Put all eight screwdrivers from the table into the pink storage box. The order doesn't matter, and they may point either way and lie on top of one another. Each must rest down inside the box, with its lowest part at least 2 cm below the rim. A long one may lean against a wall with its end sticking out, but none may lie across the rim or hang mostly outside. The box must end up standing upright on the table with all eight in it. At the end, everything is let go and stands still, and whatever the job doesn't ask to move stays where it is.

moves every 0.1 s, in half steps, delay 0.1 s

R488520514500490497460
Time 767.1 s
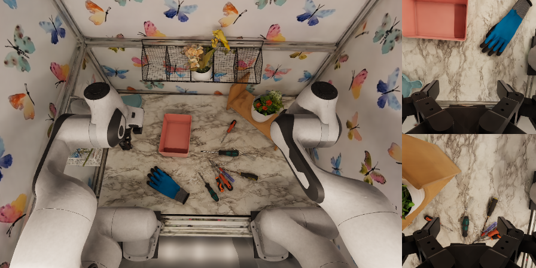C567 R586705337501600503501503400085e588626218 L435710337499600499499499400085e435626218

R477542525500480497460
R468560538501476496460
R471558538501476496469
R470552535502476494478
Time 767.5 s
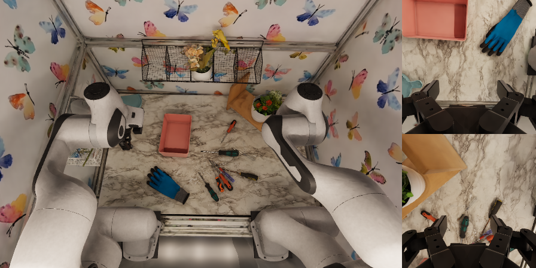C567 R581714342503600503516502401060e589623225 L435710337499600499499499400085e435626218

R469552537502476494487
R469556540501476496495
R471556538501476496500
R469552540501476496500
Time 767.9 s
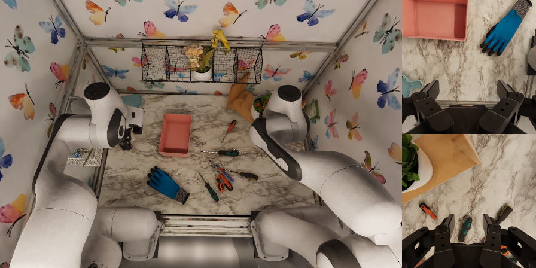C567 R575725349506600504533502406043e588619238 L435710337499600499499499400085e435626218

R468550538502474494500
R468552538502474494500
R469554540503476495500
R468554541502476497500
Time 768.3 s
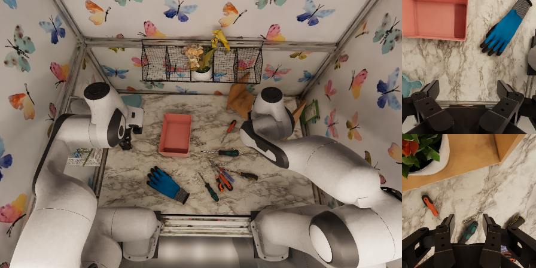C567 R568736357509599507551501414042e586617252 L435710337499600499499499400085e435626218

R468552541502476497500
R481530526501486498500
R481530526502486497500
R477534533503478495500
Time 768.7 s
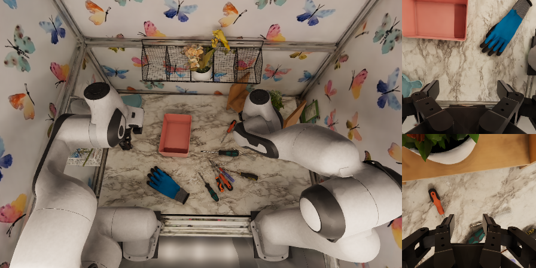C567 R563745363510599509563501422042e583618266 L435710337499600499499499400085e435626218

R464554543503474495500
R464558543502476497500
R469548544502476497500
R468542541502478497500
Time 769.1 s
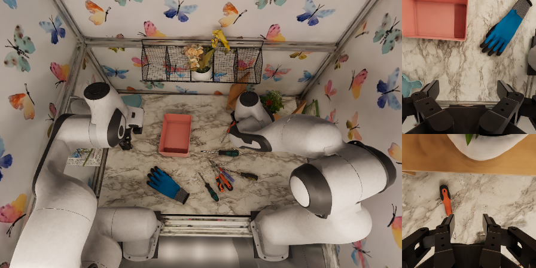C567 R557755371511599513576501435042e581621278 L435710337499600499499499400085e435626218

R479530529502486497500
R485522524504488498500
R487516522504488498500
R481520523503488500500
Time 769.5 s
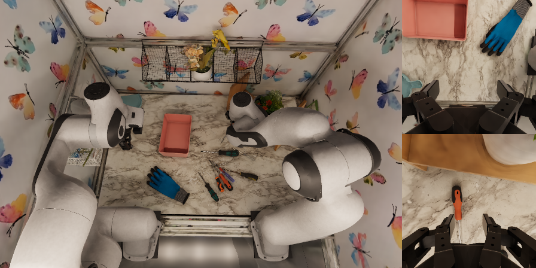C567 R552761376511598516583500444042e579625287 L435710337499600499499499400085e435626218

R485520521500492500500
R491512516501494498500
R494508513501494498500
R492510511501494498500
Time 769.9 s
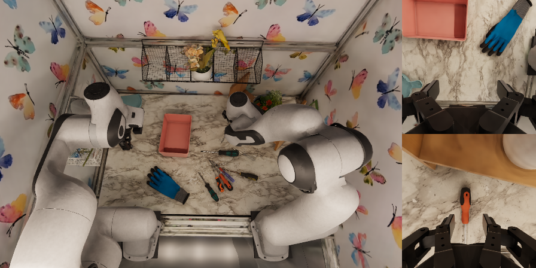C567 R550764380510598518586500449042e578627292 L435710337499600499499499400085e435626218

R494510513500494500500
R494512513500494500500
R494510513503496500500
R495506507
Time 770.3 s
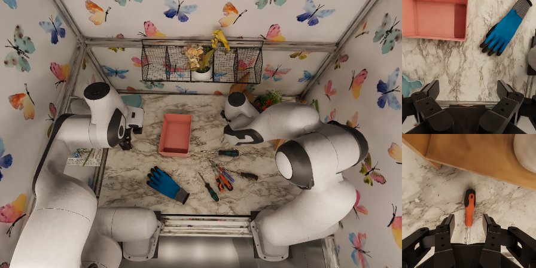C567 R548765382510598519588500452042e578628294 L435710337499600499499499400085e435626218

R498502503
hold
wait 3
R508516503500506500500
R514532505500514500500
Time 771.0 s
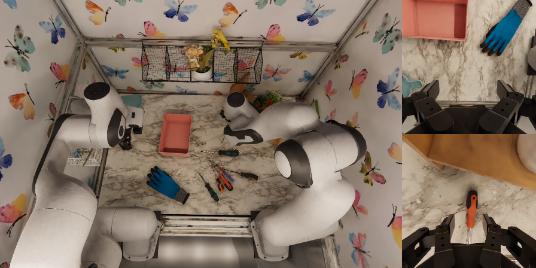C567 R548766382510598519588500452042e577629295 L435710337499600499499499400085e435626218

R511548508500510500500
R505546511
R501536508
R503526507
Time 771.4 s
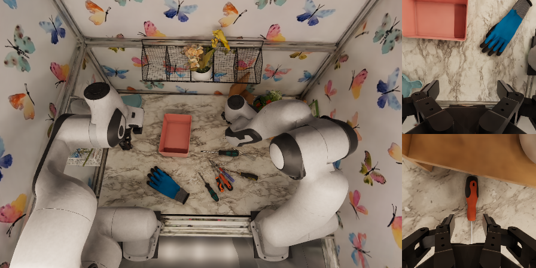C567 R550775383511598518585500447042e576633301 L435710337499600499499499400085e435626218

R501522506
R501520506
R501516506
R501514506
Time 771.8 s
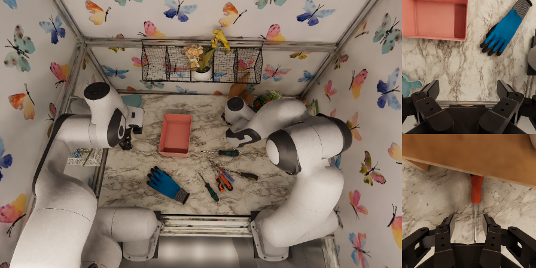C567 R551779384511598518585500447042e575636304 L435710337499600499499499400085e435626218

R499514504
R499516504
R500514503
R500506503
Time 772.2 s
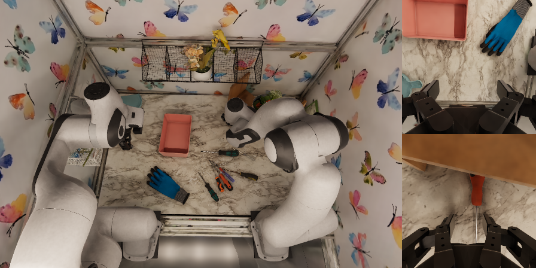C567 R551782385511598518585500447042e574637306 L435710337499600499499499400085e435626218

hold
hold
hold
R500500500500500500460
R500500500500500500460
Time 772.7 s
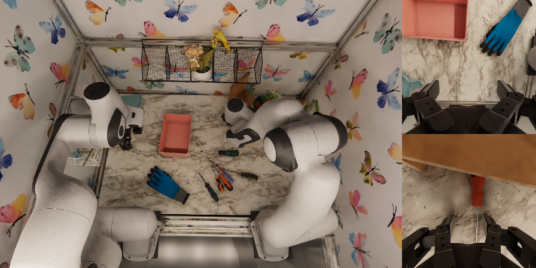C567 R551782385511598519585500447041e574638306 L435710337499600499499499400085e435626218

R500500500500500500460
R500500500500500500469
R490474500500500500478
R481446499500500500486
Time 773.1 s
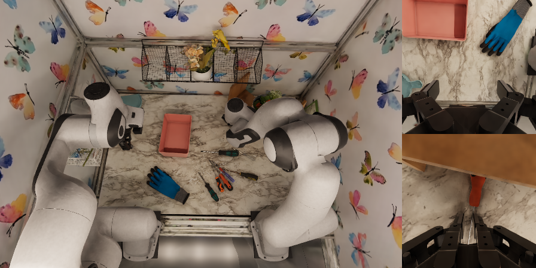C567 R551782385511598519585501447009e574637305 L435710337499600499499499400085e435626218

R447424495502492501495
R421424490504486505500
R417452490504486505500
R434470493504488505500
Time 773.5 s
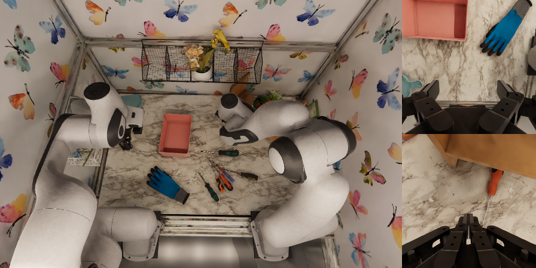C567 R538768385508597522588504453001e574632298 L435710337499600499499499400085e435626218

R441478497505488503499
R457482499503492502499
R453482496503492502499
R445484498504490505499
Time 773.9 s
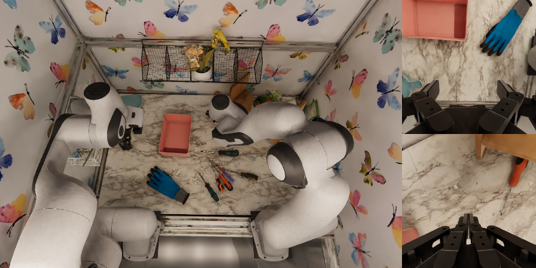C567 R527763384503597526591507460001e572630296 L435710337499600499499499400085e435626218

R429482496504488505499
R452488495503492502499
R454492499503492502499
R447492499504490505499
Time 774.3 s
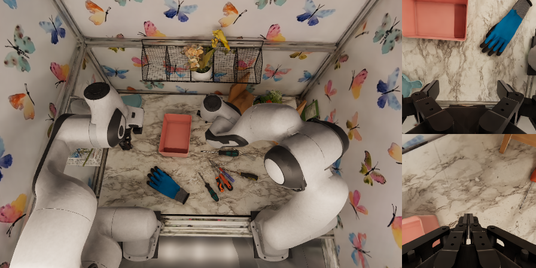C567 R515760383499596529594511467001e569631295 L435710337499600499499499400085e435626218

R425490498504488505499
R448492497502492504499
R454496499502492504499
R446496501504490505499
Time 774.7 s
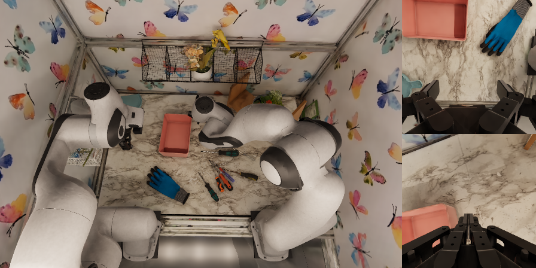C567 R503758382493595531595515474001e567632296 L435710337499600499499499400085e435626218

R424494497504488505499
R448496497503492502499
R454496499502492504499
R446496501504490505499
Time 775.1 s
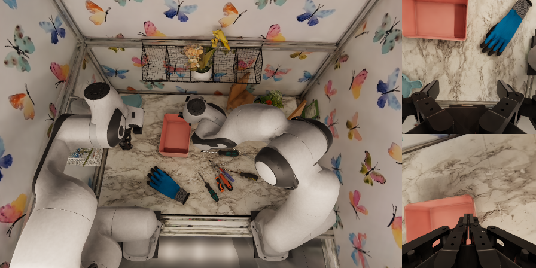C567 R491757382488594533596519482001e563634297 L435710337499600499499499400085e435626218

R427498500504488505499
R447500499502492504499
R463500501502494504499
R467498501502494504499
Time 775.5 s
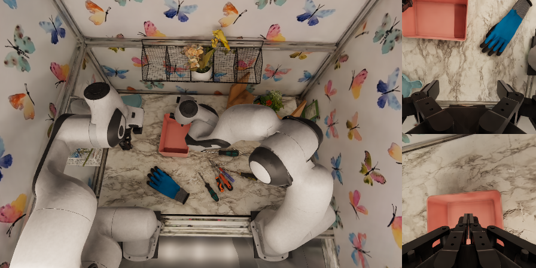C567 R479756381483592534597522489001e560637299 L435710337499600499499499400085e435626218

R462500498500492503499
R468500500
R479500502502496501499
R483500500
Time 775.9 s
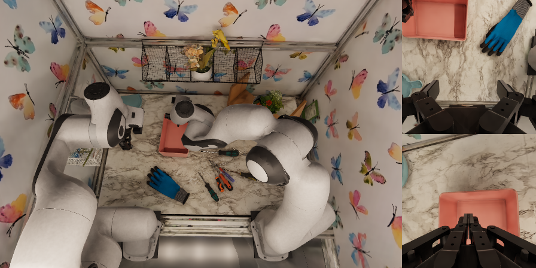C567 R473756381479592534597524493001e558638301 L435710337499600499499499400085e435626218

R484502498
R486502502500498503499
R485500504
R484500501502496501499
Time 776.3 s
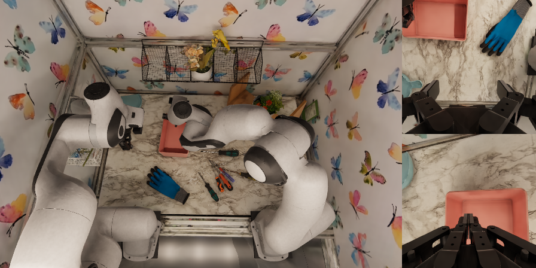C567 R470756381478591535596526494001e557639301 L435710337499600499499499400085e435626218

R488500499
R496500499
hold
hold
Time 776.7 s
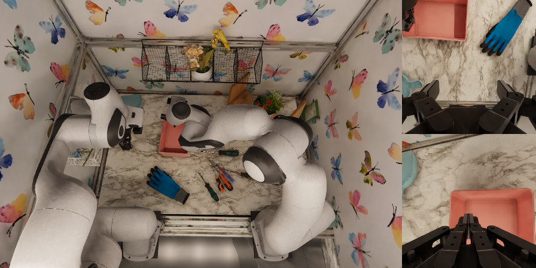C567 R468756381477591535597526496001e556640301 L435710337499600499499499400085e435626218

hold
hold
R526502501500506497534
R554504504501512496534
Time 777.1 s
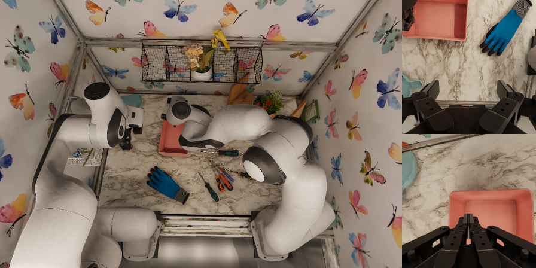C567 R469756381478591535597526495002e557639301 L435710337499600499499499400085e435626218

R575504504502516494533
R573502500502516494525
R572504499502516494516
R542502500501510496508
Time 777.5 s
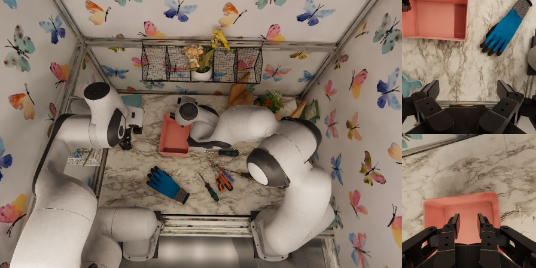C567 R483757382485592537596522485031e559636298 L435710337499600499499499400085e435626218

R544502500501510496500
R553504501501514496500
R578506504500518493500
R548500502501510496500
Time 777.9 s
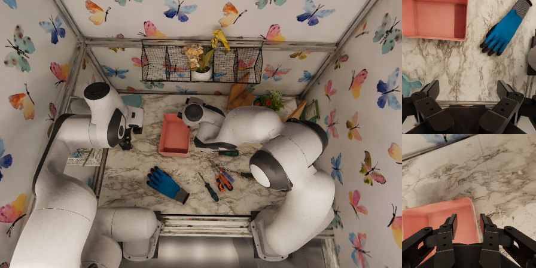C567 R494759382493592539595518475035e561634296 L435710337499600499499499400085e435626218

R542502500501508496500
R555504502501514496500
R580506505500518493500
R546502501500510497500
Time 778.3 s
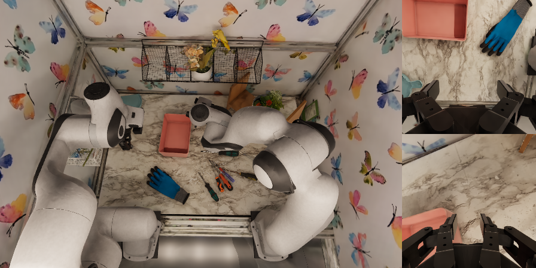C567 R505760383500592539593515467035e563632294 L435710337499600499499499400085e435626218

R540502499500508497500
R553506501501514496500
R580508505500518493500
R545502502501510496500
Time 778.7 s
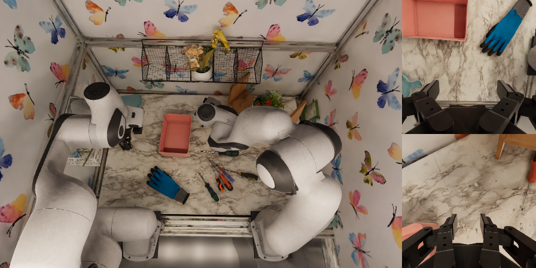C567 R517761384506592539590511458035e565631293 L435710337499600499499499400085e435626218

R539502501500508497500
R555506502499514494500
R580510505499516492500
R545504502500508497500
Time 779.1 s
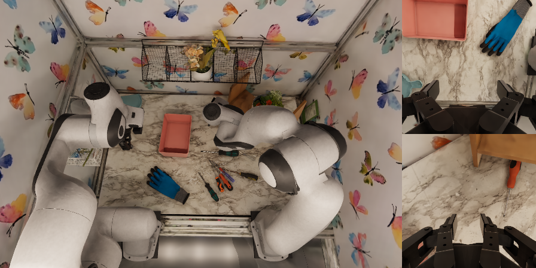C567 R528762384513592537586508450035e567630293 L435710337499600499499499400085e435626218

R539504501500510497500
R553506501499514494500
R571510507497516493500
R543506506500510497500
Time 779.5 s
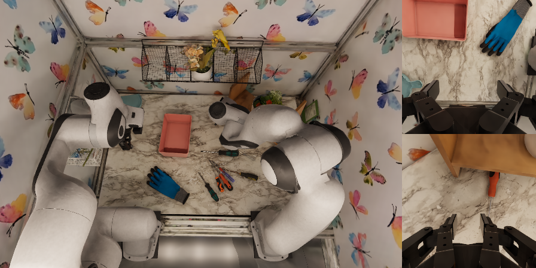C567 R539764385520592535582504442035e568630293 L435710337499600499499499400085e435626218

R530506502500508497500
R529508501500508497500
R534508504500508497500
R528506505498506499500
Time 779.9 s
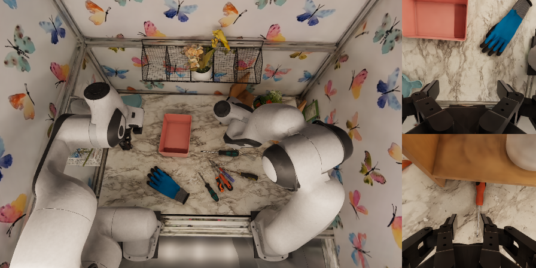C567 R547765386524591533578502437035e569630294 L435710337499600499499499400085e435626218

R518504503
R516504502498504499500
R516504502
R514504500500504497500
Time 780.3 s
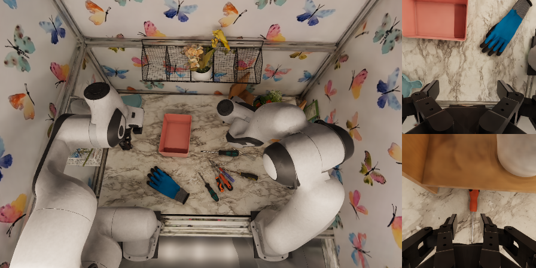C567 R551766387526591532576501435035e570630295 L435710337499600499499499400085e435626218

R513504502
R513502502501504498500
R508502503
hold
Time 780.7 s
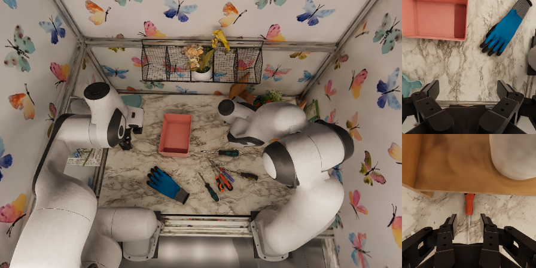C567 R553767387528591531574500433035e570630295 L435710337499600499499499400085e435626218

hold
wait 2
R502516504500504500500
R504532508500510500500
R508546513500506500500
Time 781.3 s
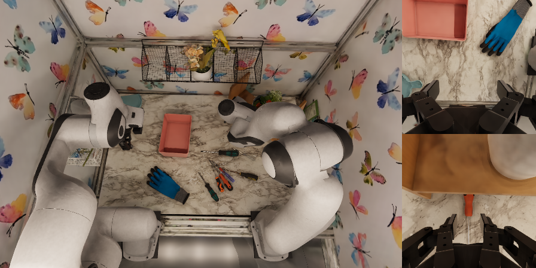C567 R554769387528591530573500431035e570631296 L435710337499600499499499400085e435626218

R510540514
R511530513
R510522510
R506520509
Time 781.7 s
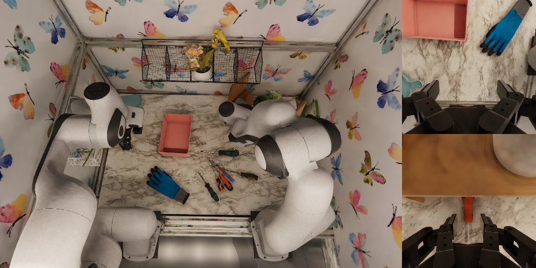C567 R556777389529591530572500430035e567636302 L435710337499600499499499400085e435626218

R505518506
R504514505
R504512505
R505512506
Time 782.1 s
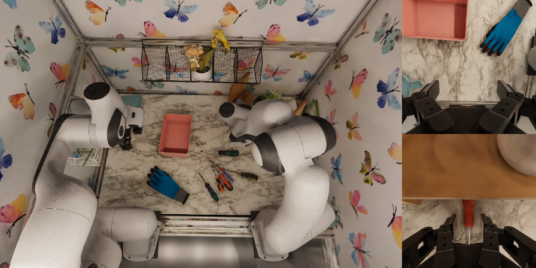C567 R557780390529591530572500430035e566639305 L435710337499600499499499400085e435626218

R505514506
R504510505
R500504503
hold
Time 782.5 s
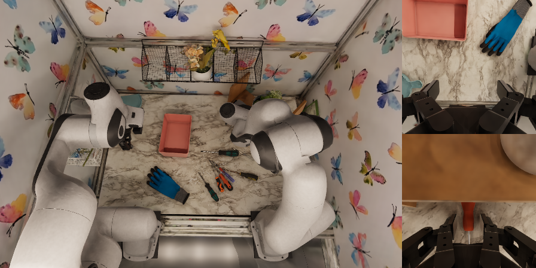C567 R558783391529591530572500430035e565640306 L435710337499600499499499400085e435626218

hold
hold
hold
R501498498500500500465
R501498498500500500465
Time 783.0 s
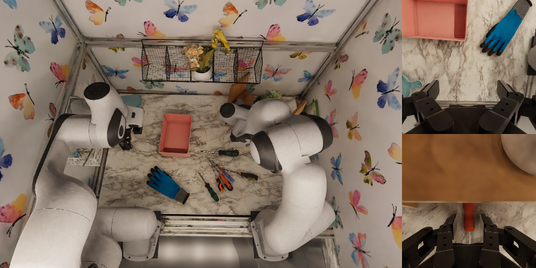C567 R558782391529591530572500430034e565640306 L435710337499600499499499400085e435626218

R500498497500500500467
R500500500500500500476
R478488487500500500484
R457476474500500500484
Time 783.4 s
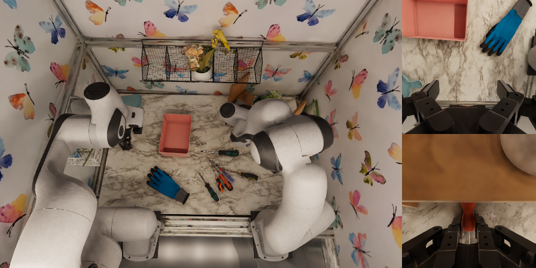C567 R557782391529591530572501430016e565639305 L435710337499600499499499400085e435626218

R439464469498500499484
R440464474
R442468481
R465482487
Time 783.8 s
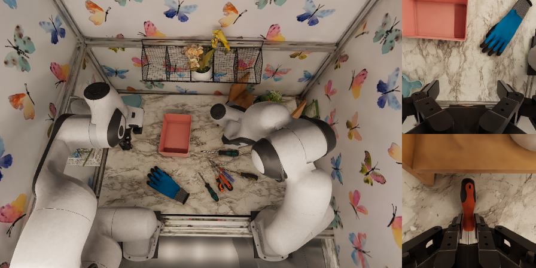C567 R545776386529591530572500431016e564636300 L435710337499600499499499400085e435626218

R461480489500492500490
R450478491502484501490
R433468487502478504490
R459480488502486501490
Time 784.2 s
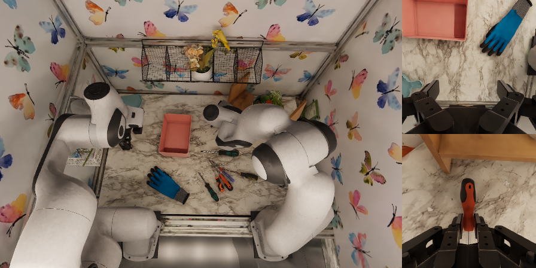C567 R535771384525591533577501437016e564634297 L435710337499600499499499400085e435626218

R467484491502486501490
R454482492500480503490
R429472486502474504490
R460480491502486501490
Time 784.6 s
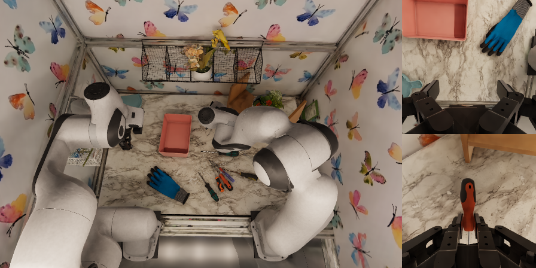C567 R525767382519591537585504448016e563632294 L435710337499600499499499400085e435626218

R465486495502486501490
R452484495500480503490
R427476490501476506490
R459484493499486502490
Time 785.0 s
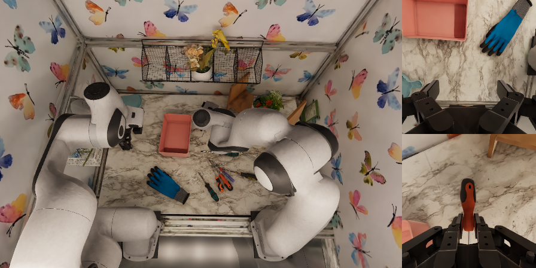C567 R514763380512591540592506460016e563631292 L435710337499600499499499400085e435626218

R463488496499486502490
R449486496500478503490
R424478490502474504490
R456488493500486500490
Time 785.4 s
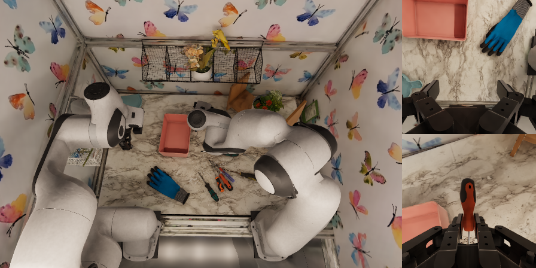C567 R504759378504591542596508474016e562631291 L435710337499600499499499400085e435626218

R462492498499488502490
R448490497500480503490
R424484490499474504490
R456492493499486502490
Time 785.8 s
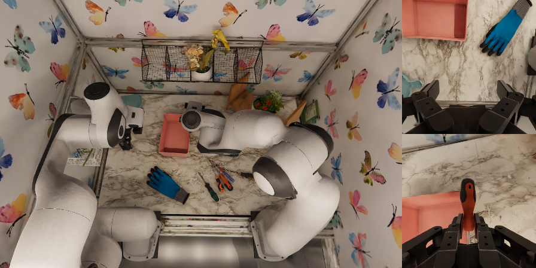C567 R493756377497590542599510487016e561631291 L435710337499600499499499400085e435626218

R458496497499486502490
R446498496500478503490
R428494491499476504490
R455496495499486502490
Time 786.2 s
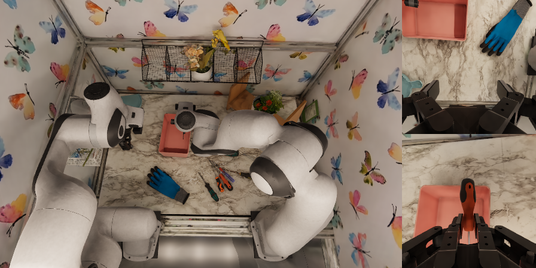C567 R482754375489590542599511501016e559633293 L435710337499600499499499400085e435626218

R468500500499490502490
R468506497499488502490
R463508493498488503490
R472506498499490502490
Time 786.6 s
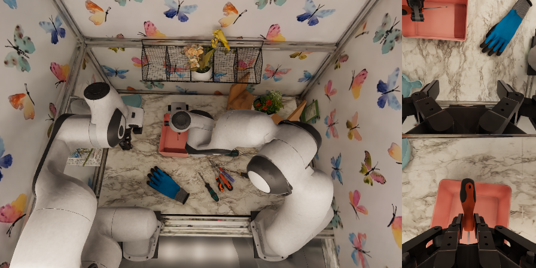C567 R474754374484590540599513510016e557635294 L435710337499600499499499400085e435626218

R480502501500492503490
R481502499499494502490
R482504497500494500490
R483502500
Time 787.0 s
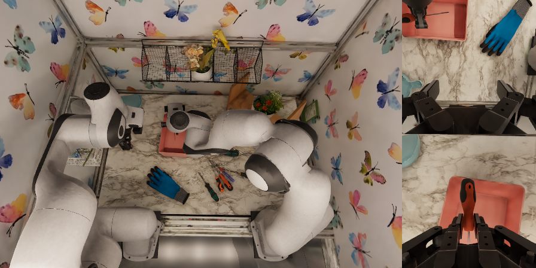C567 R470755373481590539598514515016e556636296 L435710337499600499499499400085e435626218

R484502498500496500490
R484504498500494500490
R492502501
R496502502
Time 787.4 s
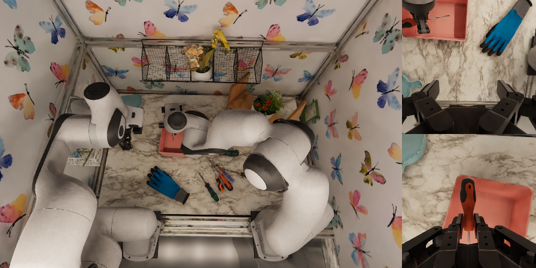C567 R468755373480590538597514518016e556637296 L435710337499600499499499400085e435626218

hold
hold
hold
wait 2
R502510501
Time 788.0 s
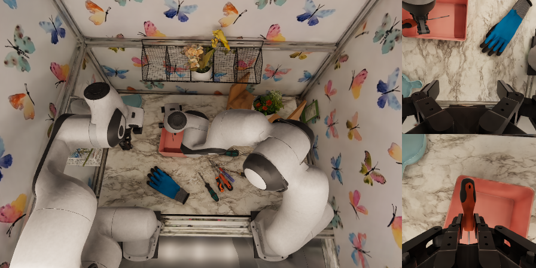C567 R467755373480590538597514519016e555637297 L435710337499600499499499400085e435626218

R503520502
R502548501
R499566502
R497570500
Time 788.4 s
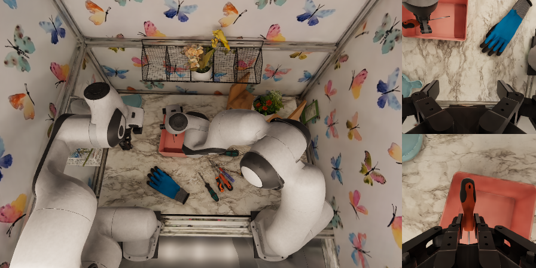C567 R468762373480590538597514519016e554640299 L435710337499600499499499400085e435626218

R498542503
R499526504
R499526502
R498536499
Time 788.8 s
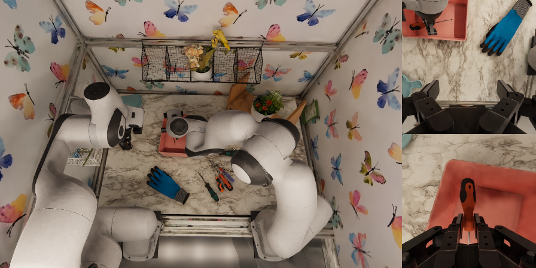C567 R468771373480590538597514519016e549645302 L435710337499600499499499400085e435626218

R499530502
R499518504
R499512502
R498514499
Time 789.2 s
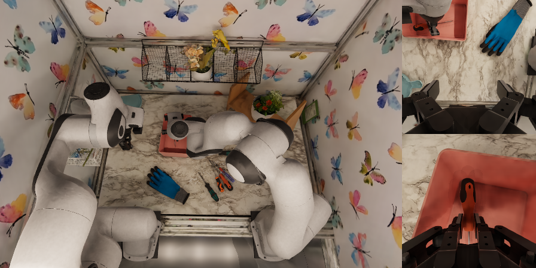C567 R468777373480590538597514519016e546648303 L435710337499600499499499400085e435626218

R500514500
R500514503
R499514502
R497508500
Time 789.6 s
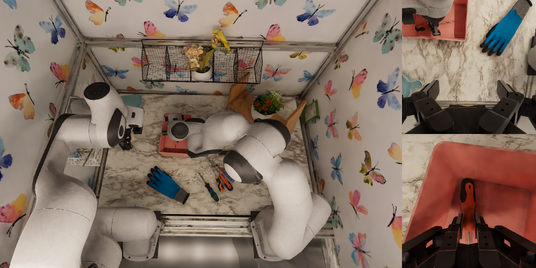C567 R468780373480590538597514519016e545650303 L435710337499600499499499400085e435626218

hold
hold
hold
hold
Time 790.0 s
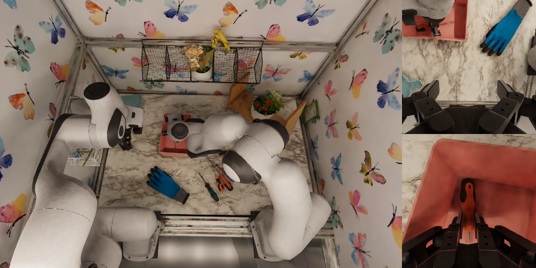C567 R468781373480590538597514519016e544651304 L435710337499600499499499400085e435626218

hold
hold
hold
R501500498500500500514
R501498498500500500510
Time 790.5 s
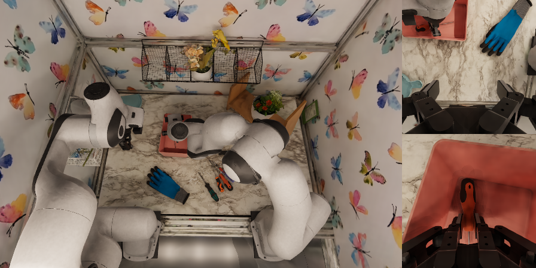C567 R468781373480590538597514519016e544650303 L435710337499600499499499400085e435626218

R505474493499500502510
R509450487
R525428464
R539424445
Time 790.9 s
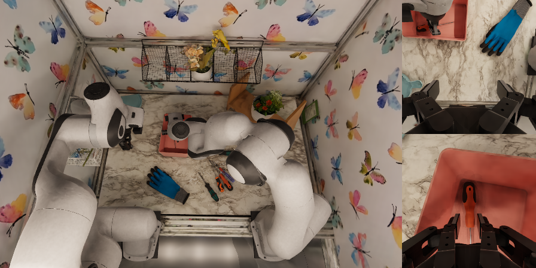C567 R469774372479590538597515519026e548645301 L435710337499600499499499400085e435626218

R547434423492494494500
R551444421489488492500
R549462432487486491500
R543474440489488495500
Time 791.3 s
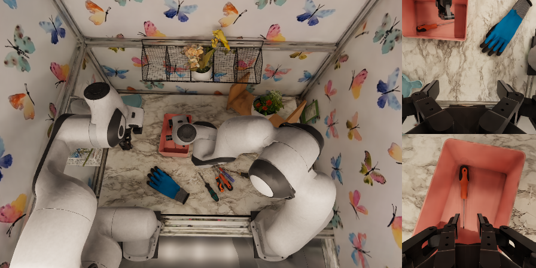C567 R478760357480592533596512524026e559632291 L435710337499600499499499400085e435626218

R536480442489490495500
R536484439492490494500
R541486439490490493500
R540488437490492493500
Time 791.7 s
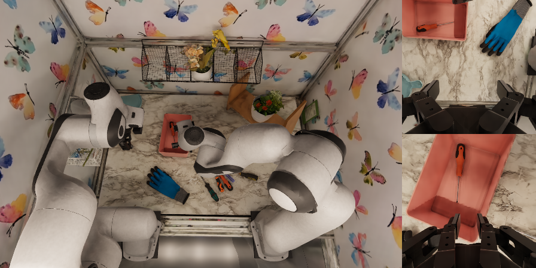C567 R486756345482595526595510530026e567625282 L435710337499600499499499400085e435626218

R540490440490490493500
R538494439492490494500
R538498436491490496500
R540502440492490494500
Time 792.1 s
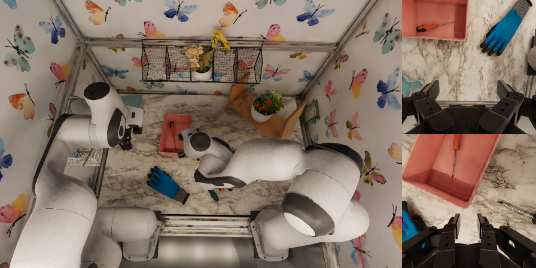C567 R494755333485597518593508536026e571621271 L435710337499600499499499400085e435626218

R540504440493490493500
R538506439493490493500
R537508438492490494500
R537510438492490494500
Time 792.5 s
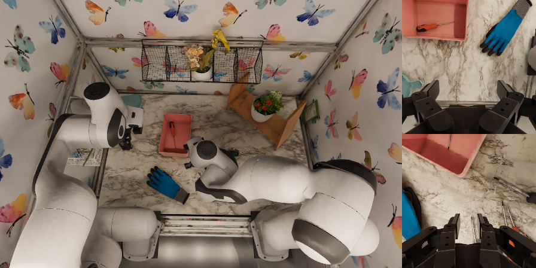C567 R502756321489599513591505542026e573619260 L435710337499600499499499400085e435626218

R537514441492490494500
R539516442493490493500
R538518443493490493500
R533518447493492493500
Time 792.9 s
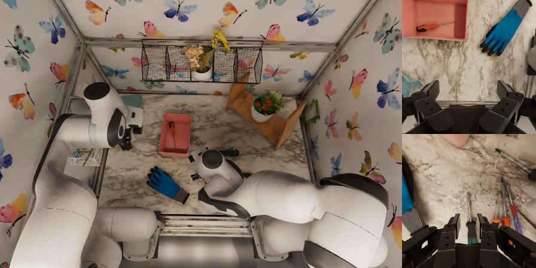C567 R510759308493600507588503548026e576618252 L435710337499600499499499400085e435626218

R520512465495494497500
R516508474497494498500
R515510476497494498500
R518512471495496497500
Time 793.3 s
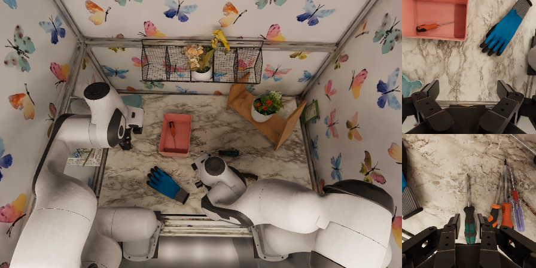C567 R514761301496600504585501552026e578618249 L435710337499600499499499400085e435626218

R512510476
R509506484497496498500
R509506487
R506504487
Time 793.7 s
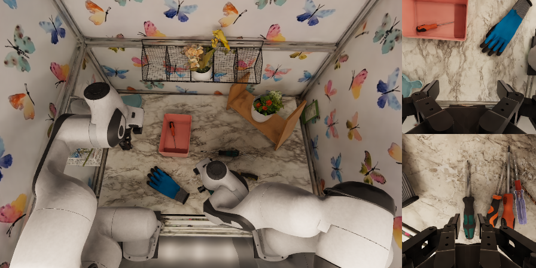C567 R517763297498600502584501554026e579618248 L435710337499600499499499400085e435626218

R508504486498498499500
R508504486
R505506489498496499500
R502504494
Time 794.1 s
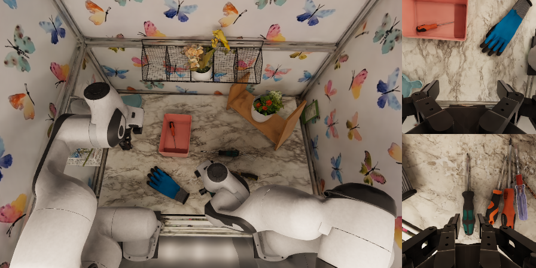C567 R519764295499600501584500555026e579618247 L435710337499600499499499400085e435626218

hold
hold
hold
R498516499500500500515
R496530499500500500515
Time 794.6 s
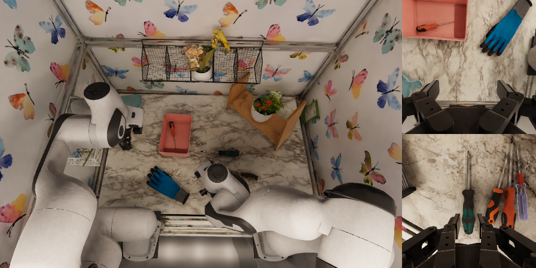C567 R519765294499600501583500556028e578618248 L435710337499600499499499400085e435626218

R497546500500500500513
R499544502500500500505
R499536502
R499528502
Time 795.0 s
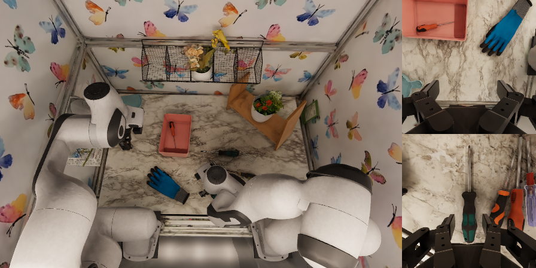C567 R519773294499600500583501556042e572619259 L435710337499600499499499400085e435626218

R499522502
R499520502
R499516502
R499514502
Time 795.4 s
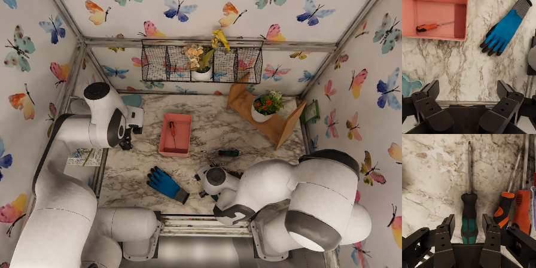C567 R519778294499600500583501556042e569621268 L435710337499600499499499400085e435626218

R499514502
R499514502
R499510502
R499504502
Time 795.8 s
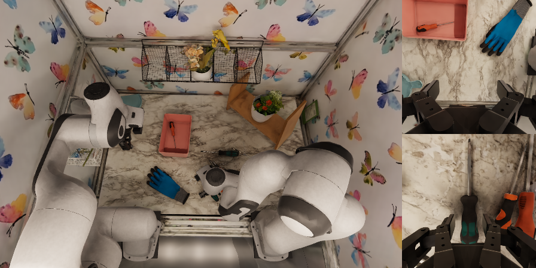C567 R519781294499600500583501556042e567622273 L435710337499600499499499400085e435626218

hold
hold
hold
hold
R502500501500500500460
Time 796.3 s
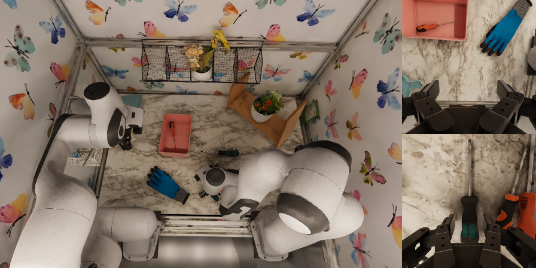C567 R519781294499600500583501556042e567623274 L435710337499600499499499400085e435626218

R502500501500500500460
R500500500500500500461
R500500500500500500470
R498474503500500500475
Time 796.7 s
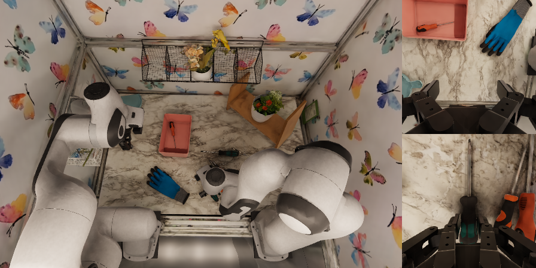C567 R519781294499600500583501556025e567622273 L435710337499600499499499400085e435626218

R494446508500500500475
R481418533501508498475e536474373
R464406548498516499490e533482391
R452426557497516500490
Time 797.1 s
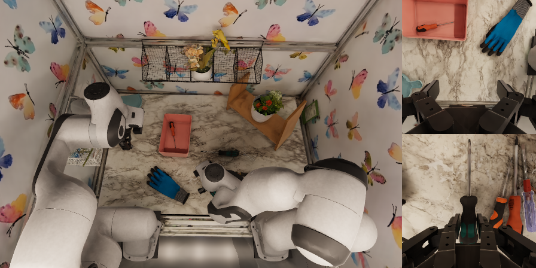C567 R516770298499600502586500552025e571619261 L435710337499600499499499400085e435626218

R459460557497514500490
R469484554498514499490
R476486534498508499490
R470482535500508500490
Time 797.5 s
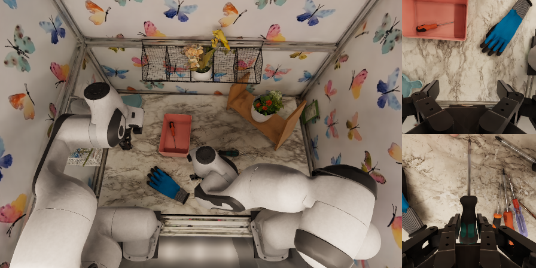C567 R508761310499600501590501543025e572619259 L435710337499600499499499400085e435626218

R467488543500512500490
R457486560500514500490
R470492542498510499490
R472492536498510499490
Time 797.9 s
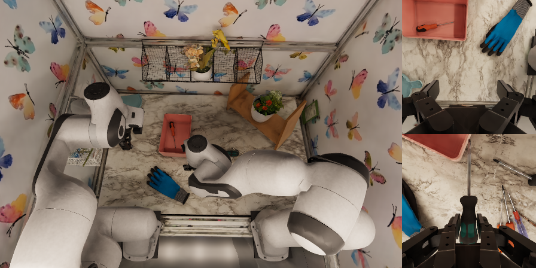C567 R501758319499600501594501535025e571620266 L435710337499600499499499400085e435626218

R467492540500512500490
R454490561500514500490
R472496544498510499490
R472498539498508499490
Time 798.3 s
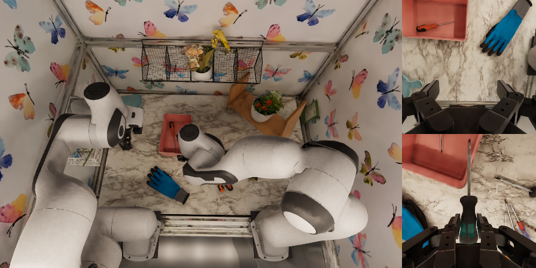C567 R495756328499600501596500527025e569622275 L435710337499600499499499400085e435626218

R464494543500512500490
R454494561500514500490
R470500542498508499490
R471500538500508500490
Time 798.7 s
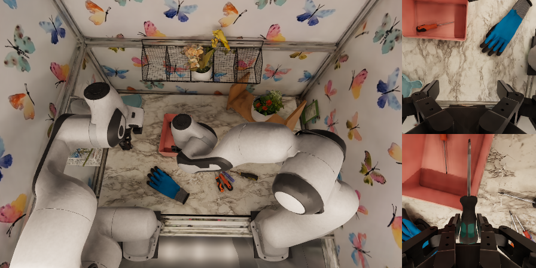C567 R488755338500600500598500519025e567626284 L435710337499600499499499400085e435626218

R464498543500514500490
R457500558500514500490
R470504542498508499490
R475500531500508500490
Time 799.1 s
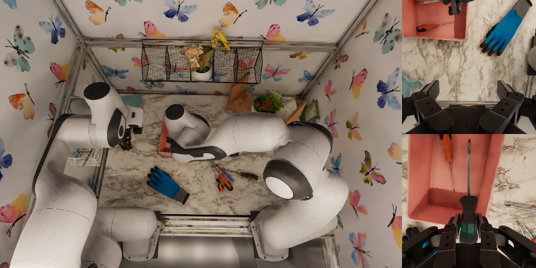C567 R481755347500600500599500511025e564630292 L435710337499600499499499400085e435626218

R477496525500508500490
R476500530500506500490
R483506524498506499490
R484504518
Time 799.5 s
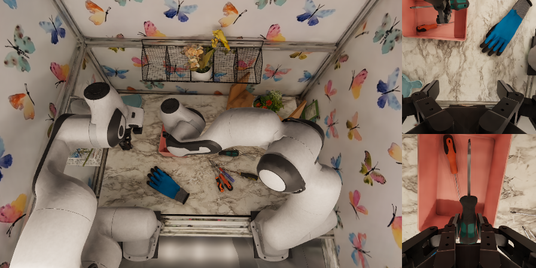C567 R477755353500600501600500505025e562634296 L435710337499600499499499400085e435626218

R487498515500502500490
R489498512500504500490
R492502511
R489502512
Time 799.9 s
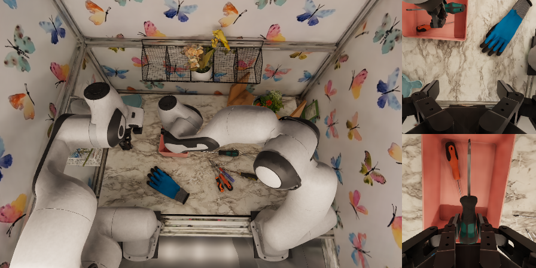C567 R475755355500600501600500503025e561636298 L435710337499600499499499400085e435626218

R488502514500502500490
R491502509
R496502502
hold
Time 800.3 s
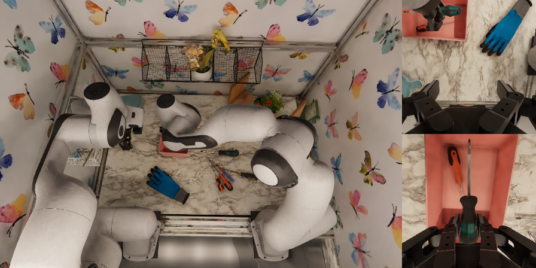C567 R473755357500600501600500502025e559637299 L435710337499600499499499400085e435626218

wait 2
R502510501
R502520501
R500548503
R497568500
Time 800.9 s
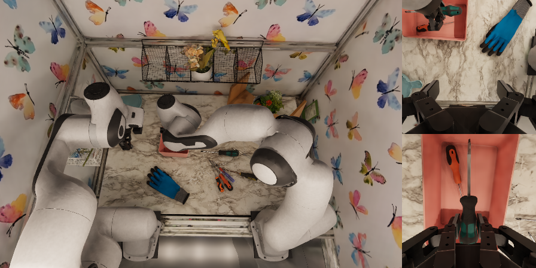C567 R474758357501600500600499502025e559638300 L435710337499600499499499400085e435626218

R497572500
R496544502
R498528503
R498526503
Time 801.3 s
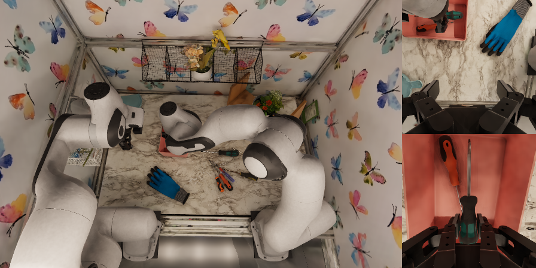C567 R474769357500600500600500502025e556643305 L435710337499600499499499400085e435626218

R497536500
R496532502
R496520502
R496514502
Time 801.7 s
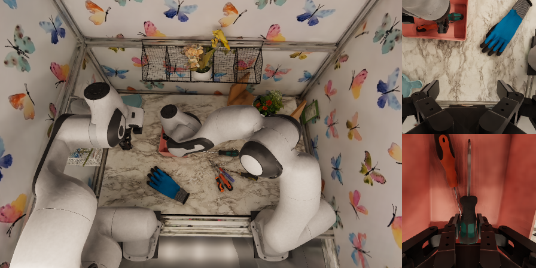C567 R474775357500600500600500502025e554646307 L435710337499600499499499400085e435626218

R499516502
R499516502
R499516502
R496514502
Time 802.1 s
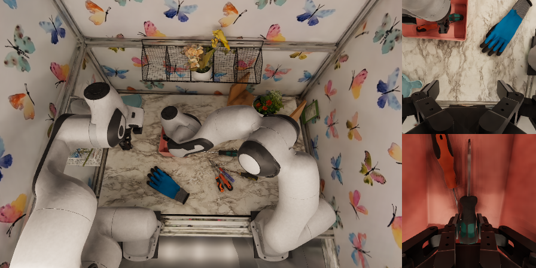C567 R474778357500600500600500502025e554648308 L435710337499600499499499400085e435626218

R496510502
R496504502
hold
hold
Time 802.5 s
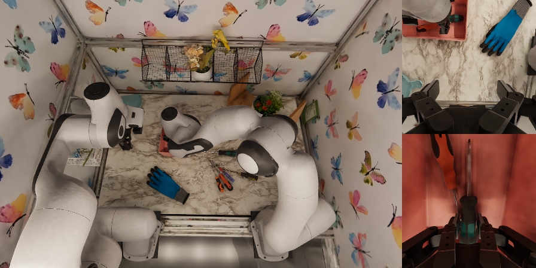C567 R474780357500600500600500502025e553649308 L435710337499600499499499400085e435626218

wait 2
R500500500500502500514
R500500500500502500510
R501472498500500500510
R503444500
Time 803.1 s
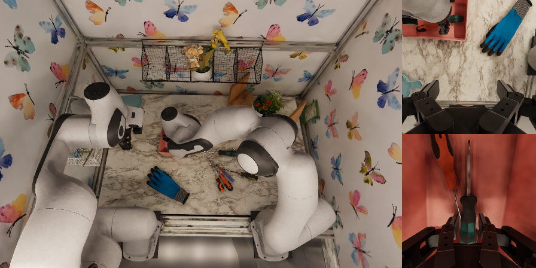C567 R474779358500600501600500501033e554647308 L435710337499600499499499400085e435626218

R513414495500492500500
R526406491497486500500
R540424489497476500500
R548440488497466500500
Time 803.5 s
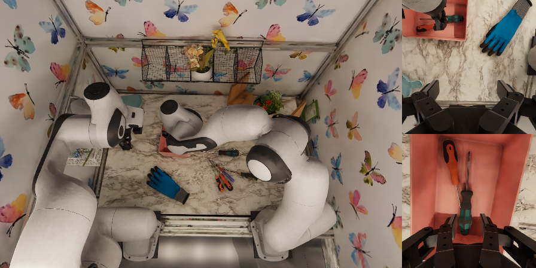C567 R476763358500600501600500510035e559639302 L435710337499600499499499400085e435626218

R556464483497462500500
R564472482497462500500
R572484482500464500500
R572492482500464500500
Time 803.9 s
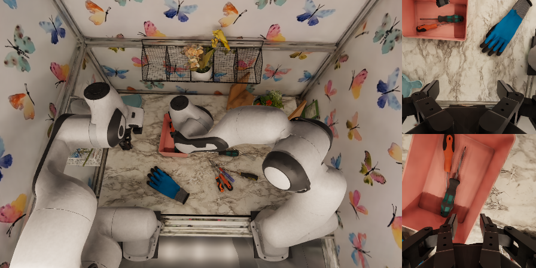C567 R488755356500600501593500537035e567631295 L435710337499600499499499400085e435626218

R571504479499462502500
R570508481499462502500
R544504490499480502500
R541506487499480502500
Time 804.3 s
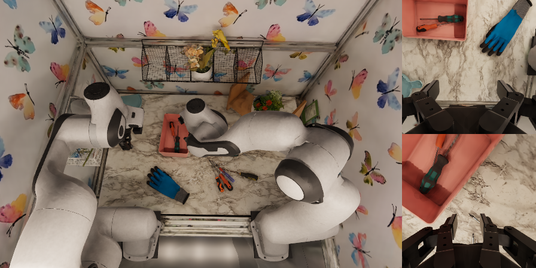C567 R502755353500600501581500559035e572626288 L435710337499600499499499400085e435626218

R549508486499468502500
R550510489500480500500
R549510490500480500500
R546510484500466500500
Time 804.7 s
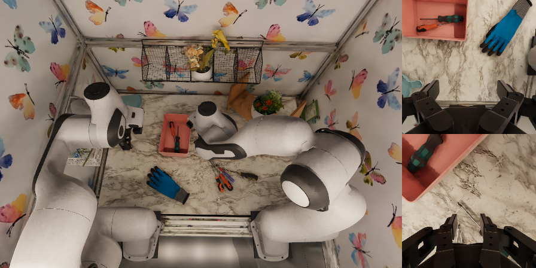C567 R511757352499600501569500572035e575624284 L435710337499600499499499400085e435626218

R573516483500462500500
R578516484500464503500
R538510488499480502500
R540508489499480502500
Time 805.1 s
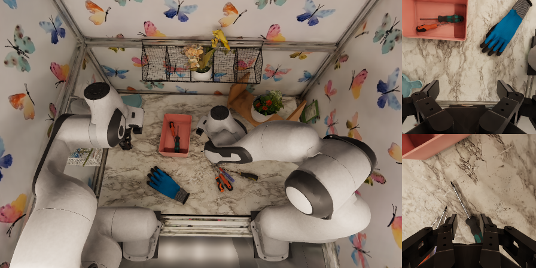C567 R524760349499600500549500587035e577622279 L435710337499600499499499400085e435626218

R551510487500468500500
R549510490500480500500
R541508490500482500500
R533508489500476500500
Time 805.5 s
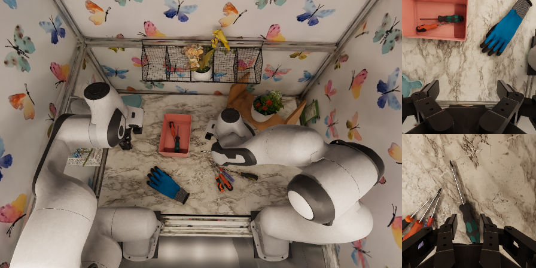C567 R532762348499600500533500594035e578621276 L435710337499600499499499400085e435626218

R547510489500478500500
R531506495500488500500
R517504493499490502500
R519502494500488500500
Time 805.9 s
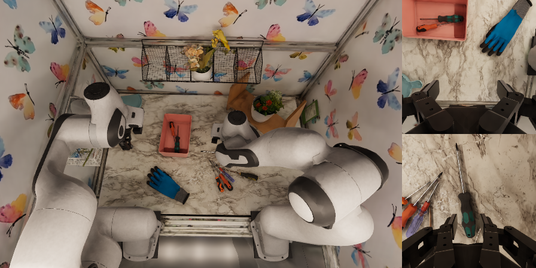C567 R539763346499600500520500598035e578620274 L435710337499600499499499400085e435626218

R525504493500490500500
R521504495500492500500
R515504496500492500500
R518502496500492500500
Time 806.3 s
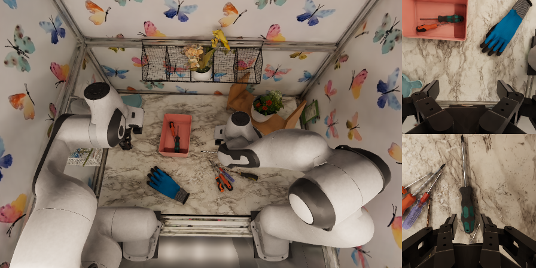C567 R542764345499600500513500599035e578620273 L435710337499600499499499400085e435626218

R518502496500492500500
R516502494500494500500
R511502495
R507502497
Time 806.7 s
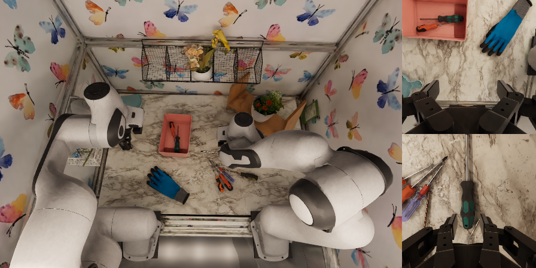C567 R545764345499600500508500600035e578620272 L435710337499600499499499400085e435626218

hold
hold
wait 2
R500518497500500500512
R496534495500502500512
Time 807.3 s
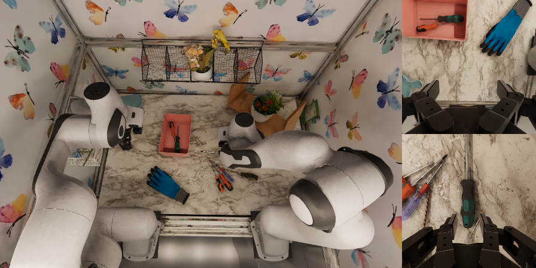C567 R545765345499600500508500600036e579620273 L435710337499600499499499400085e435626218

R497550498500502500510
R500546500
R502536504
R498528503
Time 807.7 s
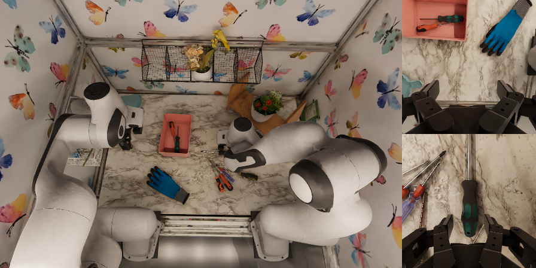C567 R545773344499600500508500600047e581623283 L435710337499600499499499400085e435626218

R496522502
R499520502
R499516502
R499516502
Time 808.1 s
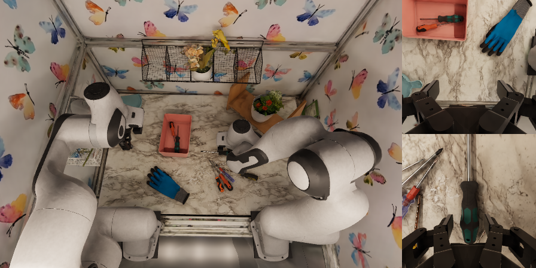C567 R545778344499600500508500600047e582625288 L435710337499600499499499400085e435626218

R499516502
R499516502
R499512502
R499506502
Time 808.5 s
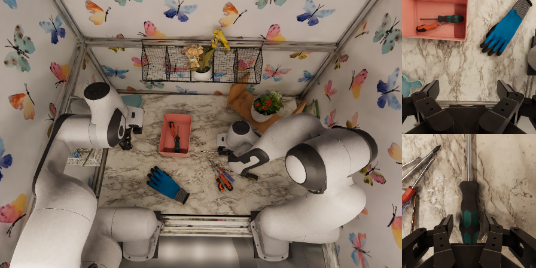C567 R545781344499600500508500600047e582627292 L435710337499600499499499400085e435626218

hold
hold
hold
hold
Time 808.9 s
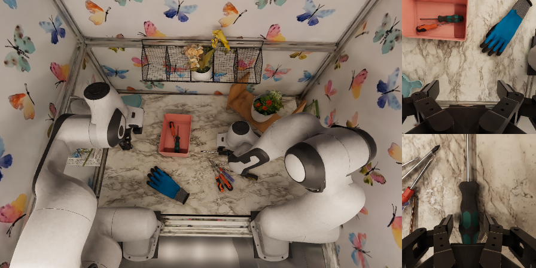C567 R545781344499600500508500600047e582627292 L435710337499600499499499400085e435626218

R500500500500502500460
R500498500500502500460
R500500500500500500460
R500500500500500500464
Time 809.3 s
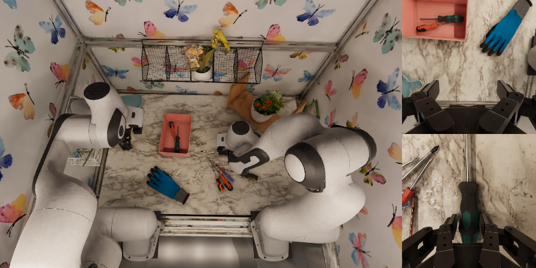C567 R545781344499600500509500600032e582627292 L435710337499600499499499400085e435626218

R497472500499500502470
R494446501499500502470
R483418500497512498470
R468414497496526495490
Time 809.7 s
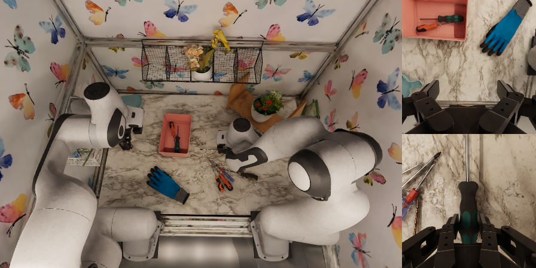C567 R544774345499600500511500599029e582624286 L435710337499600499499499400085e435626218

R443424501495532497490
R438436508494536498490
R435458508494534498490
R435470508494530498490
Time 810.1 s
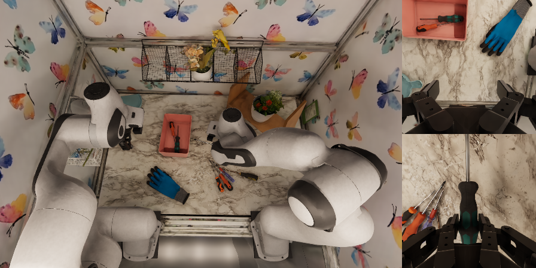C567 R533759346500600497534503594029e577620273 L435710337499600499499499400085e435626218

R449482506496522499490
R448486507496522499490
R444484509494528498490
R442486506494524498490
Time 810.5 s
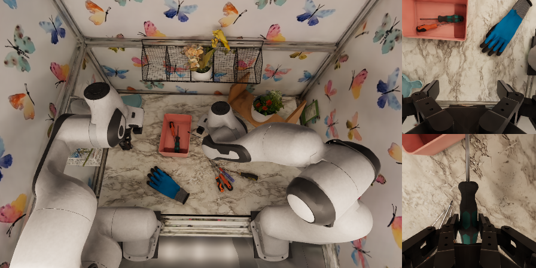C567 R522755347500600494552506585029e576621276 L435710337499600499499499400085e435626218

R443490508496524499490
R443494508497528498490
R444496507497522498490
R441494510496522499490
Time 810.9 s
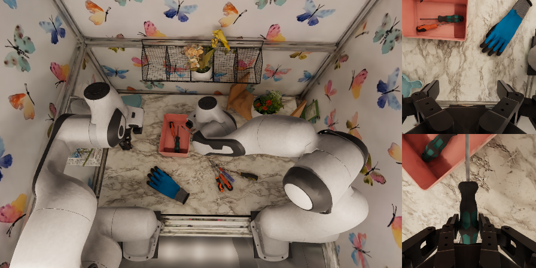C567 R509754348499600491567508574029e575624284 L435710337499600499499499400085e435626218

R442496513496528499490
R444498509496522499490
R441500507496522499490
R441500510497528500490
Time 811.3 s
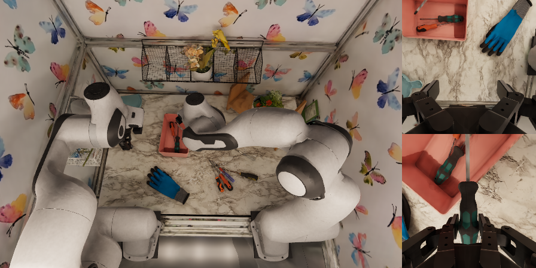C567 R497753350497599488578510561029e573628291 L435710337499600499499499400085e435626218

R444500509497522500490
R444502507496522499490
R447500509496526499490
R444502509497522500490
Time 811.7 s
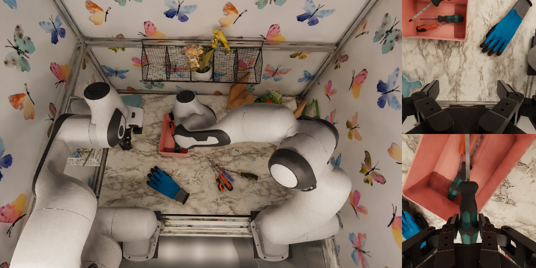C567 R485754351494599486588512545029e569632297 L435710337499600499499499400085e435626218

R469502505497512500490
R479500505498510499490
R478500507497512500490
R469502502499512502490
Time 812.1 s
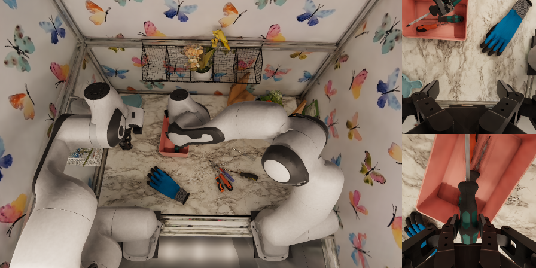C567 R478754352492599485593513535029e566635300 L435710337499600499499499400085e435626218

R476502503499510502490
R484498506500506500490
R485498504500506500490
R484500501498506499490
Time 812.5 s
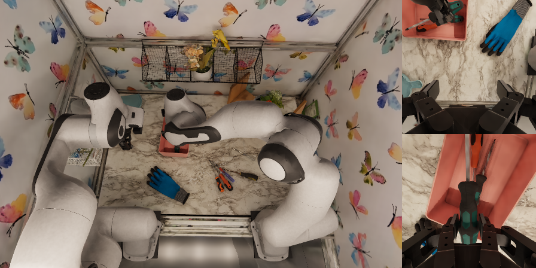C567 R474755353490598485595514530029e564637302 L435710337499600499499499400085e435626218

R484500501500506500490
R485500504499506502490
R490500503
R496500502
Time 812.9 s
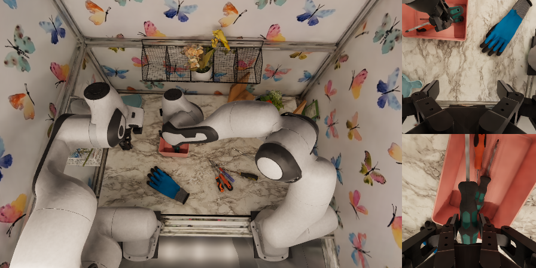C567 R471755353489598485596514526029e563638303 L435710337499600499499499400085e435626218

hold
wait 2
R500522500
R500548503
R500562503
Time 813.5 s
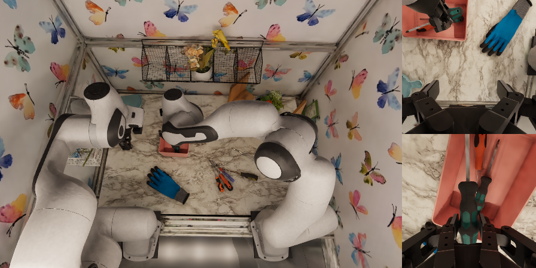C567 R471757353489598485596514526029e562639304 L435710337499600499499499400085e435626218

R499552504
R500532503
R499524502
R499524502
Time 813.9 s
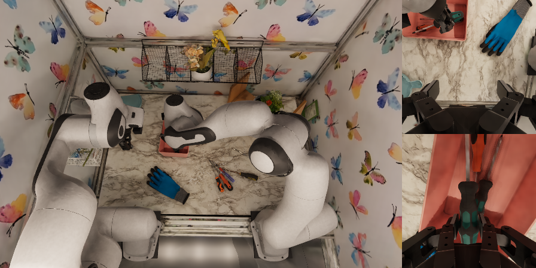C567 R471767353489598485596515525029e560643307 L435710337499600499499499400085e435626218

R499520502
R499516502
R499514502
R499516502
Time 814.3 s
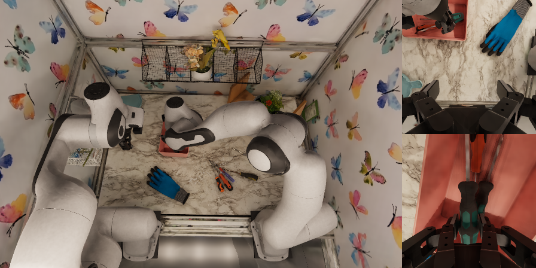C567 R471771353489598485596515525029e559645309 L435710337499600499499499400085e435626218

R500516503
R499512502
R499506502
hold
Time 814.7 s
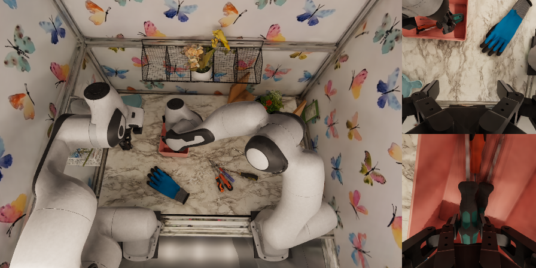C567 R471773353489598485596515525029e559647310 L435710337499600499499499400085e435626218

hold
hold
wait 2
R500500500500500500514
R500498500500500500510
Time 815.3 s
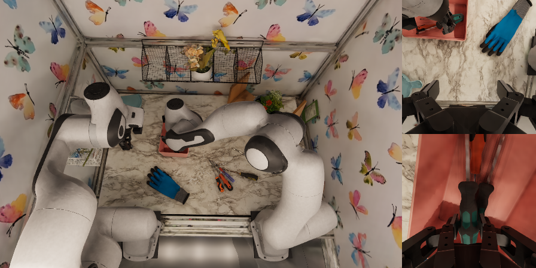C567 R471773353489598485596514525029e559646310 L435710337499600499499499400085e435626218

R503472500500500500510
R507446497500500500505
R537418482496488495500
R564414469493474493500
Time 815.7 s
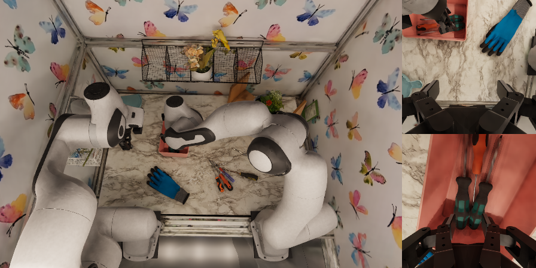C567 R472766353490598485595514527040e561643307 L435710337499600499499499400085e435626218

R573444466492474494500
R568472470492478497500
R565490467493480495500
R539490479497488498500
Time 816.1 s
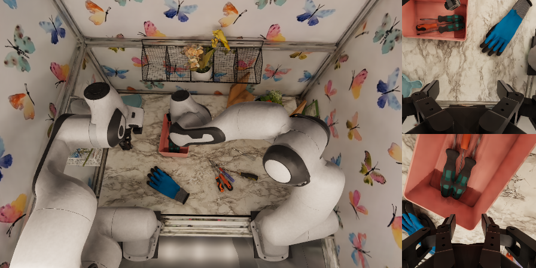C567 R486756348498598480590511543040e567634299 L435710337499600499499499400085e435626218

R542488478498488499500
R555500471497482498500
R575502467495480494500
R546496481497488498500
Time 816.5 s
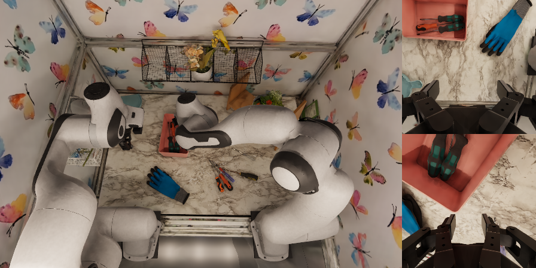C567 R496755343503597478584510553040e570630294 L435710337499600499499499400085e435626218

R539500479497488498500
R554506472498484496500
R575508467497480493500
R546502481500488497500
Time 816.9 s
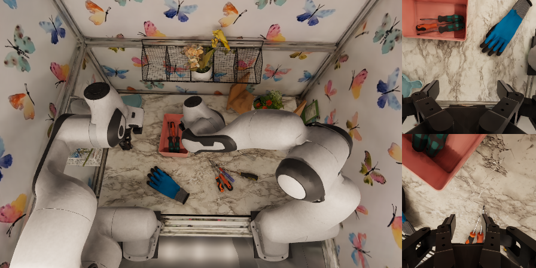C567 R507755339509597476578508562040e573626289 L435710337499600499499499400085e435626218

R541504480497488498500
R553510474497482498500
R574512469497480493500
R546506481500488497500
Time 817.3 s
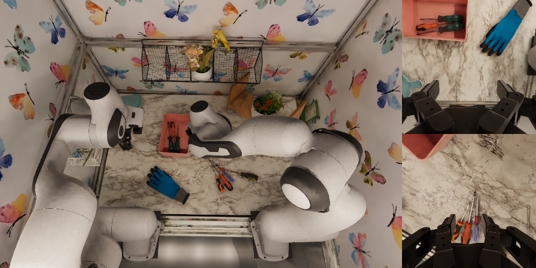C567 R518757334514596476571507570040e574624283 L435710337499600499499499400085e435626218

R540508482500488497500
R552512478498484496500
R574514469499480494500
R546508481500488497500
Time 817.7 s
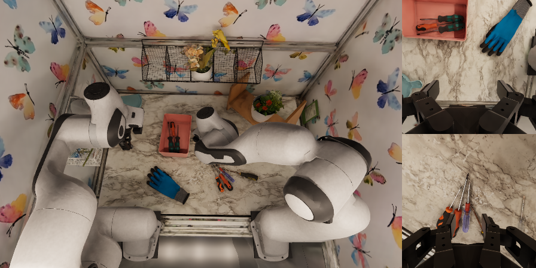C567 R528759330520595477563505578040e575622277 L435710337499600499499499400085e435626218

R544508482500488497500
R552512478498482496500
R574516469500480493500
R546510481502488497500
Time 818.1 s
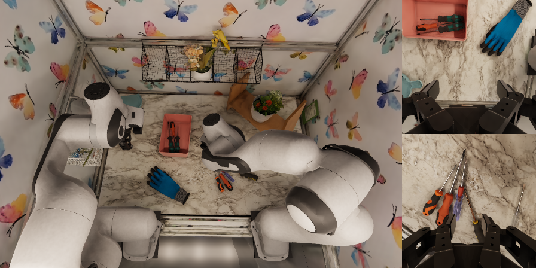C567 R539761326526594479553504584040e575620271 L435710337499600499499499400085e435626218

R543510481500488497500
R553512481498482496500
R570516474500482493500
R547510482502488497500
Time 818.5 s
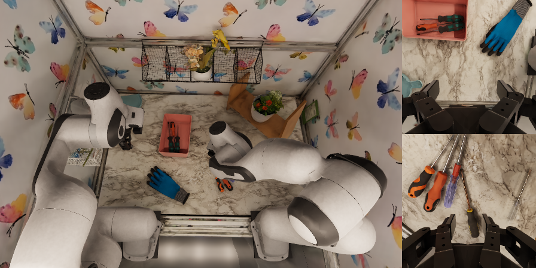C567 R549763321532593482544503590040e575619266 L435710337499600499499499400085e435626218

R535508485501490498500
R533508489500490497500
R535510485500490497500
R528508488501492498500
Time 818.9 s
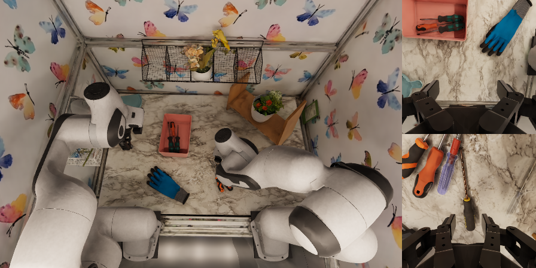C567 R556765318535592485537501593040e575619261 L435710337499600499499499400085e435626218

R523504492501494498500
R520502492
R516504494500496500500
R516504494500494500500
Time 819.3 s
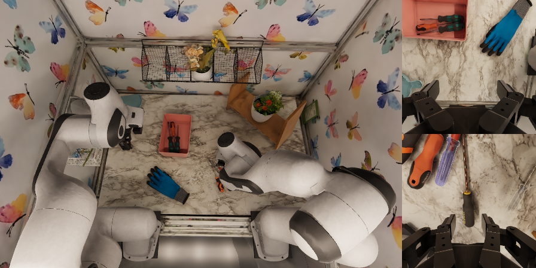C567 R560766317537592487533501594040e575618259 L435710337499600499499499400085e435626218

R517504493
R517504493501496498500
R512502496
R507502497
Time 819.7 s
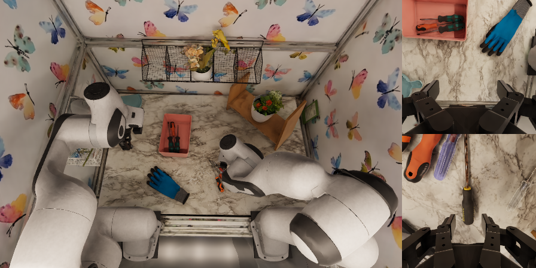C567 R563766316538592488530500595040e575618257 L435710337499600499499499400085e435626218

hold
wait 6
R504514498
R509530494500498500500
R515544493
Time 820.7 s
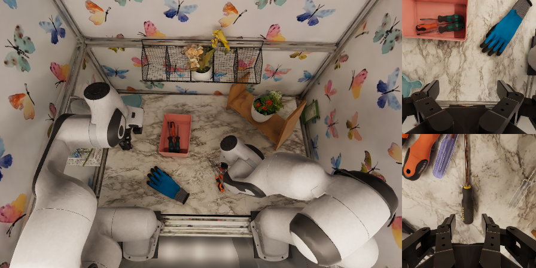C567 R564768315538592489529500596040e575618259 L435710337499600499499499400085e435626218

R515544496
R513534499
R511528498
R508522499
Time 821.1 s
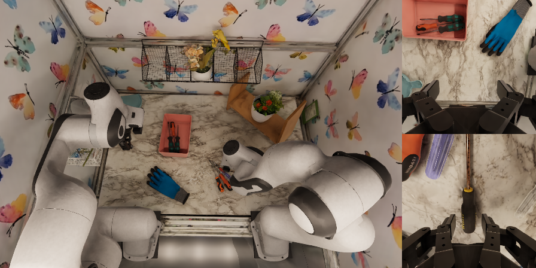C567 R567776314538592488529500596040e577620270 L435710337499600499499499400085e435626218

R507518500
R504516501
R504514501
R504516501
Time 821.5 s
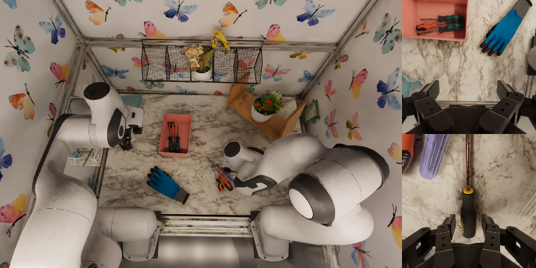C567 R568779313538592489529500596040e579621276 L435710337499600499499499400085e435626218

R504516501
R504512501
R502506501
hold
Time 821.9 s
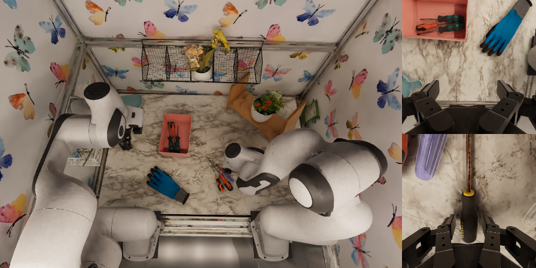C567 R569781313538592488529500596040e580622280 L435710337499600499499499400085e435626218

hold
hold
hold
R500500500498500499460
R500500500498500499460
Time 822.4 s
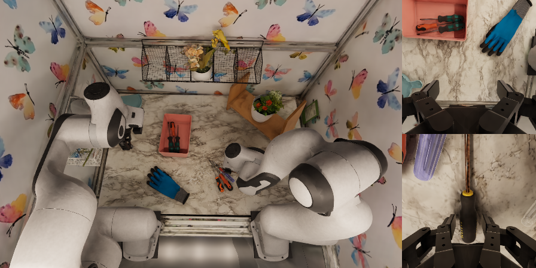C567 R569781313538592489529500596038e580622280 L435710337499600499499499400085e435626218

R500500500500500500463
R500500500500500500472
R487478505500500500476
R472456512500500500476
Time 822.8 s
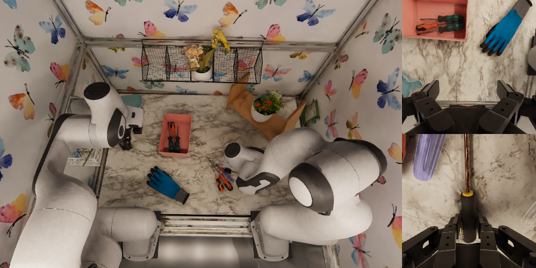C567 R569781313538592488529500596024e580622279 L435710337499600499499499400085e435626218

R452446520500504500476
R443458518498508499490
R442472520494512501490
R443474526494518501490
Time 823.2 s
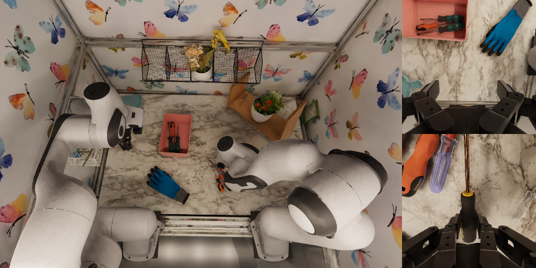C567 R559772317537592487533500594024e576620271 L435710337499600499499499400085e435626218

R438474525494524501490
R444480519494524501490
R444482519493524503490
R442482523496526502490
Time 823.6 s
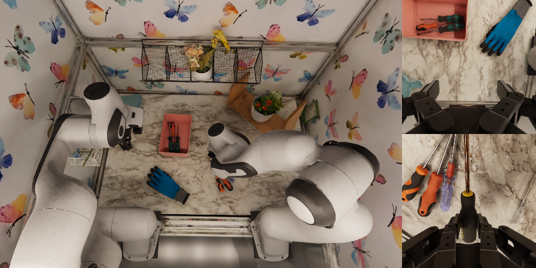C567 R548768322533592478548504588024e576621276 L435710337499600499499499400085e435626218

R442482523496524502490
R441484522494524501490
R439486520493526503490
R442486523496524502490
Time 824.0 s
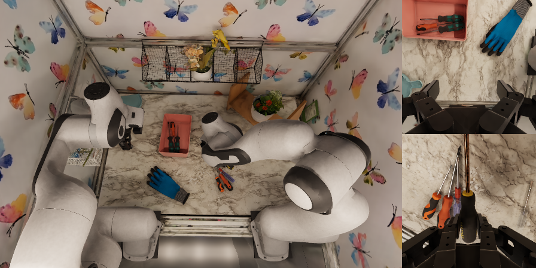C567 R536765327526592470563507577024e576624283 L435710337499600499499499400085e435626218

R442484523496524502490
R441484522496526502490
R441486522495524504490
R442488523495524504490
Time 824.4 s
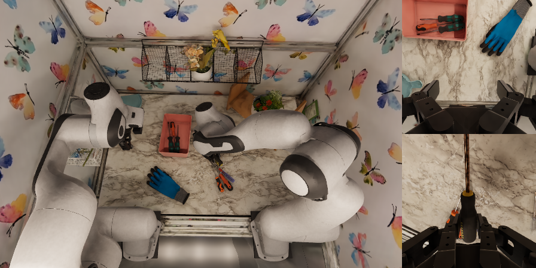C567 R523762331518591463576511564024e576627291 L435710337499600499499499400085e435626218

R439488523498526503490
R439488523498522503490
R441488522498522503490
R439490523495526504490
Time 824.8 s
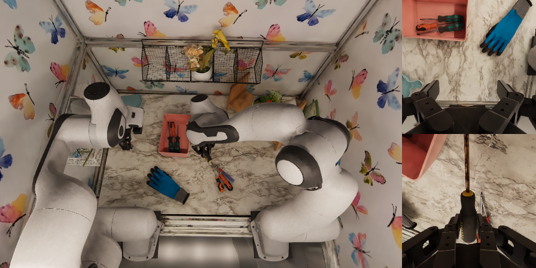C567 R511760336508591460586514549024e575631297 L435710337499600499499499400085e435626218

R443490526497524505490
R441490524497524505490
R438488525498526503490
R439490523499522504490
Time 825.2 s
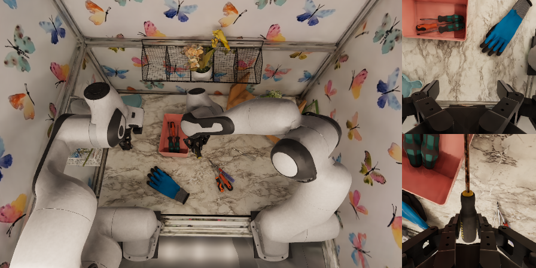C567 R499758341498590457593517531024e573634302 L435710337499600499499499400085e435626218

R439494523499522504490
R438494525499528504490
R441492524499524504490
R439492523498522506490
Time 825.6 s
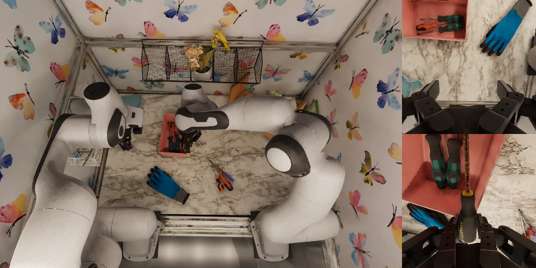C567 R487757346487590458597520514024e570638306 L435710337499600499499499400085e435626218

R439492523499524504490
R443494526499524504490
R466496513500514503490
R475496511500510503490
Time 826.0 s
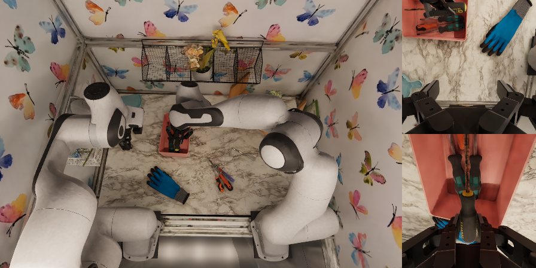C567 R476756350478589460597523498024e568642309 L435710337499600499499499400085e435626218

R475496511499512502490
R469496512500510503490
R473498510500508503490
R481498509500508503490
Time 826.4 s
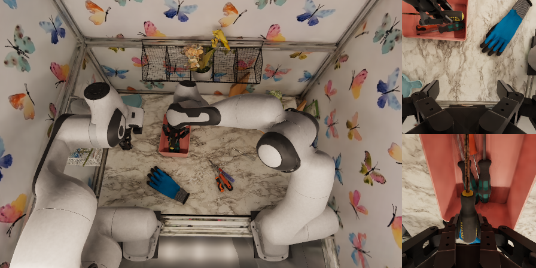C567 R470756352474589462597525491024e566643310 L435710337499600499499499400085e435626218

R484496508499506502490
R485498507499506502490
R483496507499506502490
R484496506502506501490
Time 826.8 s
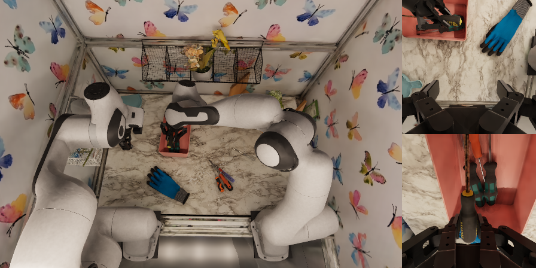C567 R467756354471588463596525487024e565644310 L435710337499600499499499400085e435626218

R488498504
R492498501
hold
R499496504
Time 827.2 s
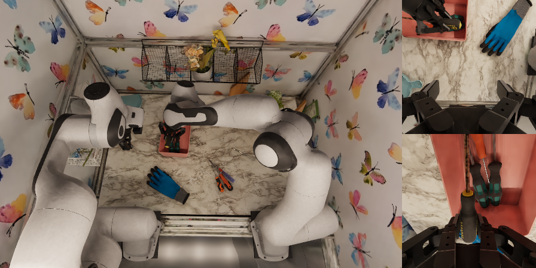C567 R466756354470589464595526485024e564645310 L435710337499600499499499400085e435626218

R500498500
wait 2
R502516501
R505536503
R504552505
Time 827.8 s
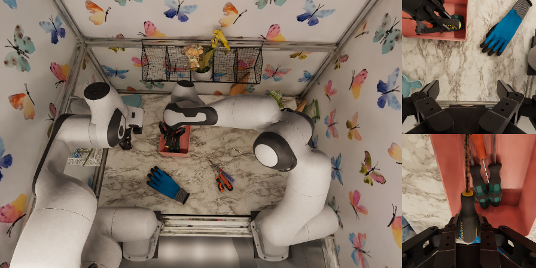C567 R466757354470589464595526485024e564645311 L435710337499600499499499400085e435626218

R500550503
R497536500
R497526500
R499522502
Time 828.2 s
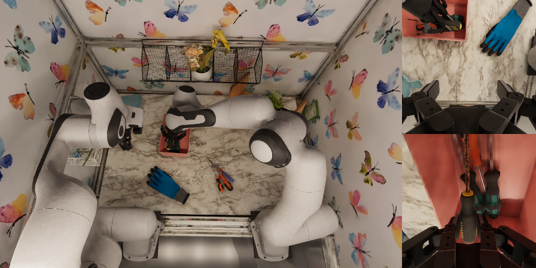C567 R466766354470589464595526485024e563650314 L435710337499600499499499400085e435626218

R500520503
R499516502
R499514502
R499514502
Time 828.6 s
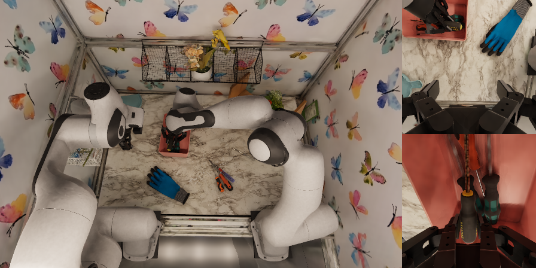C567 R466770354470589464595526485024e562651316 L435710337499600499499499400085e435626218

R499516504
R498512503
R499506502
hold
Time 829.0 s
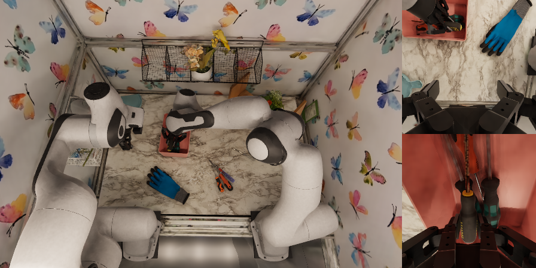C567 R466773354470588464595526485024e562653316 L435710337499600499499499400085e435626218

hold
hold
R502500501500500500514
R500500500500500500510
R506472499500500500510
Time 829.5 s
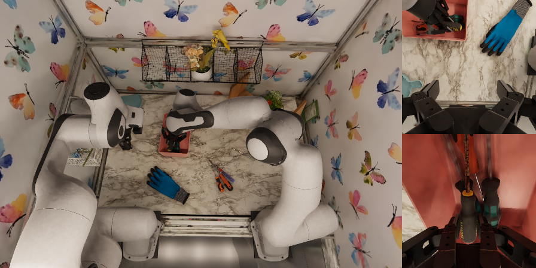C567 R466773355470589464595526485027e562652316 L435710337499600499499499400085e435626218

R510444497
R546422491505484496500
R576424486510470493500
R586456485509472491500
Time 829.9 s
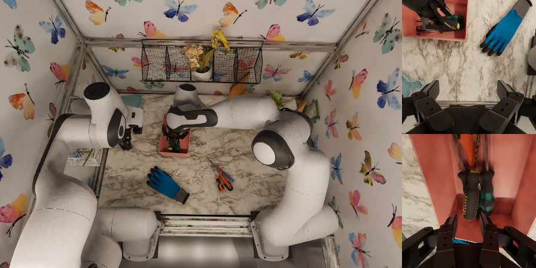C567 R472761354475590465597525493034e565645311 L435710337499600499499499400085e435626218

R575480487506478495500
R570498488507480497500
R547498492504488498500
R549496490507488497500
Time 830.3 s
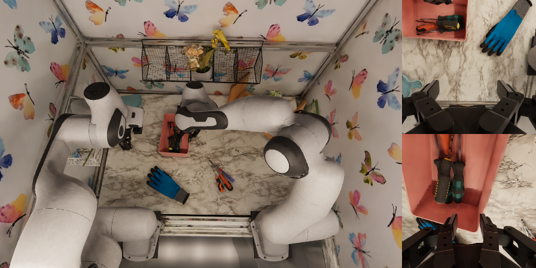C567 R487756352484593467597521510034e570637304 L435710337499600499499499400085e435626218

R557502489507480497500
R578504487508478496500
R553500494506488499500
R546504491506488499500
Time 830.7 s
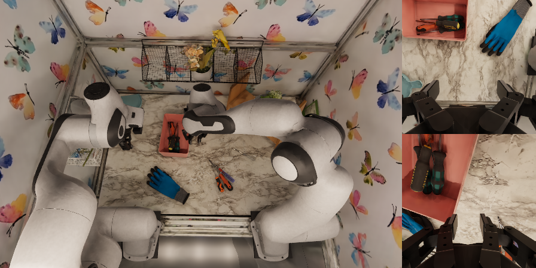C567 R499756350490595470596518524034e573632298 L435710337499600499499499400085e435626218

R554510489508482499500
R576510490510480497500
R552504493507486500500
R546506491506486499500
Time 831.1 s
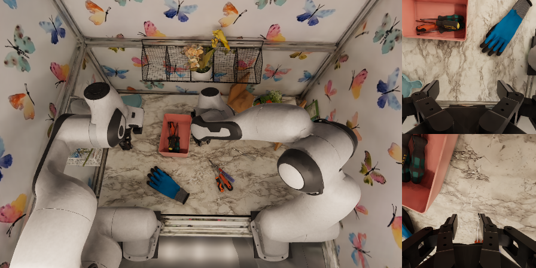C567 R511758349495596474592515536034e576628292 L435710337499600499499499400085e435626218

R554510489507482500500
R576512490510480500500
R553508494507486500500
R546506491507486500500
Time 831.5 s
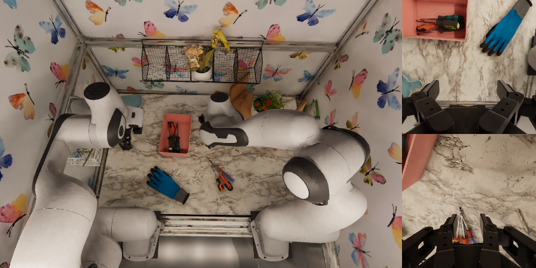C567 R523759347498598478587512548034e578624286 L435710337499600499499499400085e435626218

R553508491507482500500
R577512488510480500500
R552510493507486500500
R545508492507486500500
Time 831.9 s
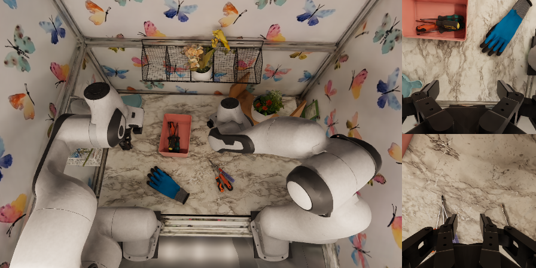C567 R535761346500599484580509559034e579622279 L435710337499600499499499400085e435626218

R555508492506482502500
R579512490509480501500
R552510493506488502500
R543508491506486502500
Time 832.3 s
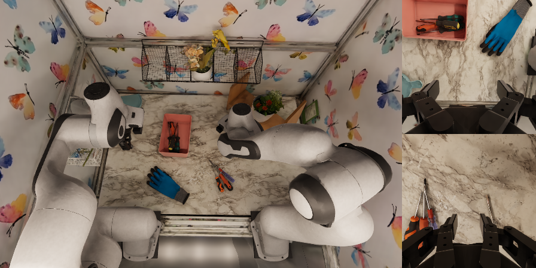C567 R547763344501599489572507569034e579620274 L435710337499600499499499400085e435626218

R553506491508482503500
R574510489510482503500
R553510491508486503500
R533506494505488503500
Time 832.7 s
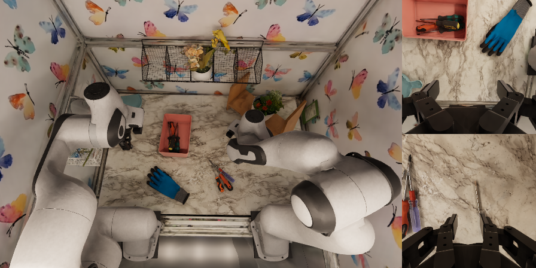C567 R558764342501600495563503577034e580619269 L435710337499600499499499400085e435626218

R532504496503488502500
R539504493504490501500
R529506494504492501500
R520504497503494502500
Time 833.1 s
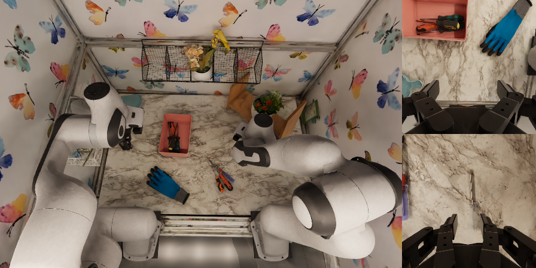C567 R565765342500600498557502582034e580619267 L435710337499600499499499400085e435626218

R517502497
R517502497502496501500
R514502498
R515502496502496501500
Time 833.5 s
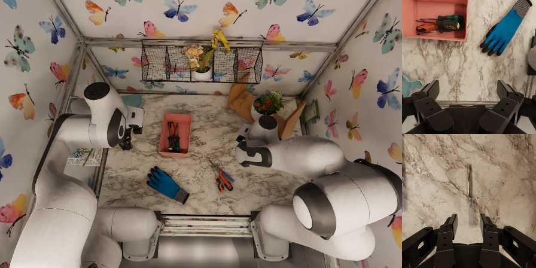C567 R569766341500600499554501584034e581618266 L435710337499600499499499400085e435626218

R514502498502494501500
R511502498
R504502498
hold
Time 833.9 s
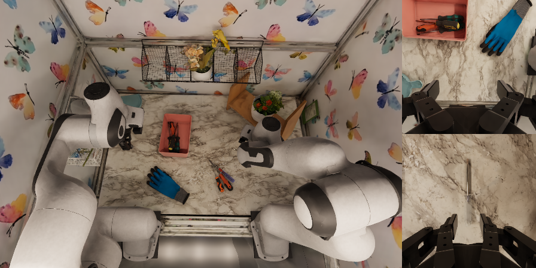C567 R571766341499600500552500586034e581618266 L435710337499600499499499400085e435626218

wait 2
R498516499
R497530498
R498548496
R500546500
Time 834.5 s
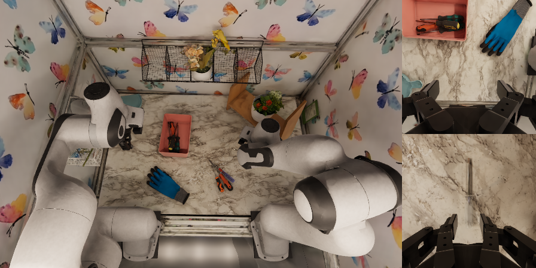C567 R570770340499600500551501586034e582619270 L435710337499600499499499400085e435626218

R502538501
R500530503
R499524502
R499520502
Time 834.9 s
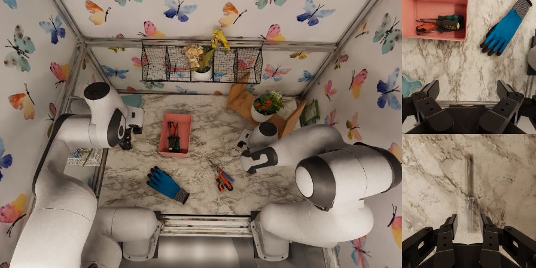C567 R571777340499600500551501586034e586622280 L435710337499600499499499400085e435626218

R497516500
R499516502
R497518500
R499518502
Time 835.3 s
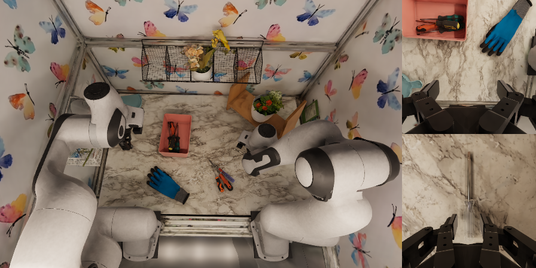C567 R571780340499600500551500586034e587623285 L435710337499600499499499400085e435626218

R499512502
R499506502
hold
hold
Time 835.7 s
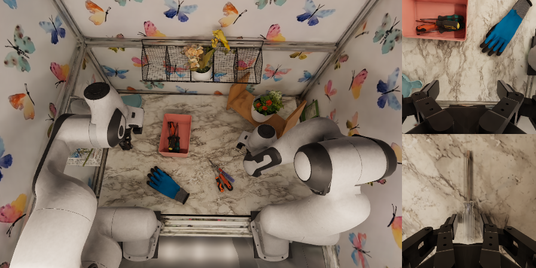C567 R571782340499600500551500586034e588624288 L435710337499600499499499400085e435626218

hold
hold
R500500500500500500466
R500498500500500500466
R500500500500500500468
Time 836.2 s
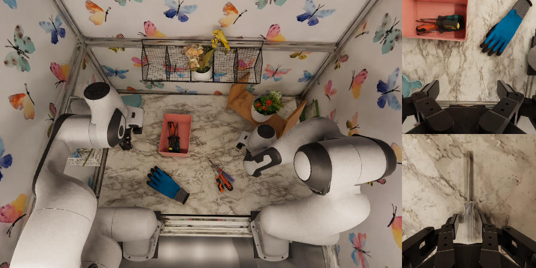C567 R571782340499600500552501586027e587624288 L435710337499600499499499400085e435626218

R500500500500500500477
R487478505500500500484
R475456511500500500484
R457446519498496499484
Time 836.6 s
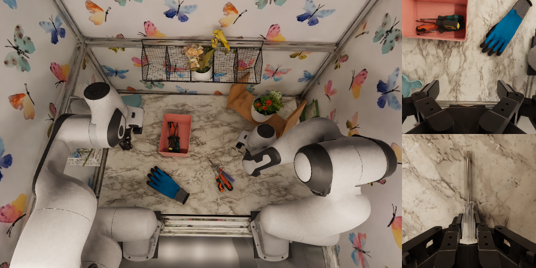C567 R569780341499600500552500586016e587624286 L435710337499600499499499400085e435626218

R447456519498490499490
R446472521499488502490
R449474523500482500490
R447472523498474499490
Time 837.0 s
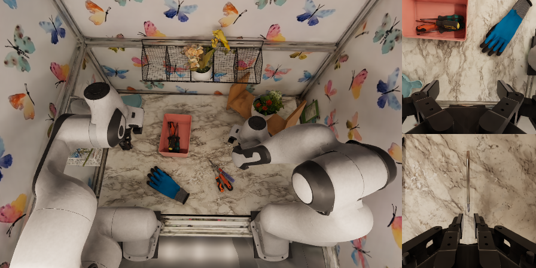C567 R558772346499600500545500589016e583621279 L435710337499600499499499400085e435626218

R452478520498478499490
R452482520500478500490
R449484523499472502490
R451486521497478500490
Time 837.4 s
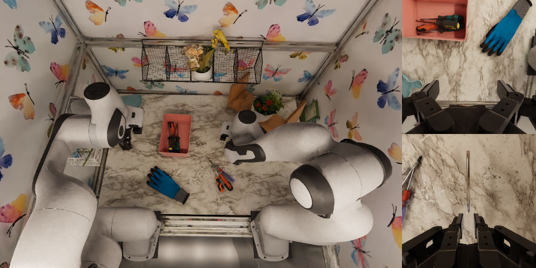C567 R548767350499600501528500596016e581621279 L435710337499600499499499400085e435626218

R449484523498478499490
R447486526500472500490
R449488520500476500490
R449486523498478499490
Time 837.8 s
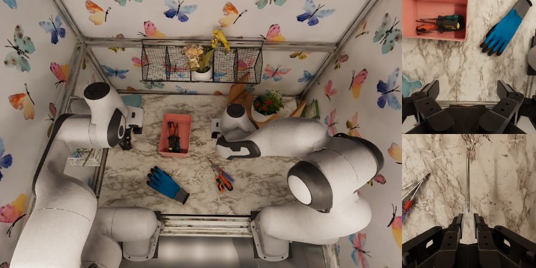C567 R536764355499600500510500600016e580623282 L435710337499600499499499400085e435626218

R448486525498474499490
R448488522497478500490
R449490523498476499490
R450490526500472500490
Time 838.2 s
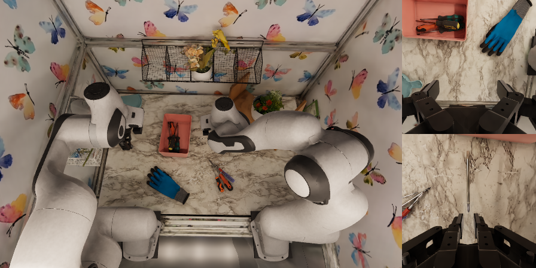C567 R526761360499600500492500600016e579625287 L435710337499600499499499400085e435626218

R448490522500478500490
R449490523498478499490
R447490526500472497490
R447492523498476499490
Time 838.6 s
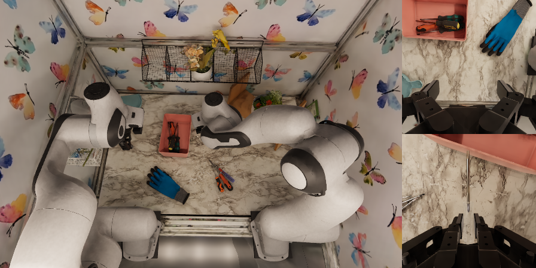C567 R515759365499600500474500596016e577628293 L435710337499600499499499400085e435626218

R449492523498478499490
R448490525500472500490
R448490522500478500490
R447492523498478499490
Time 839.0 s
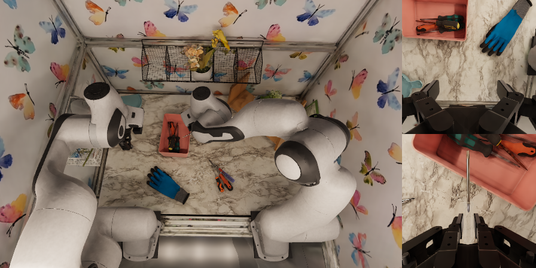C567 R503757370499600500457500590016e575632299 L435710337499600499499499400085e435626218

R446492528498472499490
R448494525497478500490
R449494523498478499490
R452494522501474498490
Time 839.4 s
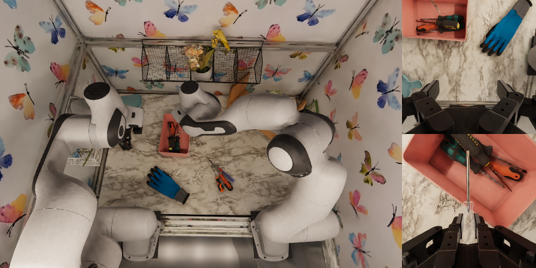C567 R492756375499600499442501581016e572638306 L435710337499600499499499400085e435626218

R448494522500478500490
R472498512498488499490
R482498512498490499490
R479496512500488500490
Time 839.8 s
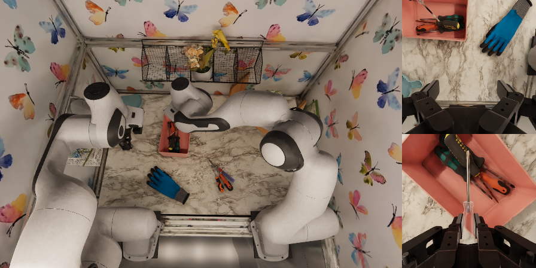C567 R484755378500600499432501573016e568643310 L435710337499600499499499400085e435626218

R470498511500488500490
R480500508500490500490
R485498507500492500490
R487496508500494500490
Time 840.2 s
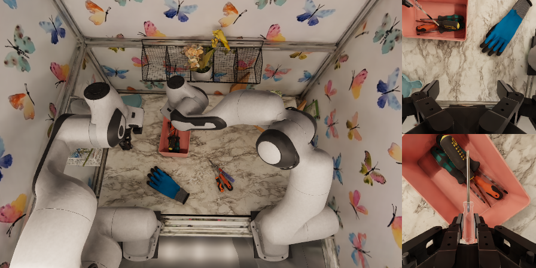C567 R480755380499600499426500567016e566645312 L435710337499600499499499400085e435626218

R485498507498494499490
R484500506498494499490
R487500505498494499490
R493498503
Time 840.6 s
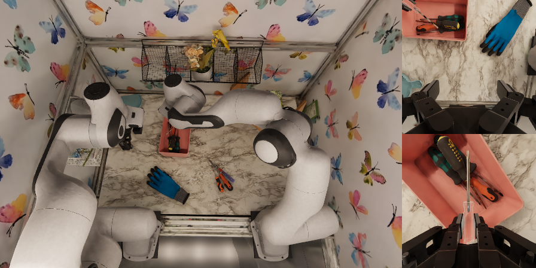C567 R477755382500600499424501564016e565647313 L435710337499600499499499400085e435626218

hold
hold
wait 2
R500528500
R502554501
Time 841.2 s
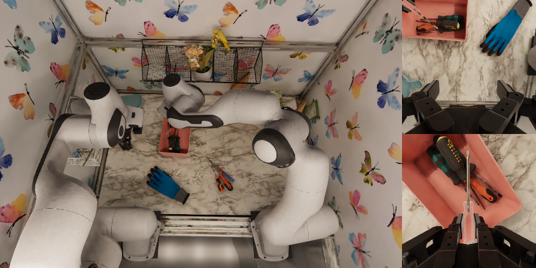C567 R477755382500600498423501564016e564649314 L435710337499600499499499400085e435626218

R499554502
R499542502
R499528502
R498534499
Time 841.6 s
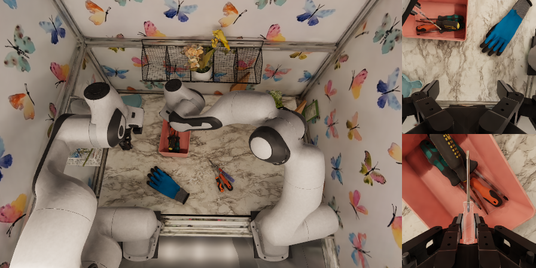C567 R477765382500600498423501563016e563652317 L435710337499600499499499400085e435626218

R497536500
R499524502
R497516500
R497516500
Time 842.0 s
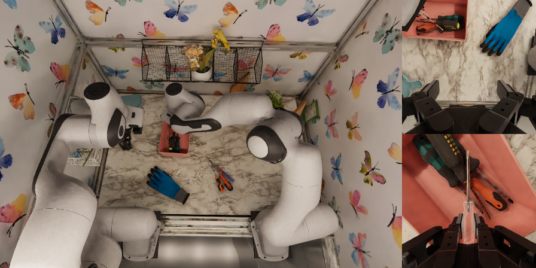C567 R477771382500600498423501563016e562655318 L435710337499600499499499400085e435626218

R496516502
R498516503
R497514500
R497512500
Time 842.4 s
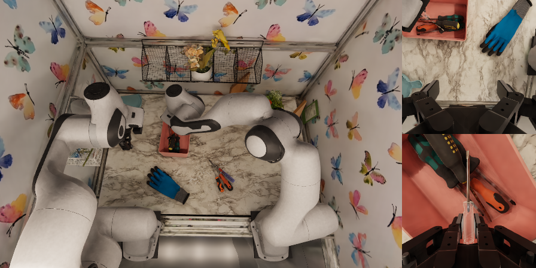C567 R477774382500600498423501563016e562657319 L435710337499600499499499400085e435626218

R499506502
hold
hold
hold
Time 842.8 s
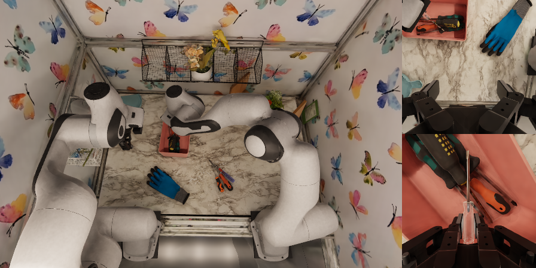C567 R477775382500600498423501563016e562657319 L435710337499600499499499400085e435626218

hold
R498500499502500501514
R498500499502500501510
R503472495500500500510
R507442493
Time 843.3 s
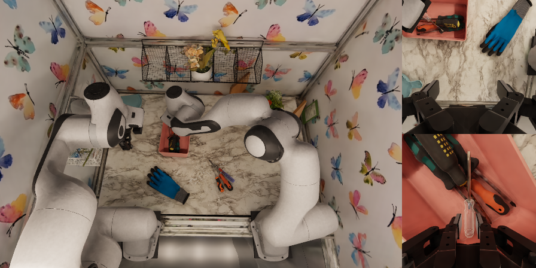C567 R476775382500600499423500564024e562656318 L435710337499600499499499400085e435626218

R518422478502514497500
R527428465503528495500
R538452451505534493500
R540462447503534495500
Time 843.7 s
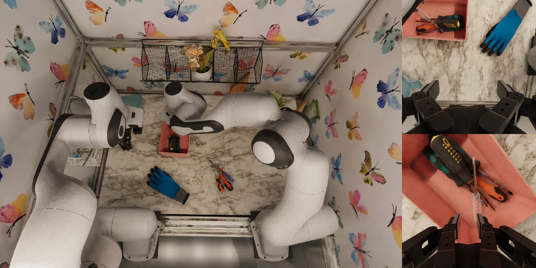C567 R480761378503600501432501574026e564646312 L435710337499600499499499400085e435626218

R529482466504522498500
R527488465504522498500
R537492455503532495500
R531490460503522495500
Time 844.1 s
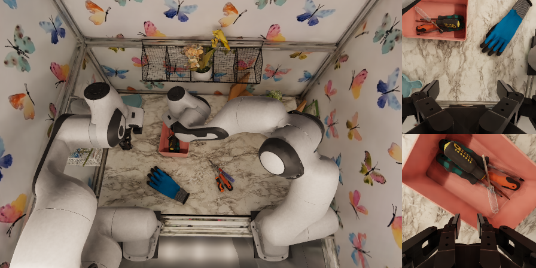C567 R487756370506600503449501586026e566638304 L435710337499600499499499400085e435626218

R529490459503520495500
R535500454502530494500
R535502461501522496500
R529496459502522497500
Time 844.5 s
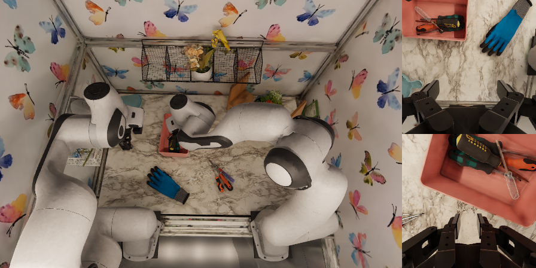C567 R495755361511599503466501594026e568632296 L435710337499600499499499400085e435626218

R535500454502532494500
R533506460502522494500
R527502458501522496500
R534504455501532496500
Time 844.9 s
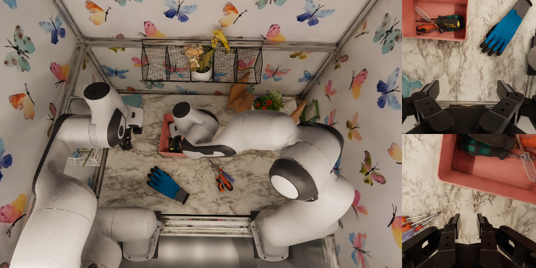C567 R501755353516599502484500599026e569628290 L435710337499600499499499400085e435626218

R534506463499522494500
R529504459501522496500
R534506453500532493500
R533506460500520493500
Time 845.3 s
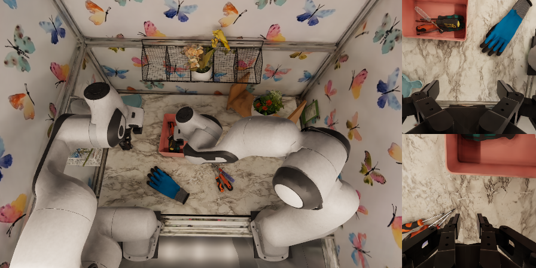C567 R508756345520598499504501600026e569625285 L435710337499600499499499400085e435626218

R529506459499520494500
R532508454499532494500
R532508462498522496500
R529506459500522497500
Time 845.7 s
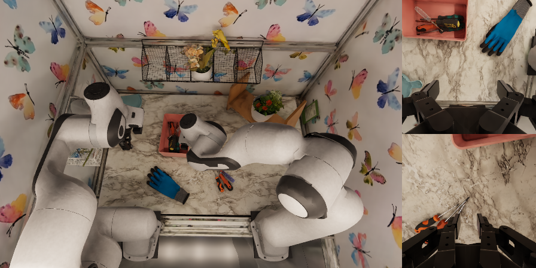C567 R515758336524597494523500597026e570623280 L435710337499600499499499400085e435626218

R535508454497532493500
R532510462497522493500
R527508462498522496500
R534508453498532496500
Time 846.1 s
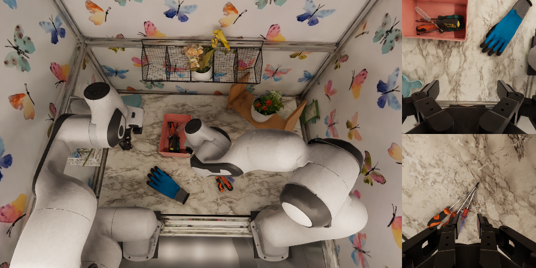C567 R521760328526596488540500592026e571622276 L435710337499600499499499400085e435626218

R533510457496522495500
R529508462498520496500
R531510456496530495500
R532510462496522495500
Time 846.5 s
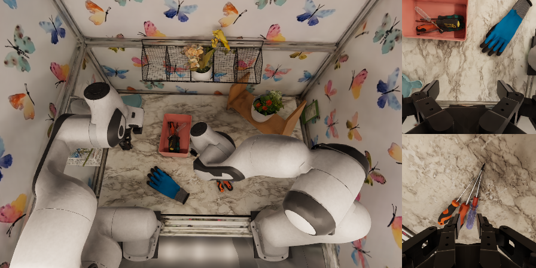C567 R527762319527594481557500582026e572621272 L435710337499600499499499400085e435626218

R527508465497520498500
R522508466497524498500
R532510459495522497500
R518506478498512499500
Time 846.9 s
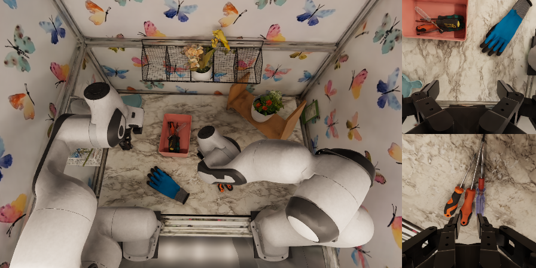C567 R534764311526593474570500571026e573620269 L435710337499600499499499400085e435626218

R510504485500510500500
R512504484498512499500
R518506478498512499500
R512504484498510499500
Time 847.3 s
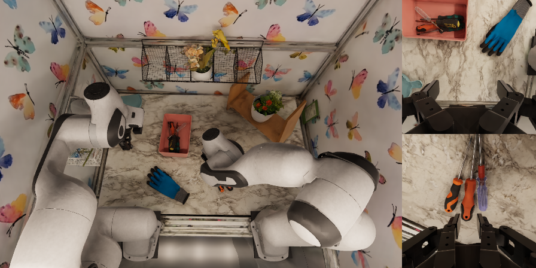C567 R537765307525592471576500565026e574619267 L435710337499600499499499400085e435626218

R509504487500508500500
R508502489498508499500
R511502488498508499500
R511502488498506499500
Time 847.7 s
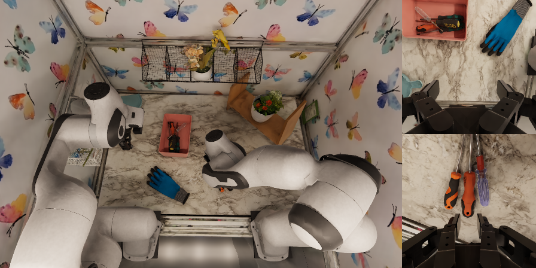C567 R539766305524592468580500560026e574619265 L435710337499600499499499400085e435626218

R507502490499504502500
R503500495
hold
hold
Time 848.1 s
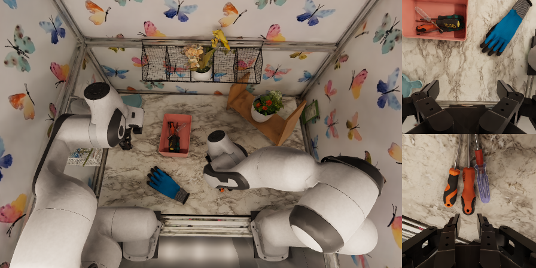C567 R540766303523592467582500558026e574619265 L435710337499600499499499400085e435626218

hold
R505516493500504500508
R509530487500508500508
R512544484500504500506
R509542487
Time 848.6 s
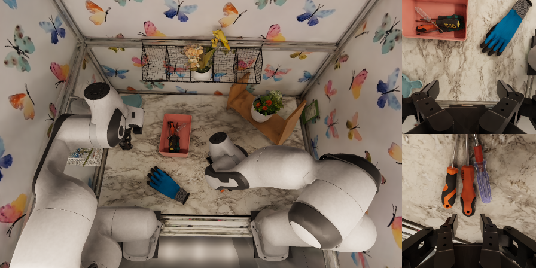C567 R541770302522592466583501555034e574620267 L435710337499600499499499400085e435626218

R507534490
R506528492
R506522495
R503518495
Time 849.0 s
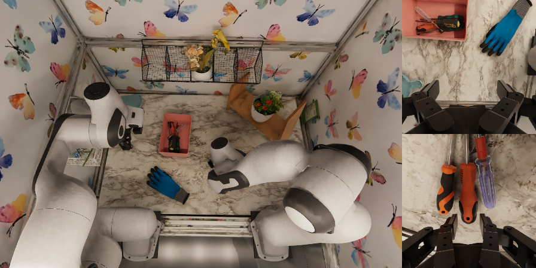C567 R542776299522592466583501556034e573621273 L435710337499600499499499400085e435626218

R503516495
R503516495
R503516495
R502514497
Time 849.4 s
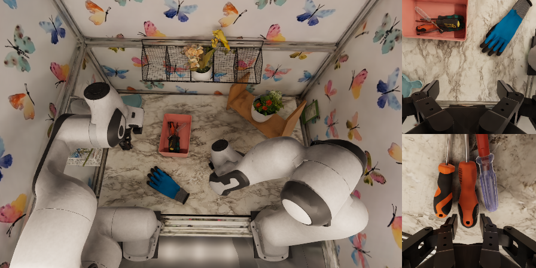C567 R543779298522592467583501556034e572622277 L435710337499600499499499400085e435626218

R501510498
R501506498
hold
hold
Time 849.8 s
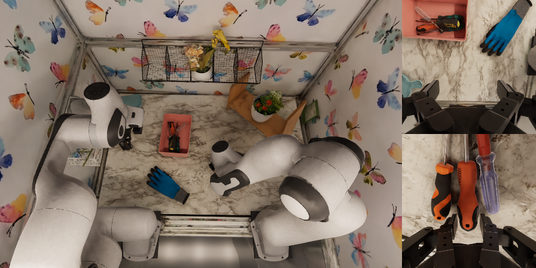C567 R544781298522592466583501556034e572623279 L435710337499600499499499400085e435626218

hold
hold
R500500500500500500466
R500500500500500500466
R500500500500500500468
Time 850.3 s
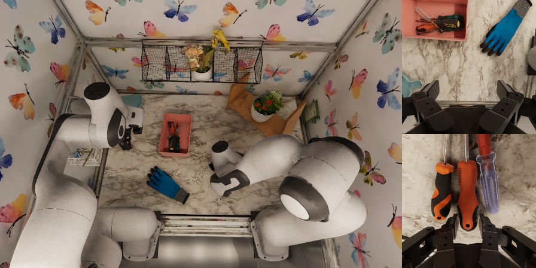C567 R544781298522592467583500556030e572623279 L435710337499600499499499400085e435626218

R500502500500500500472
R493474507500500500472
R485448511500500500472
R459420530501510496490
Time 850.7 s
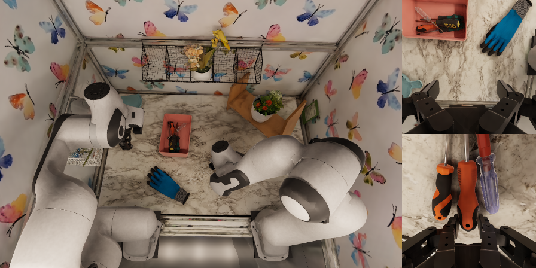C567 R543778298522592467583500555028e572622277 L435710337499600499499499400085e435626218

R438418542500520493490
R430442546497520490490
R442464540496518492490
R450476536499518492490
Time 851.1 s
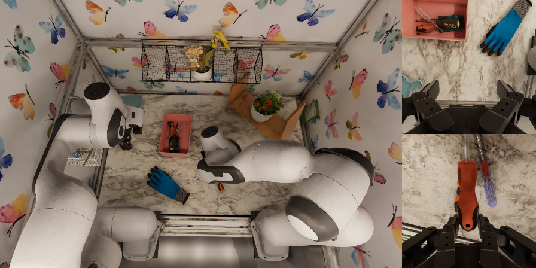C567 R531764307522591465589496545028e573620270 L435710337499600499499499400085e435626218

R467480526499512494490
R463478528499510494490
R454480531499514494490
R441478542497518493490
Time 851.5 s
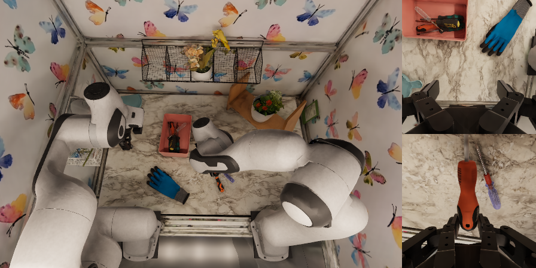C567 R523761313522590462593492535028e571622277 L435710337499600499499499400085e435626218

R460482528497512493490
R463486528497512493490
R454486531499514492490
R437482544497516493490
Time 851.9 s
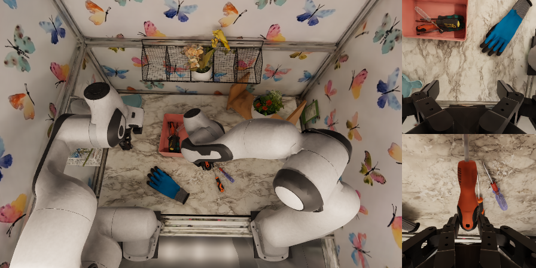C567 R513758319521589459596488524028e569626285 L435710337499600499499499400085e435626218

R458488532496512495490
R463490528498512496490
R455488532497514493490
R437484544497516493490
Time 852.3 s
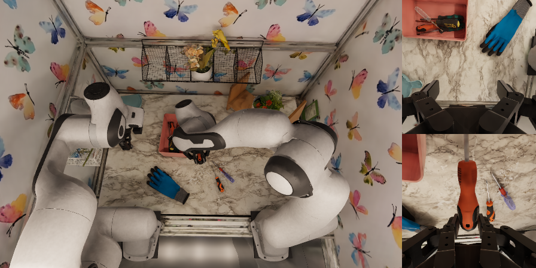C567 R504756326520588456598485514028e566631293 L435710337499600499499499400085e435626218

R459490530497512493490
R462492529497512493490
R454490531497514493490
R437488541495516494490
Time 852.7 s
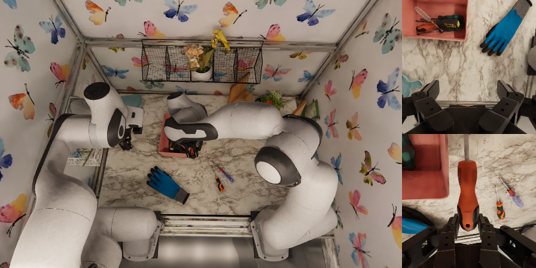C567 R494755333519586453598480503028e562637301 L435710337499600499499499400085e435626218

R459492530495512497490
R468492524497508498490
R469490520498508496490
R466492517496508495490
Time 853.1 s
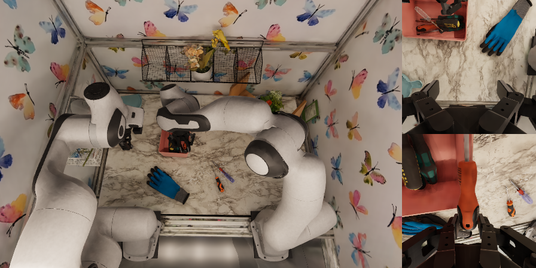C567 R486754340517585450597478495028e557644307 L435710337499600499499499400085e435626218

R474494516497508498490
R482494514498506499490
R486490510
R484492506497502498490
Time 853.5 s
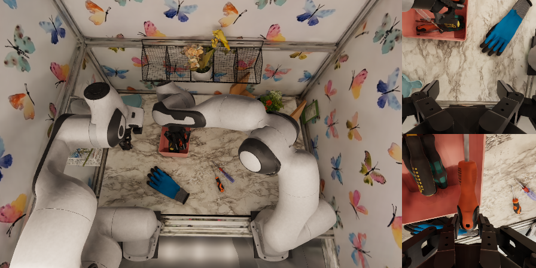C567 R481754343516584448596476490028e554649310 L435710337499600499499499400085e435626218

R485494507498504499490
R487494511
R487494508497504500490
R489494502
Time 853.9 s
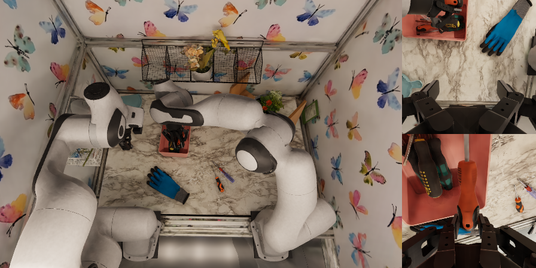C567 R479754345516584447596475488028e553652311 L435710337499600499499499400085e435626218

R494494501
R500492500
R498490499
R500492497
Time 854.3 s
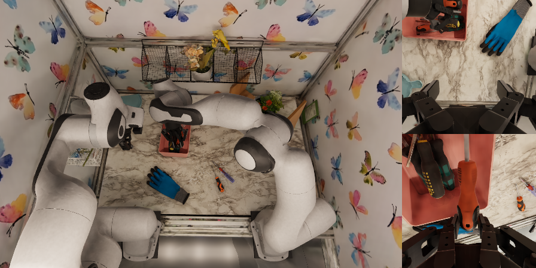C567 R478754345515583447596474487028e552653312 L435710337499600499499499400085e435626218

R500492497
R498494499
hold
hold
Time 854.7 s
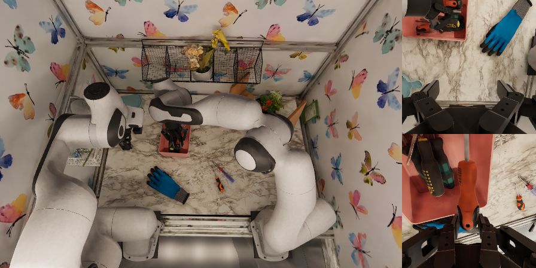C567 R477753345515583446596474488028e552653311 L435710337499600499499499400085e435626218

hold
R502516501
R503534502
R500550503
R500548503
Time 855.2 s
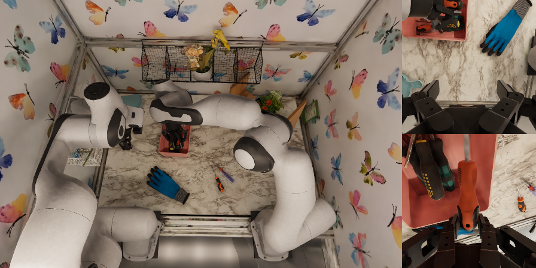C567 R478758345515583446596474488028e552654312 L435710337499600499499499400085e435626218

R499536502
R499528502
R499524502
R499522502
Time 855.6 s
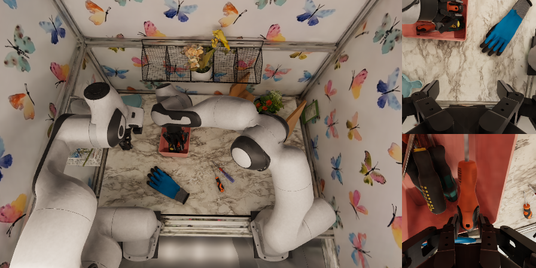C567 R478765345515583446596474488028e551657314 L435710337499600499499499400085e435626218

R500516503
R500514503
R500516503
R499518502
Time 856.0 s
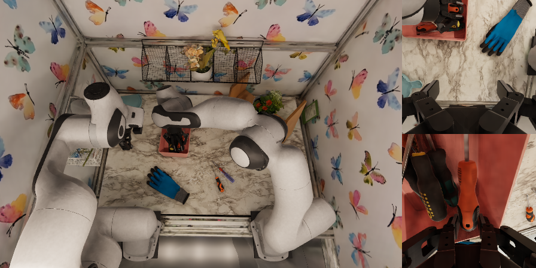C567 R478768345515583446596474488028e550659315 L435710337499600499499499400085e435626218

R499514502
R499506502
hold
hold
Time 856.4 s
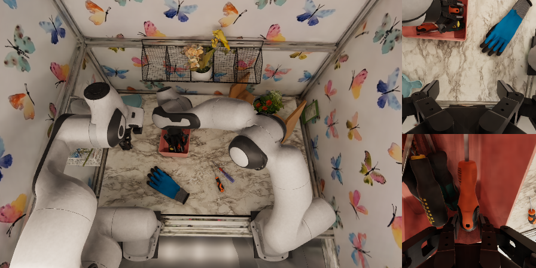C567 R478770345515583446596474488028e550660315 L435710337499600499499499400085e435626218

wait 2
R500500500500500500514
R502500501500500500510
R503474500503496500510
R506450499504494501500
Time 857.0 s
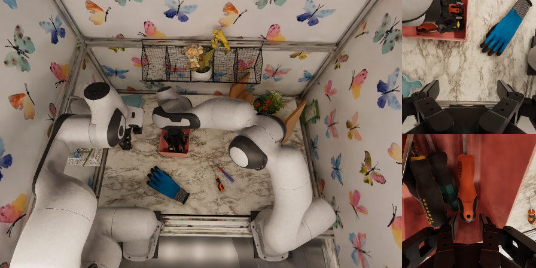C567 R478770345515583446596475488036e550658314 L435710337499600499499499400085e435626218

R525434486510482503500
R546438476515472506500
R563466466517470507500
R566486466516474509500
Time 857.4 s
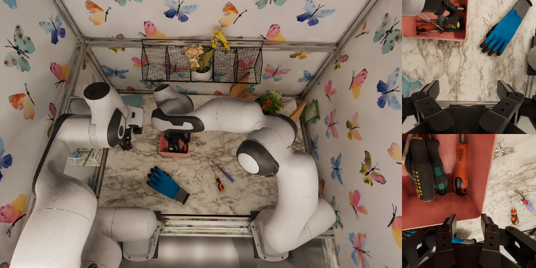C567 R484757343521588456597478501038e554647307 L435710337499600499499499400085e435626218

R551502477510482507500
R551504477510480507500
R555504475513476509500
R551504473511482508500
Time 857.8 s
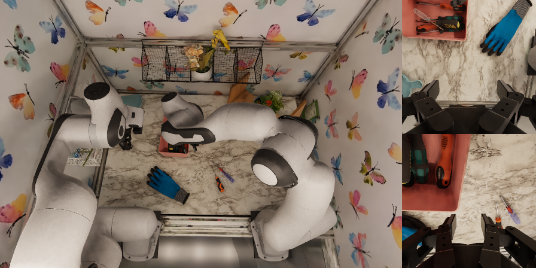C567 R495756338522592468597482516038e561636298 L435710337499600499499499400085e435626218

R552506471511482508500
R553510474510476510500
R552512475509480509500
R552510471510480510500
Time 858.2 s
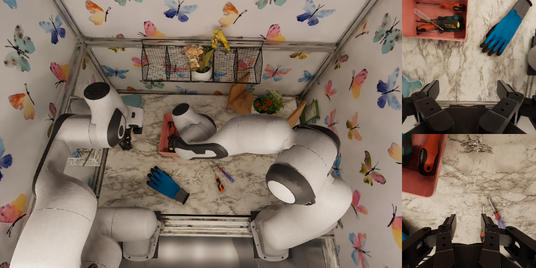C567 R506758333521596479595486530038e567627287 L435710337499600499499499400085e435626218

R550510474509476511500
R550512474507482510500
R551512473507482510500
R549514476508476513500
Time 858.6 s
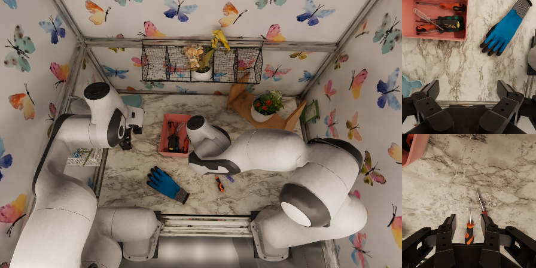C567 R516760328517598488590490543038e571622275 L435710337499600499499499400085e435626218

R550512474507482510500
R550512471506482512500
R541510477505478513500
R549514476506482512500
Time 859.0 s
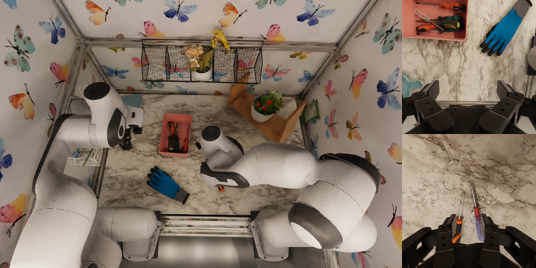C567 R525762323510599495582495557038e574619265 L435710337499600499499499400085e435626218

R530510485505490506500
R517506490501492506500
R517506490500490507500
R526508487503492507500
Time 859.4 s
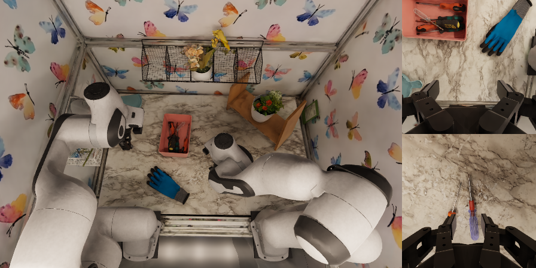C567 R532764320505600498577498564038e576618259 L435710337499600499499499400085e435626218

R521506488504494505500
R513502489502494504500
R512502494499494504500
R515504493500494503500
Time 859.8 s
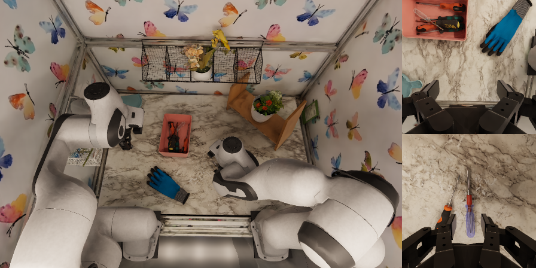C567 R536765319501600500574499568038e578618256 L435710337499600499499499400085e435626218

R513506492500494503500
R513504492502496504500
R508502496
R502500497
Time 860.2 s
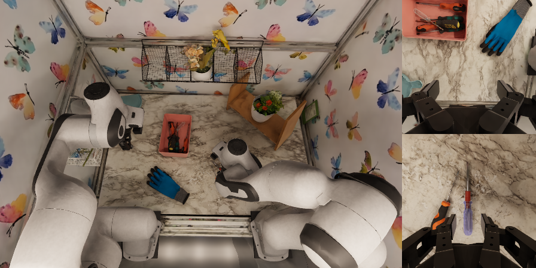C567 R538766317499600500571500570038e579618255 L435710337499600499499499400085e435626218

hold
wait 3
R500516497
R501532496498504499500
R500548497
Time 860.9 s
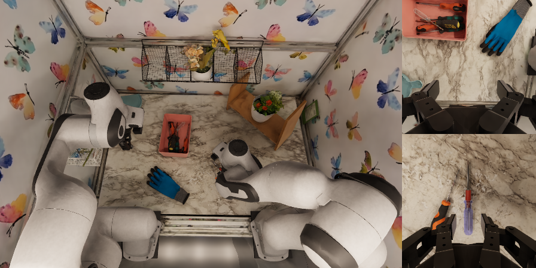C567 R538767317499600500572501570038e578618257 L435710337499600499499499400085e435626218

R500546503
R499536504
R499528504
R499522502
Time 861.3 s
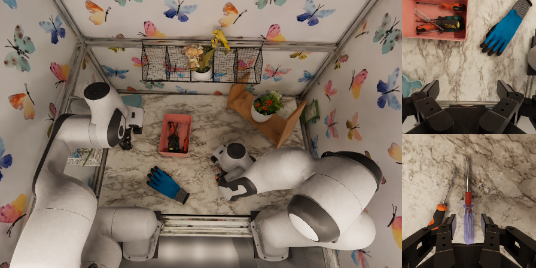C567 R538776317499600500572501569038e575620269 L435710337499600499499499400085e435626218

R499520502
R500516503
R500516503
R499516502
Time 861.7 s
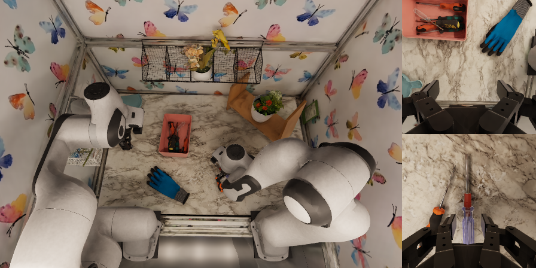C567 R538779317499600500572501569038e574621276 L435710337499600499499499400085e435626218

R497516500
R499512502
R499504502
hold
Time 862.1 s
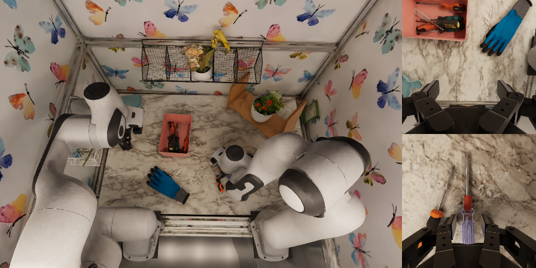C567 R538782317499600500572501569038e573623280 L435710337499600499499499400085e435626218

hold
hold
hold
R500500500500500500462
R500500500500500500462
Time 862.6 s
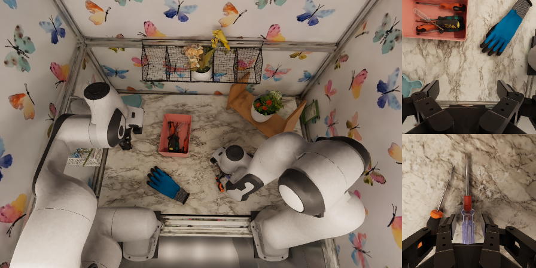C567 R538782317499600500572501569037e573623281 L435710337499600499499499400085e435626218

R500500500500500500465
R500500500500500500473
R491478506500500500482
R485456511500500500482
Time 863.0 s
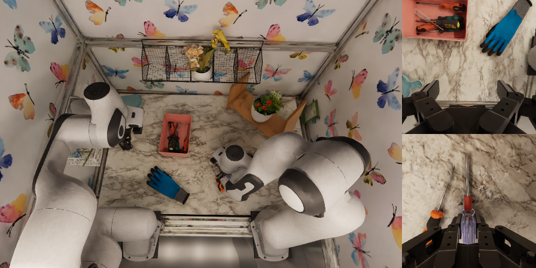C567 R538781317499600500573501569017e574623279 L435710337499600499499499400085e435626218

R461436531501504498482
R441436542502512497490
R435454547501516498490
R447468543501518496490
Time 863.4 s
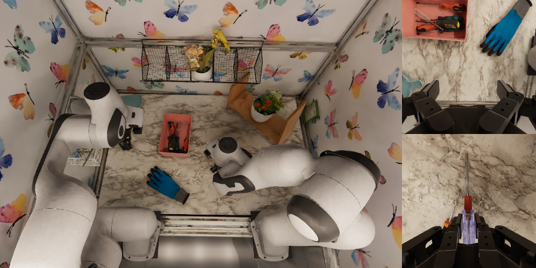C567 R529770324500600502576499564017e574620269 L435710337499600499499499400085e435626218

R455478536501518496490
R448478539501518496490
R447478541502518497490
R449480540502516497490
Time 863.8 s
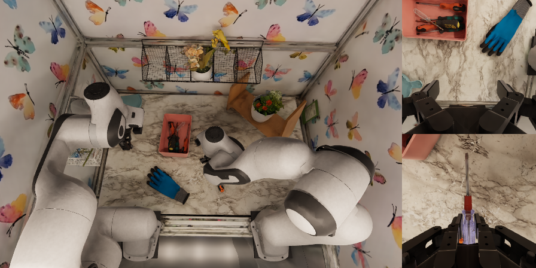C567 R519764332502600503585497553017e573621272 L435710337499600499499499400085e435626218

R448484539501518496490
R447484541501518496490
R447484543502516494490
R447486543502518494490
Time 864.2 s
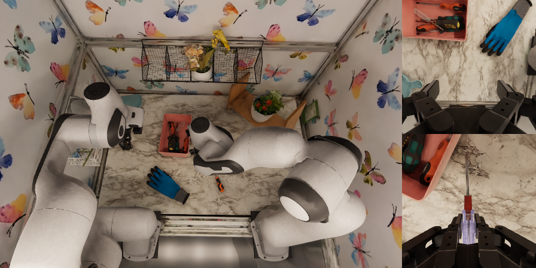C567 R508760340505600503591494542017e571623279 L435710337499600499499499400085e435626218

R447486543502520494490
R447488543501518496490
R449488545501516496490
R447490543501518496490
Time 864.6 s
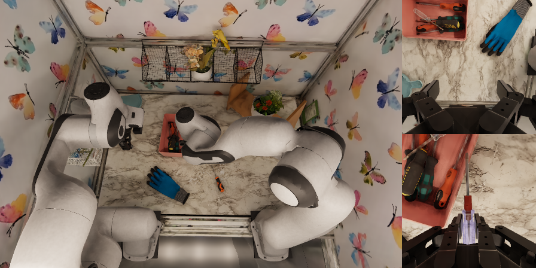C567 R497757348508600503595491529017e567627287 L435710337499600499499499400085e435626218

R449492540502516494490
R470498525501510496490
R478498521501508496490
R478500521501508498490
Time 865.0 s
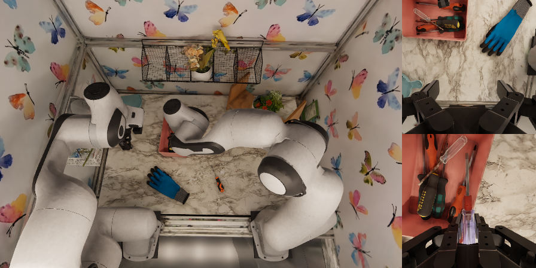C567 R488755354511599503597489519017e562632294 L435710337499600499499499400085e435626218

R472498522500508497490
R478500517500506497490
R487500515501506496490
R486500512
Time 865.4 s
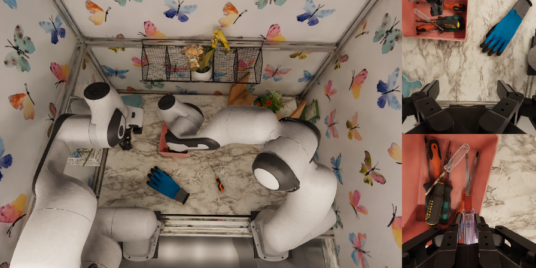C567 R484755358512599502598488514017e560635297 L435710337499600499499499400085e435626218

R487502511501504498490
R489500512
R491500513501504498490
R490500510
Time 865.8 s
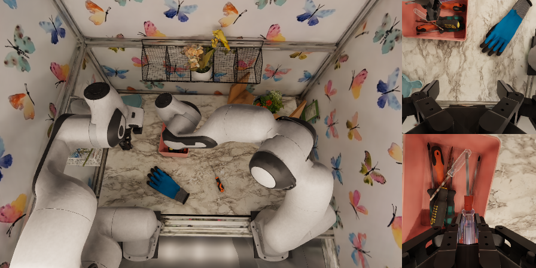C567 R482754360513599502599487511017e558637298 L435710337499600499499499400085e435626218

R494502505
R498502503
hold
hold
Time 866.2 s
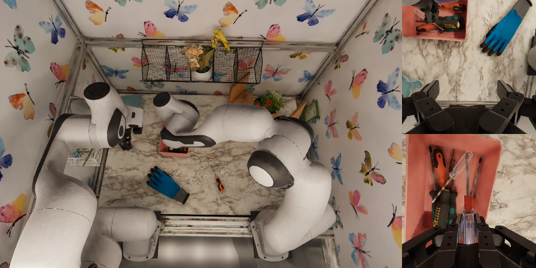C567 R480754361513599502599487511017e557638299 L435710337499600499499499400085e435626218

hold
hold
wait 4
R499518502
R498536503
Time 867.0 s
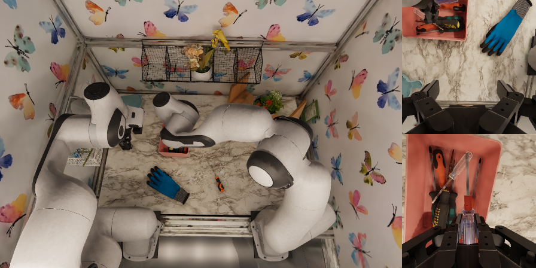C567 R480755361513599502599486510017e557638299 L435710337499600499499499400085e435626218

R498552503
R499546502
R499534502
R498526499
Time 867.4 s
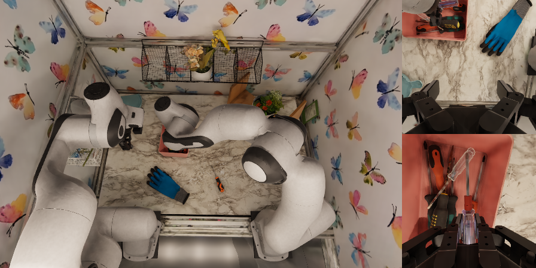C567 R480764361514599502598486510017e555642302 L435710337499600499499499400085e435626218

R498522499
R500518500
R499514502
R499514502
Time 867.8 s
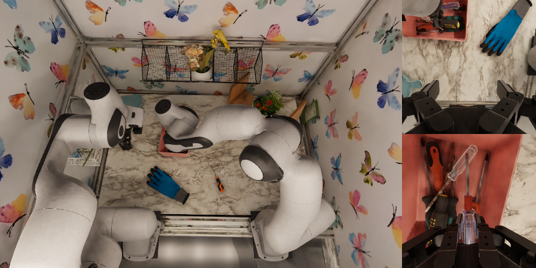C567 R480768361514599502598486510017e554644304 L435710337499600499499499400085e435626218

R499516502
R499516502
R500510500
R498504499
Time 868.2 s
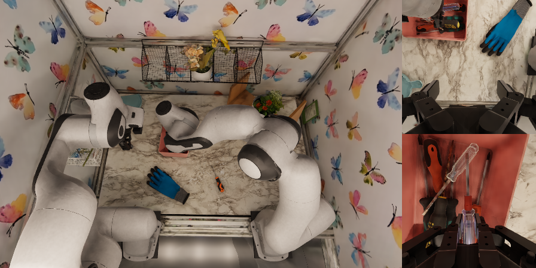C567 R480771361514599502598486510017e553645305 L435710337499600499499499400085e435626218

hold
hold
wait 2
R500500500500502500514
R500500500500502500510
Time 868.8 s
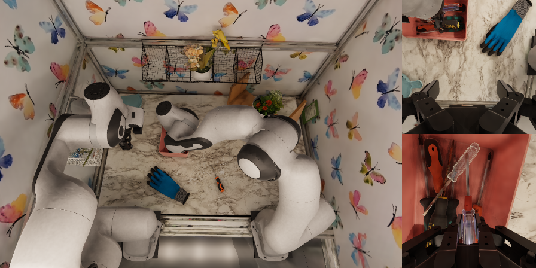C567 R480772361513599502599486510017e553645305 L435710337499600499499499400085e435626218

R501472498500500500510
R501444498
R519416477494496501500
R535412458490492503500
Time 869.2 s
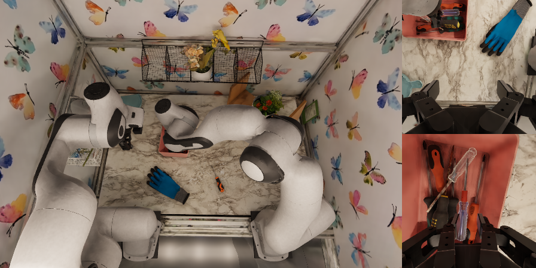C567 R480764361513599503599486511028e555641302 L435710337499600499499499400085e435626218

R550454447489492505500
R549492444492494504500
R546518442492494504500
R528510464495496504500
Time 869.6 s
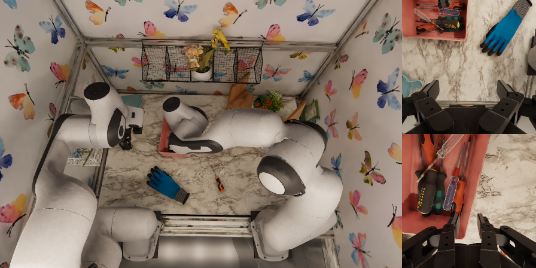C567 R490756351511599497598489517028e563632293 L435710337499600499499499400085e435626218

R530500465496498502500
R534506455496496502500
R548516439493494503500
R532508462497496505500
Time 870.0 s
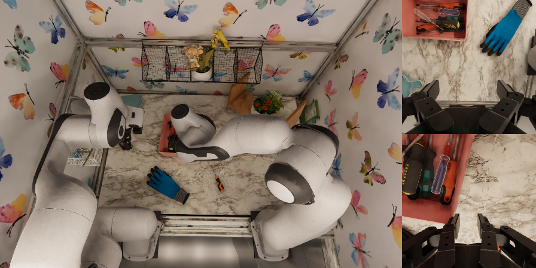C567 R497758342510599494598491520028e566628288 L435710337499600499499499400085e435626218

R529506466495498504500
R533510457493496503500
R547514440493494503500
R529506462
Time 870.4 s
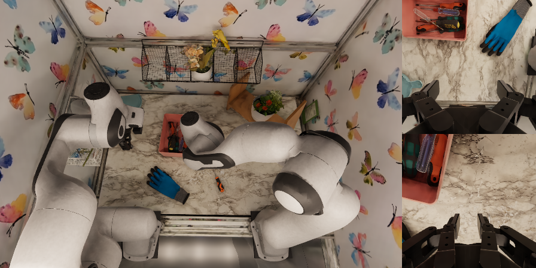C567 R505760333509599491597493524028e569624282 L435710337499600499499499400085e435626218

R528506464496496502500
R535508458493496503500
R551512443493496503500
R531504463
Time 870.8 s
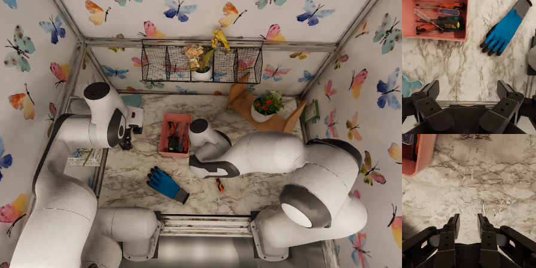C567 R512762324508599488596495527028e571622275 L435710337499600499499499400085e435626218

R525506461496496502500
R531508456493494503500
R547510445493494503500
R531504463
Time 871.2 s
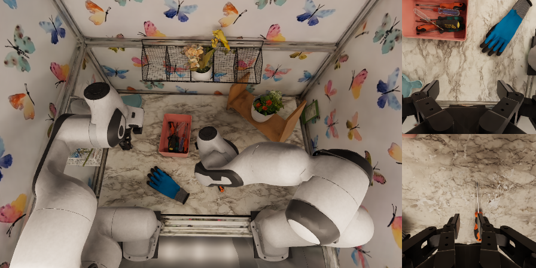C567 R520764316508599485595497530028e573620268 L435710337499600499499499400085e435626218

R519502469498498503500
R519504474496498502500
R522504472
R516502477497498500500
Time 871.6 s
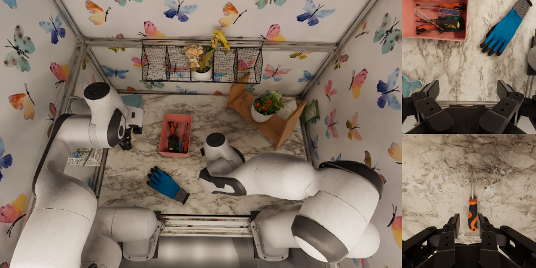C567 R525765309507598483595499532028e574619261 L435710337499600499499499400085e435626218

R511502481
R510502485
R509500487499498502500
R506500487
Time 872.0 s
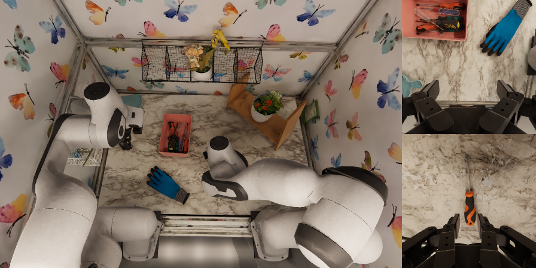C567 R528765306507598482594499533028e575618257 L435710337499600499499499400085e435626218

R508500489
R508502489497498500500
R504500491
hold
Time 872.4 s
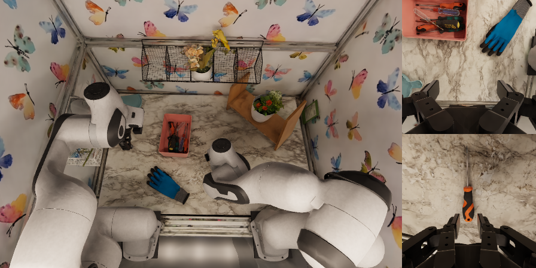C567 R530765303507598482594500534028e576618255 L435710337499600499499499400085e435626218

hold
hold
hold
hold
hold
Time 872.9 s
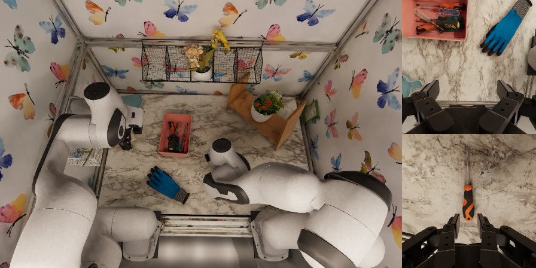C567 R530765303507598481594500534028e576618255 L435710337499600499499499400085e435626218

R501516496500500500515
R503532492500500500515
R503548490500500500513
R502546494500500500505
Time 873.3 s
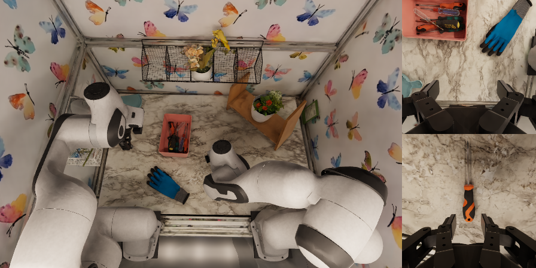C567 R530769302507598480594501535040e575619259 L435710337499600499499499400085e435626218

R502538497
R502530497
R502526497
R500520497
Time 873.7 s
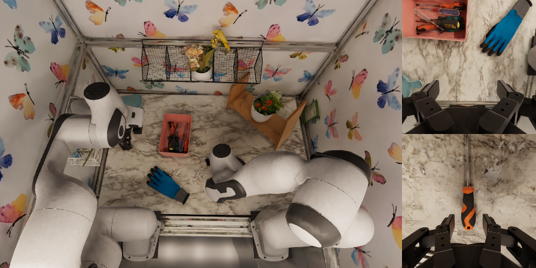C567 R531776301507598480594501535043e572620268 L435710337499600499499499400085e435626218

R501518498
R501516498
R501516498
R501516498
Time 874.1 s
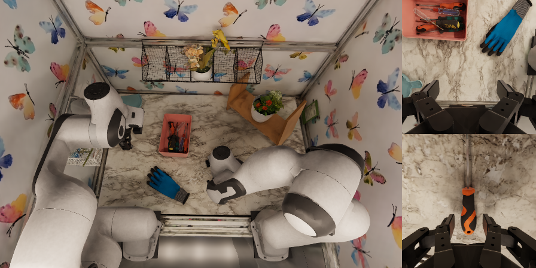C567 R531779300507598480594501535043e571621273 L435710337499600499499499400085e435626218

R500514500
R500508500
hold
hold
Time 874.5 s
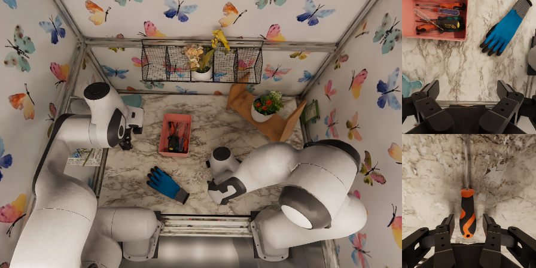C567 R531781300507598480594501535043e570622276 L435710337499600499499499400085e435626218

hold
R497500500503502500460
R498500499503502500460
R501500498500500500460
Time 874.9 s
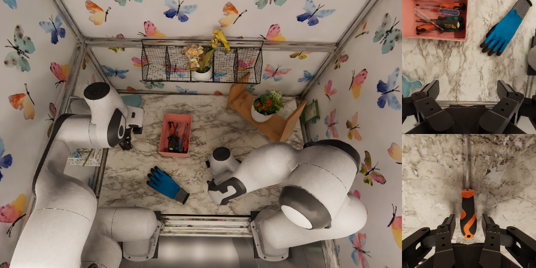C567 R531781300507598481594500534036e570622276 L435710337499600499499499400085e435626218

R503500500500500500469
R490474510500500500475
R480450518500500500476
R454430541500506500476
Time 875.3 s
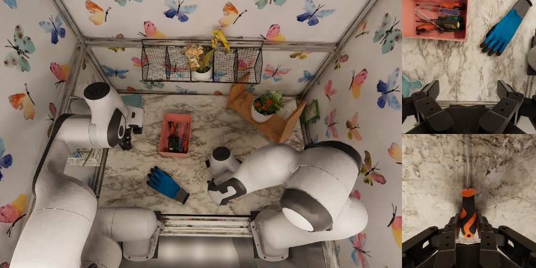C567 R530779301506598481594500534024e571622274 L435710337499600499499499400085e435626218

R435432557498512499490
R434454559497514500490
R447470551497512500490
R455482542498512499490
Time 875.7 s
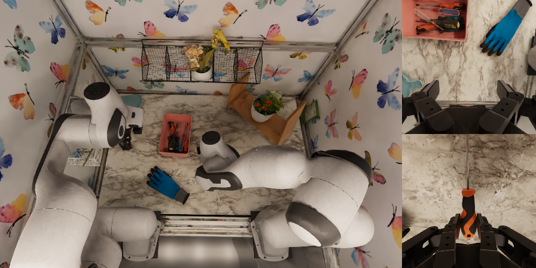C567 R518766312504598481596501527024e572620269 L435710337499600499499499400085e435626218

R468486528500508497490
R463484535498508499490
R459484540500512500490
R445480549500512500490
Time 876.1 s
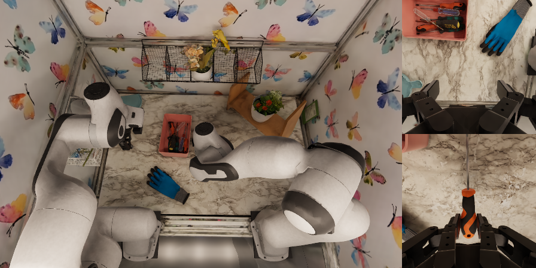C567 R510763319503598480598501519024e571622274 L435710337499600499499499400085e435626218

R464486533498508499490
R465490532498508499490
R458488539501512498490
R442484550501512498490
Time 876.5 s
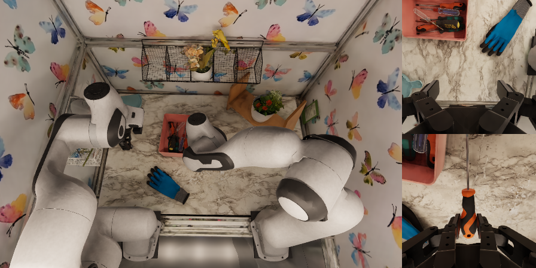C567 R502760327501598480599501512024e569624280 L435710337499600499499499400085e435626218

R461490534498508499490
R464492533498508499490
R458492539498512499490
R445488549498512499490
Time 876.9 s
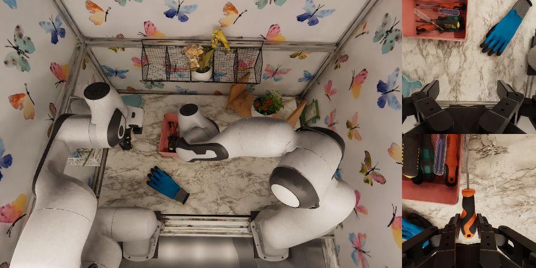C567 R493757335500598480600501505024e567627287 L435710337499600499499499400085e435626218

R462494537498508499490
R472496529501506498490
R472498522501506498490
R469498522500506500490
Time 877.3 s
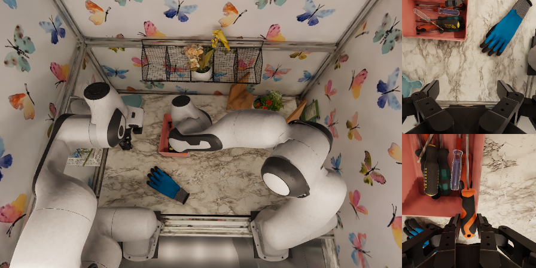C567 R485756342499598480600501499024e564631293 L435710337499600499499499400085e435626218

R478500521498506499490
R484500518
R485498514501504498490
R486500510
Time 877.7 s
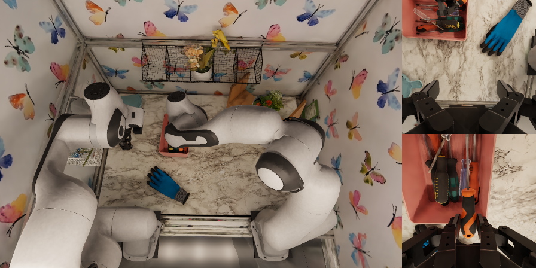C567 R481755346499598480600500495024e562634296 L435710337499600499499499400085e435626218

R489500509
R487500511500502500490
R487500511498504499490
R493500507
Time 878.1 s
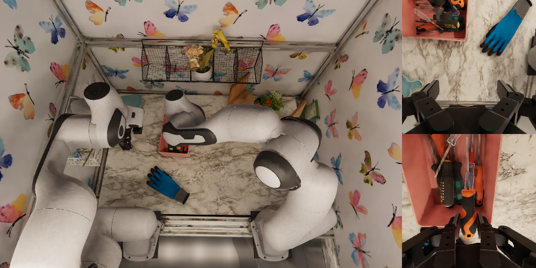C567 R479755348498598480600501493024e561635298 L435710337499600499499499400085e435626218

R495500504
hold
hold
hold
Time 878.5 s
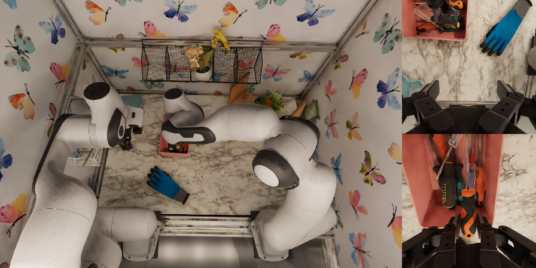C567 R478755349498598480600500493024e560636299 L435710337499600499499499400085e435626218

R500510500
R502520501
R500538503
R499542502
R498538499
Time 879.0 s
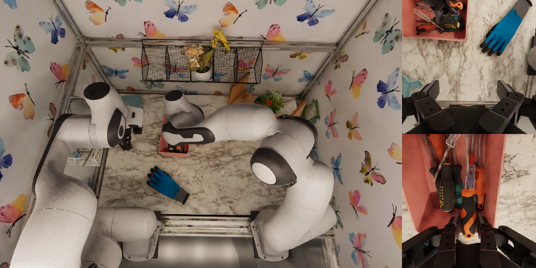C567 R478760349499598479600500493024e560638300 L435710337499600499499499400085e435626218

R497528500
R499520502
R499518502
R499516502
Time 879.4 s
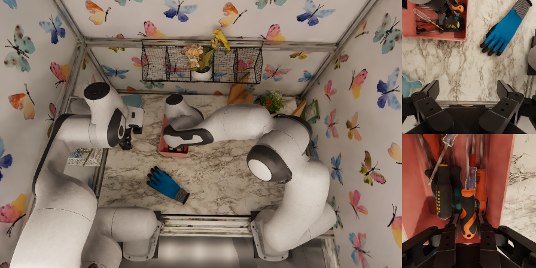C567 R478765349499598479600500493024e558640302 L435710337499600499499499400085e435626218

R499514502
R499516502
R499516502
R499510502
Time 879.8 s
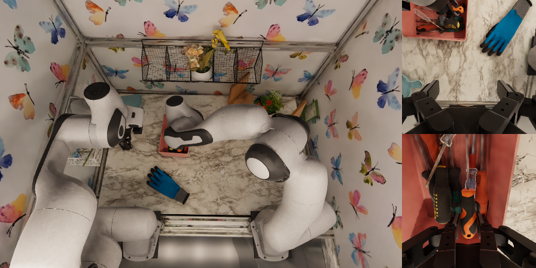C567 R479768349499598479600500493024e557641304 L435710337499600499499499400085e435626218

R497504500
hold
hold
hold
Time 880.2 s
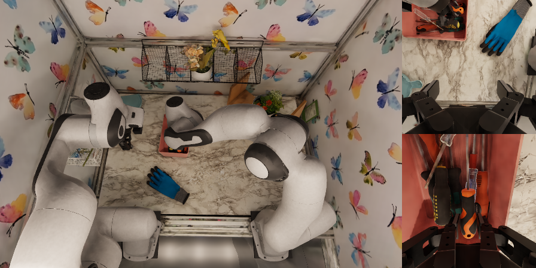C567 R478769349499598479600500493024e557642304 L435710337499600499499499400085e435626218

hold
R500500500502500501514
R500500500500500500510
R501472498500500500510
R501444498
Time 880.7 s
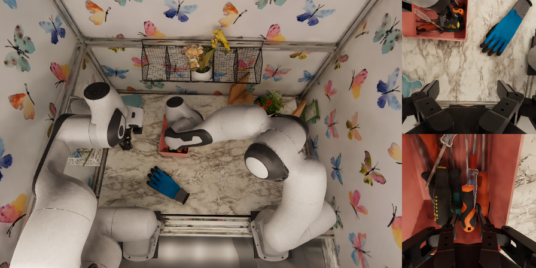C567 R478769349498598480600500493032e558641303 L435710337499600499499499400085e435626218

R501406498
R502392497
R501410498
R501434498
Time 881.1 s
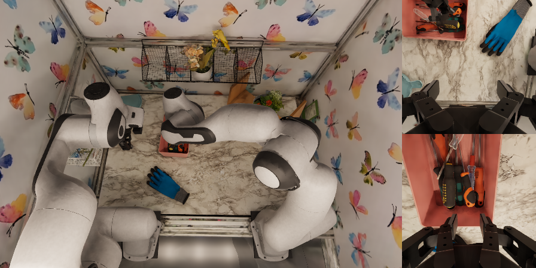C567 R478751349499598481600500492035e561635297 L435710337499600499499499400085e435626218

R501476496
R501496498
hold
hold
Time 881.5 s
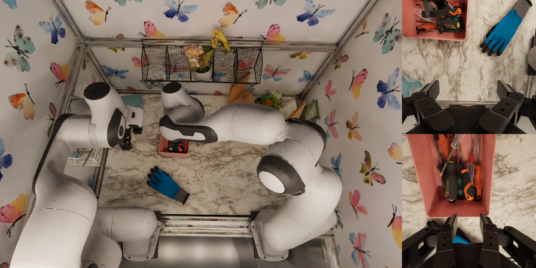C567 R478745349499598480600500492035e562633294 L435710337499600499499499400085e435626218

hold
hold
hold
hold
hold
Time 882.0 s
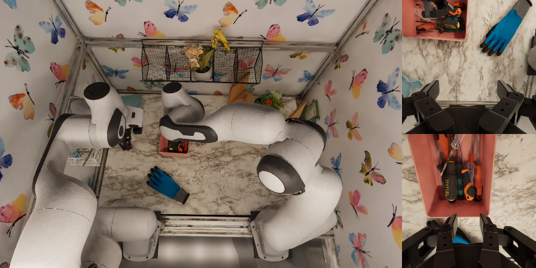C567 R478745349498598480600500493035e562633294 L435710337499600499499499400085e435626218

hold
hold
hold
hold
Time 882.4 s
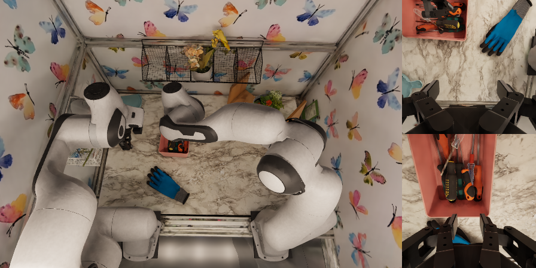C567 R478745349498598480600500493035e562633294 L435710337499600499499499400085e435626218

hold
hold
hold
hold
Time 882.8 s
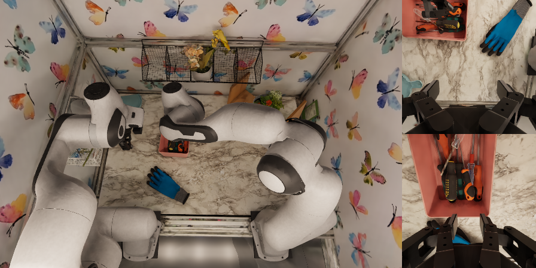C567 R478745349498598480600500493035e562633294 L435710337499600499499499400085e435626218

done
